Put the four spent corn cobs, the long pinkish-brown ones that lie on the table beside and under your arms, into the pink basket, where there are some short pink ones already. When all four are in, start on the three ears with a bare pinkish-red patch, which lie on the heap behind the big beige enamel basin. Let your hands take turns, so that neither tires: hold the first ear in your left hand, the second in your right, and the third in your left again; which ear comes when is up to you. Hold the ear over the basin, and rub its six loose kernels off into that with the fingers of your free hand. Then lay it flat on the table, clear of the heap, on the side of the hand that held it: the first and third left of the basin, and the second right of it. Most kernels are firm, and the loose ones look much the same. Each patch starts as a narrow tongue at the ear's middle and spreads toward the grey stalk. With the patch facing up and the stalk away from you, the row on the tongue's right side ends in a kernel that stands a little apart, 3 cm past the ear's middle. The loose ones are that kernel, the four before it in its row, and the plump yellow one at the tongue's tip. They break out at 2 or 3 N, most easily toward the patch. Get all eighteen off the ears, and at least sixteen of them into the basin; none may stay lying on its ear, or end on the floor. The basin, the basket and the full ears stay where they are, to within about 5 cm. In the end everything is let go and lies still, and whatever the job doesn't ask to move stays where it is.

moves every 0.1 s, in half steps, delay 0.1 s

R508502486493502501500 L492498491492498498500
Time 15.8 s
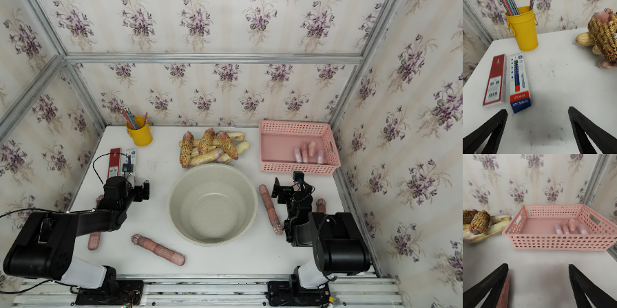C552 R560696373503523597600505495087 L408706376494551586599513499087

R517504470486504501500 L483498481481496496500
R527504448476506502480 L470492467472492493480
R535510435468506505480 L462480462466490490480
R534526423458506506488 L460482452457488487489
R532548415448506507500 L460494441448490487500
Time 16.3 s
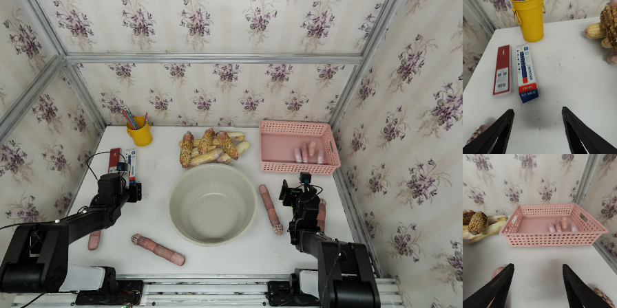C552 R566691367508528596599505490070 L403704372491561579599511502068

R530560409441504508500 L461506430442490485500
R530558409439504507500 L464510422440490484500
R529544411441502508500 L466508419438490484500
R526538409445502508500 L467502420440492484500
R523534405445500508500 L466502421440492484500
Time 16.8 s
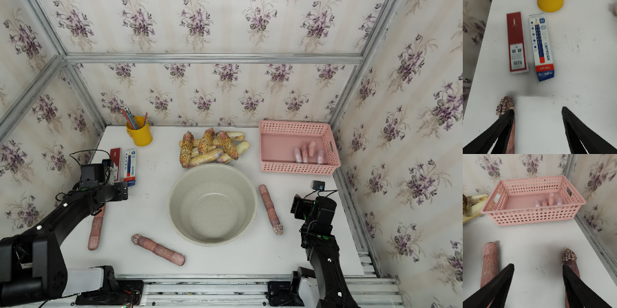C552 R576696350515556582598504480069 L392701362490584553599505511067

R522532404447500509500 L468508418438494484500
R519526405448498510500 L470508414436494483500
R517520413453498510500 L473502418441494483500
R503514433466494508500 L485500432455498486500
R499510444471492507500 L492498441463500488500
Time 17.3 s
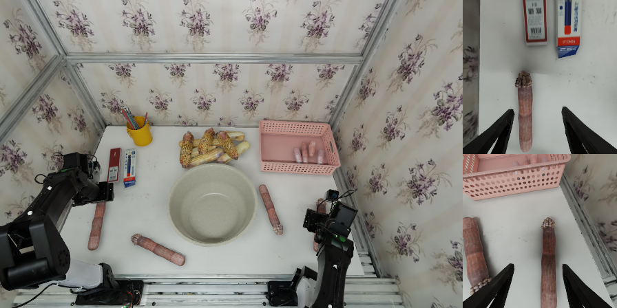C552 R584700334517577562596502472069 L383701352494597523598502518067

R499506453475494507500 L496498450469500490500
R505500459478496506500 L493494459473500491500
R505496466484496505500 L492494466476500493500
R502496471486494504500 L493494468479500493500
R499496477489494503500 L493494471481500494500
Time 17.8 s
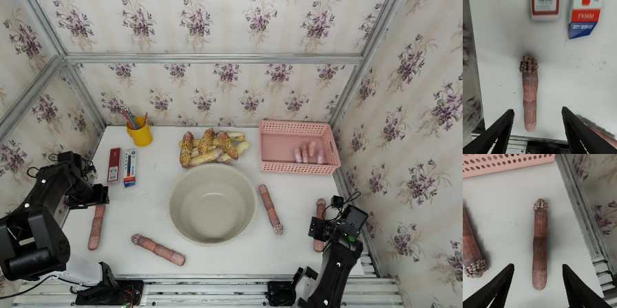C552 R586702327515584551596500471069 L382701347497599511598501519067

R498492483491494504500 L493494475484500496500
R499490490494496503500 L497494480488500498500
R500490491495496502500 L498494483490500497500
R501492489495498502500 L499494486492500498500
R502492488495498502500 L500494488494500499500
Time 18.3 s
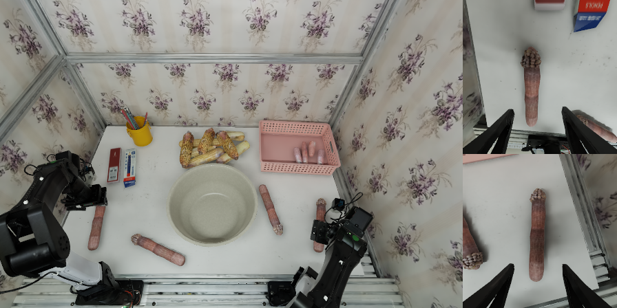C552 R587703323513588546596500472069 L381701345499600506598500520067

R502490492 L499496490494502499500
R500488496 L499496490494502499500
R501488498 L499496493
R500488500 L499498493
R499488502 L500500496
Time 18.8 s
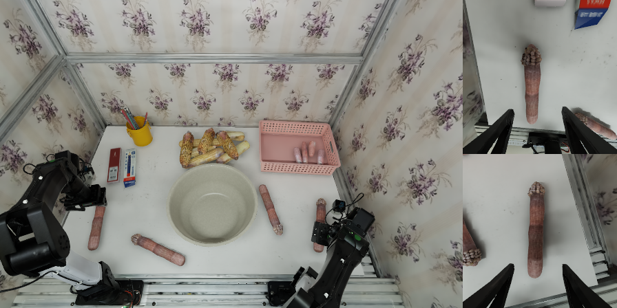C552 R587703322513589544596500472069 L381700344500600504598500520067

R499488502
R499490502
R497494501
hold
hold
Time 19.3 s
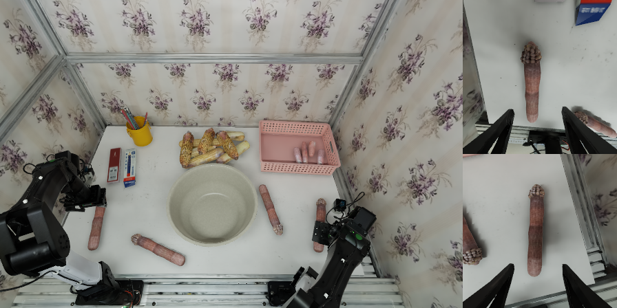C552 R587702322513589544596500472069 L381700343500600503598500519067

hold
hold
hold
hold
R500514509 L491512511
R499528518500504500500 L485524522500504500500
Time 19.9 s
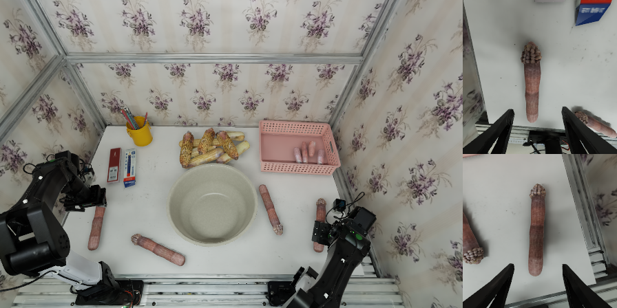C552 R587702322512589544596500473069 L381700343500600503598500519067

R499554530 L480548532500508500500
R500576537500508500500 L475564541502510501500
R505572528498510499500 L478556538506510501500
R514556528503510495500 L483554530508508502500
R522544531508510491500 L491554520508506502500
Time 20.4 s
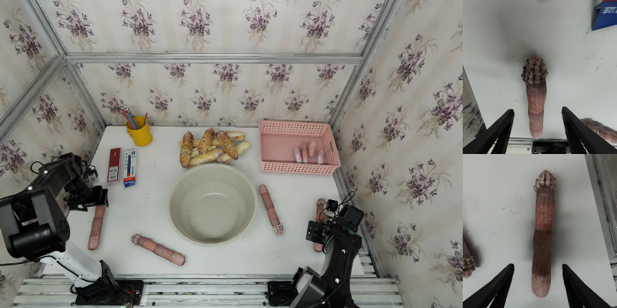C552 R584712326508591541596503474069 L377710348501600500599499516067

R519542527505508491500 L497558510
R516542520504506493500 L501560503
R514528515504506493460 L501546503
R512522511504506493460 L501536503
R508516507501504494460 L502524501502500501460
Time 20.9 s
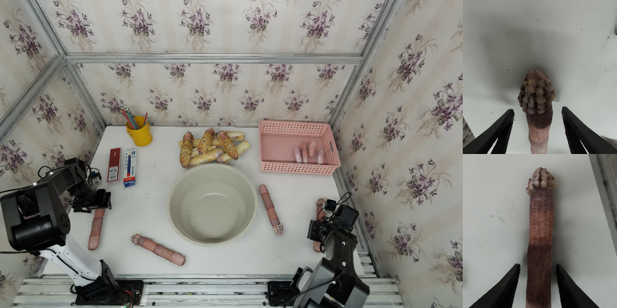C552 R587718330511589543596502472044 L376718350500600502599499514067

R503516502500504496465 L502520497500500500460
R503516502500504496465 L504516493498500499460
R503516502499504497465 L504516493498500499465
R503514502 L504516493498500499466
R503514502 L504516493498500499466
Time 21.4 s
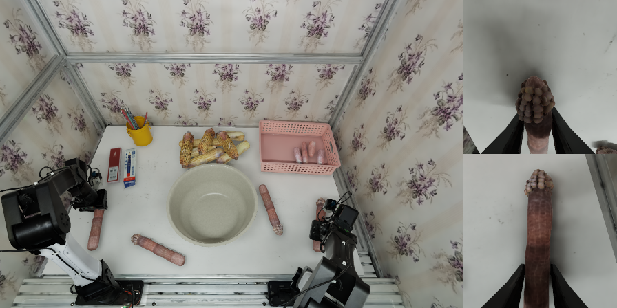C552 R587718330512589544596501471036 L376719351500600503599499514035

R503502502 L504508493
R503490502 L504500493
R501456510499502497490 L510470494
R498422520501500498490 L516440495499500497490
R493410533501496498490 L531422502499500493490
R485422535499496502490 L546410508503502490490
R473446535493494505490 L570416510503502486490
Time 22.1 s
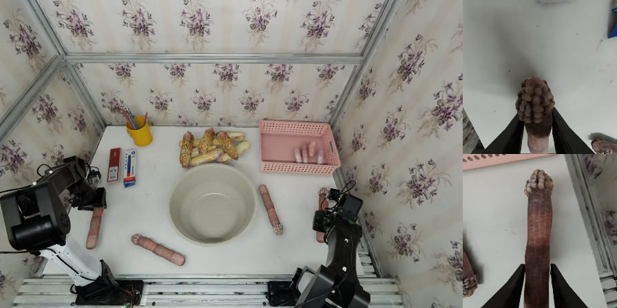C552 R587705336512587548597501475033 L377715351501600502599499513035

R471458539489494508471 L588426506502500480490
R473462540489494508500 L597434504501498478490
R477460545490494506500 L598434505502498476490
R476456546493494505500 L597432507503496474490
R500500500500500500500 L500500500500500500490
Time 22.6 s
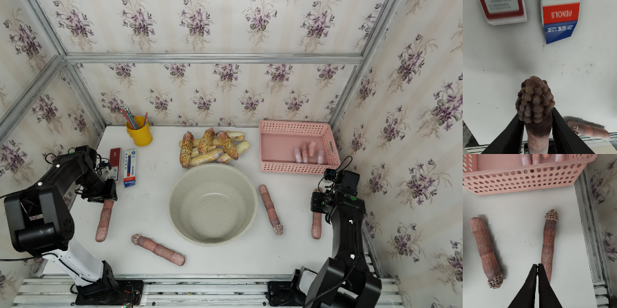C552 R582693348505588548599504483000 L391706354510600502599490509035

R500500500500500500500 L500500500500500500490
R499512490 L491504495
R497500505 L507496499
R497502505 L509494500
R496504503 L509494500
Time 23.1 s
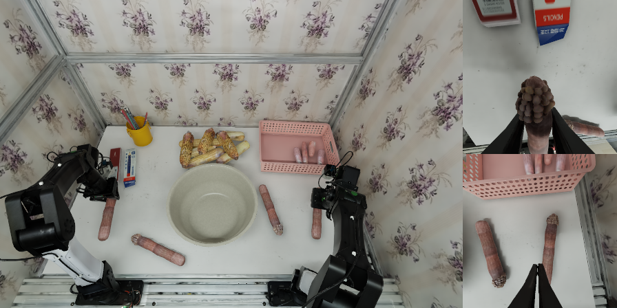C552 R582691349504588548599504483000 L392706355510599502599490510035

R496504503 L509494500
R498512495498500499500 L524488502500502496490
R502520488498502499500 L536480504500502491490
R506532473497506498540 L556468506501502487490
R510542462496510495540 L570458510501500482490
R513546457497512494540 L583450512503498479490
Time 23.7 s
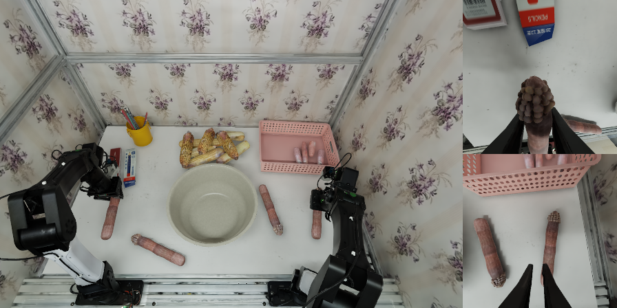C552 R582694347504589546599505483025 L397704356512599502599487506035

R519544458498514492530 L588446511502496476490
R523544460499514490523 L587446508500494475490
R524548474500514491510 L587442508500494475490
R524552486500512491500 L590440507500494475490
R524552495502510492500 L588442506499496474490
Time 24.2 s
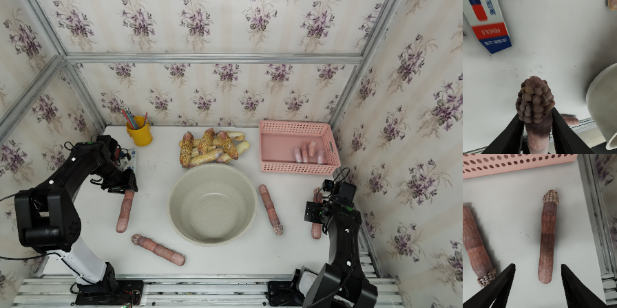C552 R582703339507590543598503478066 L413697359523597503597477503035

R523558508502508492500 L589442504499496474490
R522564517501508494500 L589444504497494473490
R523562524503506495500 L587448505496494475490
R522554526504506493500 L588450506496496475490
R520544525507506492500 L590450507495496472490
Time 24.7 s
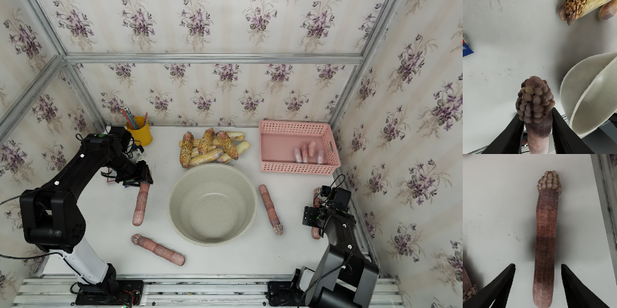C552 R584715340508591541597502477066 L429688362535594505594465501035

R519538522507506492500 L588452506495496472490
R515530518506506494460 L588450506494496474490
R512524511505506496460 L587450508496496475490
R509516505503506495460 L591448510497496473490
R505516503502506497465 L592450508495496472490
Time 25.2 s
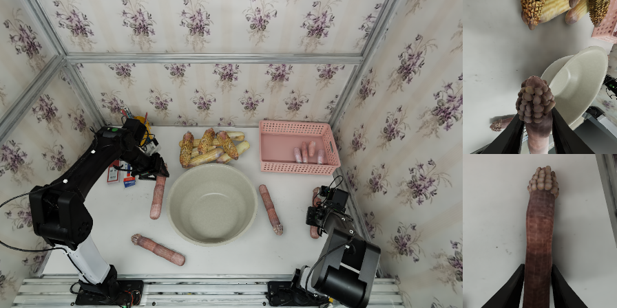C552 R587720344510590543597501476035 L445681364546589504589454500035

R505516503502506497465 L588450511495496472490
R505516503502506497465 L592460513497498473490
R505514503502506497490 L597470516498498471490
R505514503504504497490 L594478516500498472490
R505504503504504497490 L594484521501498470490
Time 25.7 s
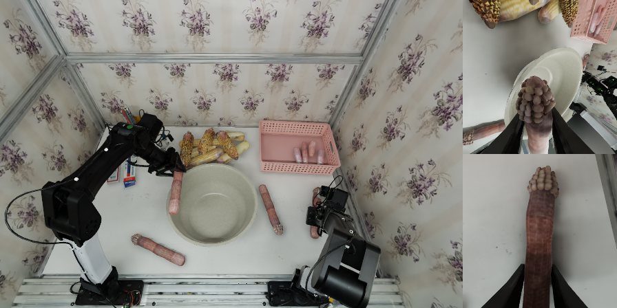C552 R587720344510590543597500476035 L461676365556583501583444500035

R505496503504504497490 L595486526502498471490
R504468505 L599488528503498470490
R502442508 L606490528503498470490
R501424510503502499490 L597488527505498471490
R498416512503500499490 L585486525504498472490
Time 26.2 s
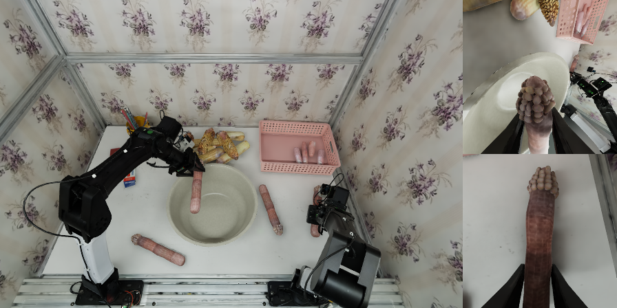C552 R587715345511589544597500476035 L478679368565576501576435500035

R492422507496496503490 L571484524505498475490
R484426507494494506490 L549482519505498480490
R480422512493490508490 L533480514503500483490
R478422515496488507474 L520480509503500486490
R475428516493486508474 L515482506501500489490
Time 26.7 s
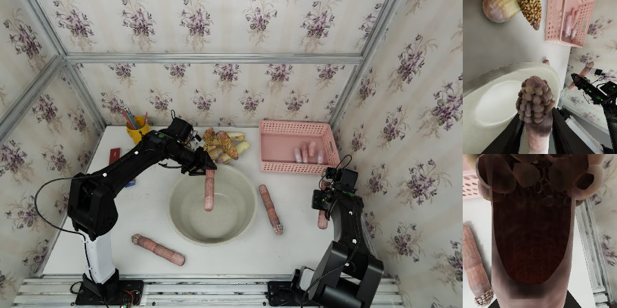C552 R587694352509587548598501480026 L487679370571571503571429500035

R473436515491486508474 L513484505501500489490
R473444515491486508490 L512486502500502491490
R471454523491486508490 L510488503500502491490
R468466532491486508490 L506490501
R463486550492486507490 L503494502
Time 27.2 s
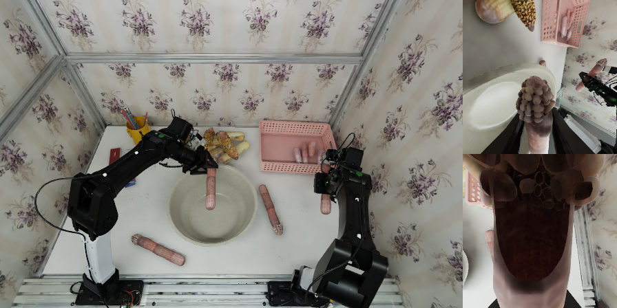C552 R583681358502588547599504488026 L489678371573568503568427500035

R460498563493486508490 L502496501
R461504565496488507490 L502498501
R464502572498490508490
R464500576499490506490
R465498579501492507490
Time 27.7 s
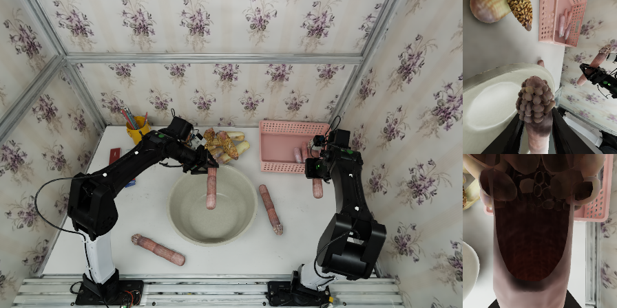C552 R576680372494589544600507499027 L489677371574567502567426500035

R463500578501492507490
R463502578498492508490
R463502578498490508490
R463508578498490508490
R461516572496490507490
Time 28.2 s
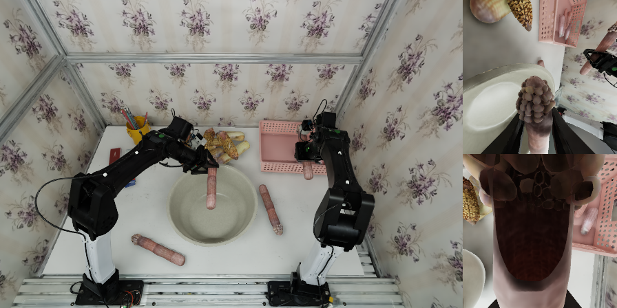C552 R569680390488589545599510508027 L489677371574567502567426499035

R463520569496490507490
R462528571496490507490
R463534569496490507490
R465536563496490507490
R472530542495492504490
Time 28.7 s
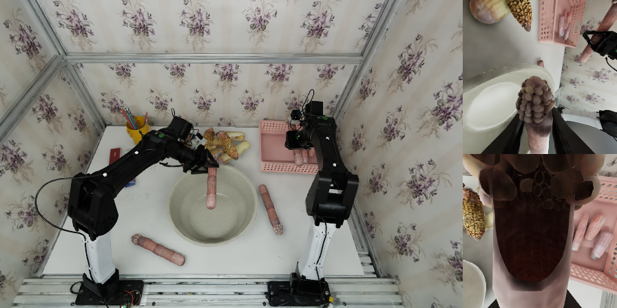C552 R563683406481588543598513515027 L489677371574567502567426499035

R477524533495492504490
R480520528497492505490
R481518530498492503490
R482524524496494503490
R482524520496494503490
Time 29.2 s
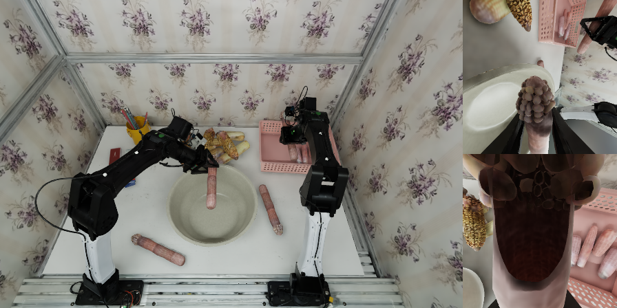C552 R559687415478588543597515520027 L489677371574567502567426499035

R484522516496494503490
R486520513496494503490
R491516508
R489518508495496502490
R488518509495496502490
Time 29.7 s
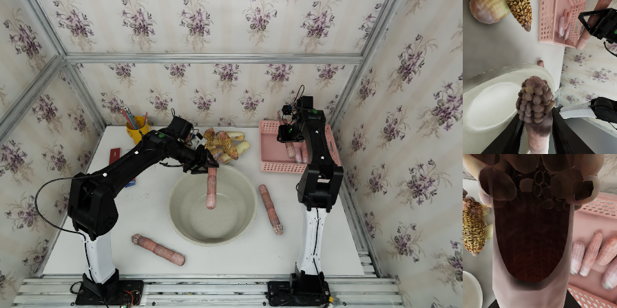C552 R557688418476587542596516522027 L489677371574567502567426499035

R487520511
R489522503495496502490
R492520498495498502490
R495516497
R494514499
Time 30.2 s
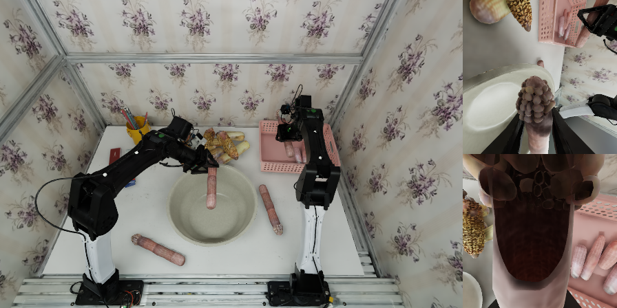C552 R557689420475588541596516522027 L489677371574567502567426499035

R494514499
R494514499
R494514499
R496512500
R498512499
R500510500
R501504498
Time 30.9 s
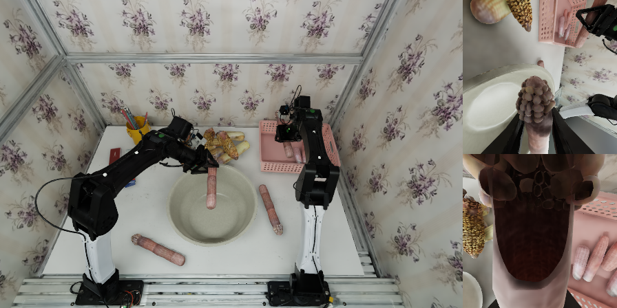C552 R556691420475588540596517523027 L489677371574567503567426499035

hold
hold
hold
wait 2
R497506514508500502490
R491516527514502503490
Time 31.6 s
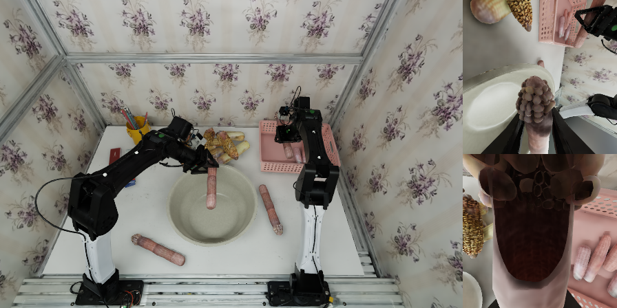C552 R556692419474588539596518523027 L489677371574567502567426499035

R487534543520504505490
R483528559531506506490
R482508568538506505490
R484534565534504505490
R484570557526502503490
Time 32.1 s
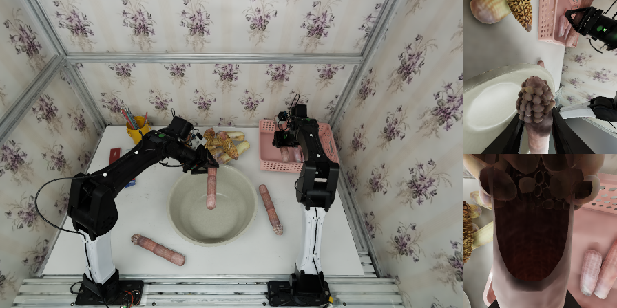C552 R554699422473585545596519521027 L489677371574567502567426499035

R487592548518500501490
R487612539510500499490
R491634529
R493642517496498495490
R496646507488498493490
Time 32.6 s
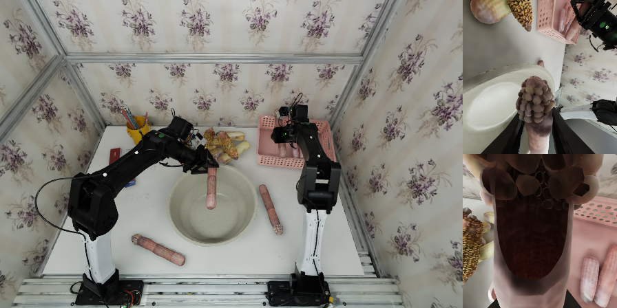C552 R553695428470575559595520523027 L489677371574567502567426499035

R500500500500500500490
R500500500
R502506497
R502508497
R502508497
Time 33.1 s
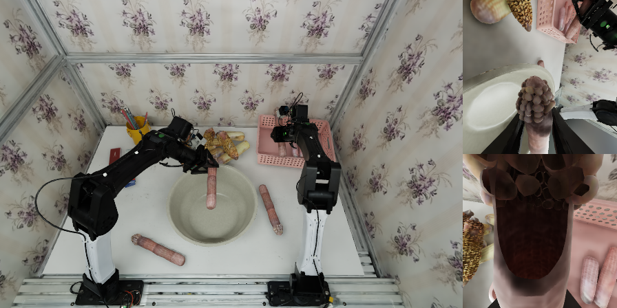C552 R553694429470574560595520523027 L489677371574567502567426499035

R502498497
R501490498
R501482503
R500474509
R500476525501504498490
R500484532
R498502536499506497490
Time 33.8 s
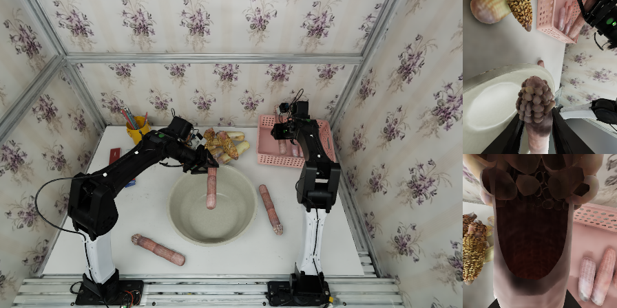C552 R552691431469574560595520523027 L489677371574567502567426499035

R501516535499508497490
R503524527498510495490
R505522524500512496490
R506514522502512497490
R508504523505510496490
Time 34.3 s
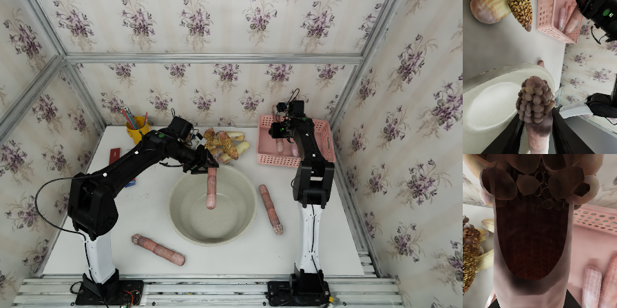C552 R551696435471576558596520521027 L489677371574567502567426499035

R509502525507510495490
R509502528509508496490
R508502527509508496490
R509500525509508496490
R508498523509508496490
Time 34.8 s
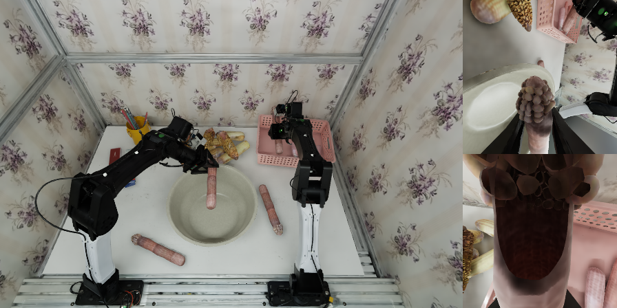C552 R551698436473576559596520519027 L489677371574567502567426499035

R507496520508506498490
R506496517506506497490
R506500515504506497490
R507500513504506497490
R507498513504506497490
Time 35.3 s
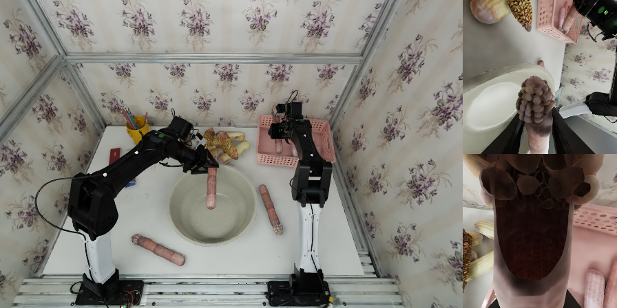C552 R552698437474576560596519519027 L489677371574567502567426499035

R505496512505504498490
R503492511505504498490
R502490508
R502494505
R501496503
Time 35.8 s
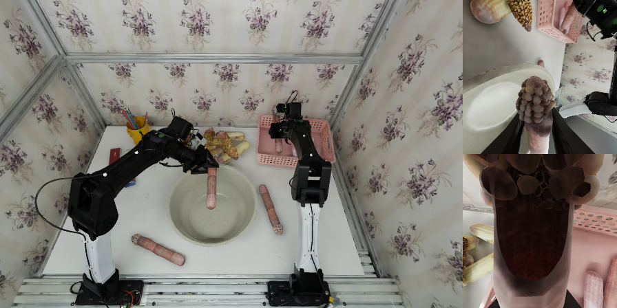C552 R552699438476575562597518517027 L489677371574567502567426499035

R500496500
R500496500
hold
R500508500498498499490
R499518502
R497534501494496499490
R497550501489496499490
R497560498488496498490
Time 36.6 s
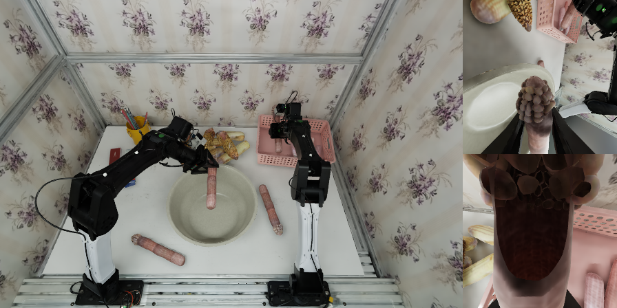C552 R552700440476575562597518516027 L489677371574567502567426499035

R497566494486494497490
R495562488486494497490
R496556491488494498490
R497546489490494497490
R497538489492496498490
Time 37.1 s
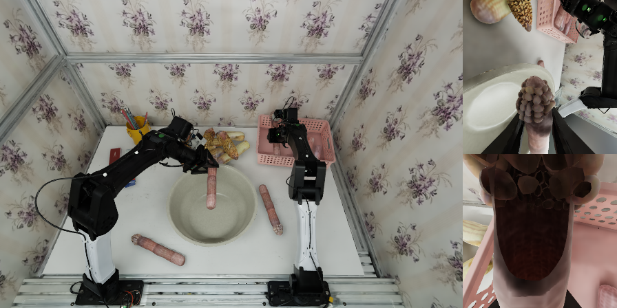C552 R552711440476578558597518516027 L489677371574567502567426499035

R497528489494496499514
R499526490495496497509
R499526490495496497508
R497528489494496499500
R497528489494496499513
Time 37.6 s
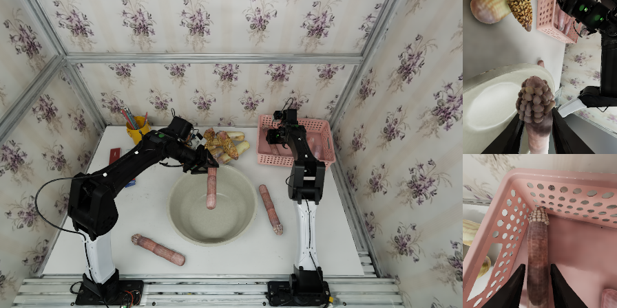C552 R552712441476578557597518516035 L489677371574567502567426499035

R498528487494496499513
R498530487492496498509
R496530486492496498500
R496528486492496498500
R498522487493498501500
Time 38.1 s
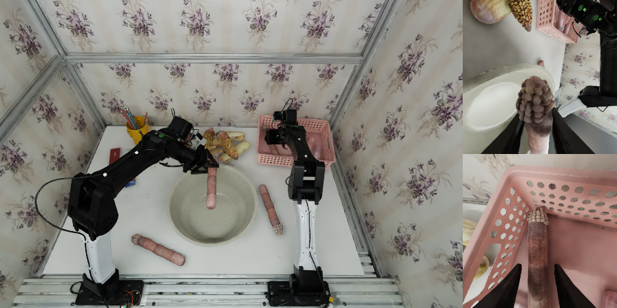C552 R552714441476579557597517517047 L489677371574567502567426499035

R500506488
R501492489
R505454482
R509420475
R512380458499500506500
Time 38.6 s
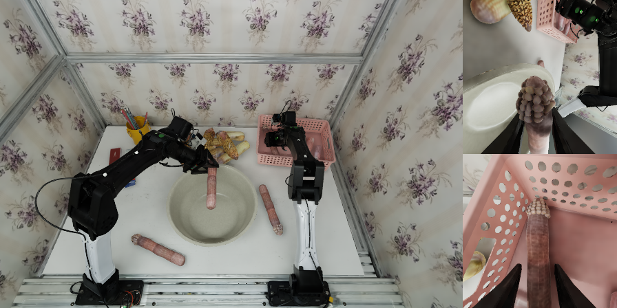C552 R552716438476581553597518517047 L489677371574567502567426499035

R515336449503502511500
R512342463508502509500
R509354459509502512500
R504386452505504516500
R492412433496504519521
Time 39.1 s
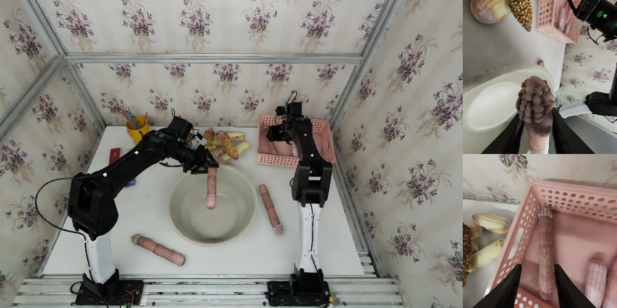C552 R552699432473580553596521518047 L489677371574567502567426499035

R480412429498506520521
R469402429502506522512
R461396430506508522500
R457396437509508521500
R449400437509506521500
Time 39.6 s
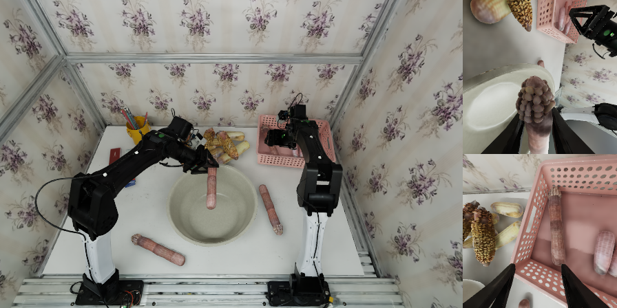C552 R548693416467582547594530513066 L489677371574567502567426499035

R447404440509506521500
R450410438508506523500
R451412436508508523500
R451412436508508523500
R449412437508508523500
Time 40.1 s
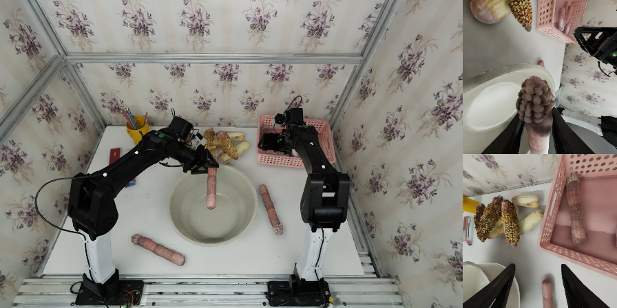C552 R539684403461580546591539510066 L489677371574567502567426499035

R447418436508508523500
R447426431508508523500
R449434432506508522500
R448440434505508524500
R445442435505508524500
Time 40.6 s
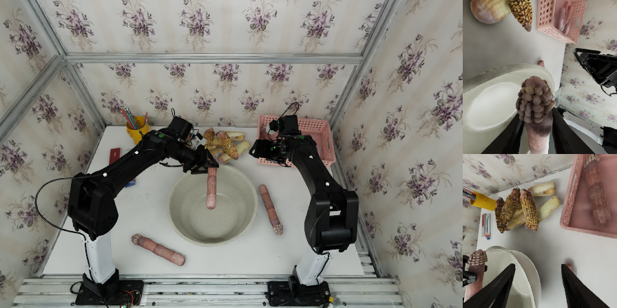C552 R527677387454576545587549507066 L489677371574567502567426499035

R445448435505508524500
R443448434505508524500
R445448435507508525500
R447448436507510525500
R449450437507510525500
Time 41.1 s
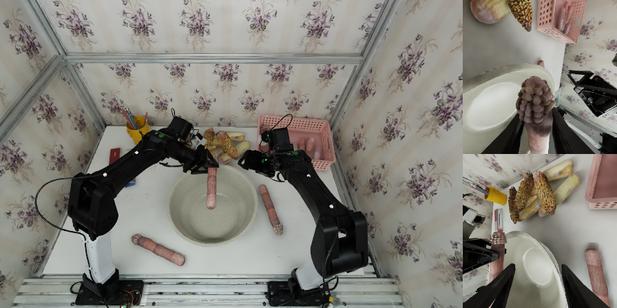C552 R516676372447573544582557504066 L489677371574567502567426499035

R448450438507512525500
R451454440506512522500
R453454441506514522500
R458456449504514521500
R466458458505514519500
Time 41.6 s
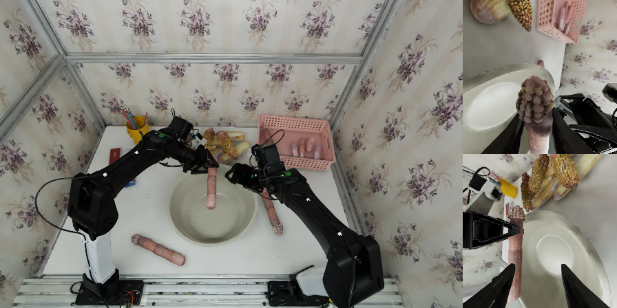C552 R505674358441569542576565502066 L489677371574567502567426499035

R474458469506514517500
R488462484507514516500
R491464488508512514500
R492464491508512514500
R489464487508510511500
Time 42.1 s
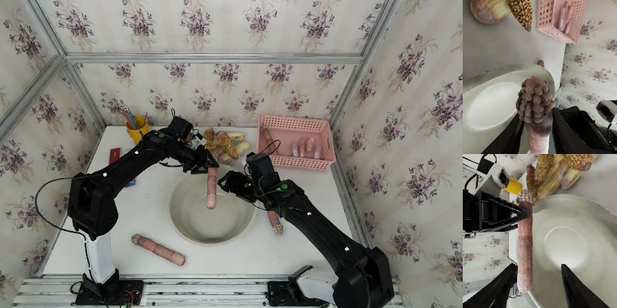C552 R499673350438566543572569499066 L489677371574567502567426499035

R490462490508508511500
R493462492509508512500
R495464493509508512500
R494466490509508512500
R493464492510508510500
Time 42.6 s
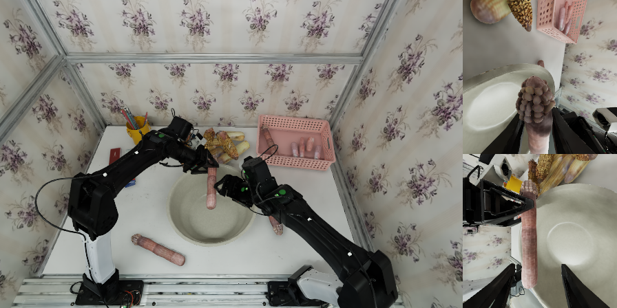C552 R497672347437565543571571497066 L489677371574567502567426499035

R497464498508508509500
R501464503508508509500
R505466507508508509500
R505466507509506508500
R505466507509506508500
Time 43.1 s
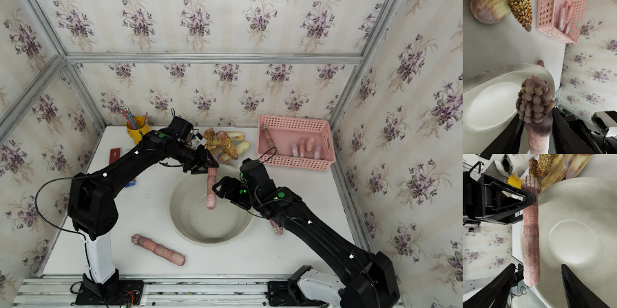C552 R495672345437564543570571496066 L489677371574567502567426499035

R505466507509506508500
R503468506509506508500
R503476506508504507500
R502488505
R501498503
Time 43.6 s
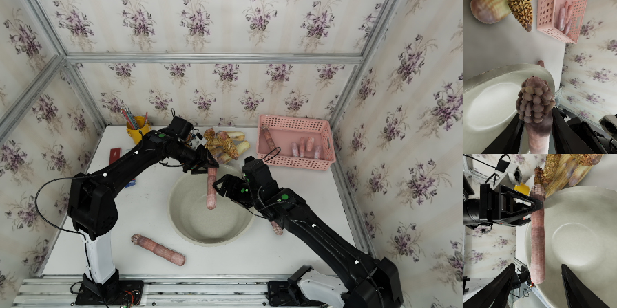C552 R496668346436560547567574498066 L489677371574567502567426499035

hold
hold
R500504500
R500504500
R500504500
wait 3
R491510504
R481518510501500498500
R470528517504500497500
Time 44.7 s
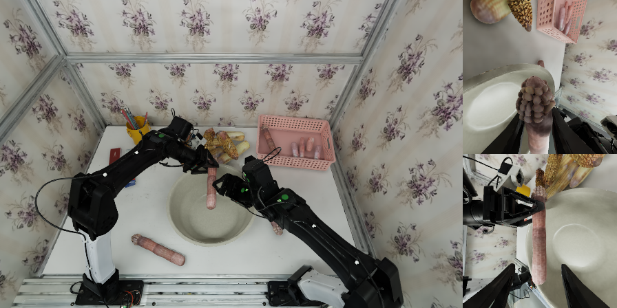C552 R496668347435559548567574498066 L489677371574567502567426499035

R459536523
R456534526504500500500
R456530530508500502500
R461522529508500502500
R465516526508502502500
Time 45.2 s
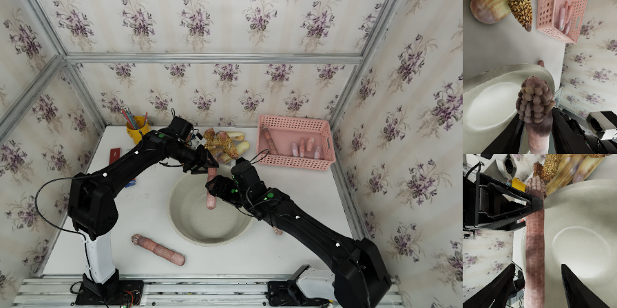C552 R489676350436561548569573499066 L489677371574567502567426499035

R472508521507502504460
R477504517505502503460
R484502512503500502460
R491506508500500500469
R492506507500502500470
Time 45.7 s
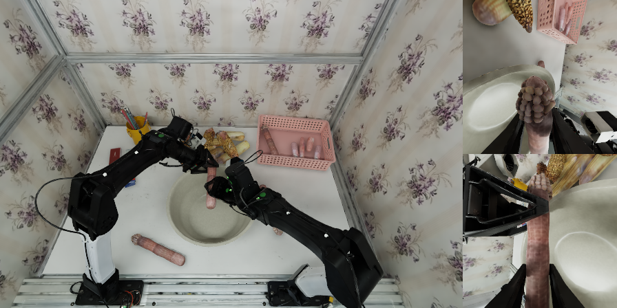C552 R485677353435558549568574502031 L489677371574567503567426499035

R493504505500502500470
R493504505
R493504505
R494504506 L502498497498500499534
R495504504 L503498495498500499534
R498502503 L501494494498500499529
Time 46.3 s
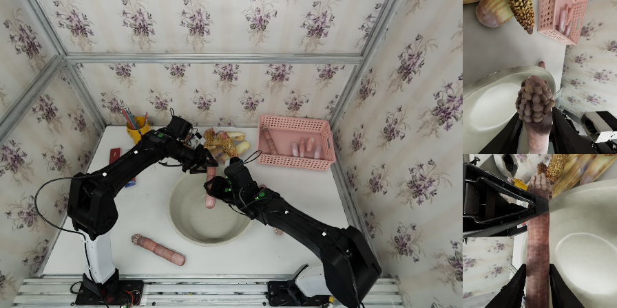C552 R484679354436558550568573501031 L489677371574567503567426500052

R498490499 L492494498
R504482497 L477484503
R509482496 L467476502
R524482495 L449466497503496504500
R538480494504498500490 L433456492504494505500
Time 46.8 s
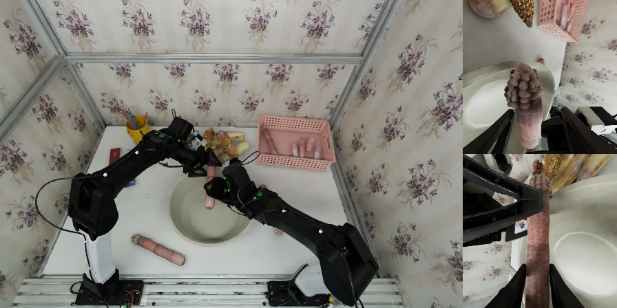C552 R484680354437560550568573500031 L489677370574567501567426502067

R556486499503494495490 L424456476501488510500
R570496507501494489490 L421462460501482514500
R572506522498490483490 L419486445495476520500
R570508530498488478490 L417510439489468528500
R564502541499484477490 L413522442487462532500
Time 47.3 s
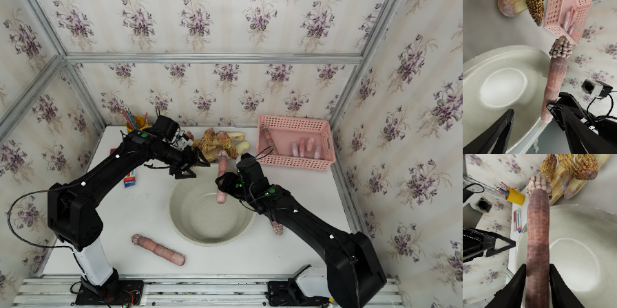C552 R496678359441561553571570499031 L478671363570571505570429510067

R559500547501482478490 L412526444486460533500
R558508544499482477490 L413526442486458533500
R560510541498482476490 L415526443488458534500
R560508541498482476490 L414528440486458533500
R559506542499482477490 L414530438486458533500
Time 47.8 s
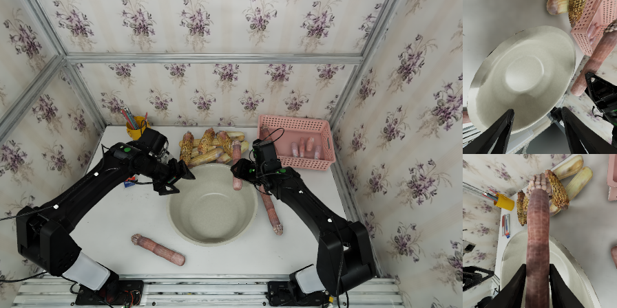C552 R510677373449568553581559502031 L464674350555583512576445535067

R561506543499482477490 L414530438485458535500
R560508541497484477490 L413530435485458535500
R561508543497484477490 L413530435484458537500
R562508542497484477490 L410532431482458536500
R562508542497484477490 L409534430481458538500
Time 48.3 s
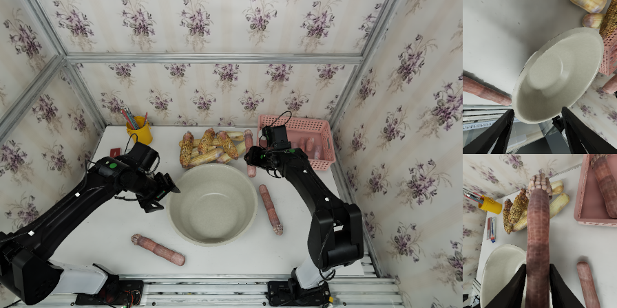C552 R522677385457573553588548505031 L453677339540590514573459554067

R562508542496486479490 L409536430481458538500
R563510543494486478490 L411546434481458538500
R565510544495488476490 L416554437481458538500
R568514543495488476490 L423568445481458538500
R569516541495488476490 L429574451483458539500
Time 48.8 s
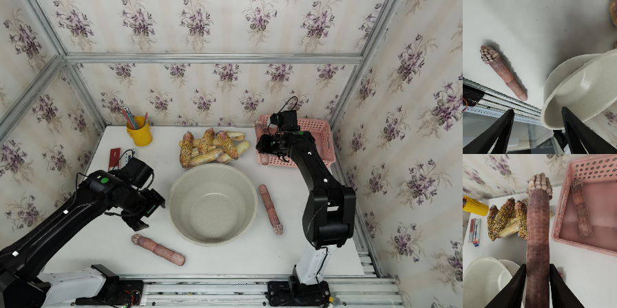C552 R534676398465577553593536509031 L442684327523597510563477574067

R569520541495488476490 L434578458484460537500
R569524541492490477490 L439576466487460536500
R567532540492490477490 L446566474491464532500
R565536539492490477490 L452558480495470529500
R568542538492490477490 L460538489498480524500
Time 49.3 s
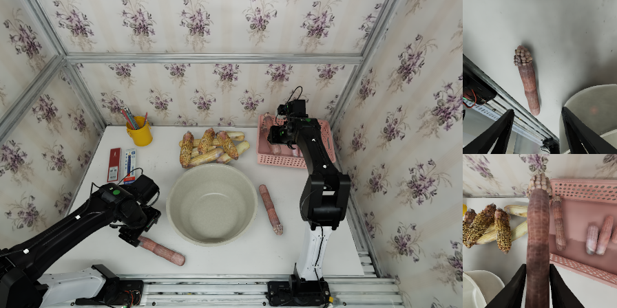C552 R547678411475581553597522513031 L435697319505600502548496588067

R568542538492490477490 L468524496499488518500
R564540536493490480490 L473512499501492514500
R547532519493492484490 L472510496499496513500
R539528513492492486490 L473510494499498513500
R534524510492492489490 L472510493499498513500
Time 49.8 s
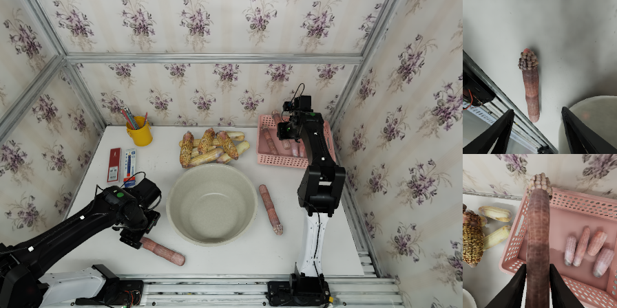C552 R558684421484583553598509515031 L433700318502600502542498591067

R533522511494494490490 L476508493498500512500
R533526507491494492490 L482504495498500508500
R530528501490496494490 L489502496
R525524500491496495490 L492502493
R521524496490496497490 L494502494
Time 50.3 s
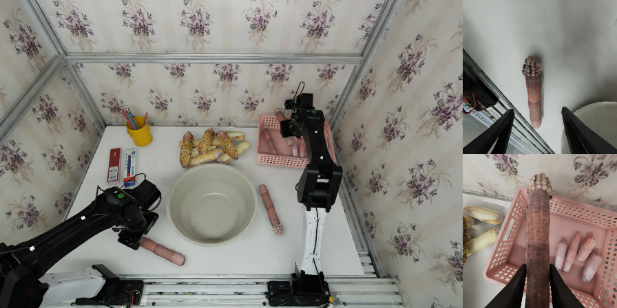C552 R563686426489584554599502517031 L431701318497600502542499591067

R516520493492496498490 L497500496
R516520495492496498490
R517522494492496498490
R518522496491496500490
R516522493491498500490
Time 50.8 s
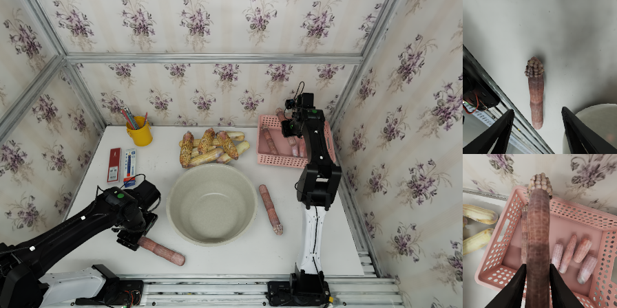C552 R565686427491584554598499518031 L430701317496600501541501591067

R512520491490498501490
R508518486490498501490
R507516488490496501490
R506518485490496501490
R506518485492496502490
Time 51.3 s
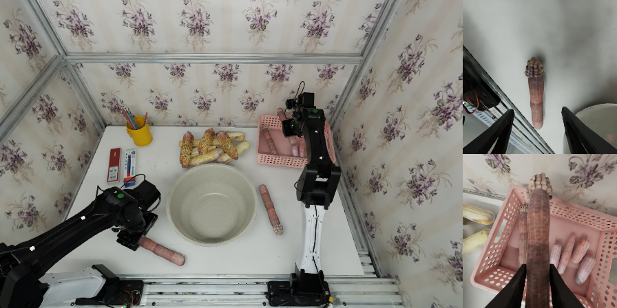C552 R566687428492584553598499518031 L430701317496600501542501591067

R505518487492498502490
R501516489494498503490
R497510494
R493508496
R494506499
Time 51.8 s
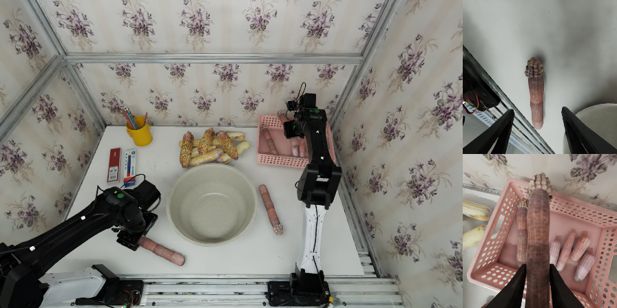C552 R567688426491586551598499519031 L430701317496600501542501591067

R496506500
hold
hold
hold
R499518502498500499490 L496516500
R500536504494500499490 L492532498
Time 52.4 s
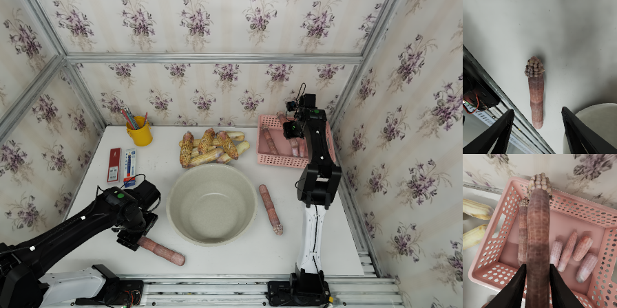C552 R567689426490586550598500519031 L430701317496600501542501591067

R500562504492500498490 L490556497
R501576510493500496490 L492570498503498499500
R503574511495502497490 L497568505
R506564515 L503562511506500497500
R506558517505502496490 L506556517509500496500
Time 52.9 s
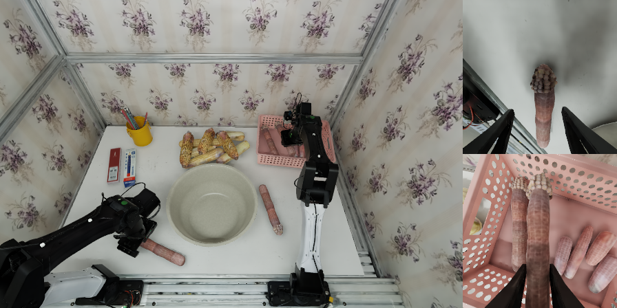C552 R566704425489590542598503519031 L427712315495600497541505591067

R507544516507502495490 L506546517509500496500
R507526520510502494490 L506540515506500497500
R508510523510502494515 L506528515506500497460
R507500520510502494515 L503520511505500498460
R506496517509502496514 L503514506505502498460
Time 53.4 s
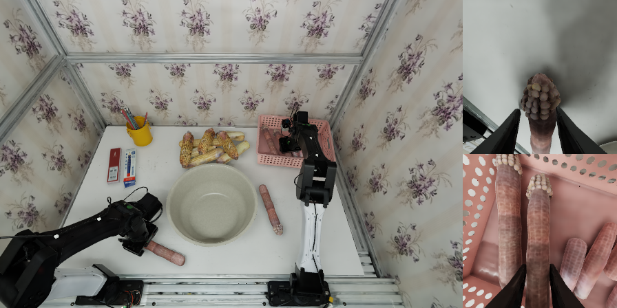C552 R566714425489591541598503519037 L428719316495600499540503591042

R508500511506502494500 L501512503503502499465
R507492504505502496500 L501512503503502499466
R507484499 L499512502503502499466
R508458486 L499506502
R508424474503502499500 L499498502
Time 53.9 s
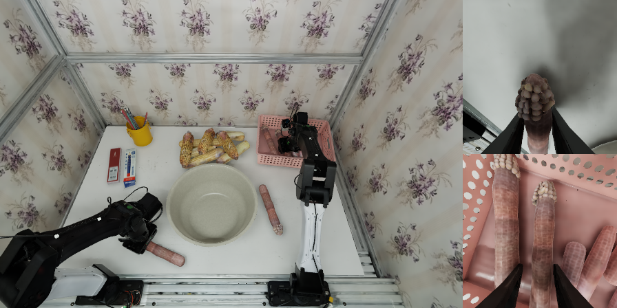C552 R567715426490590543598502519043 L428719316496600499540503591035

R506414473 L499496502
R499374469506504506500 L503462504505504498490
R492350466509506512500 L505426507506506497490
R482354458506506517524 L509402512509512492490
R474360456509508521524 L513394514509516489490
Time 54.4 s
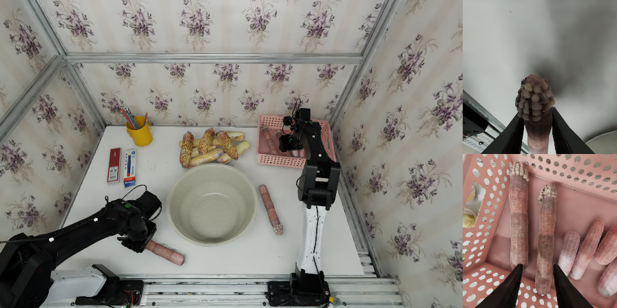C552 R566705421487590541598505519049 L429714318497600502542499591035

R461378451509510521514 L511402504505522487490
R451400440506510522500 L512406500503526486490
R445416435503510523500 L515408502506530485490
R437422437505510524500 L519406504508532482490
R429420442508510523500 L520404505510532483490
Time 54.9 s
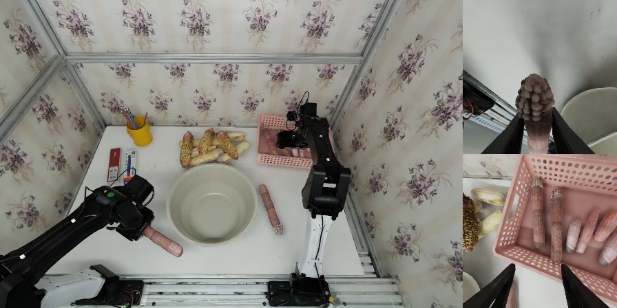C552 R560690410479588543598517514066 L432696322507599509553489584035

R429418446511510522500 L522404506511532481490
R433416451513510521500 L525408509511534481490
R436418450512510523500 L528412511512534479490
R435426448512510523500 L537430521512534479490
R435432445512510523500 L546444528510534478490
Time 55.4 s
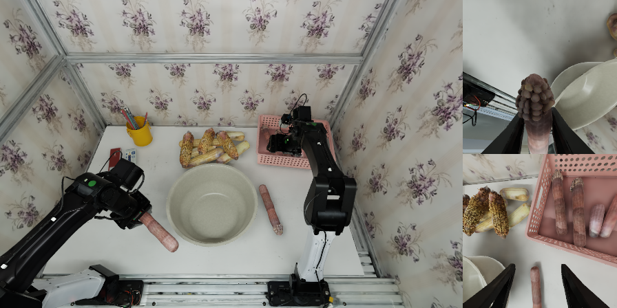C552 R547682398470585543595529510066 L436679326520597514565476572035

R432442441512510523500 L560466541510534478490
R431448443512510523500 L570476551513534477490
R432452446512512523500 L576478561516532475490
R434452447514512524500 L583476569522534473490
R434454447514512524500 L590474573524534470490
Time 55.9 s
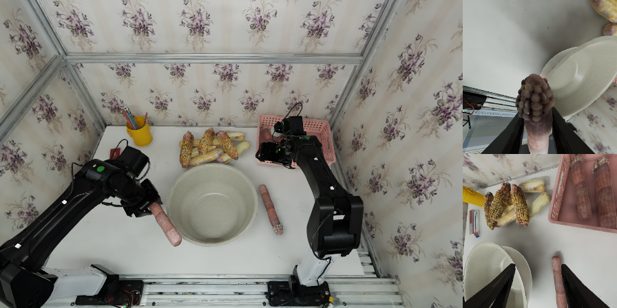C552 R534678385462581545592540506066 L445677334532594510574469559035

R435454448514512524500 L591472574527534469490
R434454449513512526500 L591472574525534468490
R434456449513512526500 L593470575527534469490
R437458449513514526500 L593468575527534469490
R437456449513514526500 L594472574528534467490
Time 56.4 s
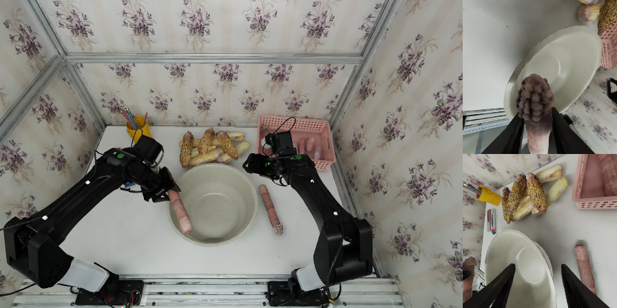C552 R521677371454575547586551503066 L458677346545589510578455543035

R439456450513516526500 L594474574526536466490
R441456453514516524500 L593476571525536468490
R443460454512518523500 L595478572526536466490
R447460456512518523500 L594480569526536466490
R452460459512520523500 L588480563525534468490
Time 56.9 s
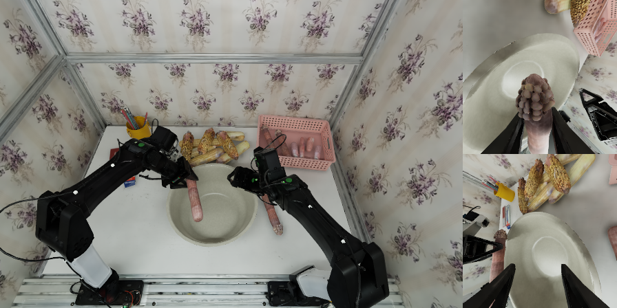C552 R506675356445568549578562502066 L473680360559580506577441523035

R469462478512518520500 L572474547522526473490
R477462485513518519500 L562472537521522475490
R480464491512518516500 L554468530519520479490
R477466485512516516500 L551470531517518478490
R481464489512514516500 L548474529515518481490
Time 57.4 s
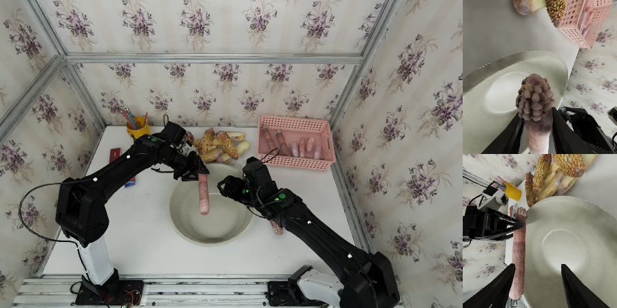C552 R499674349442564551574567499066 L481681367566575504574434512035

R488464493513514514500 L543478522514516483490
R492464498512514511500 L539474520513514485490
R492466498512512511500 L535474515513512485490
R496466503512512511500 L533472511511510485490
R497468501510510510500 L529474509511508485490
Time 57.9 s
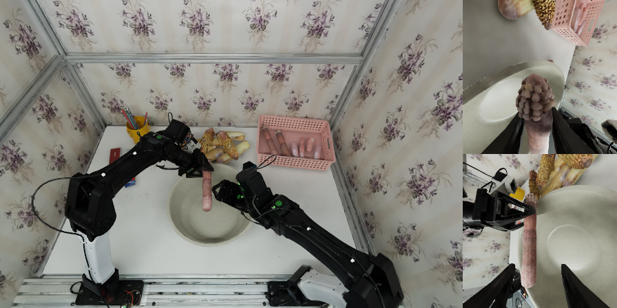C552 R495674346441562553571570497066 L484682370569572502572431507035

R496468500510510510500 L527472509510508487490
R494466499513508510500 L526472508510506487490
R497468501511508509500 L526474508509506489490
R502468505511508509500 L524474507509506489490
R505468507511508509500 L521478507508506491490
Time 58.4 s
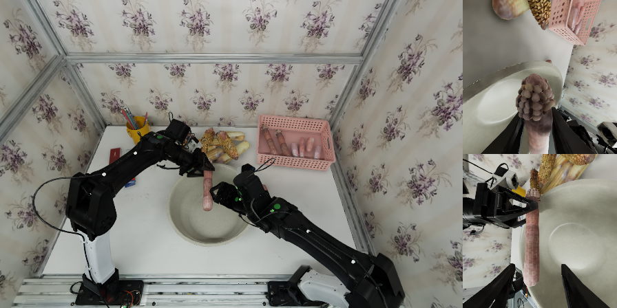C552 R494674344441561553570571497066 L486681370571571502571429505035

R505468507512508507500 L513486505506504494490
R505468507512508507500 L505494503
R503468506512508507500
R503472506510506506500
R502484505507504504500
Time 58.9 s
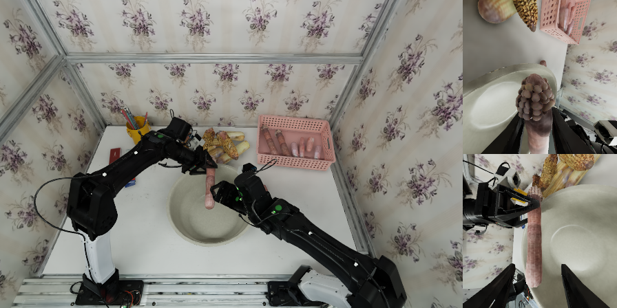C552 R494671345441557557569573498066 L488678371573568503568427501035

R501496503
hold
hold
hold
hold
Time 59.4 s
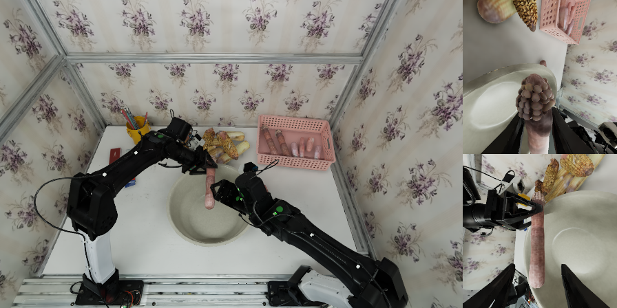C552 R494670345441555559568574498066 L488678371573568503568427501035

R491508504497496501500
R481514510496494500500
R466526515494490499500
R456534521491488500500
R451526523495486502500
R448514523497486505500
R451500525502486505500
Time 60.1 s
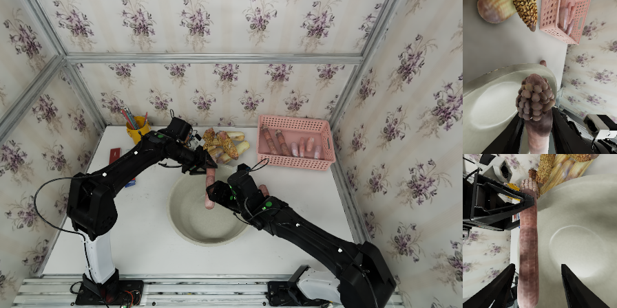C552 R490678348441561554570571496066 L488678371573568503568427501035

R455494523503488506500
R464490519504490505460
R472490514504492505460
R478488511504492505460
R489500508502496501469
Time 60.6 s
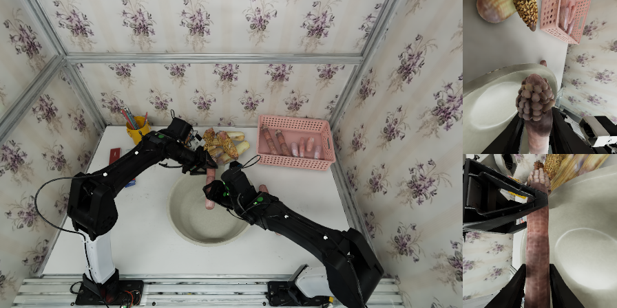C552 R484679351437559551568574499031 L488679371573568503568427501035

R490500506500496500470
R490500506500496500470
R490500506
R490500506
R493498505 L499496497500500500534
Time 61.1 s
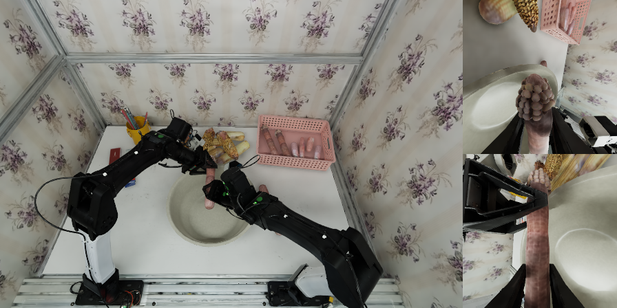C552 R483679351437558551568574499031 L487679371573568503568427501035

R495498504 L502494497498500499534
L501492494498500499529
R500492500 L497490498
R507490495 L483480502
R516490493 L474470501
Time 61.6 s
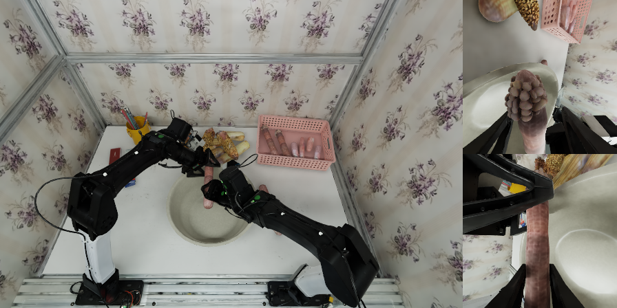C552 R482680352437559550568573500031 L488679370573569502569427501067

R533492494501500498490 L463460500
R550490493502500497490 L453454501
R568492506502500492490 L454454500
R578502512501498487490 L464452496506502497500
R585512529499498481490 L471462495507500499500
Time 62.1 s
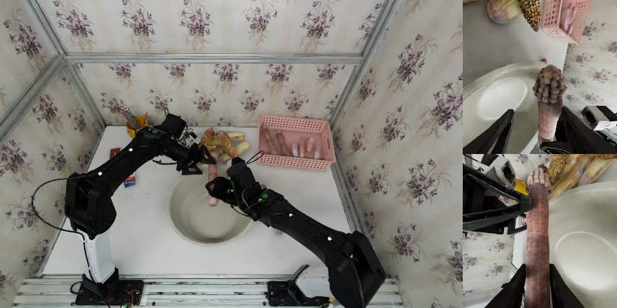C552 R489676353436558550569573503031 L483675371573568501568427502067

R585510541498498478490 L474472497
R571500540500492479490 L483476497505500498500
R563498543500488479490 L488478498505500498500
R564508541499488477490 L488476500508500498500
R565512539497488477490 L488476500508500498500
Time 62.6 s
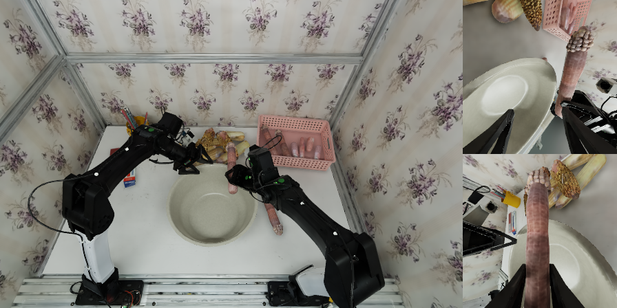C552 R504675364444564553576565502031 L481674370572569500569428503067

R565512539497488477490 L490478501506500497500
R565510539497488477490 L493486501
R563508538497488477490
R564508536497490477490
R566510537496490479490 L503504499
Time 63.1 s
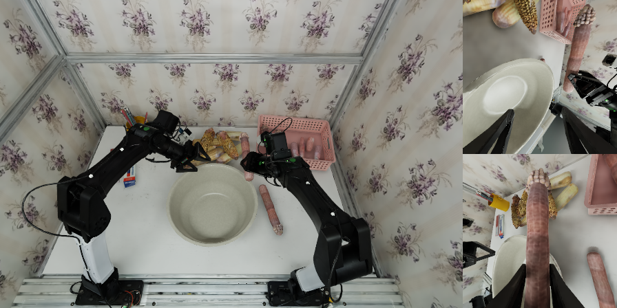C552 R518674376452570552584554505031 L480671370573568503568427501067

R566510537496490479490 L503504499
R565512539496490479490 L502504501
R565510539494490478490
R563510538493490480490 L502504501
R566512537493492480490 L502504501
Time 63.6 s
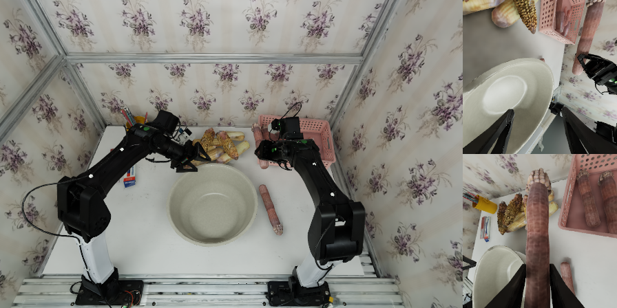C552 R532673388460575552590542509031 L480671370574568503568426501067

R569514537493492480490 L502504501
R567516536494492478490
R570520539494494478490
R571526538492494477490
R569532537492494477490
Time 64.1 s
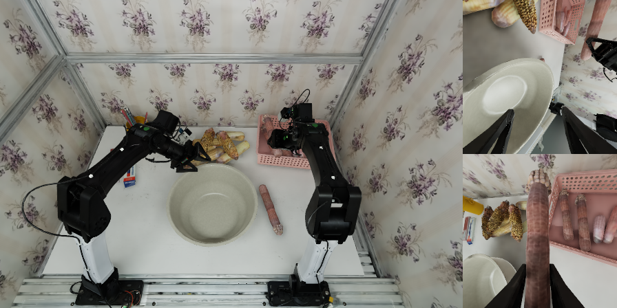C552 R545672400467578553594531513031 L480671370574568503568426501067

R569542537492496477490
R568550534492496477490
R565552535491496479490
R568554538491496479490
R568552538494496478490
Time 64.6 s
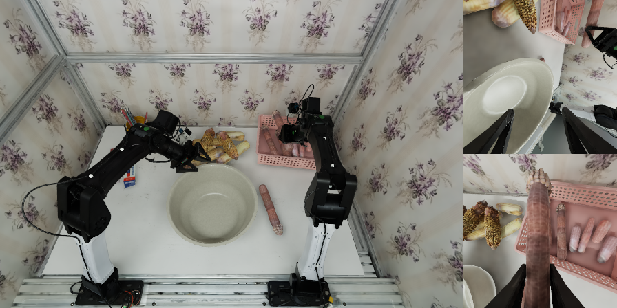C552 R558677411476582552597518516031 L480671370574568503568426501067

R564550534493496480490
R547542518493498484490
R540536515493498487490
R534534510492500489490
R533532514494500490490
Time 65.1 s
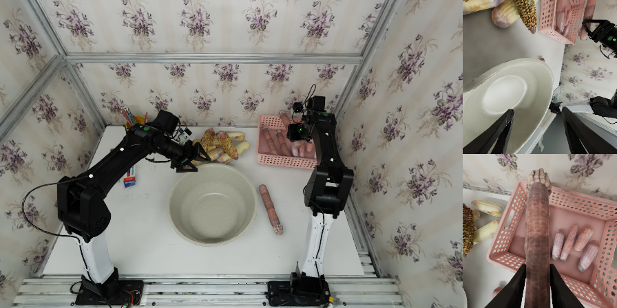C552 R568683419484584552598507519031 L480671370574568503568426501067

R531534510493502492490
R528534504491502492490
R524530502491502495490
R521528500491502495490
R516526495492502498490
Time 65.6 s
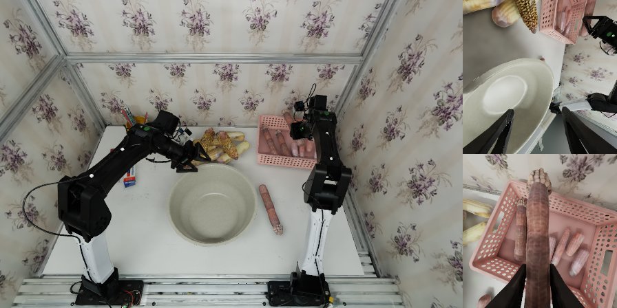C552 R573685423488584553598502520031 L480671370573568502568427501067

R516528495490502497490
R517528498490502497490
R516528500492502498490
R513530493491504500490
R510528490490504501490
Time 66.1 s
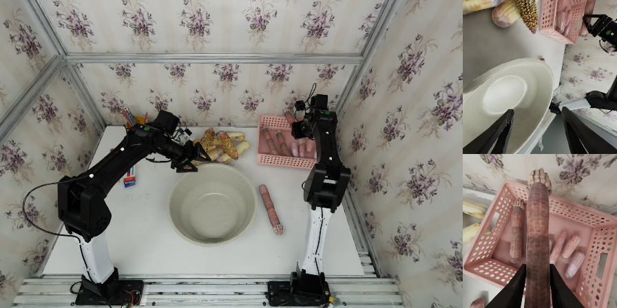C552 R575686425489584554598499521031 L480671370573568502568426501067

R509526489490504501490
R506526490490504501490
R506524490490504501490
R506524490490504501490
R505520491493502501490
R504514493495502502490
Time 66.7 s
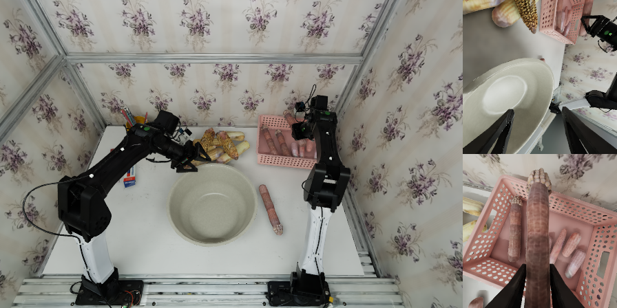C552 R575688424490585551598500520031 L480671370573568502568426501067

R503506495
R500504496
hold
hold
hold
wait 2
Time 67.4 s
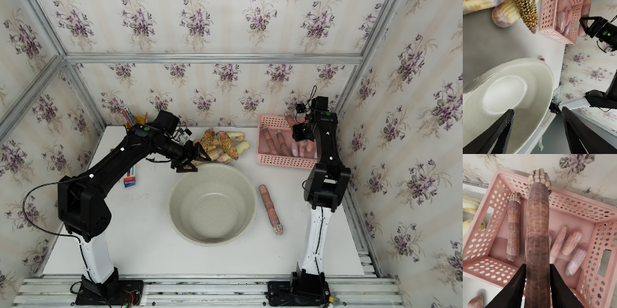C552 R576689423490586550598500520031 L480671370573568502568426501067

hold
R499496502
R499496502
R499496502
R499496502
R499496502
R499496502
R499496502
R499496502
R499496502
R498512503498500499490
R497530505494500499490
R499560506490500497490
R502588505488500498490
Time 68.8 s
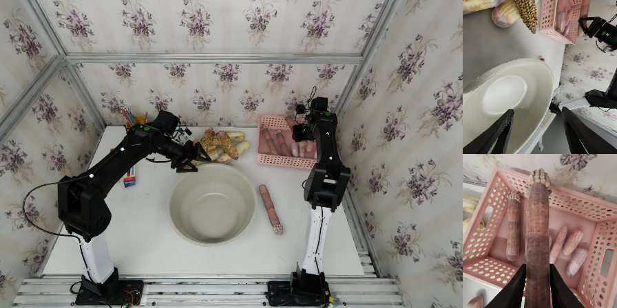C552 R576692424490587549598501519031 L480671370574568503568426501067

R503590502489502496490
R503582504493500496490
R503566506
R503546511502500497515
R503534511502500497515
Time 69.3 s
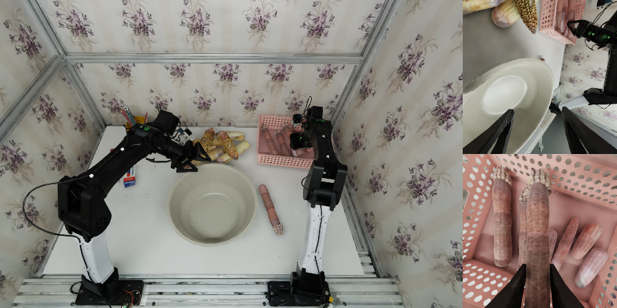C552 R576705422490590543598502519031 L480671370574568503568426501067

R503522511503500495514
R502524505
R500522500
R500518496
R500500491
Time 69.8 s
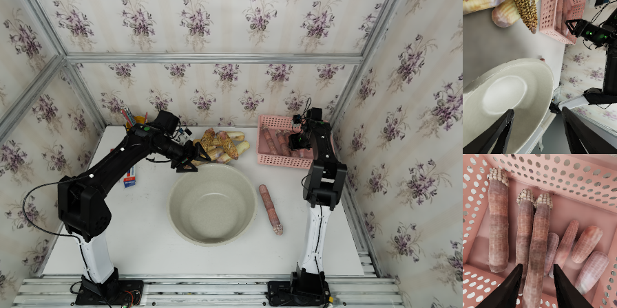C552 R577706424491589545598501519043 L480671370574568503568426501067

R501484487
R500446472
R499406456498500499500
R496380450504498497524
R494360449508498498524
R488376443511496497514
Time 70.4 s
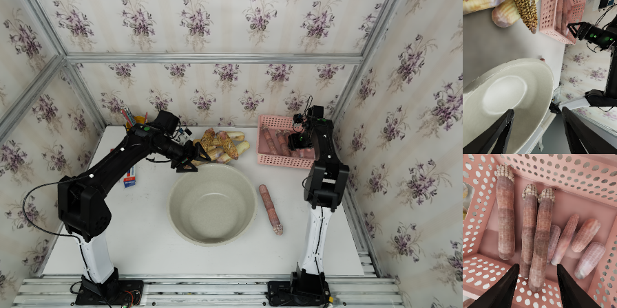C552 R576695419490589544598501519065 L480671370574568503568426501067

R484412434
R477458423
R474480424500496500500
R472498420
R467498424510496499500
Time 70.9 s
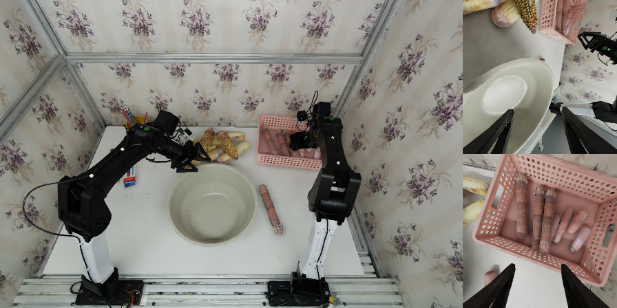C552 R573687403490590543598502519066 L480671370574568503568426501067

R465496432516496500500
R465496436519496499500
R464496441519496499500
R464500441518496501500
R463502440516496500500
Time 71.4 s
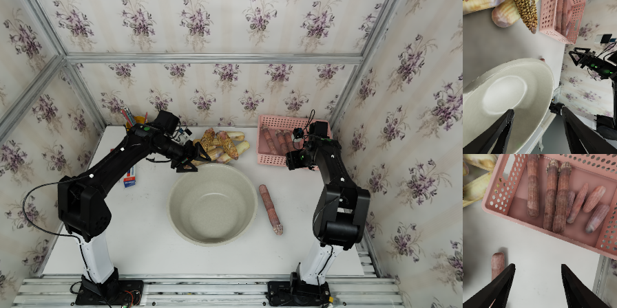C552 R567691387489589544598502520066 L480671370574568503568426501067

R465504436516496500500
R465506436513496501500
R466506435513498501500
R465510432513498501500
R466512430513498501500
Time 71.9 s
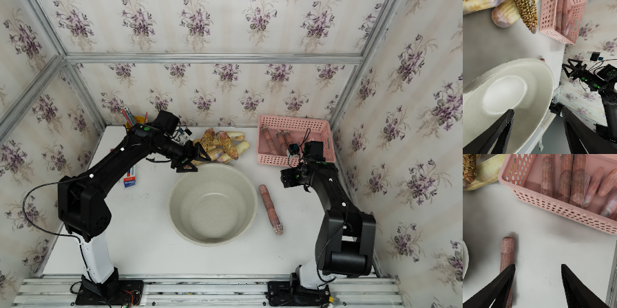C552 R560695370488587548598502522066 L480671370574568503568426501067

R469514429512498500500
R469514432512498500500
R469516432512498500500
R471520429510500499500
R476520433508502498500
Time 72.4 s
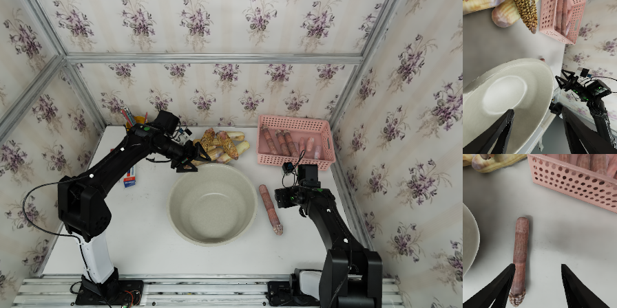C552 R553699354485584551597502525066 L480671370574568503568426501067

R480518443508502498500
R485516453506502497500
R493510471506502497500
R497510477
R497512477
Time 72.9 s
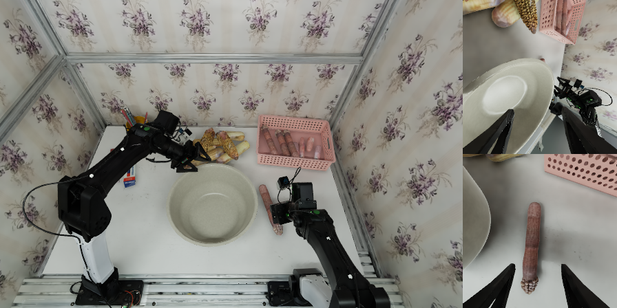C552 R549701345484583554597502526066 L480671370574568503568426501067

R496514475
R495512476
R497510480
R498512478
R499514477
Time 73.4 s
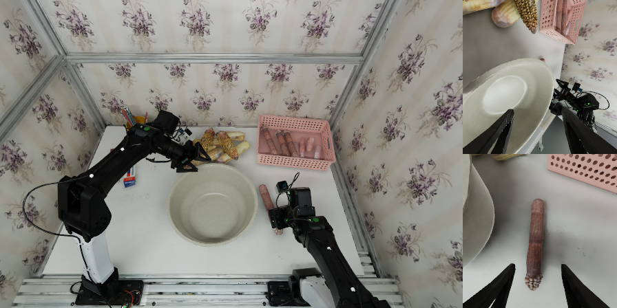C552 R548702342484582556597501526066 L480671370574568503568426501067

R499516474
R501516478
R503514483
R505514487
R504512489
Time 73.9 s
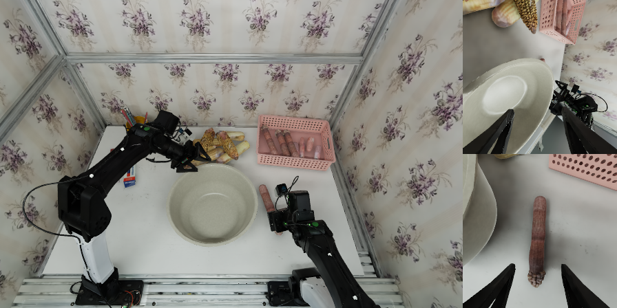C552 R547703340484581556597501525066 L480671370574568503568426501067

R504512489
R503512490
R505510491
R503506495
hold
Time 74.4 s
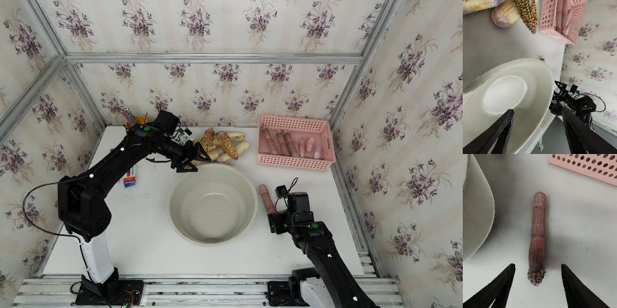C552 R547704339486582555597500525066 L480671370574568503568426501067

hold
hold
hold
R494514506502502501500
R490526513
R486538524502504501500
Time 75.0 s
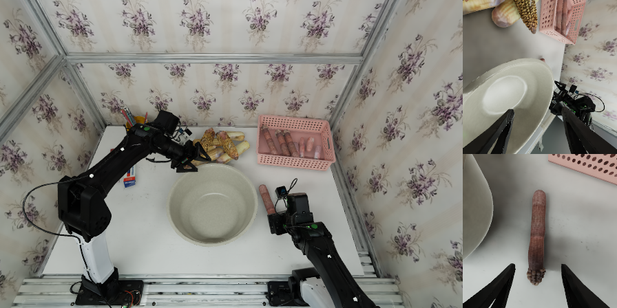C552 R547706338486583554597500525066 L480671370574568503568426501067

R487534536506506501500
R489520540510506503500
R494514540511506501500
R494502543514506503500
R492506539512504502500
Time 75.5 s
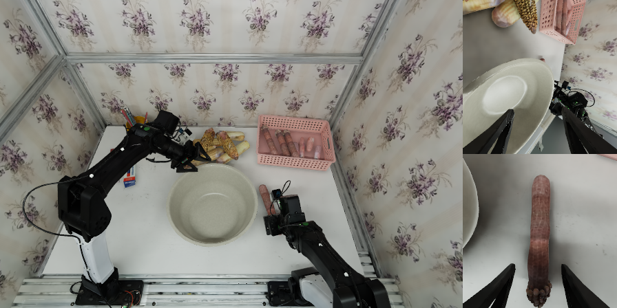C552 R545714340488584552597500523066 L480671370574568503568426501067

R494508531510502503500
R495504529508502502500
R496504528508502502500
R496504528508500502500
R497506526508500502500
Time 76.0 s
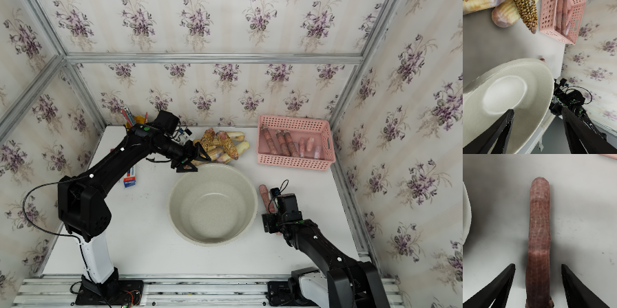C552 R544717344488584553598500522066 L480671370574568503568426501067

R497504521506500501500
R496498519506500501500
R498494515506500501500
R499494513506500501500
R498494512
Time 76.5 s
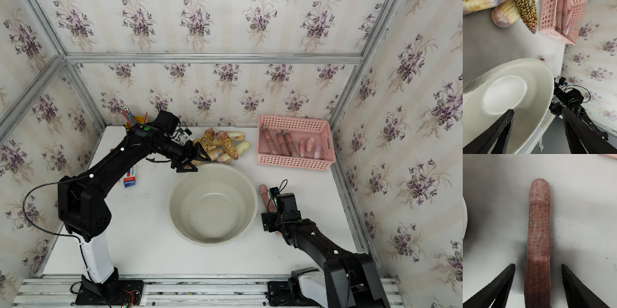C552 R544718345488583554598500522066 L480671370574568503568426501067

R499496511
R500498509
R501498507
hold
hold
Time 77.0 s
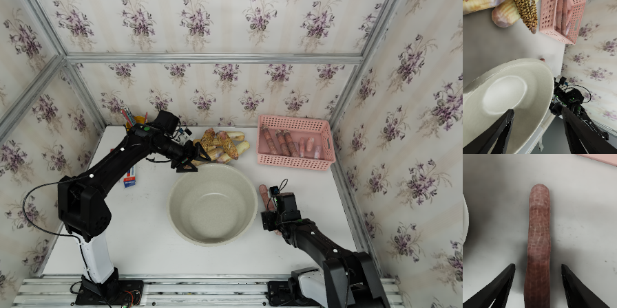C552 R544718346487582556598500522066 L480671370574568503568426501067

hold
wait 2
R498500499
R498500499500500500460
R500500500500500500460
R500502500500500500460
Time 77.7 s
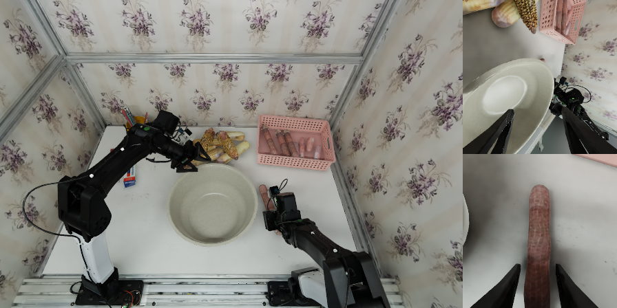C552 R544718347488582556598500522043 L480671370574568503568426501067

R500502500500500500465
R498500499500500500465
R500500500500500500465
R500490500
R500478500
R503446511
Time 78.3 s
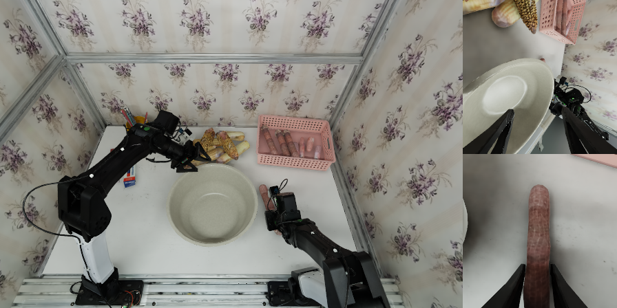C552 R544718347488582556598500521035 L480671370574568503568426501067

R504412521
R508390551
R514390565
R517404572494498499490
R517416572489498499490
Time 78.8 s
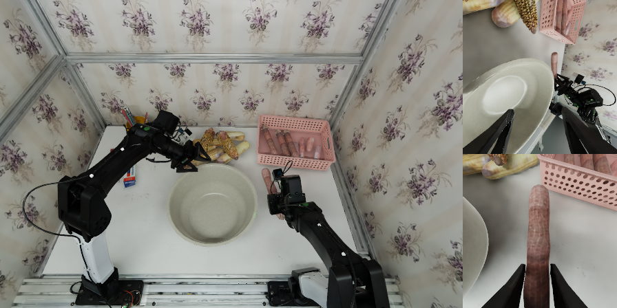C552 R546700357489579560598499519035 L480671370574568503568426501067

R516424573489496499490
R516426578491496500490
R515452575493496501490
R514474572493496501490
R512490564493496501490
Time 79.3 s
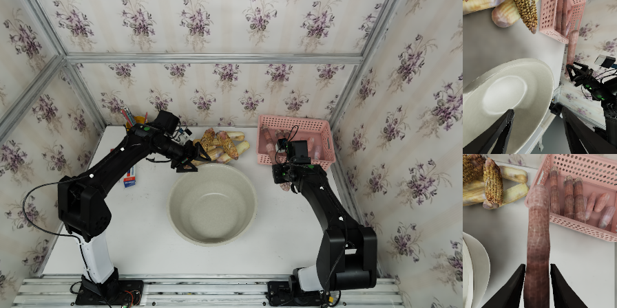C552 R550685377490580558598499518035 L480671370574568503568426501067

R512494569495496502490
R512490576
R512488580
R514490581
R514492581
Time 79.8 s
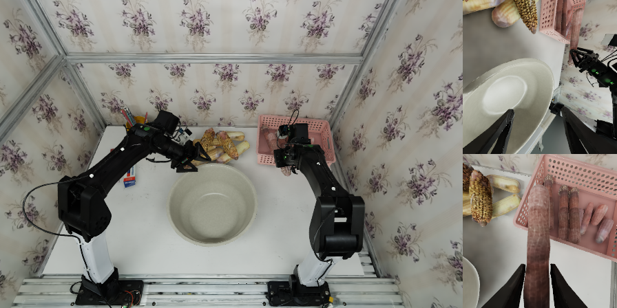C552 R553685393490582556598500518035 L480671370574568503568426501067

R514492581
R514494581
R515496580
R513500574
R513508567
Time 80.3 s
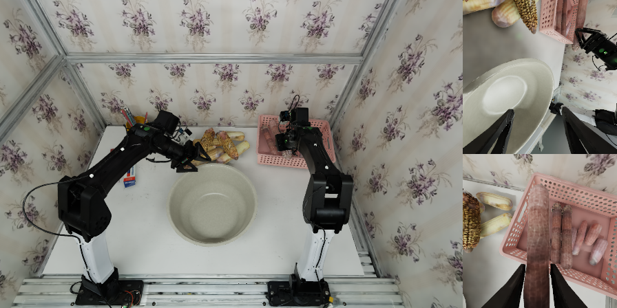C552 R556685411490581557598500518035 L480671370574568503568426501067

R511512554496498500490
R508516543
R506514533
R506510526
R506506517
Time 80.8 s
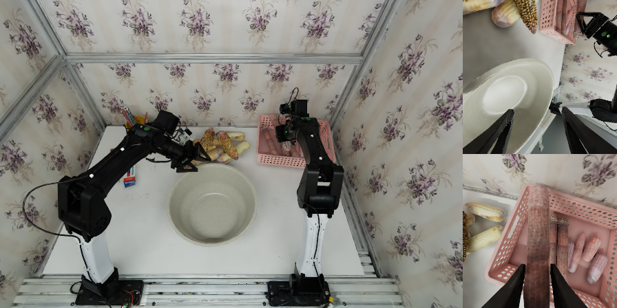C552 R558688423490581557598499519035 L480671370574568503568426501067

R507504513
R505506512
R504506514
R504508514
R504508514
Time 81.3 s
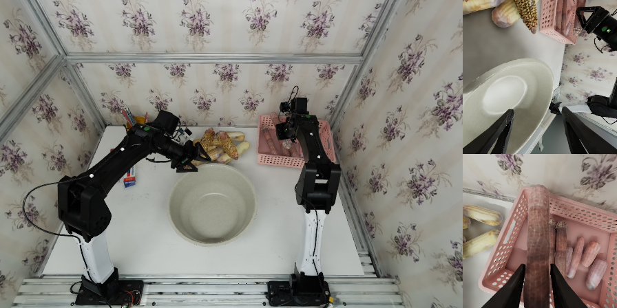C552 R559689427490582557598499518035 L480671370574568503568426501067

R503508511
R502504505
hold
hold
hold
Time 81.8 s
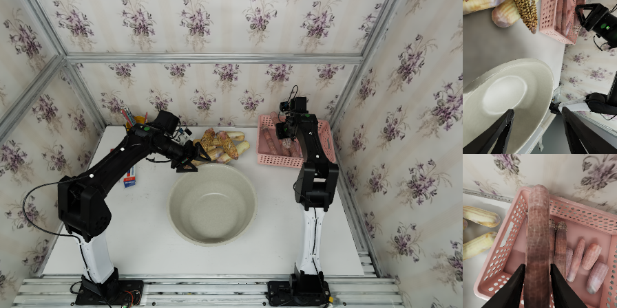C552 R560690429490582556598499518035 L480671370574568503568426501067

hold
hold
hold
hold
hold
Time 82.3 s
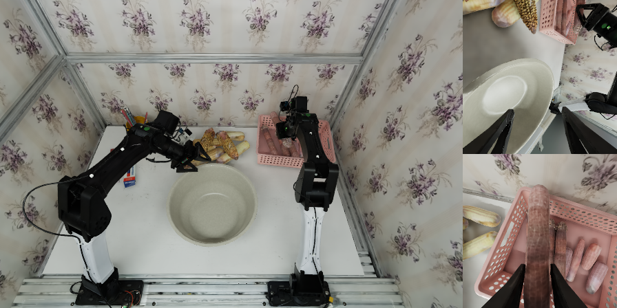C552 R560690429489582556598500519035 L480671370574568503568426501067

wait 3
R502516501
R502534501
R502564501
R502582501
R502564505
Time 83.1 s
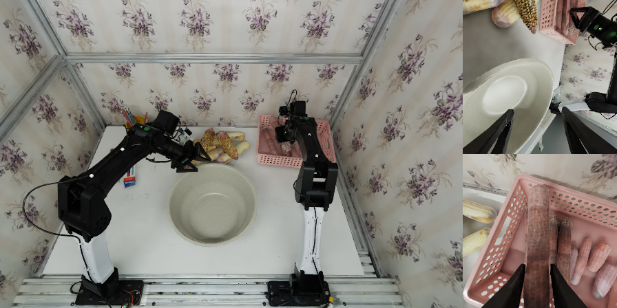C552 R560698427489584553598501519035 L480671370574568503568426501067

R502538513511500501490
R501522519513500501490
R500514516512502500515
R501514510507502499515
R501510507505502498514
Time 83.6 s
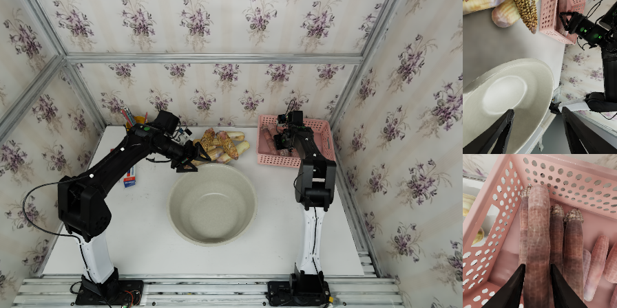C552 R560707428489583555598501519047 L480671370574568503568426501067

R499512502
R500510496
R499508493
R501488487
R503472483
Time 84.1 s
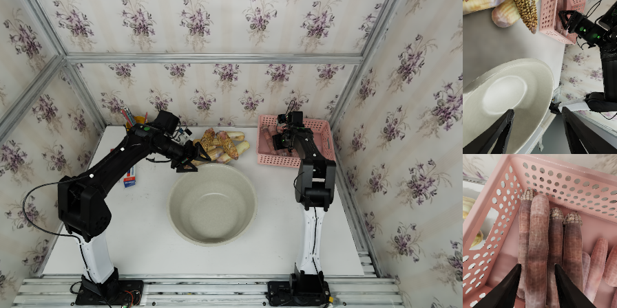C552 R560707429489582556598500519047 L480671370574568503568426501067

R501444470501496498500
R499418458504492497500
R497396452506488497500
R490386448511480497532
R483392445512472495532
R476408436511464492518
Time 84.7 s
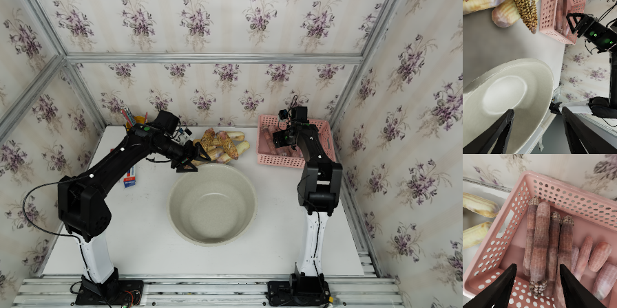C552 R559695424486581558597498526069 L480671370574568503568426501067

R474416432511460492500
R469422429512458491500
R467424429514458492500
R459434422514456492500 L497500501
R454446419514456492500 L497500501501500503500
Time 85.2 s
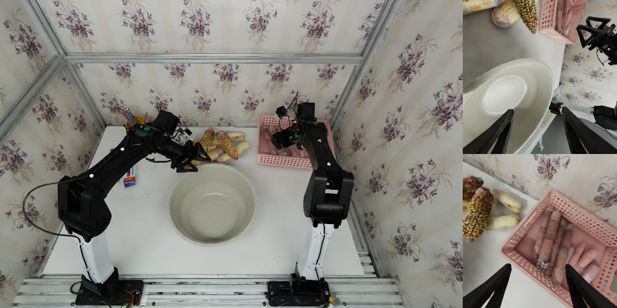C552 R555681414476577559588491547078 L480671370574568503568426501067

R448460413514456492500 L492504509502498508500
R444468411516456493500 L488508516507496513500
R440470411516454493500 L475516532511490525505
R433466414520454493500 L465526542513488535505
R432464418522454494500 L456534553515484543500
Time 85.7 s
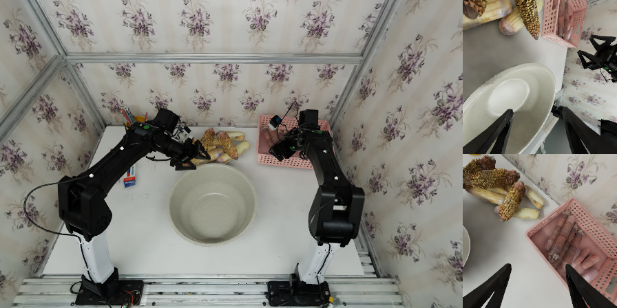C552 R548676398465575556573484566078 L478671374569572508572431500071

R433466414522454494500 L450538559515482550500
R437468416522454494500 L444544558516480553500
R437470416520454493500 L442546559517478555500
R436474414520454493500 L442550554517478555500
R435478411517454494500 L442550554519478556500
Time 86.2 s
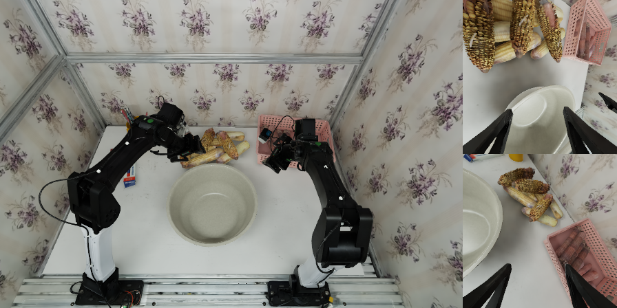C552 R537671384454571554552473581078 L471676385546586524588452502072

R438482406516454493500 L441552556519478556500
R439484404513454493500 L442550559520478557500
R441488400513456493500 L443546560521478556500
R441492398511456492500 L443544560522478554500
R443494397511456492500 L451534555521480548500
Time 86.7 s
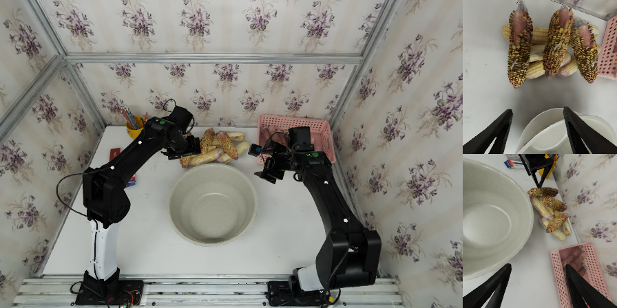C552 R526666370444568548528461588078 L463686395514592536598481509072

R442492399511456492500 L454526552520480541500
R447496399508456493500 L467512539517486528500
R447496399508456493500 L476502523513490519500
R450498398507458492500 L485496514509492512500
R451500396508458491500 L490498510507494508500
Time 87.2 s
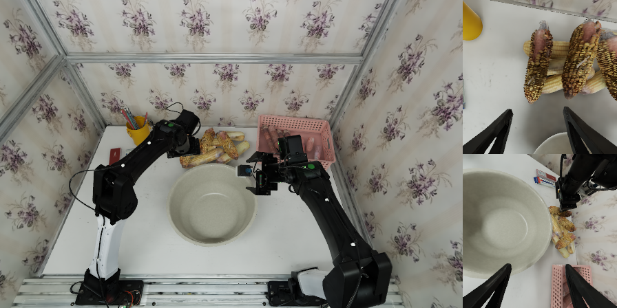C552 R515663354435566538501451587078 L457690401495590543599499515072

R466504421504470493500 L493498508504496505500
R472506427503474495500 L493500508504496505500
R477510434501476494500 L496500507
R475510431501476494500 L497500505
R485508446500482496500
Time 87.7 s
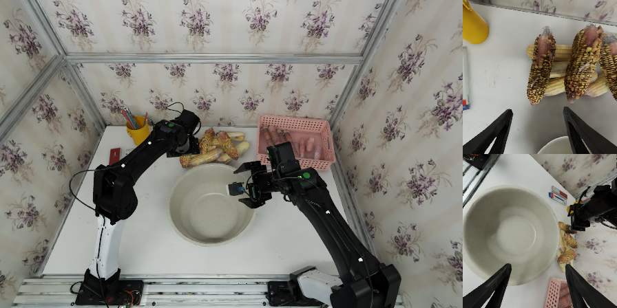C552 R507661343431566529482446582078 L456690402491589545599501516072

R489508450500486496500
R492510454498488495500
R490512453498486495500
R494512458498490495500
R497510464498492495500
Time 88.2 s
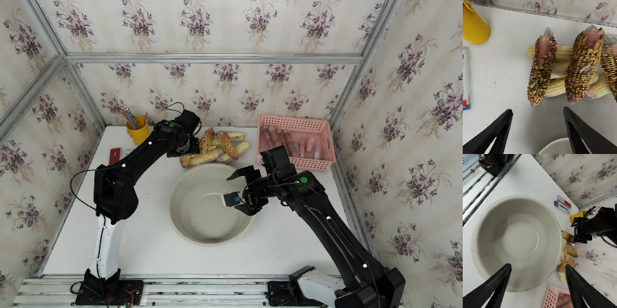C552 R503660337429567523473444578078 L456690402491589545599502517072

R497510464501492494500
R499510465501492494500
R499510465501492494500
R502510471498496495500
R504512477498498495500
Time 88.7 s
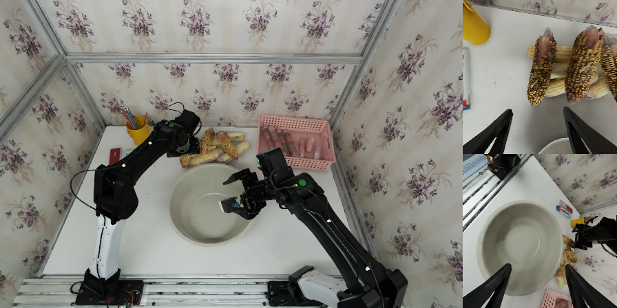C552 R501659333429567521468443576078 L456690402491589545599502517072

R508512482
R508512482
R508512482
R507510483
R506510485
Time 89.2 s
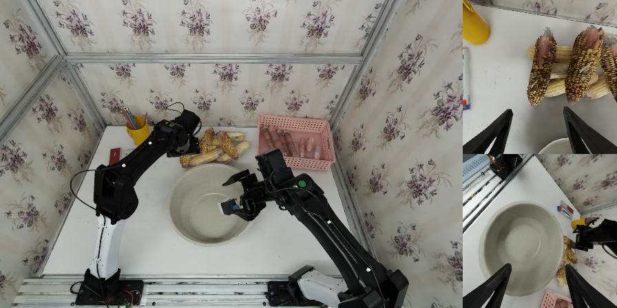C552 R501659332429567520467443575078 L456690402491589545599502517072

R505510491
R503508495
R501504498
hold
hold
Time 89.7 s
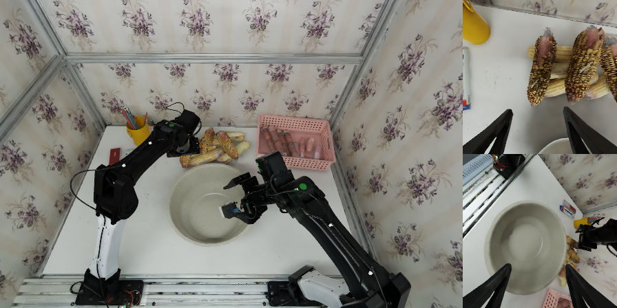C552 R502661330430569520466444576078 L456690402491589545599502517072

hold
L498506503506506497500
L494510506513512493500
L489514508522520489500
L487490515533528482500
L488464534546530475500
L491454548554532473500
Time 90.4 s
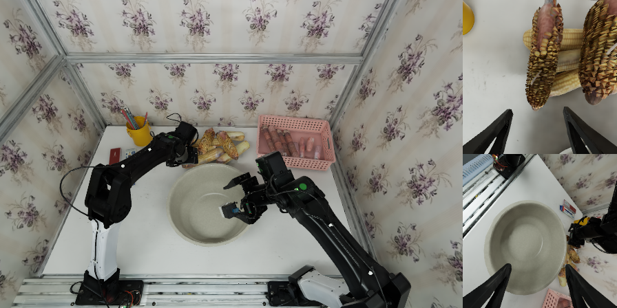C552 R502661330430569520466444576078 L454701399496588547600499509072

L501466551550530476500
L509482549545528482500
L516490546536522486500
L517492539529516489500
L514494533521510491500
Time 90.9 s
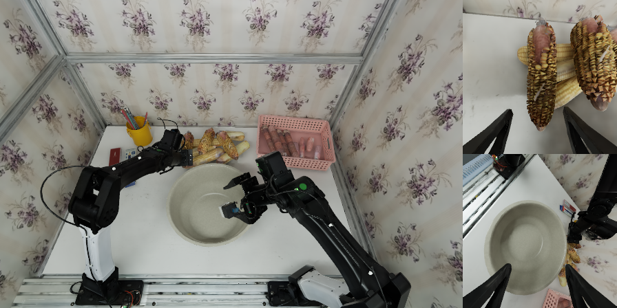C552 R502661330430569520467444576078 L453703405513577562599488495072

L507508525514506496500
L502524517507504499500
L499528511
L498524508
L497516505
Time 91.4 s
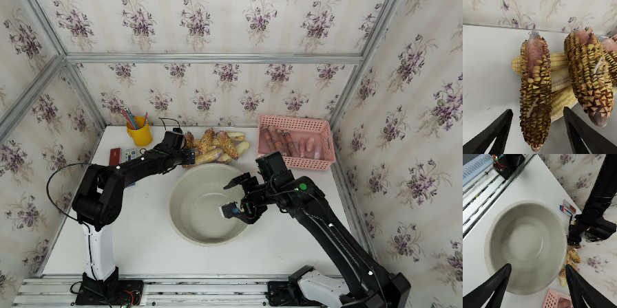C552 R502661330430569520467444576078 L455705409516573567599486492072

L497516505
L497520505
L498522503
L496518503
L496510500
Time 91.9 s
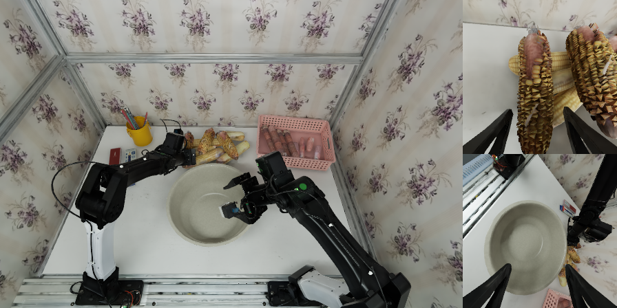C552 R502661330430569520467444576078 L455708410516572567599486492072

L496506500
L496504500
L497506498
L495506497
L496502500
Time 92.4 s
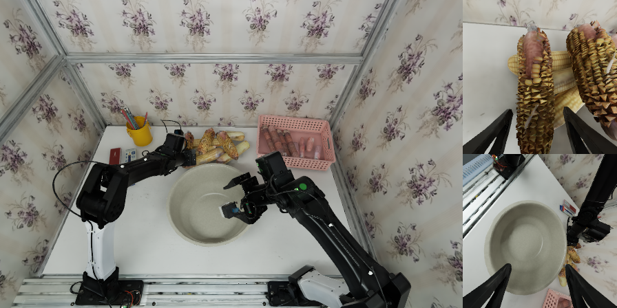C552 R502661330430569520467444576078 L455709410516572568599486491072

L496498503
L498494503
L499496502
hold
hold
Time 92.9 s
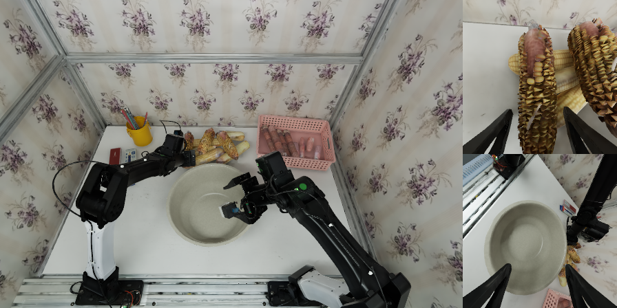C552 R502661330430569520467444576078 L455709410516572568599487490072

hold
L498498499
L497498501500500500460
L497498501500500500460
L497498501500500500460
L498498499500500500460
L497496501500500500460
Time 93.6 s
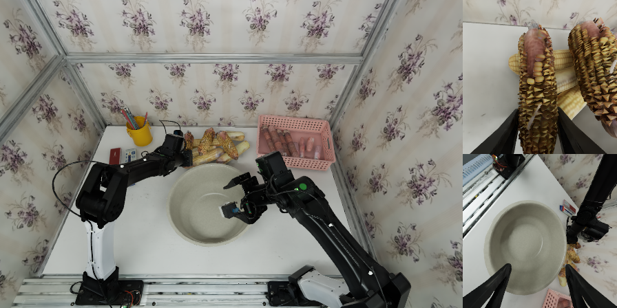C552 R502661330430569520467444576078 L455709410516572568599486490049

L497494501500500500460
L497480501
L497466501
L499436502
L499408502498500499490
L501388503
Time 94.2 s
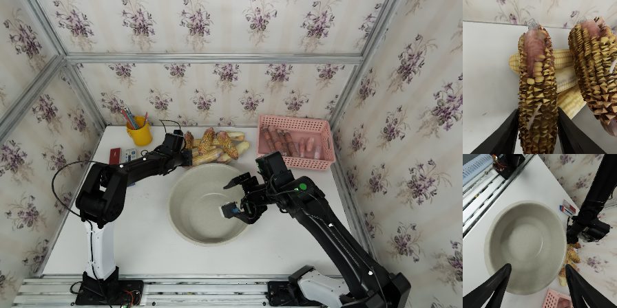C552 R502661330430569520467444576078 L454709410516574566599487490049

L505368496502506492490
L507360488499510490490
L509368480495514488490
L512374470491520488490
L516382456486524485490
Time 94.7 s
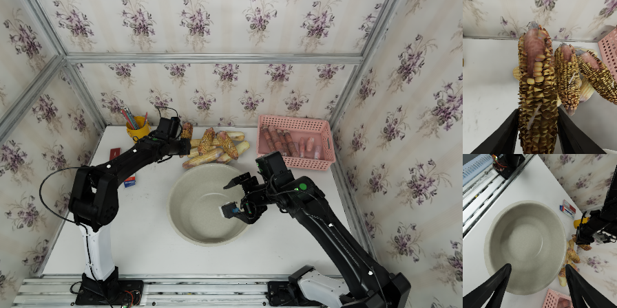C552 R502661330430569520467444576078 L455691410522575563598483487049

L516386447481526485490
L520386440480530482490
L522388432480532482490
L521404429479530484490
L524428417477530485490
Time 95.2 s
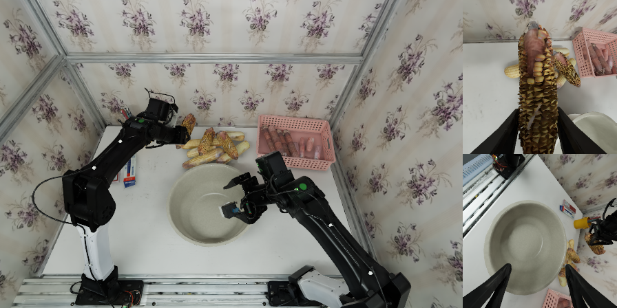C552 R502661330430569520467444576078 L458672404537578551593472475049

L528450410475530484490
L531474396472530484490
L535476389476530482490
L536468387481530480490
L539462382482532479490
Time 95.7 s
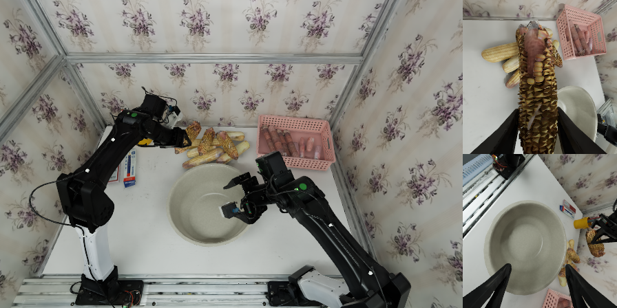C552 R502661330430569520467444576078 L461669391550581531586460468049

L544460385483532477490
L546466386482532479490
L545472383481532478490
L543474382481532478490
L541472383481532478490
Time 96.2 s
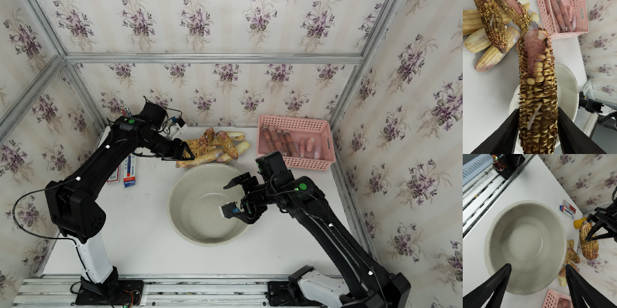C552 R502661330430569520467444576078 L467667373561578513575447461049

L541478386481532478490
L541484386479532477490
L537492390479532477490
R500504500495498497500 L536500392479532477490
R498506499491496495500 L534504395480532475490
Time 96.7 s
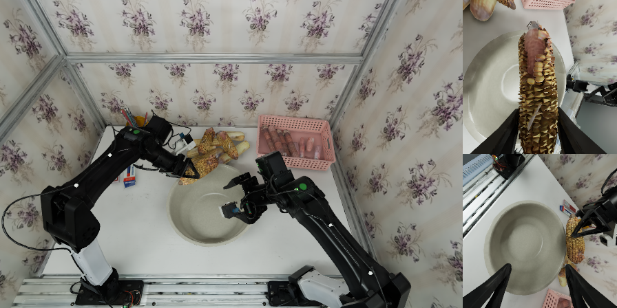C552 R502661330430569520467444576078 L473671354569572490562434457049

R499508497489494491500 L536506396480530475490
R498514499481490485500 L535504405482528474490
R497518496479486481500 L534498416485526473490
R498520495478486483500 L527488435490522476490
R499528490476486482500 L524484445492518477490
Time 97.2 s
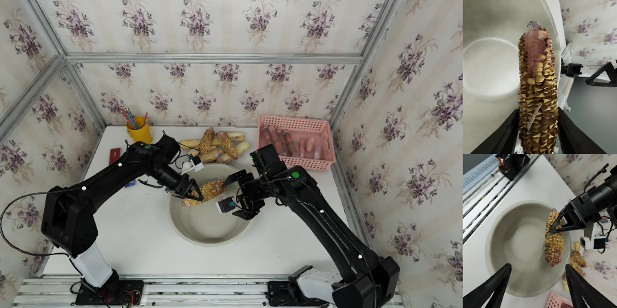C552 R500662332433574511461452579078 L477678339571565471551425458049

R497528489478486483500 L521480450494516478490
R495526493479488484500 L520484452493514480490
R497526494485490487500 L514476462494510483490
R499522493487492490500 L511470472496508486490
R500520496491494492500 L510468478498506487490
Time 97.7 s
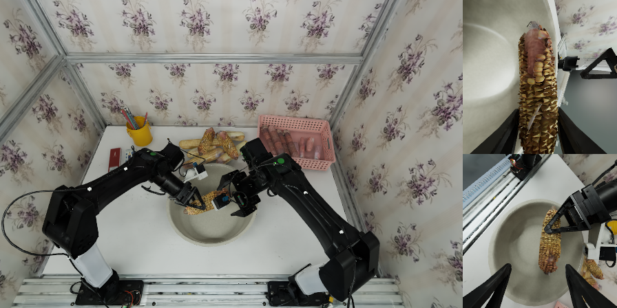C552 R498667333439579499453465581078 L480681334572560464544421458049

R498518499492496493500 L509468480498504487490
R497518501494496494500 L509468480497504489490
R496516503494496494500 L507468479497504489490
R499512502496496495500 L506474481496504491490
R499508502 L503482486496502495490
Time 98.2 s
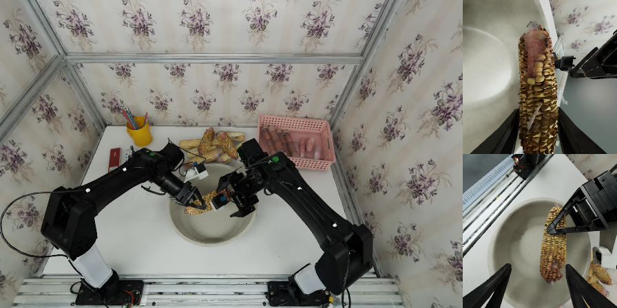C552 R497670333441581495451469581078 L481678333574557464541420456049

R500504500 L500492491
L498498495
hold
hold
R503502499
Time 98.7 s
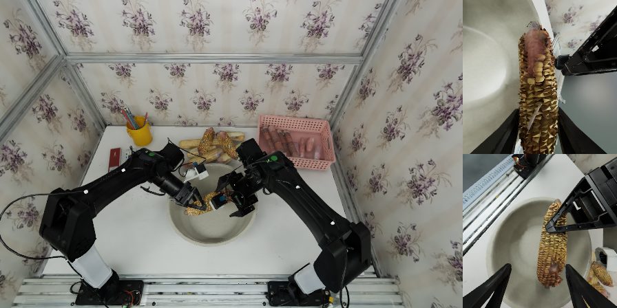C552 R497671333441581495450469581078 L481677331575555462539418458049

R505504496
R505504496
R505502496
R503502499
R501502498
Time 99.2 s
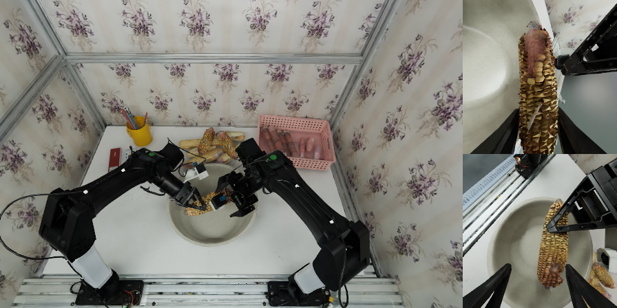C552 R497671333442581493449470581078 L481677331575555462539418458049

R500500500
hold
R499510506
R497518514497498498500
R496524516
R493524517
R485530514500498504500
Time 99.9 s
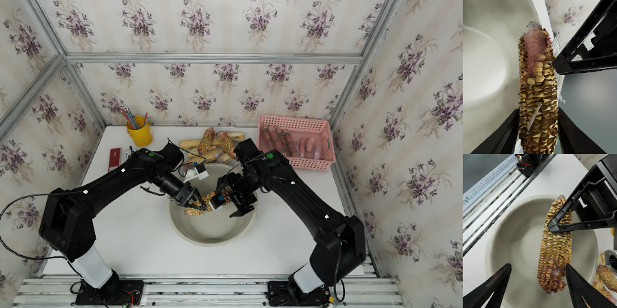C552 R497674334444582491448473581078 L481677331575555462539418458049

R477540517500498512500
R470558517492494523500
R462568515483490534500
R464574512483490530500 L507494504502502492490
R465578510486492520500 L514484503504504484490
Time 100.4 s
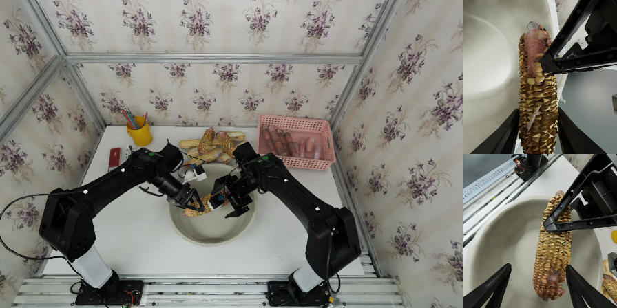C552 R492680336435575486448470580078 L478679331570561463547421461049

R480564507493496505500 L523476499506508478490
R492554502495500493500 L529470498506510473490
R500546504499502490500 L533466498507510472490
R503528504499502493500 L522476501505506482490
R502508517502502501500 L502494508
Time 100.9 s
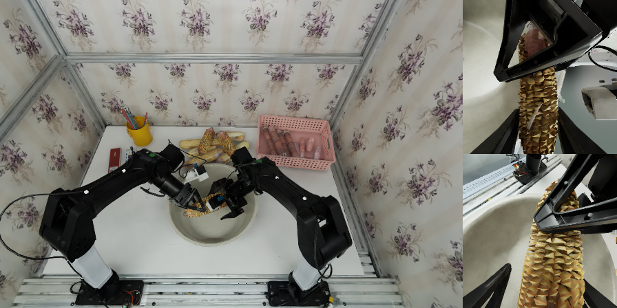C552 R489687337432571481447470580078 L481677330574556461540418458049

R500502528502502505500 L498498508
R505486528509506492500 L499498506
R508474518516510479500 L500500504
R522452501516512472500 L498502503
R535436483509512471500 L496508500
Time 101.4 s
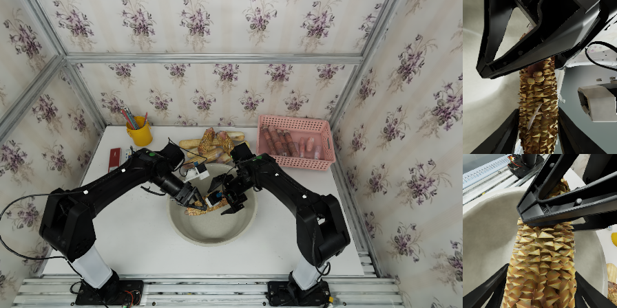C552 R489685341435575486447469579078 L482676331575554462537418456049

R542422475505510480500 L492512498496498507490
R544422474501510487500 L490514497495498509490
R536450470497508489500 L490514497495498509490
R527476469495506493500 L490514497495498509490
R519492470497506494500 L490514497495498509490
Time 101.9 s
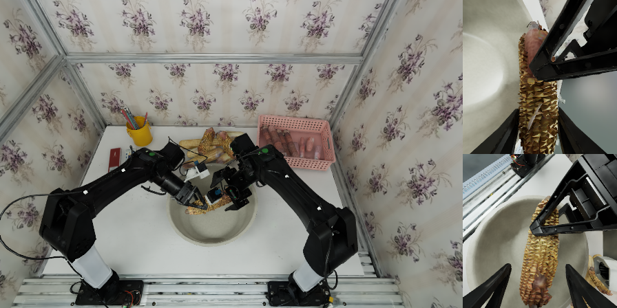C552 R493672338441581491447470579078 L482675331576553462535418456049

R515494474497506496500 L492514498498498508490
R513496473497504496500 L494512499498498508490
R510496474 L496510500497498505490
R510500478 L497508498
R509502484 L498506499
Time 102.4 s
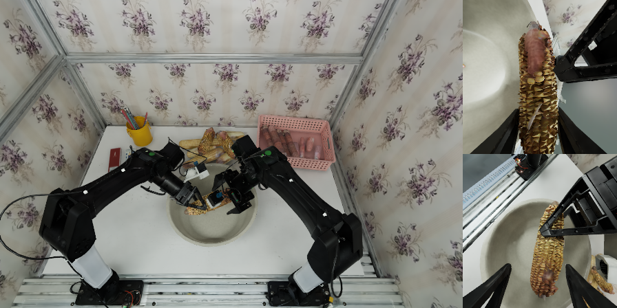C552 R494671335442581491447471579078 L481676331575555463538419456049

R509502489 L499506497
R509502492
R509502492
R509502492
R506500494
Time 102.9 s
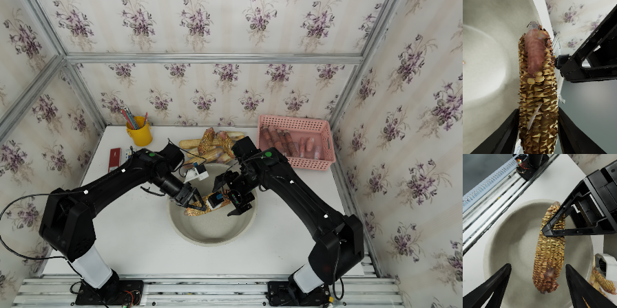C552 R495671333443582491447472580078 L481677331574555462539418458049

R504498497
hold
hold
hold
R498508499
R498514499
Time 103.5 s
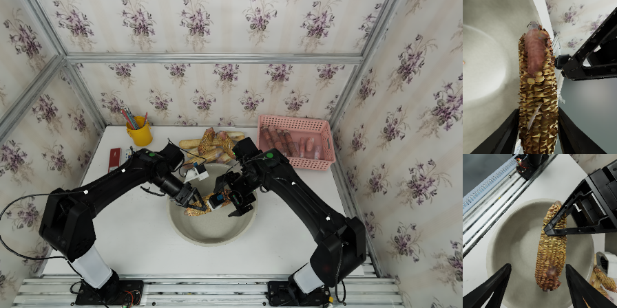C552 R496671333443582491448472581078 L481677331574555462539418458049

R492520507
R486518517
R485510519
R484516521
R485520519
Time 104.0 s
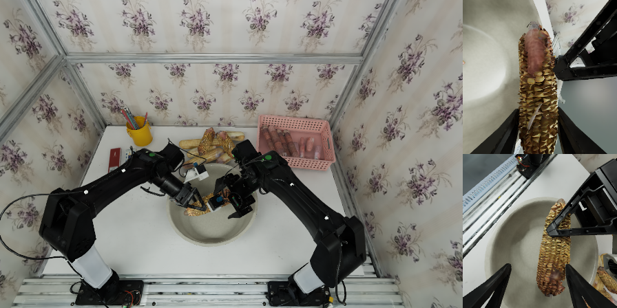C552 R495673333443582491448473581078 L481677331574555462539418458049

R482524520
R482526520
R482526520
R482526520
R486520517
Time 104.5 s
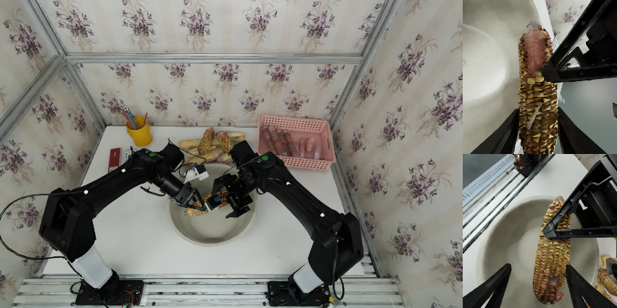C552 R493676334443582491448472581078 L481677331574555462539418458049

R487518515
R489516515 L502496501
R489516515 L502496501
R489514515 L502496501
R489514515 L502496501
R490512513 L502496501
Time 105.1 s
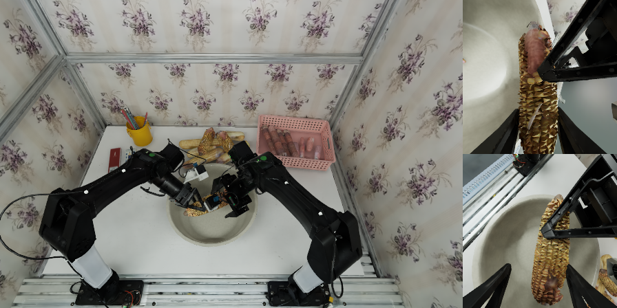C552 R493677335443582491448472581078 L481678331574556462540419458049

R492510509 L504494500
R497506505 L505492498501502494490
R499504502 L508490498501504494490
L508490498501504494490
L508490498501504494490
L508490498501504494490
L507490499501504494490
L507490499501502494490
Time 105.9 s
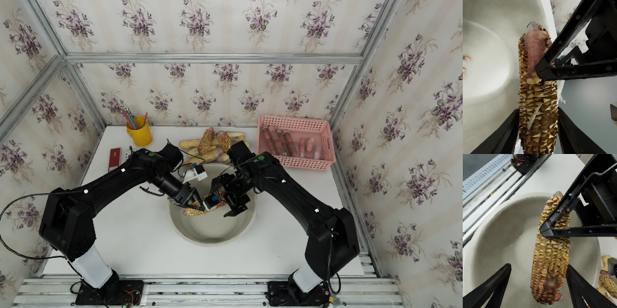C552 R492678336443582491448472581078 L480678331573557463542419459049

L507488499501502494490
R492512498495496509500 L507490499501502494490
R485524494489492519500 L507490499501502494490
R479536493484488528500 L507490499501502494490
R475542491482486531500 L508486502505502491490
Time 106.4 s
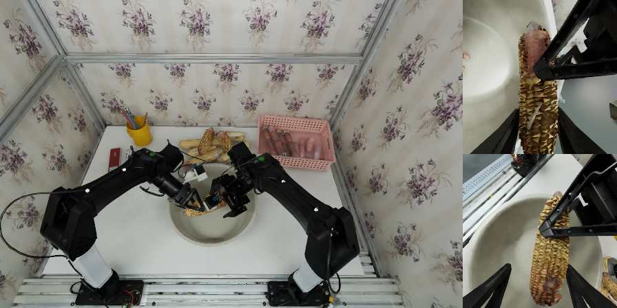C552 R491680336438578488449472581078 L479679331572557461544419461049

R474546490485488522500 L510482506508502491490
R473550487489490512500 L512476507510502487490
R483542486494494499500 L517472510512502484490
R494514483496498495500 L501492510509498496490
R498496483 L500492512510498494490
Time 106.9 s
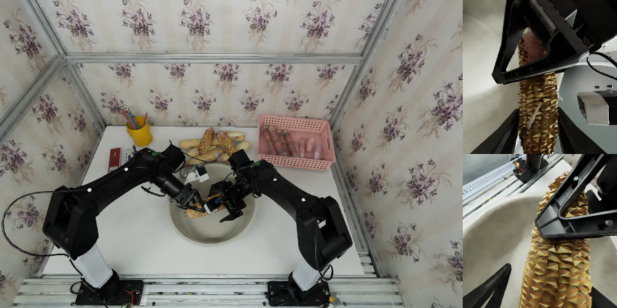C552 R488689336434573482448473581078 L481678330572556459541418462049

R499496481 L500494512510498494490
R500492488497498501500 L501494510510498494490
R499490493498498503500 L501492510510498494490
R505476498505500496500 L502492508509498496490
R511464504511504485500 L502492508507500495490
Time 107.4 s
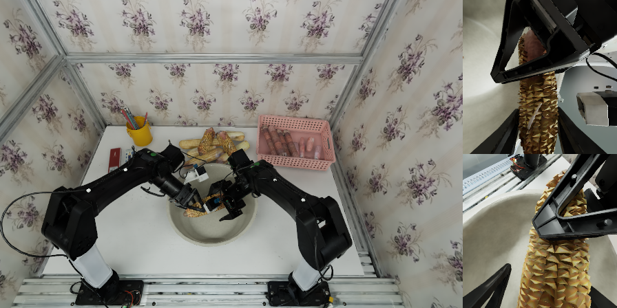C552 R488689337434574484448471581078 L480678330573556460541418460049

R522440501512506479500 L502492505506500497490
R531420494509508475500
R535410478504504484500 L498506495494500503490
R537406468501502489500 L493518492490500510490
R537428459497502494500 L487530490486498520490
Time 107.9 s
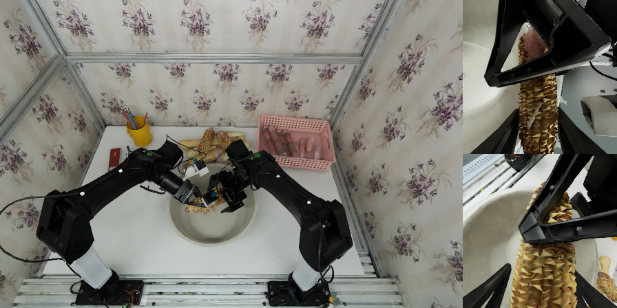C552 R490679340442581492448471580078 L483672332579550464530418452049

R533446457 L483536490485496523490
R530462459 L483536493485496522490
R527468465 L484536496488496521490
R527474465 L487532499489496519490
R524476465 L489522499494496515490
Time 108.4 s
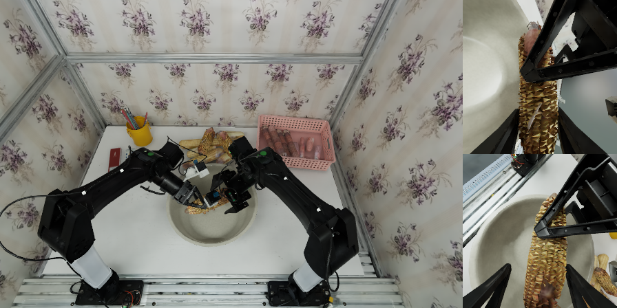C552 R493675337443582491448472580078 L482674331577552462534417455049

R521478471 L493512501497498510490
R518476476 L497504501
R516478479
R516478479
R515478481
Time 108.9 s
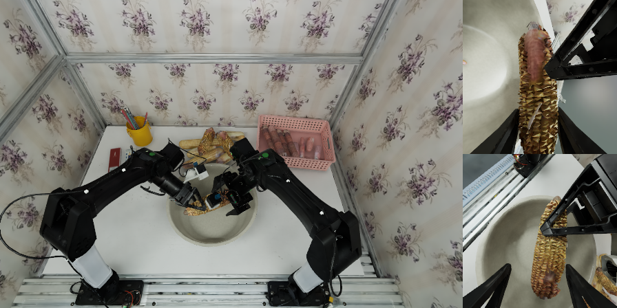C552 R494674335443582491447472580078 L481677331574556462540419457049

R515478481
R513480485
R508488491
R505496496
hold
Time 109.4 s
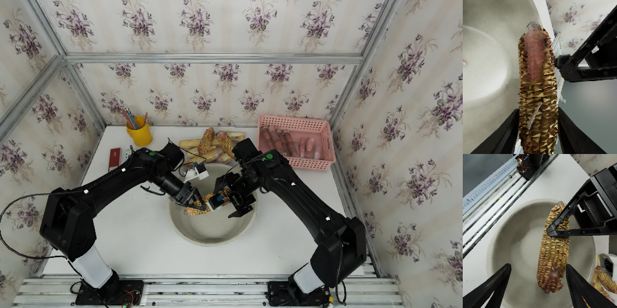C552 R496672333443582491447472580078 L481677331574556462540419457049

hold
hold
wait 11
R504488500508504507500
R513478498515508511500
R525464493524514518500 L494494499500498500490
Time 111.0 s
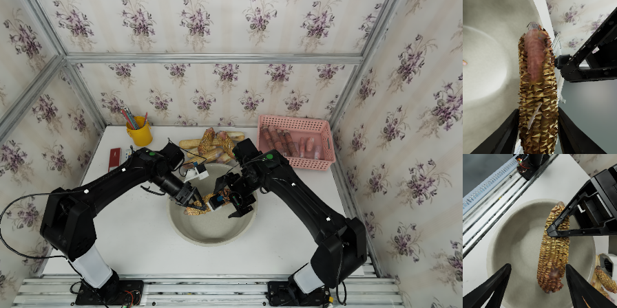C552 R496671332443581492448471580078 L481677331574556462540419457049

R532450493529520526500 L487490499502496501490
R530450496529520526500 L463472500508490507490
R521454503527520525500 L443456500514486512490
R509470508519514520500 L438452500517484514490
R503488520506516515500 L427454500520484518490
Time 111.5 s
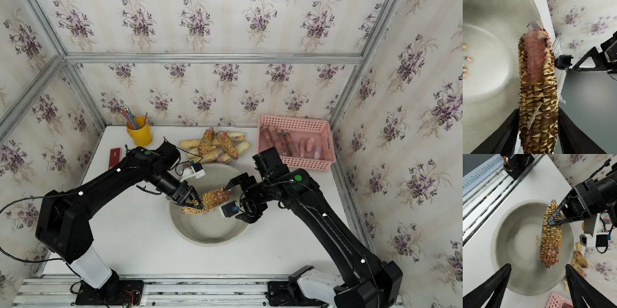C552 R502663330433573513461449577078 L477674332574558466542420457049

R497496533499518511500 L421466501519482522490
R496504553491526508494 L408482505520480525490
R494508568486534508494 L399490505522480526490
R495512587482544508495 L395498503524482527490
R497508599482550508500 L393508502521484528490
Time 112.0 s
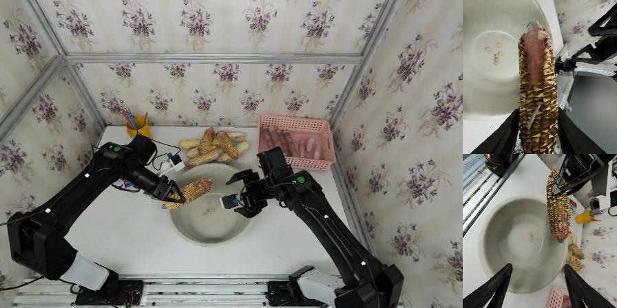C552 R503664338432570521476451584075 L461666334571568484556430455049

R499500607484554507500 L393518499520484530490
R499494612486556508500 L394522497517484530490
R502494611486556508500 L394522497519484531490
R502496611486558508500 L394518497519484531490
R503498612485558510500 L394518497519484531490
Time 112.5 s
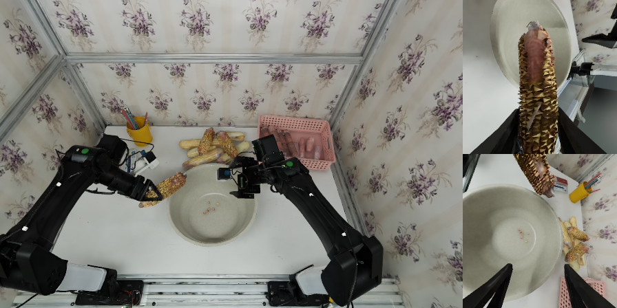C552 R502666354438572531501461592075 L444666336564577500569442456049

R503500612485558510500 L394520497517486530490
R505500613486560508500 L399528496517486530490
R506500611484560507500 L405534493517486530490
R505502609484560507500 L415550489517486530490
R508506608484560507500 L422558493520486530490
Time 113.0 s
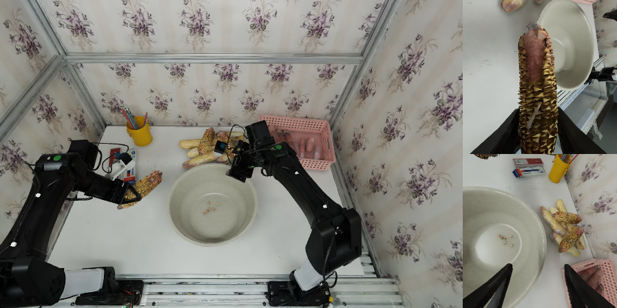C552 R502668373448575541532472591075 L427669337553584515581456461049

R509520602482560508500 L427570495522484531490
R510532595482560508500 L430576502524484530490
R513546587480560507500 L431578505528482532490
R513552583481560505500 L429578508528482532490
R513554583481560505500 L428576510529480535490
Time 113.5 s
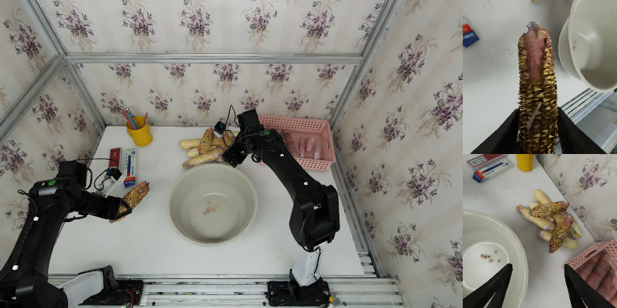C552 R502673390459578547560484578075 L416683333540588526589469467049

R513556583481560505500 L426574513529480535490
R511540559488544505500 L443550516524486527490
R511538550489540503500 L444542519522486526490
R512534544489538503500 L445540520522486526490
R508530551491536504500 L446546511520486525490
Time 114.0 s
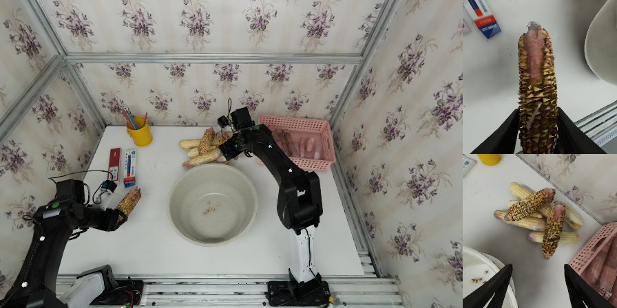C552 R503682402470582548579493561075 L408695332528588538594482472049

R509530537492528502500 L456532509517488523490
R512530527493524501500 L458522513516490520490
R511524525494522499500 L460520514516490520490
R509520528496520500500 L460524510513490519490
R509522528496518500500 L464524507511490518490
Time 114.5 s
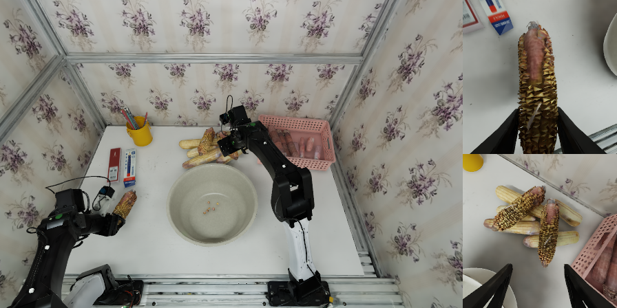C552 R503686407475584548586497550075 L404701332521587545597489476049

R511524522496516500500 L466520508511490518490
R511522518497514498500 L468514507511492518490
R512516516499512497500 L468514507512492516490
R510512515499510497500 L467514506512490516490
R508510514499508497500 L468516505510490515490
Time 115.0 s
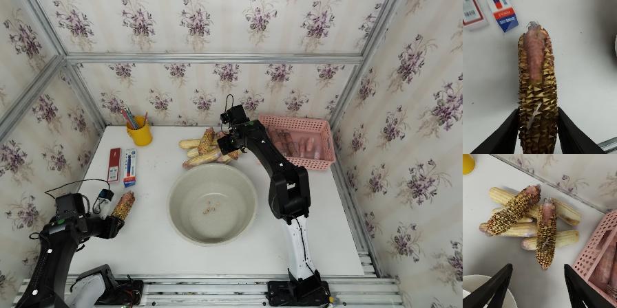C552 R503687409477585547589499546075 L402705332517586548597493478049

R508510514501508498500 L472512505508492514490
R508512511499506497500 L475506507508494514490
R508512511 L475504507507494513490
R504508509 L476504505507494513490
R504504505 L477504503505494512490
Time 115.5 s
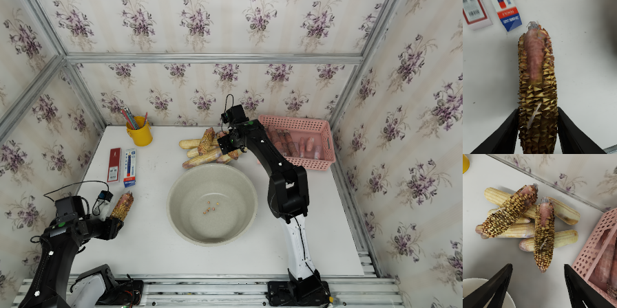C552 R504689410479585547590498543074 L401706332516585550598494479049

L479504504505494512490
R500494500 L482504504503494511490
R498496499 L486502504502496508490
R498494499 L492500502
R498494499
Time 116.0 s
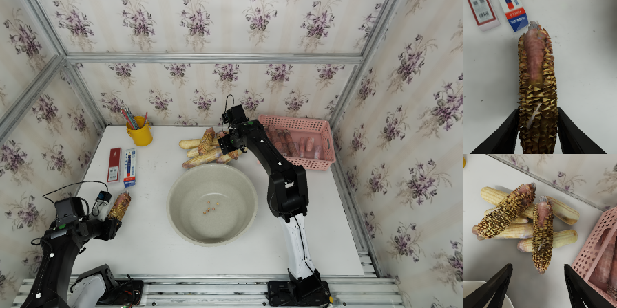C552 R504689410480586547590498543074 L398706332510585551598500481049

R500496500
R498496499
R498496499
R498494499
R500496500
R498496499
R498496499
R500496500
R500496500
R498496499
R498496499
R500496500
R500496500
R500496500
R500496500
R503508504500502504500 L503510499
R504522509500504509500 L503520499
R504550518498504512500 L500534500
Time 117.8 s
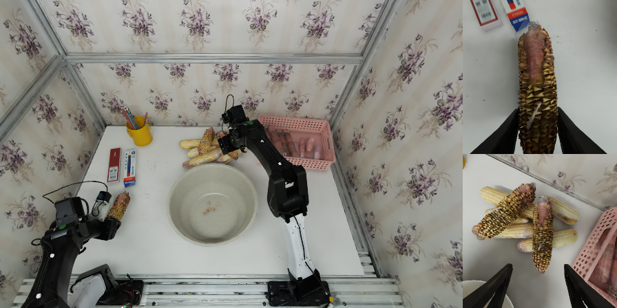C552 R504690411480586548590498543074 L398707332509585551598500482049

R502574524497506514500 L497538505
R496564523498504512500 L496528511
R489568524499502511500 L496516516506500501490
R484576521496500507500 L495506518508500502490
R486580517495500504500 L494506515506500501490
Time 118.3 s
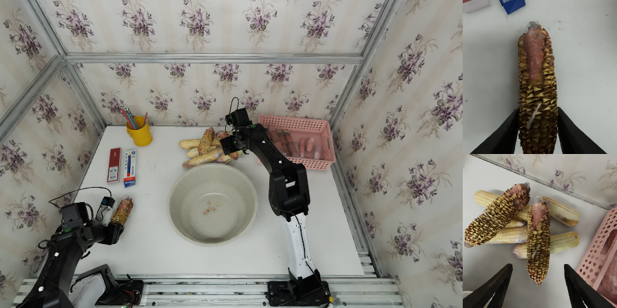C552 R505695414476584549592503540074 L399714331510586549598499482049

R489580512494500503500 L496510511
R492566507495500502500 L497508510504500500518
R494550503 L498506508504500500518
R495544502 L497500510504500500517
R496544500493500501500 L499502506
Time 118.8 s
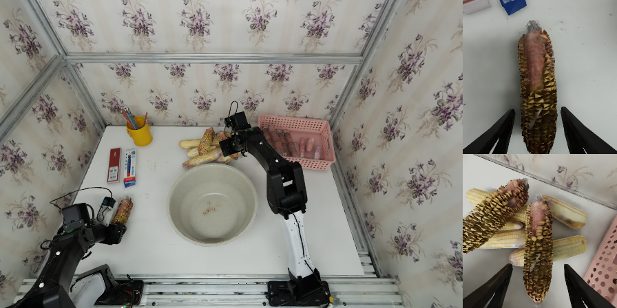C552 R504700416475583550591503540074 L398715332509586551598500482065

R497544498493500501500 L499498502
R495544497493500501500 L501496498
R497540496493500501500 L499478493
R497526496 L500462488
R497512498 L496446486
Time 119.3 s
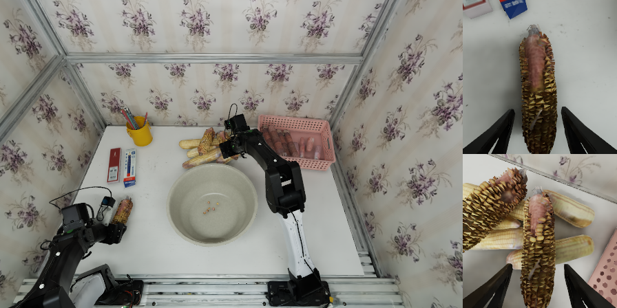C552 R504705416475585547592504540074 L398714332509585552598500482066

R498500499 L498444487
L500454484
L505466480494504499500
L504472481494504499500
R500496500 L503474486496504500500
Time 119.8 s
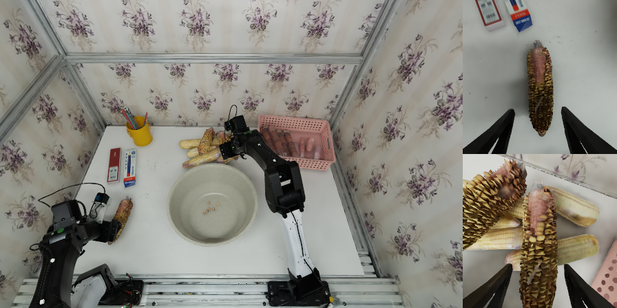C552 R504706416475585547591505540074 L397705331508584553599501483066

R500496500 L502474488
R500496500 L501474489
R500496500 L499474490
R500496500 L499474493
R502496501 L501480494
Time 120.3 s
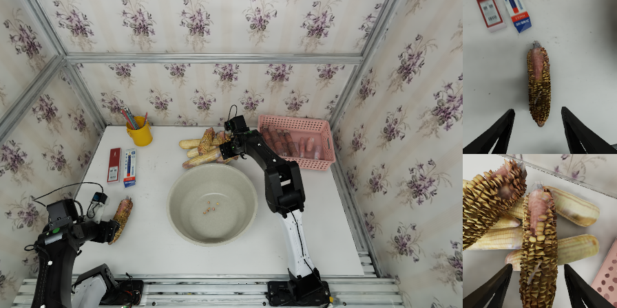C552 R504706416475585547591505540074 L397702329509585552598501482066

R500496500 L502486497
R500496500 L500488496
L499488497
L498488499
L500488500
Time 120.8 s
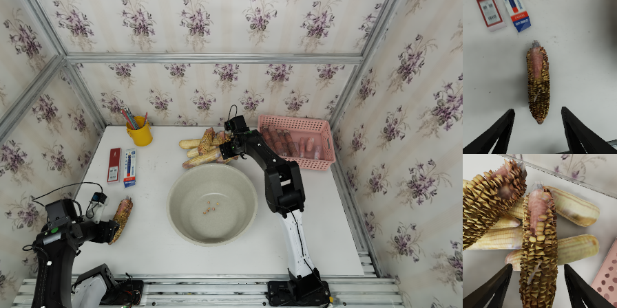C552 R504706416475585547591505540074 L397701328509585552598500482066

L499490502
L500496500
hold
hold
hold
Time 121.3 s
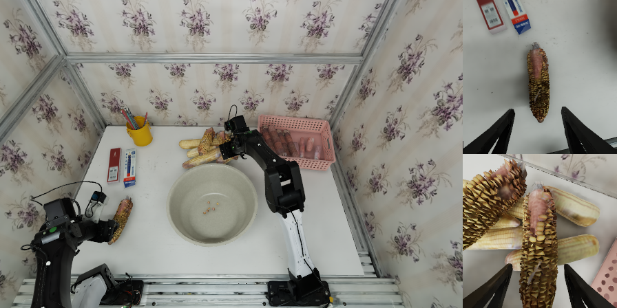C552 R504706416475585547592505540074 L397700329509585552598501481066

hold
hold
R502496501
R499496502
R499496502
R499496502
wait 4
R500500500
R500502500500500500460
R500504500500500500460
R500504500500500500460
R498504499500500500460
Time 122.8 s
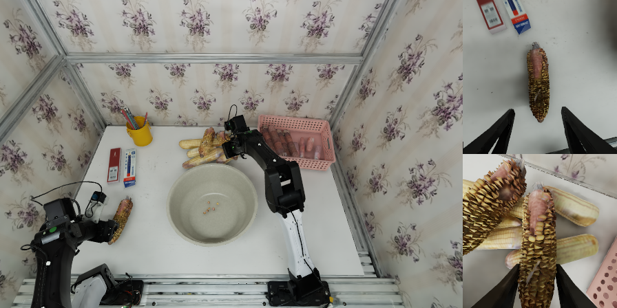C552 R504706416475585547592505540049 L397700328509585552598501481066

R497500501500500500460
R499498502500500500460
R501484503
R500468504
R497442505 L500498500
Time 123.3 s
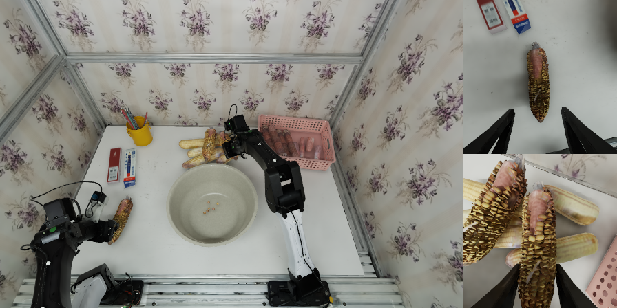C552 R504705415475585546592505540049 L397700328509585552598501481066

R497424505504500500490 L502498501
R499424502
R499432493505492496490 L513494505499504497500
R502440485508486493490 L523488508497506496500
R501448473516476488490 L542478515497512494513
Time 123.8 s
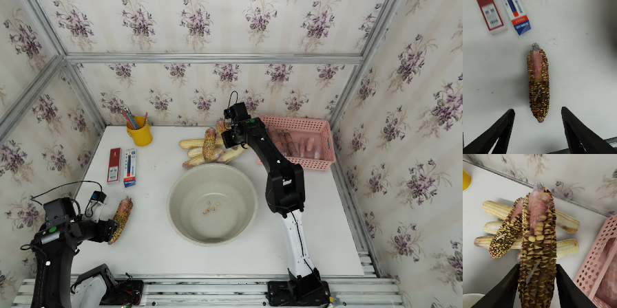C552 R503690417474583549591504541049 L398699329510585552598501480066

R500436468527468485490 L555472517495514493513
R495416468537460487490 L566472517492516491507
R484398480548456488490 L569472516489514491500
R478396485553452488490 L567472515487514490500
R475406484553450488490 L565472516486512492500
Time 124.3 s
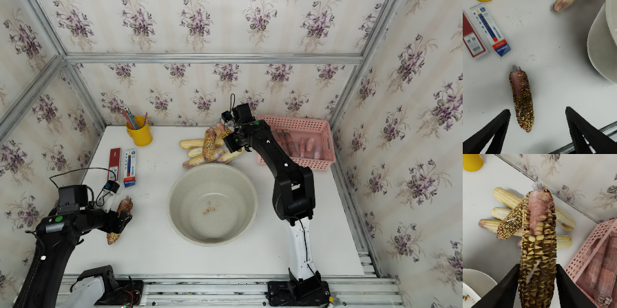C552 R505683409473581552582491557049 L411691335522583551593497464079

R476414482551450487490 L565472516488512493500
R475416479550450489490 L567472515488514493500
R475414479552450490490 L566472514488514493500
R474414474552450490490 L564470517490514494500
R472422468552448490490 L566470517490516494500
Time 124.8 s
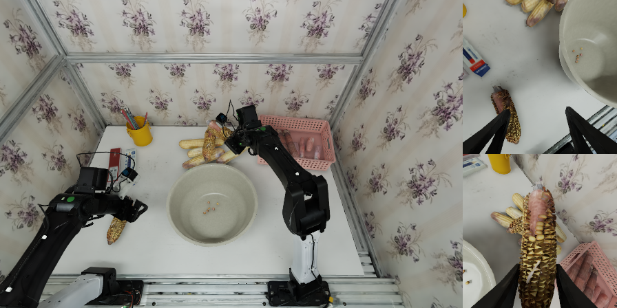C552 R504672404464572560562470573049 L426683341534584543587490451079

R472430464552448490490 L569470516488518493500
R470444456552448490490 L571470517488518493500
R470454451552448490490 L574472516489520491500
R469458446552448490490 L573472513489520491500
R467456445553448491490 L574472512487520490500
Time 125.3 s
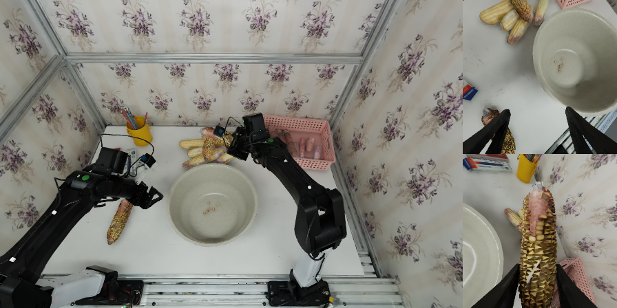C552 R502667394453562562536449578049 L441675347543583536578485440079

R467456445553448491490 L574470512486522492500
R467458445553448491490 L575472513486522492500
R467466445553448491490 L575472510488524493500
R470474444553448491490 L573474509488524493500
R471486445551448492490 L573474509488524493500
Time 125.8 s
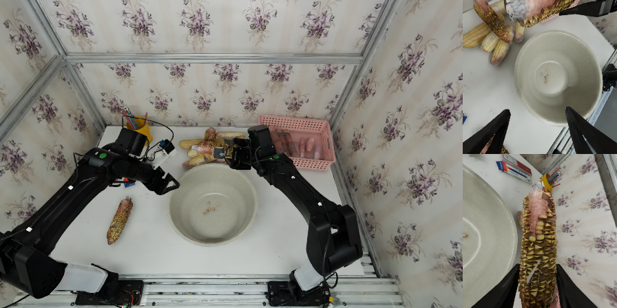C552 R500666383440553560509430571049 L456666353553581526567479429079

R470494447551448492490 L573474509487526495500
R472500448551448492490 L570480505489524496500
R476504450552448490490 L567486503491522500500
R477506448553448491490 L554502498499514506500
R478506449552448493490 L543512497507506513500
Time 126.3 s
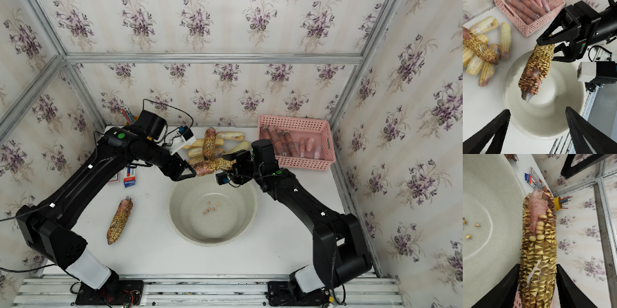C552 R497672372429547552484417554049 L471658359560578518556475421079

R479504452550450493490 L527530497515494522500
R481500457546454496490 L517540507524484527500
R485490469535466499490 L505536512519482522500
R489486475527476501490 L496532511518482517500
R492484482521482503490 L495520513519484511500
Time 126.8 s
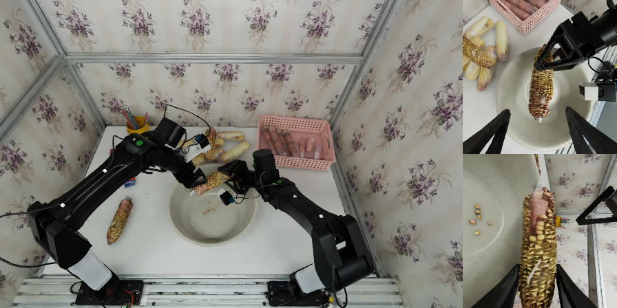C552 R494677365420543541468410531049 L478663356552583523557486419079

R495488484519486504490 L495520509517486510500
R494492485514488503490 L500516504514488508500
R497492489511490504490 L502514505510490506500
R496488491510492503490 L500516504509492505500
R498490492509494505490 L499518502507494504500
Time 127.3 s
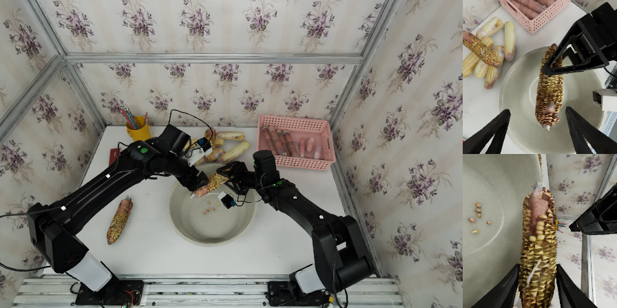C552 R493676363418541540465409523049 L478667358546583531562494422079

R498490492507494504490 L500520500507494504500
R498490492506496506490 L498512499505494503500
R499490493504496505490 L497506498506496501500
R500492496 L496500500506496501500
R498494499 L495502497503496502500
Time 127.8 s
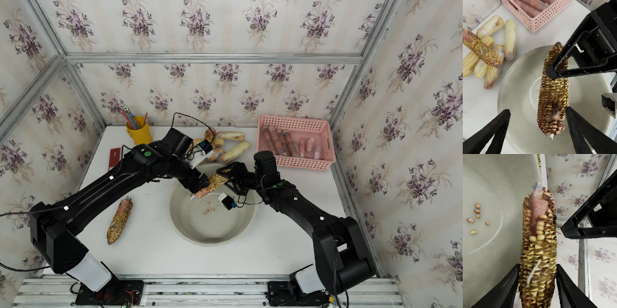C552 R493675362417539539466408520049 L479669358545583533563496423079

R500500500 L495502497
L495502497
L495502497
hold
hold
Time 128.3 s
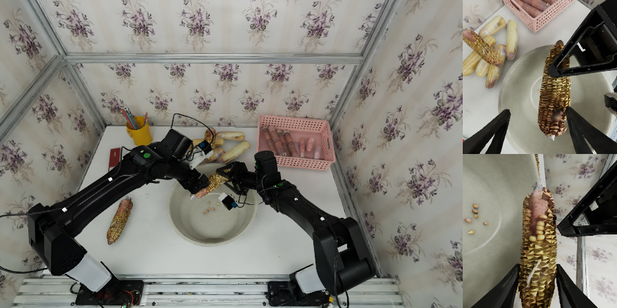C552 R493675362416538539467408519049 L478669358544583534564497423079

hold
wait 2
L503500495500502500500
L504500489499504502500
L503506490
L499510493
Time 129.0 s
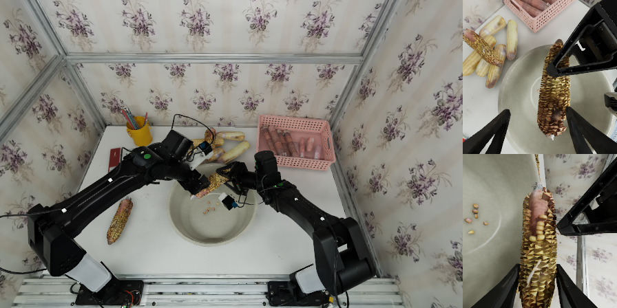C552 R493675362416538539467408519049 L478670357544583534564498423079

L497516496
L501518498
L510534499497504498500
L518552496492508498500
L526568494492510486500
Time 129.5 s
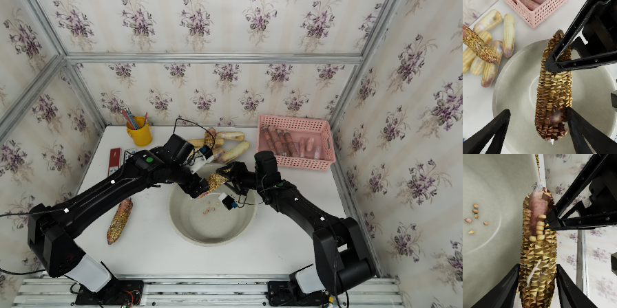C552 R493675362416539539467408519049 L479674356544584533563497423079

R496494500 L530584492493512480500
R493488501 L525584496490510485500
R488472505508496507490 L520574497489508496500
R485462506510496510490 L514554503489506503500
R490476501506498506490 L512532507494504503500
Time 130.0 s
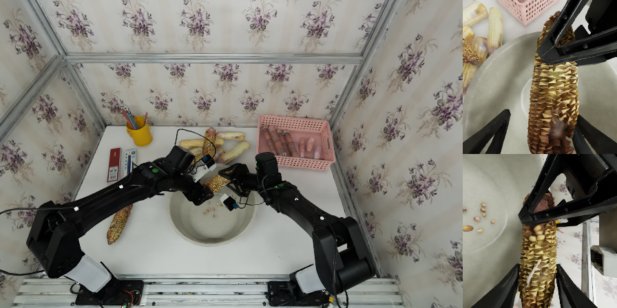C552 R495677363417540539466408521049 L482685355551581529560491421079

R497496498 L506516501497502501500
R501506498 L506510497501502498500
R503508499 L509508484500502496500
R504508500 L510504474500502491500
R504508500 L508488477496500503500
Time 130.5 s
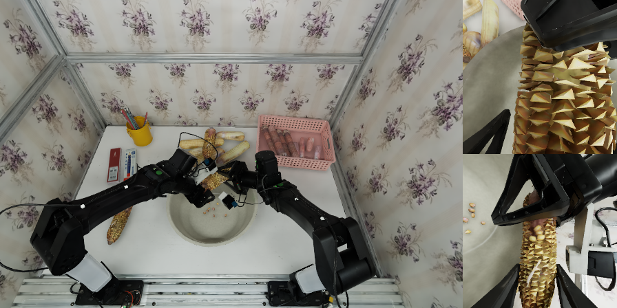C552 R493674363416536539468407518049 L482688354551582528560490420079

R504508500 L507474488492500514500
R504508500 L495442504502494517500
R504506500 L481422517512488516500
R503506502 L469432510507490516500
R502504501 L465430501502492513500
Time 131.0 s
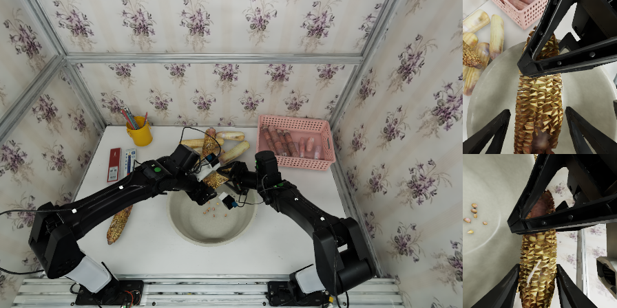C552 R494675362416538539468407520049 L484678353548581532561495421079

L473444503499496506500
L478466506497498505500
L481488510496500507500
L483494513494500506500
L490494517497502505500
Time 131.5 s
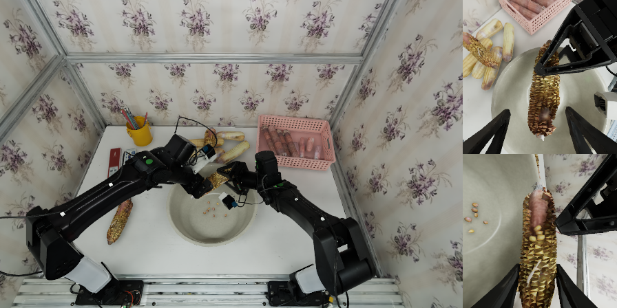C552 R494675363417538540467408520049 L481669355546582535564498423079

L493498521495502504500
L496508516494504506500
L497512510494504506500
L498514503494506506500
L501510503495504504500
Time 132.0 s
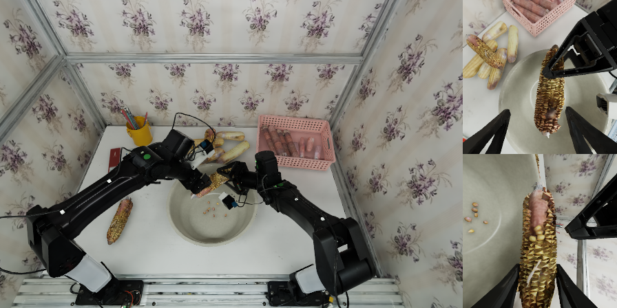C552 R494675363417538540467408520049 L480667357545582536564499424079

L500510504495504504500
L500510504495504504500
L501510503496504503500
L499506502
hold
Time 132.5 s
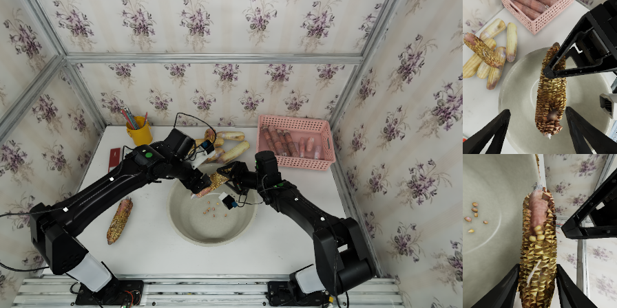C552 R494675363417538540467408520049 L480668357544583534563499423079

hold
hold
hold
L502504505
L504510509
L508518507
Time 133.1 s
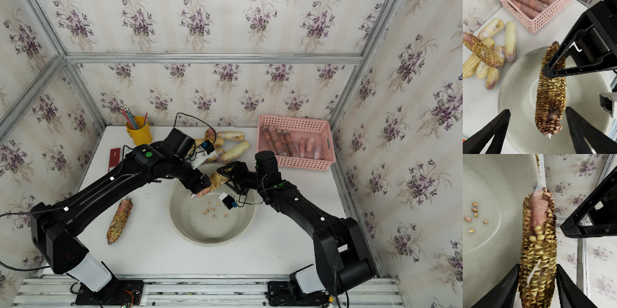C552 R494675363417538540467408520049 L480669357544583533563498422079

L511524501
L512520500
L512524495
L513522498
L514524496
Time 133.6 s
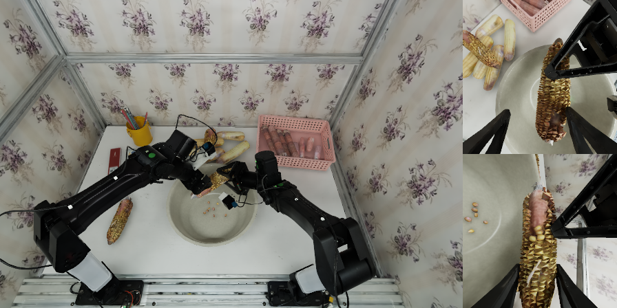C552 R494675363417538540467408520049 L480671358544584533563498422079

L515524494
L514526496
L514524496
L510522499
L510518499
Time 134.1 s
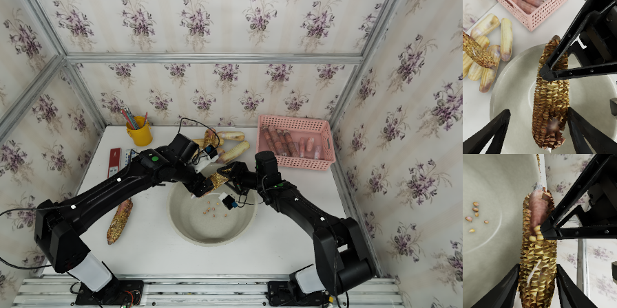C552 R494676363417539540466408520049 L482674357544583533562498421079

R498496499 L508516498
R498494499 L508516498
R498494499 L508514498
R498494499 L506516497
R497492501 L505514498
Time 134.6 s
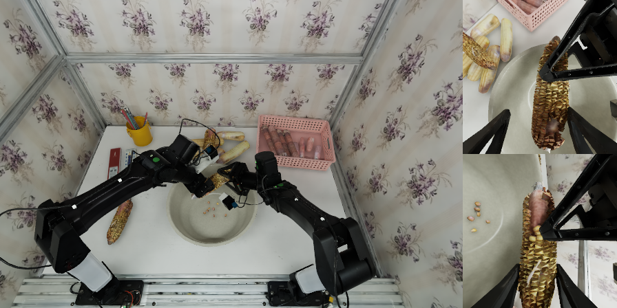C552 R494676363417540540466408521049 L482675357545583534562498422079

R496490500 L503510499
R493486501504496505490 L501506498
R493486501504496505490 L501504498
R493486501504496505490 L501504498
R493486501504496505490 L510532503494506490500
R493486501504496505490 L518560508491512479500
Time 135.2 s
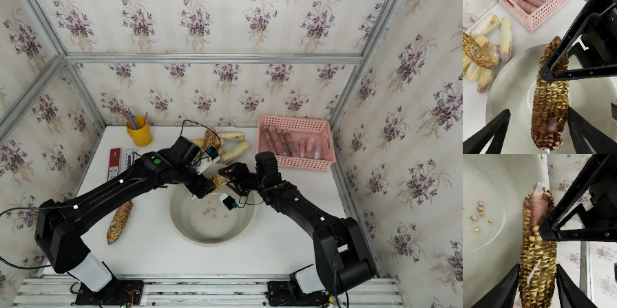C552 R495677363418541540465409522049 L483676357545583534563498422079

R492484498504496505490 L520566509491514479500
R490478497504496505490 L521568507488514489500
R488468493507494508490 L518570508487512502500
R484466491507492508490 L509562508491508511500
R479462488508490511490 L499552506493504517500
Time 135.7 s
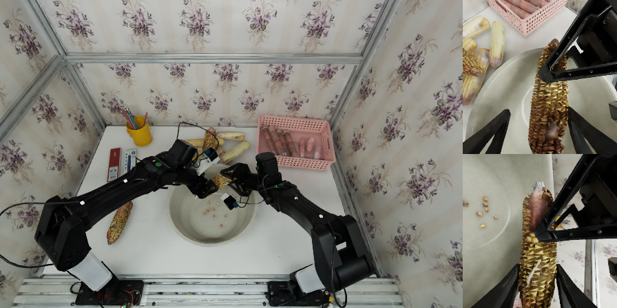C552 R496680364420543542464410523049 L486682359556578528558488420079

R485470489505492507490 L493528505499502513500
R498490492 L492496507503500506500
R498490492 L492494498505500503500
R497490494 L492492491507500499500
R497490494 L489484482503500506500
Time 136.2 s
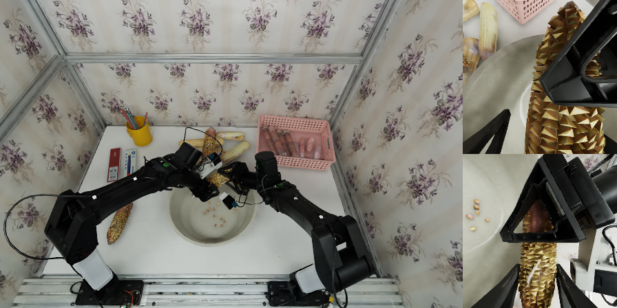C552 R494677364417539541466408520049 L486688359552581526559488420079

R498490495 L486476476498498512500
R501494498 L481448480503494515500
L477420480510490515500
R503506506 L476402486511492509500
R508516511498506495490 L473392491510494503500
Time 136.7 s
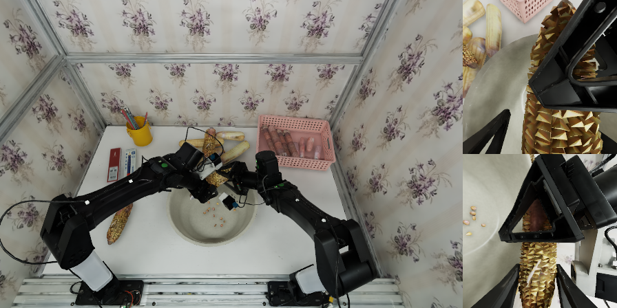C552 R492672361414535537470406518049 L485683356546584529561494421079

R514532515497510489490 L469414501506494501500
R519540515495512488490 L466442504503496504500
R517538514495512488490 L465464505
R515538513495510488490 L467468509
R512536507494508490490 L472468514
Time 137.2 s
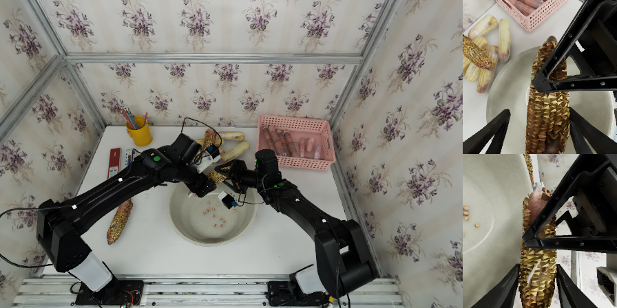C552 R492671362414534538470406516049 L483672356545583532562497422079

R510532503493504492490 L474470513
R505524498494502494490 L477476512
R502516497 L483480506
R501506498 L487484502
L489482503
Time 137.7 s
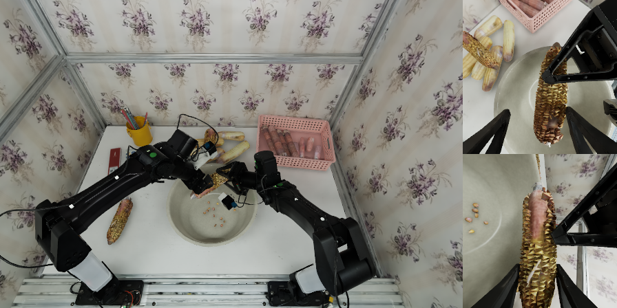C552 R493675362417539539466408519049 L481671358544583533563497422079

L489482503
L489482503
R498496499 L492486502
L493492501
L497496498
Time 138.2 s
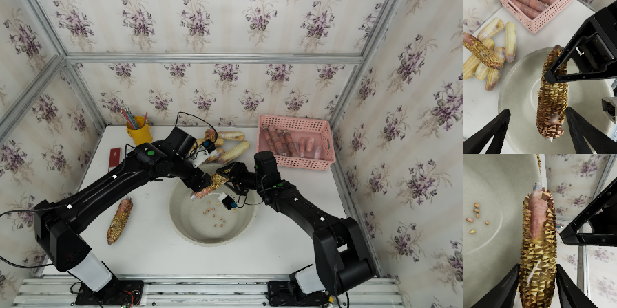C552 R493675362417539539466408520049 L480669359544583533563498422079

R498496499
hold
hold
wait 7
L494488499493504492500
L489476499486508488500
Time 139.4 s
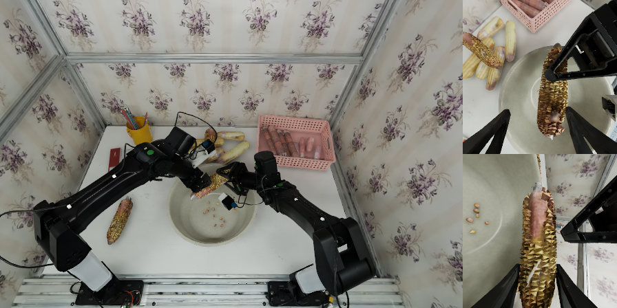C552 R493675362417539539466408520049 L480669358544584532562497422079

R503496499498502503490 L480462495479514481500
R505494498495506504490 L477458487471520479500
R515490494487514507490 L481474480465524480500
R525484493482522508490 L485490473461526483500
R535474490476532510490 L493506471467522489500
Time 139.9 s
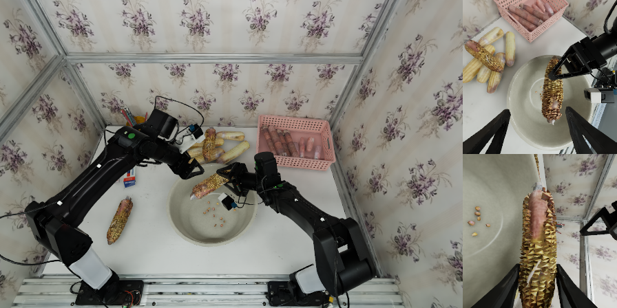C552 R494675361417539539469408524049 L475657362557579523557483420079

R544474491471540511490 L499514474473516491500
R551484492464546512490 L505524491483504497494
R553494491459548511490 L508534514490494501494
R558504491456550509490 L509546542497480505500
R559508489455550511490 L510558563500470509500
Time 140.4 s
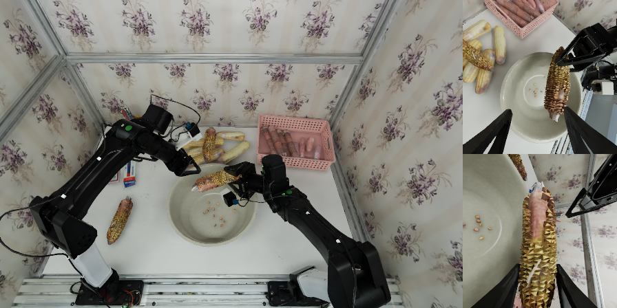C552 R500669359422538550484411542049 L474657361561578514553473419073

R560514490455552511490 L510570579503462511500
R561518489455552511490 L511576587504456514500
R561520489455552511490 L512576589506454515500
R562518487457550510490 L511572591508454514500
R563518485457550510490 L510572593511452513500
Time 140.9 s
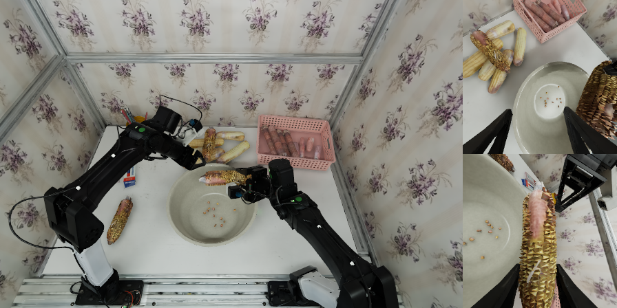C552 R510668356435546560508425565049 L475667376551581531572480433073

R562518484457550510490 L507572593511452513500
R562514484457550510490 L506572591511452513500
R562510484459550511490 L506570591511452513500
R562500484461552512490 L505562592513452514500
R561492486464552512490 L509552594516450512500
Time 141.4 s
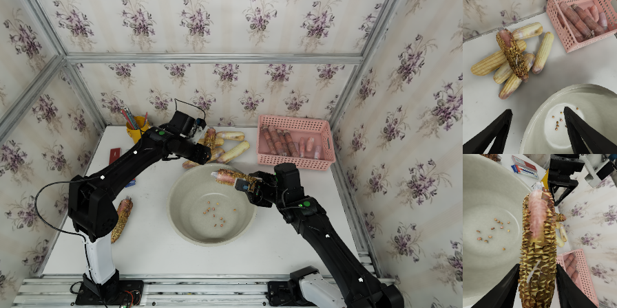C552 R518672353446556563530443577049 L476678390536582544586489451073

R561490486464550512490 L507548593516450512500
R562492484464550512490 L505550590516450512500
R561496482464550512490 L502550582515454511500
R558496478464548512490 L498548572512458511500
R559494476464548512490 L497540554510466510500
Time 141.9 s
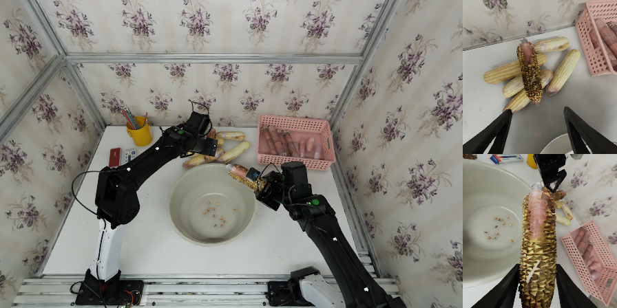C552 R528671351459567562556464575049 L478687406518580558596497474073

R559494476464548512490 L496532539508472509500
R558496475464548512490 L493528517502480508500
R556500474462546511490 L494524506501486507500
R556506474460544510490 L496526500499490506500
R554508473461542508490 L497528496498492508500
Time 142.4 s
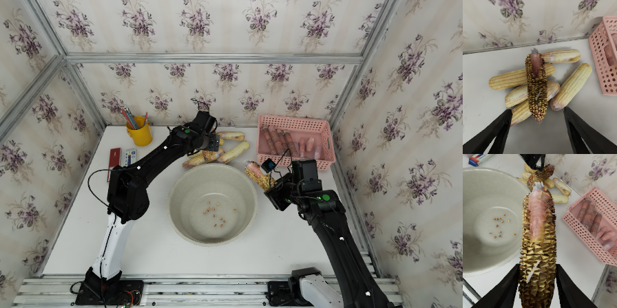C552 R538670348468576557578486561049 L478688413510577563599500485073

R550520473467536506490 L497528496496494507500
R543532472472530505490 L500528496496494507500
R539554476480520503490 L499526497497496505500
R533576477486512501490 L497518496
R528584479488506500490 L497508498
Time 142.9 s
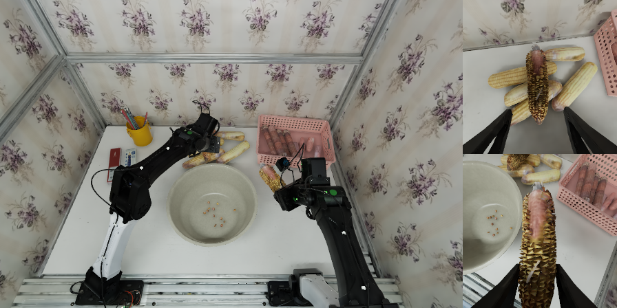C552 R546677345475584549589500545049 L478691412507577563599502487073

R523576488 L497504498
R520566497507496499490 L498504499
R518562501511494497490 L498504499
R513540505511494497490
R510528510512492495490
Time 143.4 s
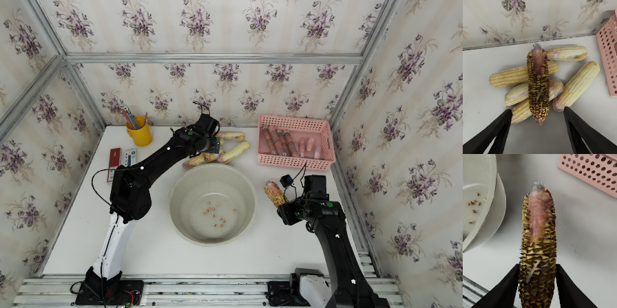C552 R551695340476587544591505540049 L478692412505578563599503488073

R510524510511492497490
R510530506509494496490 L502494501
R509528500505494496490 L502494501
R508522502505494496490 L502494501
R507516504504494497490 L503492502
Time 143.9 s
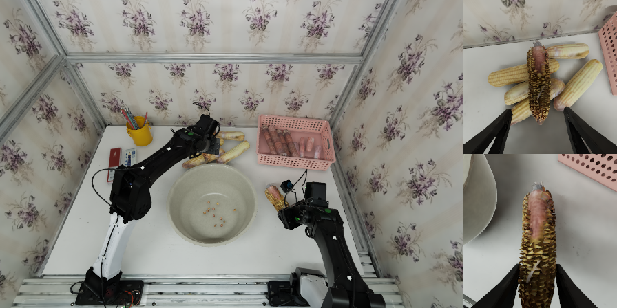C552 R553701340476585546591503541049 L478693412505578562599503488073

R506518501504494497490 L503492502
R503514499501494498490 L502492501
R504514497501494498490 L502492501
R505514498502494497490 L502494501
R504518497 L502494501
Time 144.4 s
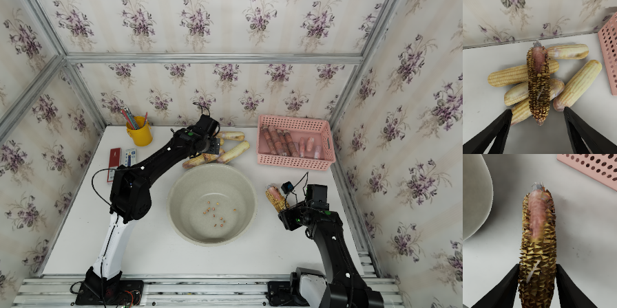C552 R554704341476584548591502542049 L478692412505578562599503488073

R502514497 L502494501
R501508498 L502494501
R501504498 L502494501
R502504497 L502494501
R500506496 L502494501
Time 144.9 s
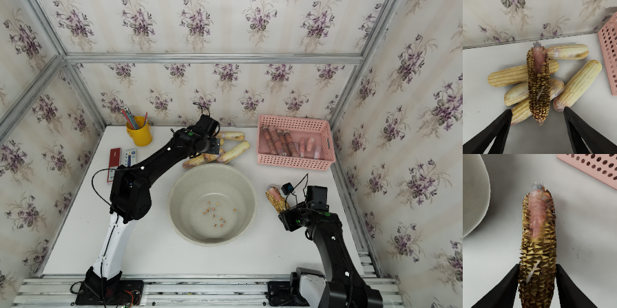C552 R554705341476584548591501542049 L478692412505578562599503488073

R500506496 L502494501
R500506496 L500494500
R500504496 L502494501
L502494501
L500494500
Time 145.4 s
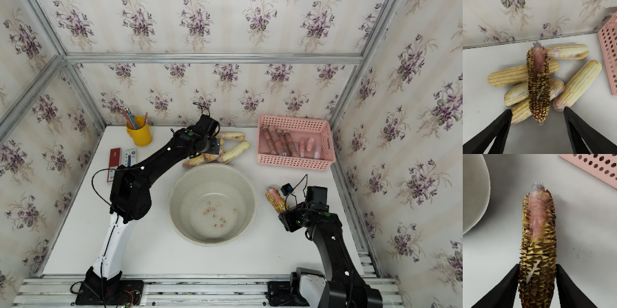C552 R554706341476585548590500544049 L478692412505578562599503488073

L500496500
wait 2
R501510498 L499510502
R501520498 L501522503499498502500
R500530500 L501540507
R500532504 L499560511498496503500
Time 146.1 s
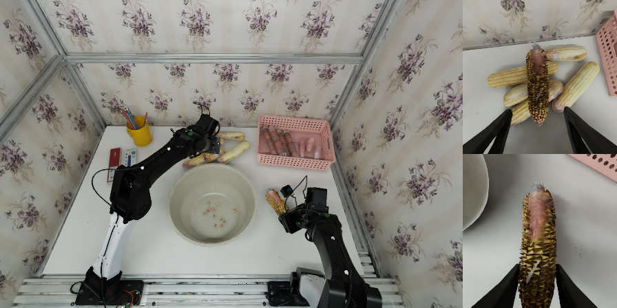C552 R554709339476586546590502544049 L479691413506577564599502488073

R501526510 L497576517497496505500
R501518514 L496594519494496506500
R503510515507500499490 L496600519493498508500
R501508514507500499490 L493598517491498508500
R502506513 L490582513493498508500
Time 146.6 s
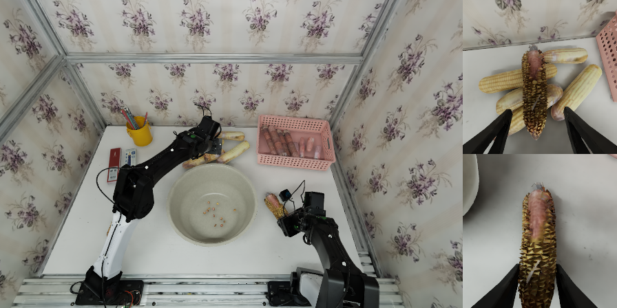C552 R554714339476586545590502544049 L480697416507576565599501488073

R501506510 L488568509493496508500
R501502510504500500518 L486554508494496506500
R501500510504500500518 L485550506494498506500
R500498509503500499517 L485550506493498508500
L485550506493498508500
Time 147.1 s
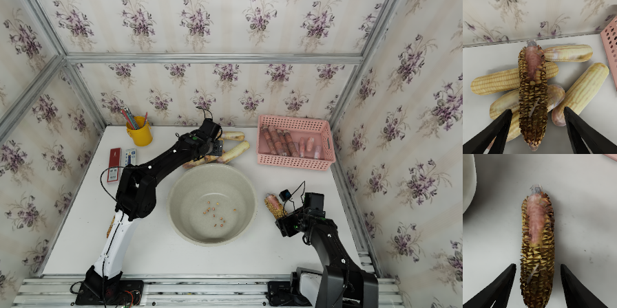C552 R554715340475585547590502544064 L481700416507576565599501488073

R501492498 L486552504493498508500
R505480496 L487544502494498506500
R508460491 L490524501497498505500
R508444491 L494508499
R509440489 L497502498
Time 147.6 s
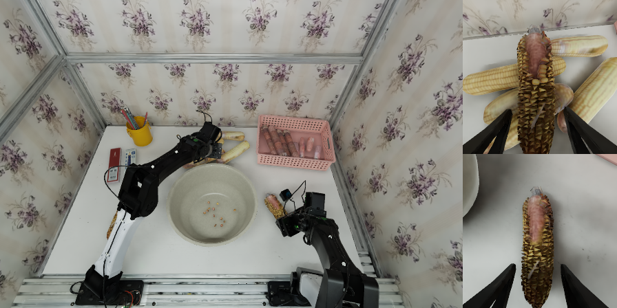C552 R555712340476584548590501544064 L479706417505578563599503489073

R503452483
R501466478493500501500 L499504497
R499480481493500501500 L499504497
R502480485
R501478489
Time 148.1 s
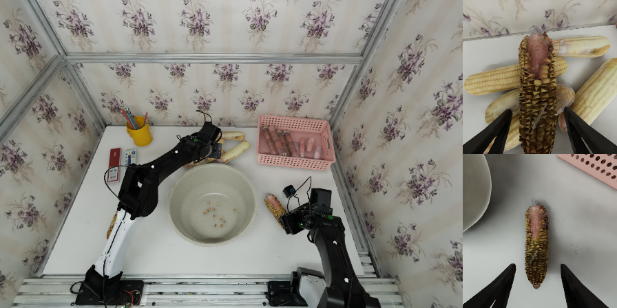C552 R556705339476584548590501543064 L479706417504578563599504489073

R502472492
R501470494
R502472492
R502476492
R501480494
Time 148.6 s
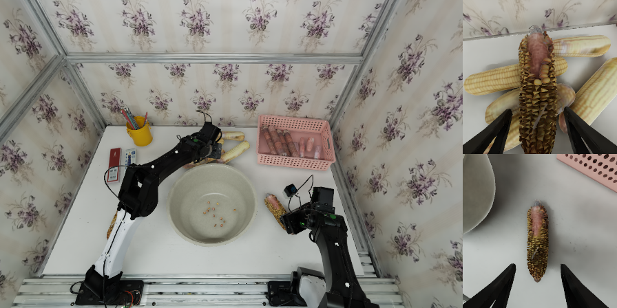C552 R556702338476584548590501543064 L479706417504578563599504489073

R500486496
R500488496
R499488497
R501488498
R501490498
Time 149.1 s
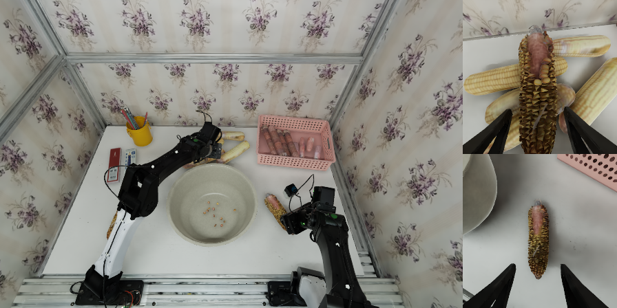C552 R556700337476585547590502543064 L479706417504578563599504489073

R501494498
hold
hold
hold
hold
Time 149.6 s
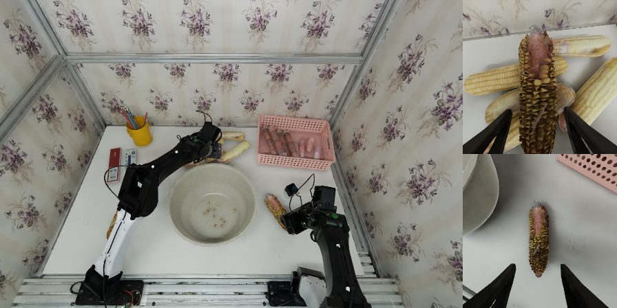C552 R556699337476585547590502544064 L479706417504578563599504489073

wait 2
L498500499498500499460
L498500499498500499460
L498500499500500500460
L498500499500500500460
L498498499500500500460
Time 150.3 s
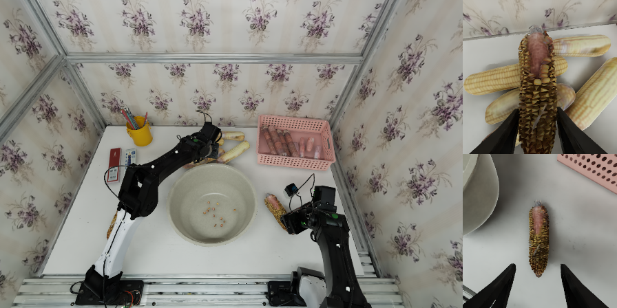C552 R556699337476585547590502544064 L479706417504578563599504489050

L498496499500500500460
L498482499
L497466501
L498436499503502499490
L500408500
L503390506511502497490
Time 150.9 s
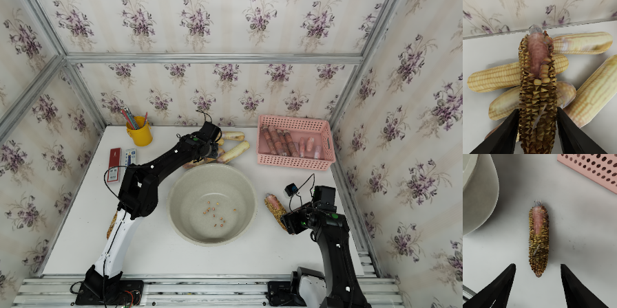C552 R556699337476585547590502543064 L478705416502579561599505489050

R499498502501498498500 L506374501515502494490
R497496501503496499500 L505376487515502494490
R495494502503494499500 L502374476514502496490
R483486497505486498515 L503350470520500493490
R483486497505488498515 L506352481524500490490
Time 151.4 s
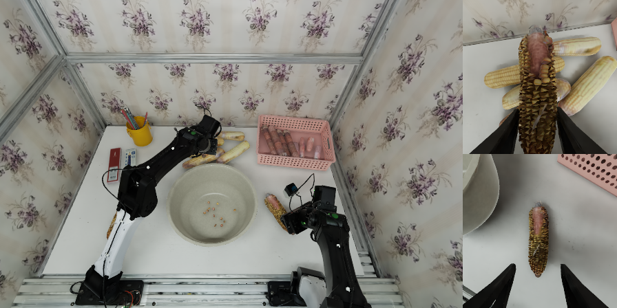C552 R556699337476584548589500545071 L477695413501581559599507488050

R475480495507480499509 L506344478526498490490
R459472491510468499500 L502356469522498489490
R444462489513456498500 L496366459518498489490
R433454485517448498500 L497378443511504485490
R429452483518446496500 L498386435505506480490
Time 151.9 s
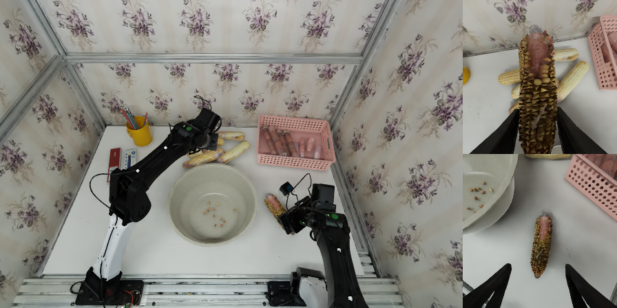C552 R551693338472581551582493557078 L479680407505577563599506486050

R430454481517444498500 L501402425494514469490
R430454481515444497500 L507416419487520463490
R431456480515444497500 L512430410478524458490
R429456479515444497500 L513436408475526454490
R432458478515444497500 L510440409474526453490
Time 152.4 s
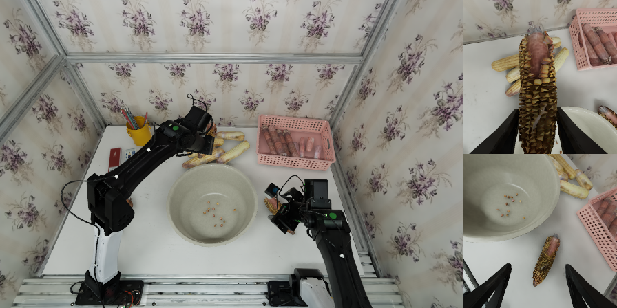C552 R540682337458576550558479579078 L479672392521583552597491475050

R434456479516444495500 L512440406474528453490
R433458481516444495500 L516436406472528452490
R432458478516444495500 L518434402473530450490
R432460478515444497500 L519438401472532452490
R434460479515444494500 L517444397472534452490
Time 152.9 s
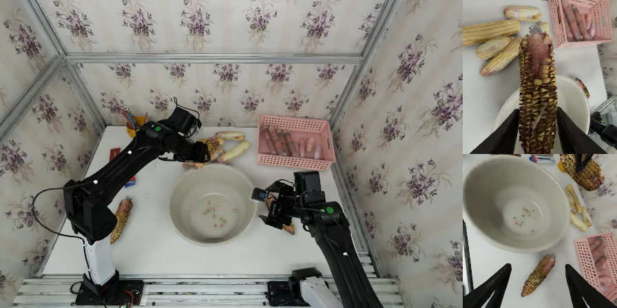C552 R526670335445571544524463590078 L479670374546585525587462469050

R432464478515444494500 L518450400472534452490
R430468477515444494500 L518458400473534450490
R430474474515444494500 L517466401473536450490
R427478475515444494500 L518470402474536449490
R429482476513446493500 L519470405475536447490
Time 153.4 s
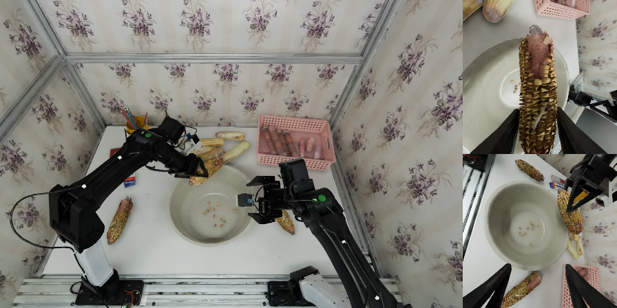C552 R515663333436569534494452587078 L479673358563577499573440468050

R432486478508448493500 L519472405476534445490
R442498481499454490500 L517468409477534443490
R453508482489458487500 L517464413479532444490
R470516481486470488500 L516454440490524453490
R478526478477474485500 L513454445491522456490
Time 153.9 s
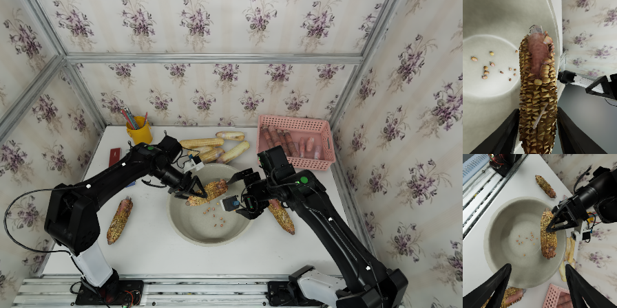C552 R503659333433572519467448579078 L480679341575560471554420474050

R483532477470478483500 L511456449490520457490
R484530480470480483500 L510460453489516462490
R487536479471484486500 L508464461490512469490
R489534478475486488500 L509464471492510473490
R488530480477488492500 L509464475493508475490
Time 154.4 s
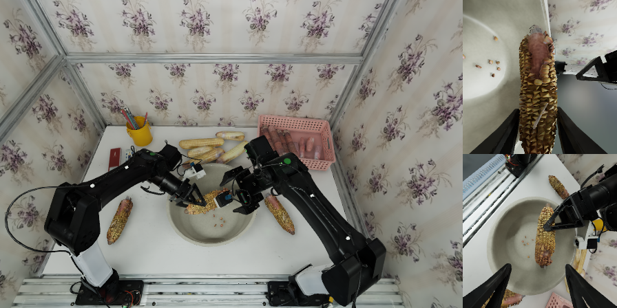C552 R500663334439579505455460580078 L480679334579547461540412475050

R489526482481490494500 L507466479492506477490
R489524482484492496500 L507470483492504482490
R489522482486494497500 L507470488494504483490
R487522486488494498500 L508470491494504485490
R486524488488496498500 L508470491494502485490
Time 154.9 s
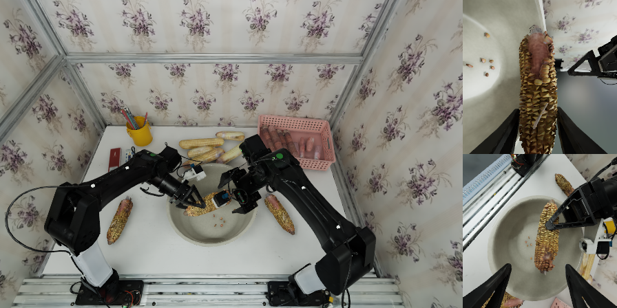C552 R499667335442581499451466580078 L480678332580544459536410475050

R488522489488496500500 L508470493494502485490
R491516488490496501500 L507470495496500486490
R492514486491496500500 L506474497497500489490
R493516484489498499500 L504480500499500493490
R493516484488498500500 L502486501
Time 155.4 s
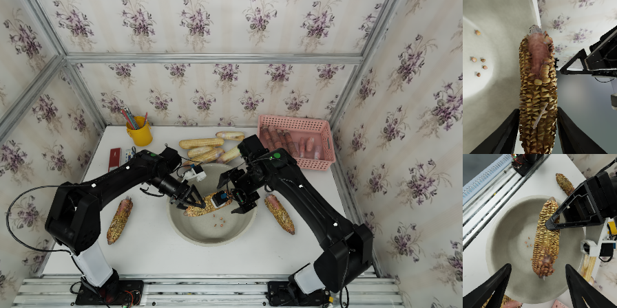C552 R498668335442582498450467580078 L481676331582539457532408478050

R494516485488498500500 L502490501
R493514487491498500500 L502494501
R495512488491498500500
R499508490494498499500
R501504494
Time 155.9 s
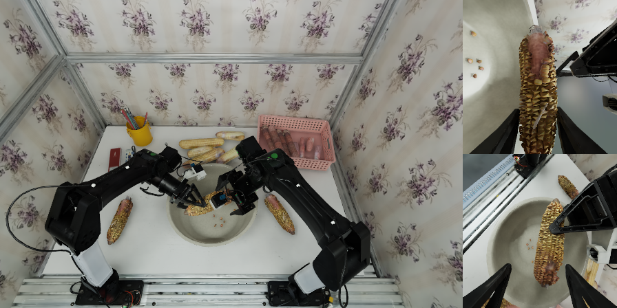C552 R497669334442581495449469580078 L481675331582537457530407478050

R502502497
R502502497
R504502497
hold
hold
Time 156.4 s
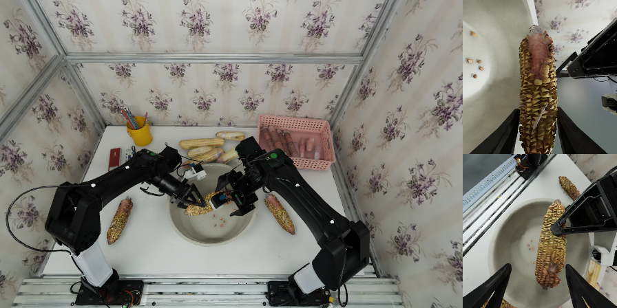C552 R497669333442581493449470580078 L481675331582537457530407478050

hold
hold
hold
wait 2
R500508504502502501500
R499518506504502500500
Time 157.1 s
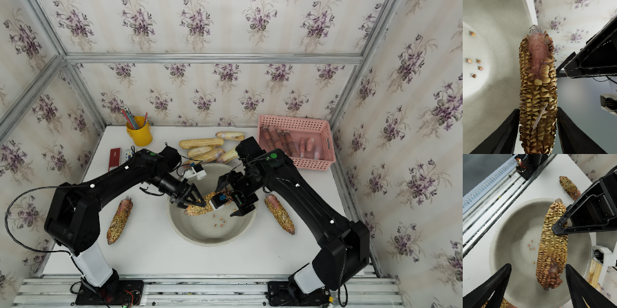C552 R497670333443582493448471580078 L482674331582537457530407478050

R497522510
R493514517507502504500
R484518521507500508500
R478534522503500511500
R470548520495496520500
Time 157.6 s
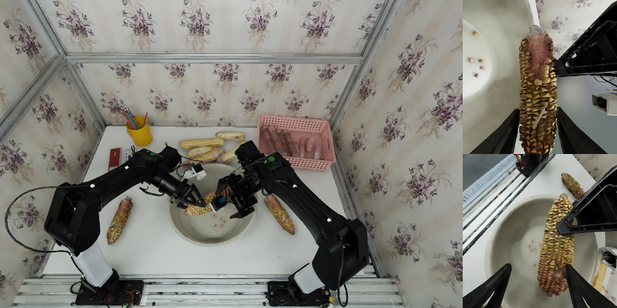C552 R496675333441581493449470580078 L481676331581540457533408477050

R465558522488492530500 L503494499499500493490
R466566520488492525500 L504486500500502488490
R469572515491492516500 L509482500500502484490
R479562509497496501500 L514476499502504480490
R490556506498500492500 L520472497504504477490
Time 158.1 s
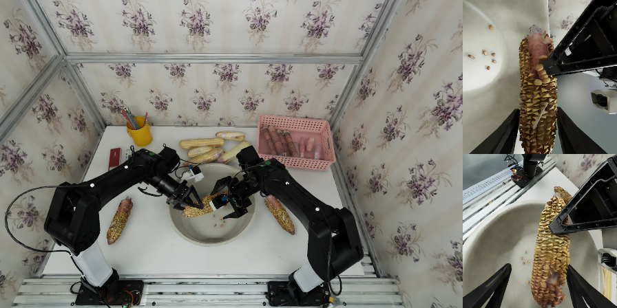C552 R491682336430570487451466581078 L479678331579544457539410480050

R497534505500500491500 L513480501503502483490
R501510510503502495500 L501496507
R497498521505500498500 L499498506
R496492532507500504500 L499498506
R501476531513504489500 L498498503
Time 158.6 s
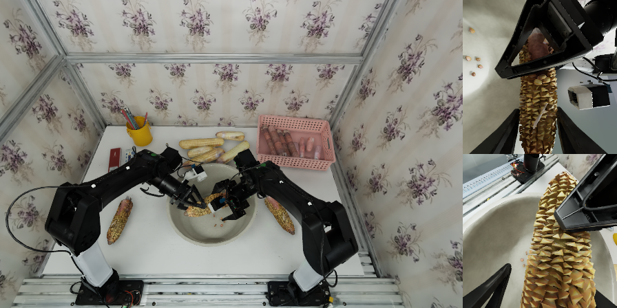C552 R490687338431571485451468581078 L481675331582538457531408478050

R507460520518508476500
R518442505518508471500
R526430490514508471500 L496508495499500506490
R535422478509508480500 L493514496499500511490
R539416476508506486500 L493516496498500512490
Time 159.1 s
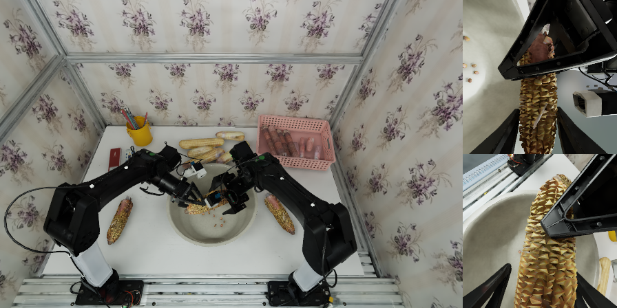C552 R492679339438578491449469580078 L482672331584534457526406477050

R531440474505504491500 L493516496498500512490
R523462476504504493500 L494516499499500511490
R517480478504502493500 L494514499499500511490
R511484481505502496500 L496512500498500508490
R507486479506502497500 L498508499
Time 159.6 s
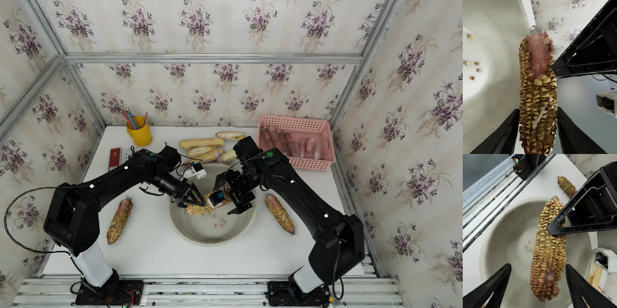C552 R495671335441580492449470580078 L482674331583536457529407477050

R507486479505502498500 L500506500
R506488485505502498500
R506490494505504498500
R505492496506504497500
R504492497506502497500
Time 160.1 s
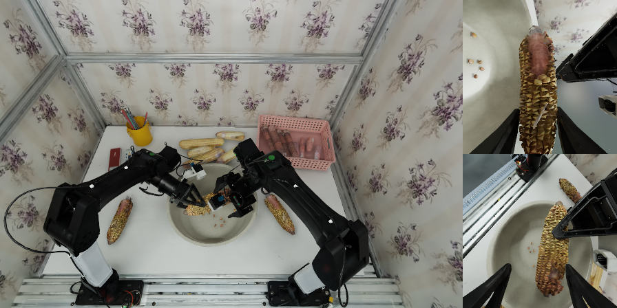C552 R496671332441581492449471581078 L481674331582538457530408476050

R503490499506502497500
R504490500507502499500
R503490502505502498500
R502492501
hold
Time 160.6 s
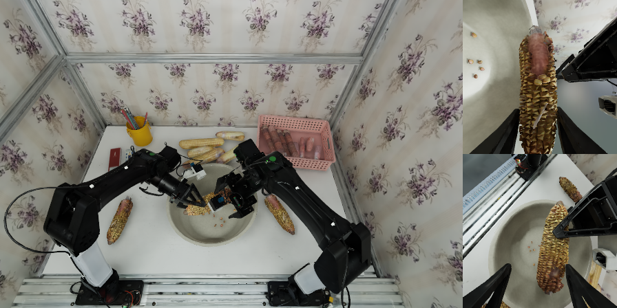C552 R496670332442581494449470580078 L481674331582538457530408476050

hold
hold
hold
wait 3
R496504503
R495512502501502503500
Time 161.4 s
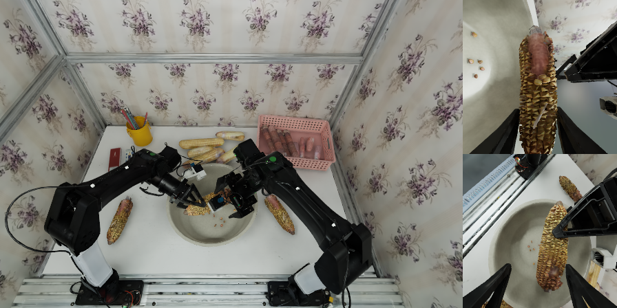C552 R496670332443582495449469580078 L481675331582538457530408477050

R489520508
R486526513
R489522512
R488524514
R488530514
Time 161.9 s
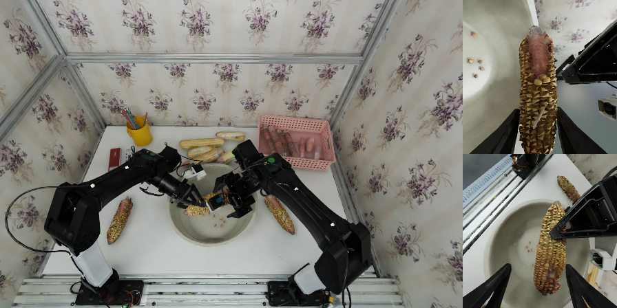C552 R495671333441581496450468580078 L481675331582538457531408477050

R488534514
R489534512
R487532511
R487530511
R490528510
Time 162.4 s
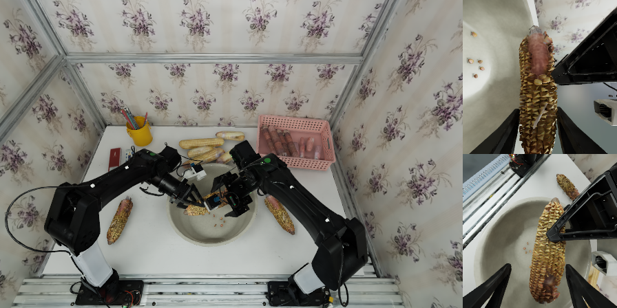C552 R493674335441581496450468580078 L481675331582538457531408477050

R495524509
R497522505
R499520502
R499520502
R499520502
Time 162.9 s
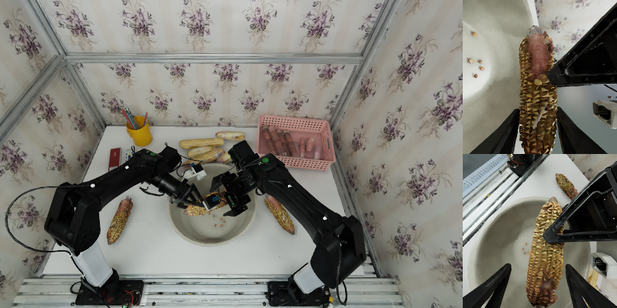C552 R492674336441581496450467580078 L481675331582538457531408477050

R499518502
R500514500
R501508498
R502504497
R502502497
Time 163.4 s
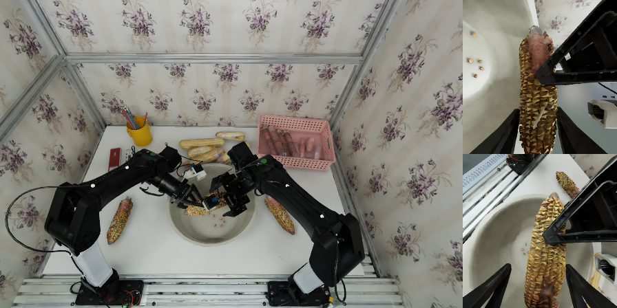C552 R492676336441581496450468580078 L481675331582538457531408477050

R502502497
R502500497
R502500497
R502500497
R502500497
hold
R509484492
R519466487
R523460479
R526454474
R522464473 L495502504
R520474477 L494504506
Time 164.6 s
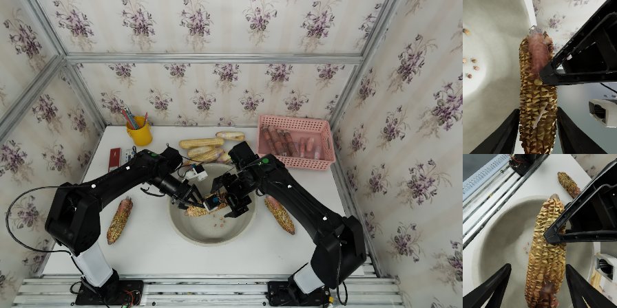C552 R493674334442581496450469581078 L482674330582536455529407478050

R512490486 L494506506
R504502497 L494506506
R499502502 L498506503
R495506509
R493510512
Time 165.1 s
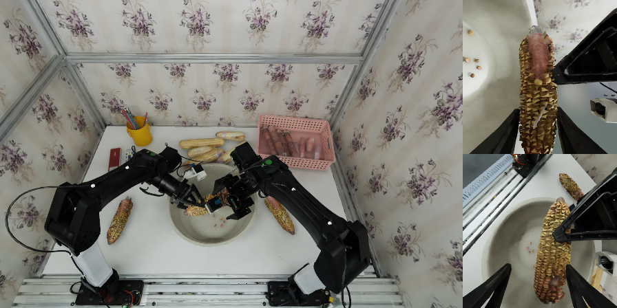C552 R494674332443582495450470581078 L482674331582537456530407478050

R489512515
R488514516
R487514518 L504494497
R486514517 L504494497
R488512514 L504492497
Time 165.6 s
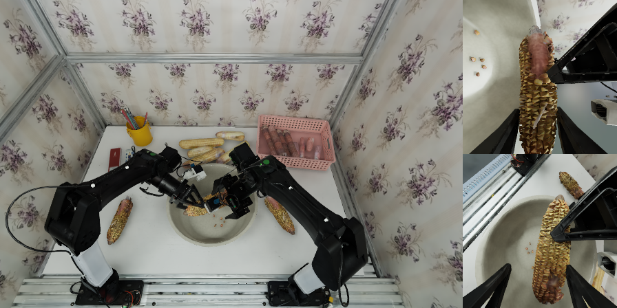C552 R493676334443582495450470581078 L481676331581539457532408477050

R491506511 L504492497
R492504509 L504490497
R492504509 L504490497
R492504509 L504492497
R492504509 L504492497
R492504509 L504492497
R493504508 L504492497
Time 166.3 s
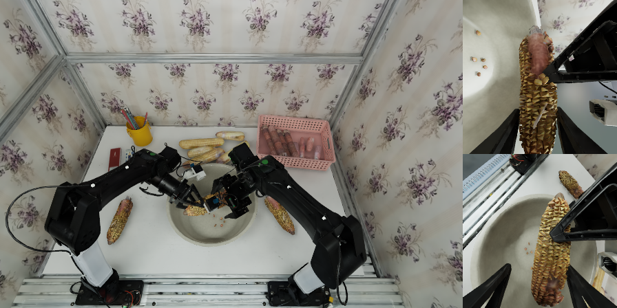C552 R493677335442582495450469581078 L481676331581539457533408477050

R494502506 L504492497
R495500504 L504492497
R496500503 L504492497
R496500503 L505492496
R496500503 L504492497
R498500503 L504492497
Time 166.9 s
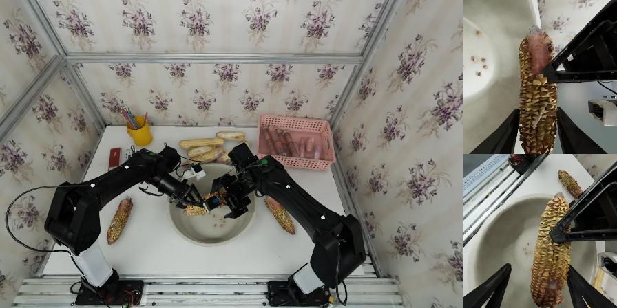C552 R492677335442581495450469581078 L481676332581539457533408478050

L504494497
L504494497
L504496497
L501496498
L497506501
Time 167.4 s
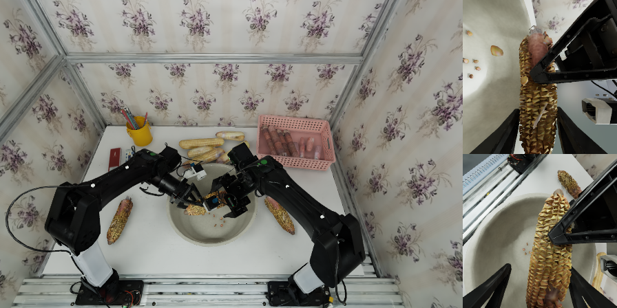C552 R492678336442581495450469581078 L482673330583534456527406479050

R501488498 L486522508504496514490
R501486498 L486526508505496516490
R501486498 L486526508503496515490
R501486498 L485526506503496515490
R502486497 L489522503502498513490
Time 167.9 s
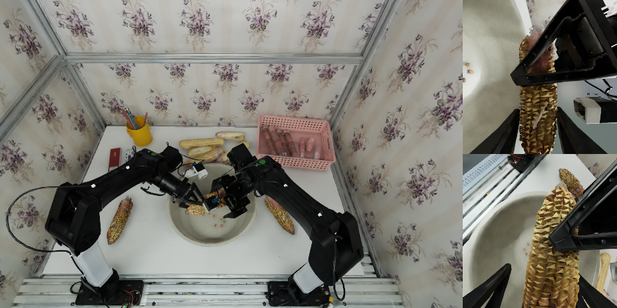C552 R492679336442582495450470581078 L483672331583533456525406478050

R501486498 L491518500501498510490
R501488498 L494512499501500507490
R501492498 L497506498
hold
hold
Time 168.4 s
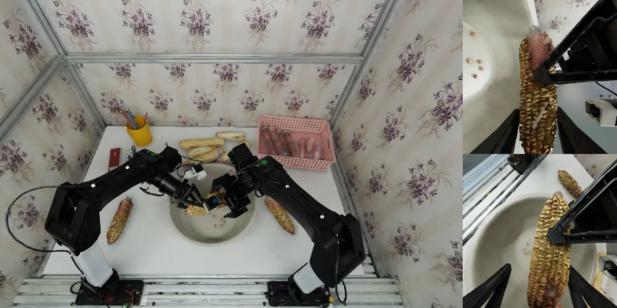C552 R492677335442581496450469581078 L482675331582538457530408477050

hold
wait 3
R494510499495496509500
R489522496490494517500
R482534495486490524500
R477544492485488531500
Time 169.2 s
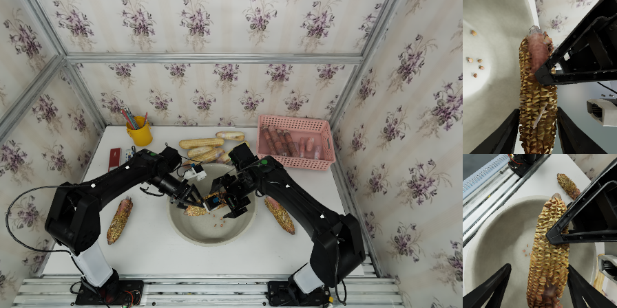C552 R492678335439579493451469581078 L481675331582538456531408477050

R472552493487488523500
R470562492489490515500 L503496502
R482556492490494501500 L503496502
R490544490494498494500 L503496502
R497532489495498493500 L503496502
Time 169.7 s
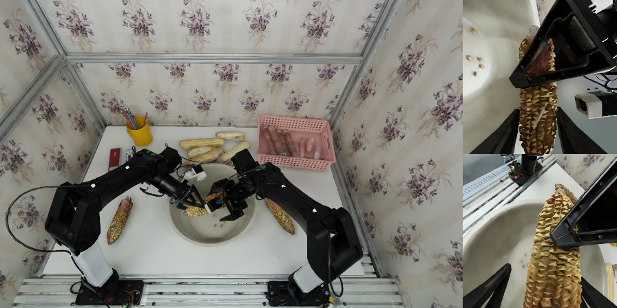C552 R489683335431571488452467581079 L481675330581538456532408478050

R497532489495498493500 L503496502
R497526496496498495500 L503496502
R498524503497498498500 L503496504
R506508510504502489500 L503496504
R512492516509504480500 L501498503
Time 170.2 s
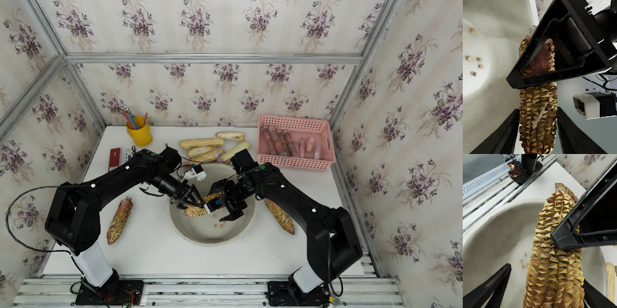C552 R489684335432572489452467581079 L481675331581538456531408478050

R519468515512506475500
R525452509511506472500 L499502497
R533452494504506477500 L497504496
R539452480499504481500 L497504496
R536476472495504484500 L497504496
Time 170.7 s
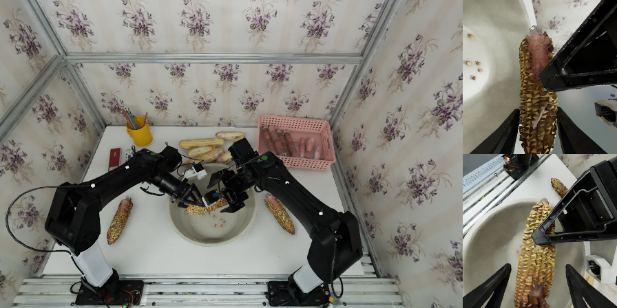C552 R490673338437578496451464580079 L482674331582537457529407476050

R531494474496502486500 L497504496
R526512478497502489500 L497504498
R521516482497502489500 L497504498
R520518481498502492500 L497504496
R518522485498502492500 L497504496
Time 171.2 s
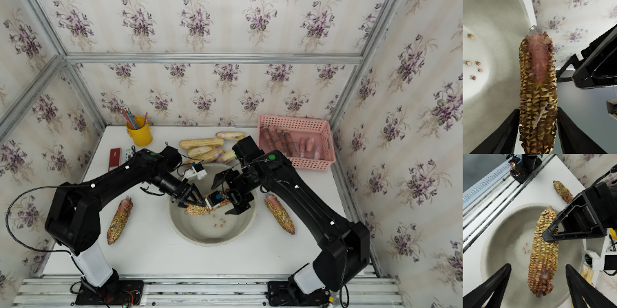C552 R494667334439579496451466580079 L482674331582537457529407476050

R516524488498502492500 L497504496
R512522495498502492500 L497504496
R508522498498502492500 L498504499
R508524498496502491500 L498504499
R507522499498502492500
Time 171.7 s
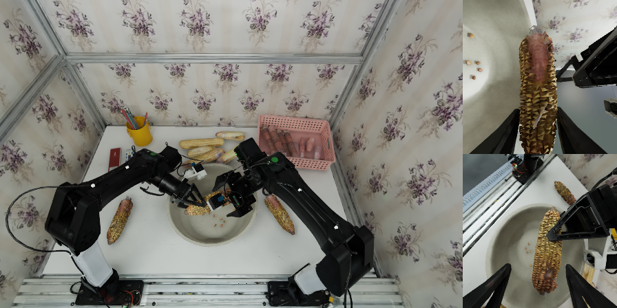C552 R495667332439579496451466580079 L482674331582537457529407476050

R507522499498502492500
R507520499498502492500
R504514500498500495500
R502510501
R500506500
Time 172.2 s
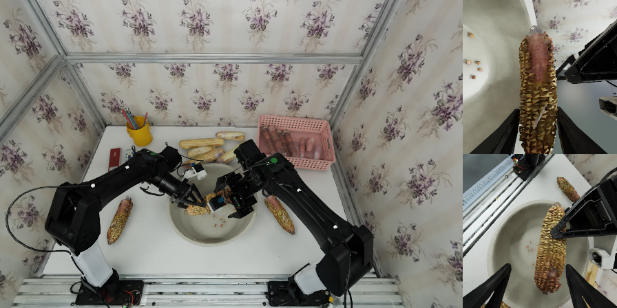C552 R496669332441581496450468581079 L482674331582537457529407476050

R498506499
R498504499
R498504499
hold
hold
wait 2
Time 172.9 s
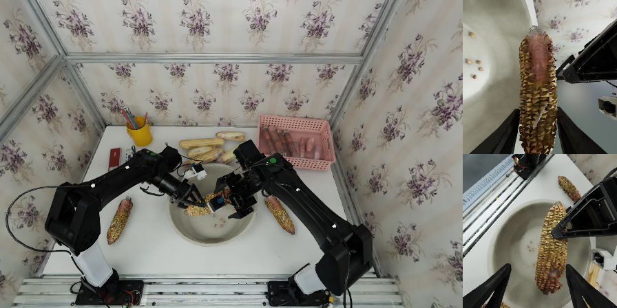C552 R496670332442581496450469581079 L482674331582537457530407476050

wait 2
R506490497506504506500
R513480493513506510500
R523462492522512517500 L495496502501498503490
R525440496534516526500 L487490502503496504490
R526432499539520529500 L465472505509490512490
R526434503539520529500 L444454510517484519490
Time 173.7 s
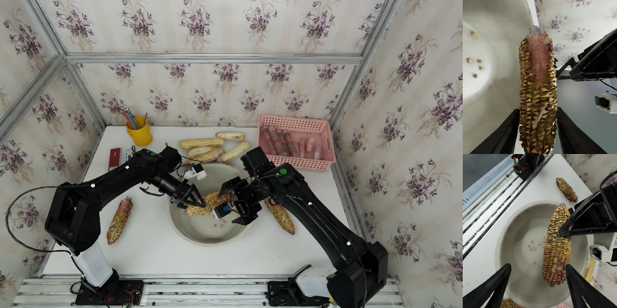C552 R500668328438578504455460580079 L481675331582539457531408477050

R517446510530518524500 L443450507518484517490
R508462518521514516500 L438452509520484518490
R500474521513510510500 L434462511519484522490
R497482521509506508500 L421474518522482526490
R499484518509506505500 L412482517526482526490
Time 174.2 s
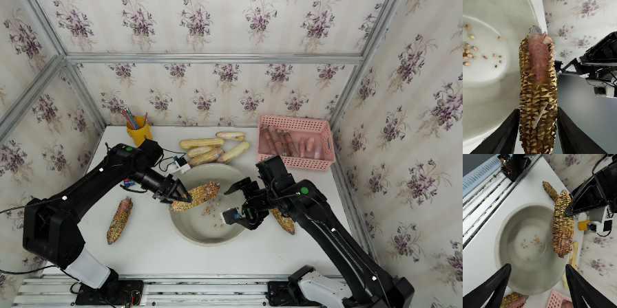C552 R502662326431570517464446576079 L469668333581551471544415473050

R500486516507506504500 L409488515528484527490
R500486516507506504500 L407492514528486527490
R501488514507504504500 L405498513527486529490
R501488510505502503500 L405500513527486529490
R500492504 L405500513527486529490
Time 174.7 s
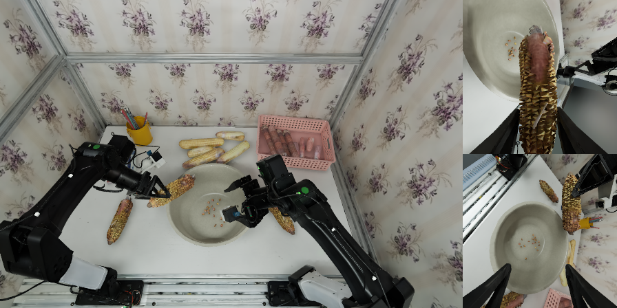C552 R502661328430569520466444576079 L451666336574567490561427470050

R500494500 L405500513527488529490
R500494500 L406504511525488528490
R501494498 L408508512525488528490
R501494498 L421522510526488531490
R501496498 L435534509526488531490
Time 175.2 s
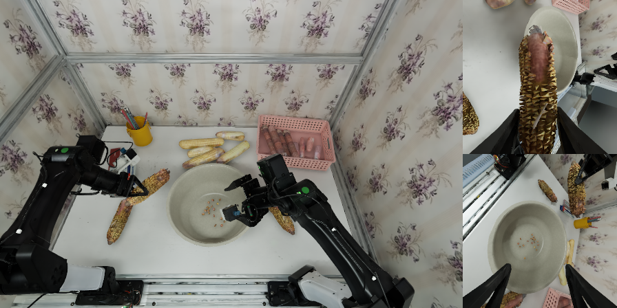C552 R502661329430569520467444576079 L433666339562578509576442469050

L455554511526488531490
L465566522531484531490
L474576529533482530490
L482578536535478531490
L486574545538476531490
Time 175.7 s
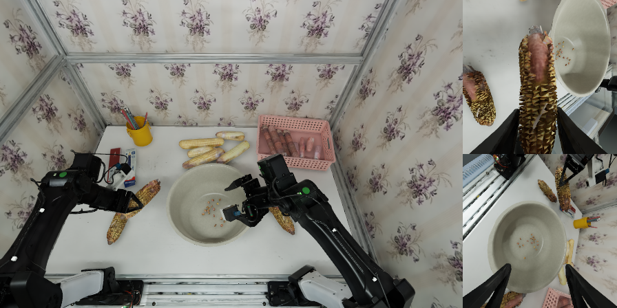C552 R503660329430568521467443576079 L427680334548586520586459471050

L485572551541474530490
L482570556541472530490
L481566558543470529490
L483558559544470527490
L484556560543472522490
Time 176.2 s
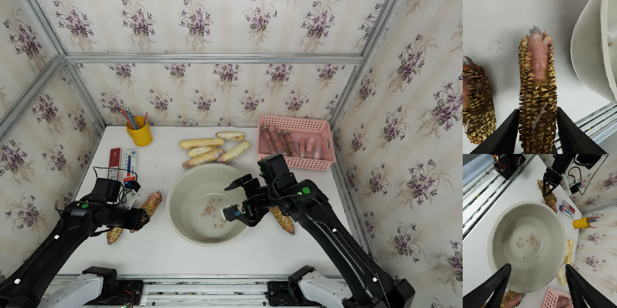C552 R503660329430568521467443575079 L426701332529590533594479474050

L485552563540474518490
L485526563537478512490
L491508561533482507490
L494496559529486502490
L496500548521490503490
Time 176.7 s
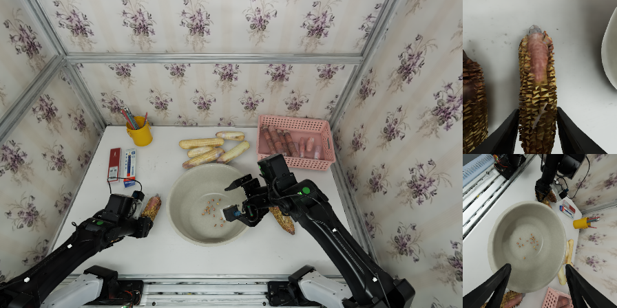C552 R503660329430568521467443575079 L425713334518588544598490480050

L496500539518492501490
L496500532515494502490
L496502528512494502490
L496502523511494501518
L494502522510494503518
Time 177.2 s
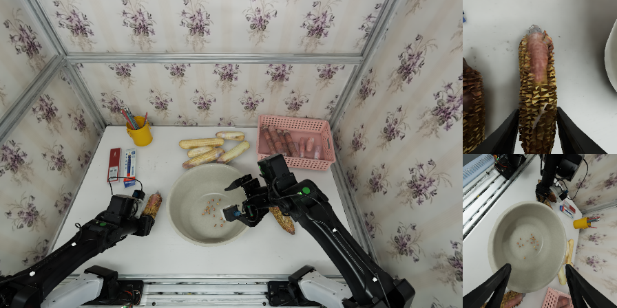C552 R503660329430569521467443575079 L425715337518585549598490481050

L495502518508494502516
L494498519510494503500
L494490519510494503500
L495484518510494503500
L492468514510494503500
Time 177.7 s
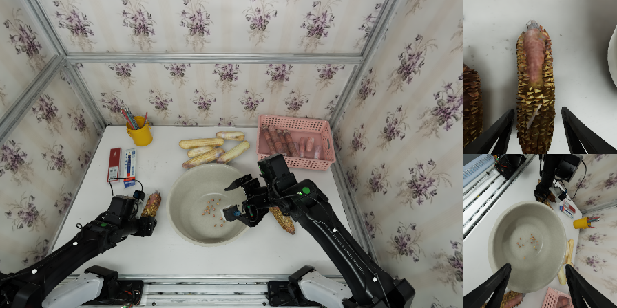C552 R503660329430569521467443575079 L425716337518585549598490481066

L492450509510494503500
L492438507508494502500
L491434508507494504500
L491444504504496505500
L490456501503496504500
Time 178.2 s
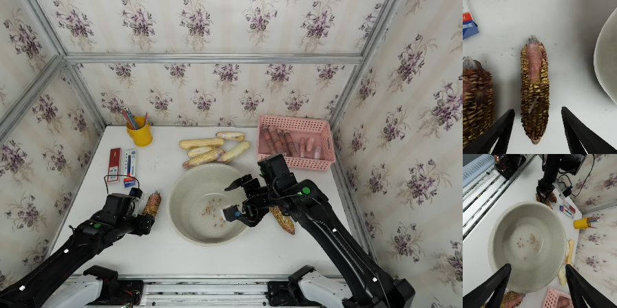C552 R503660329430568521467443575079 L425708337518584551598490481066

L490464501503496504500
L490464506504496505500
L492464509505496503500
L493462512507496504500
L493464512508496502500
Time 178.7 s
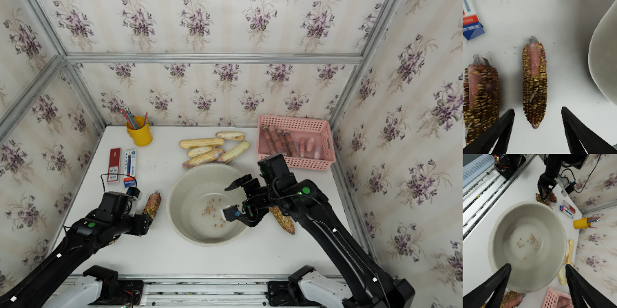C552 R503660329430568521467443575079 L424704334518585549598490482066

L493464512508496502500
L494470515508496502500
L495474518510496503500
L494478519510496503500
L495478520510496503500
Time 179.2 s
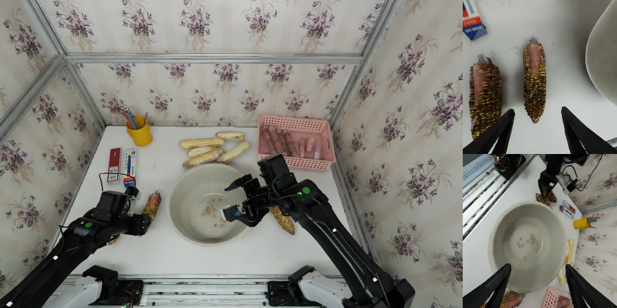C552 R503660329430568521467443575079 L424702333517586549598491482066

L495478520510496503500
L495478520510496503500
L496480519508496502500
L497486514506496501500
L499492511
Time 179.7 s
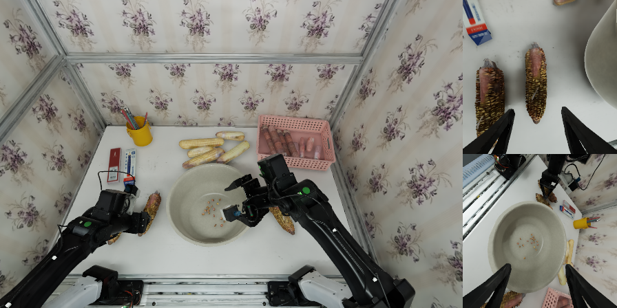C552 R503660329430568521467443575079 L424700335516585551598492482066

L499496506
L502498505
L502498505
L503498504
hold
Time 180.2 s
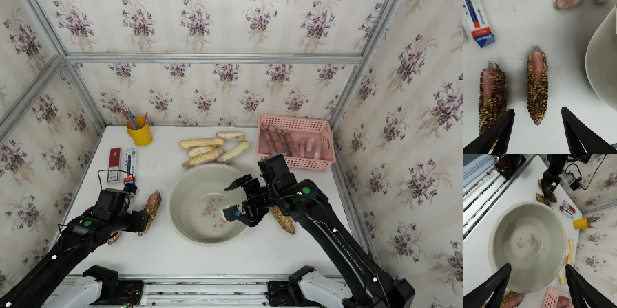C552 R503660329430568521467443575079 L423699336515584552598493483066

hold
hold
hold
hold
hold
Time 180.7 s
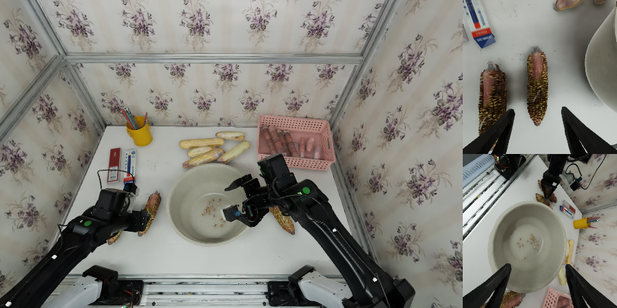C552 R503660329430568521467443575079 L423699336515584552598492484066

hold
hold
hold
hold
hold
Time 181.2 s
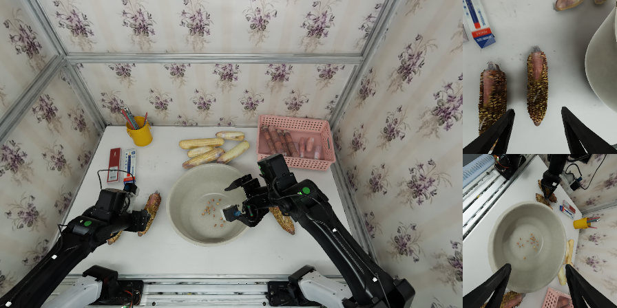C552 R503660329430568521467443575079 L423699336515584552598492484066

hold
hold
hold
hold
hold
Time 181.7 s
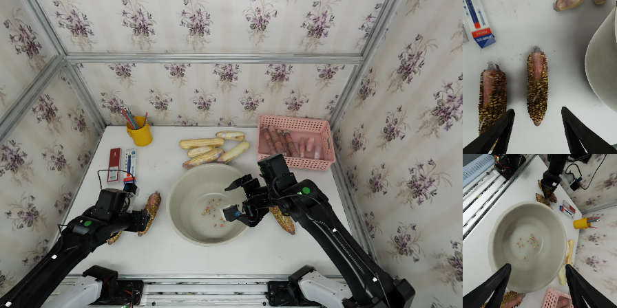C552 R503660329430568521467443575079 L423699336515584552598492484066

done
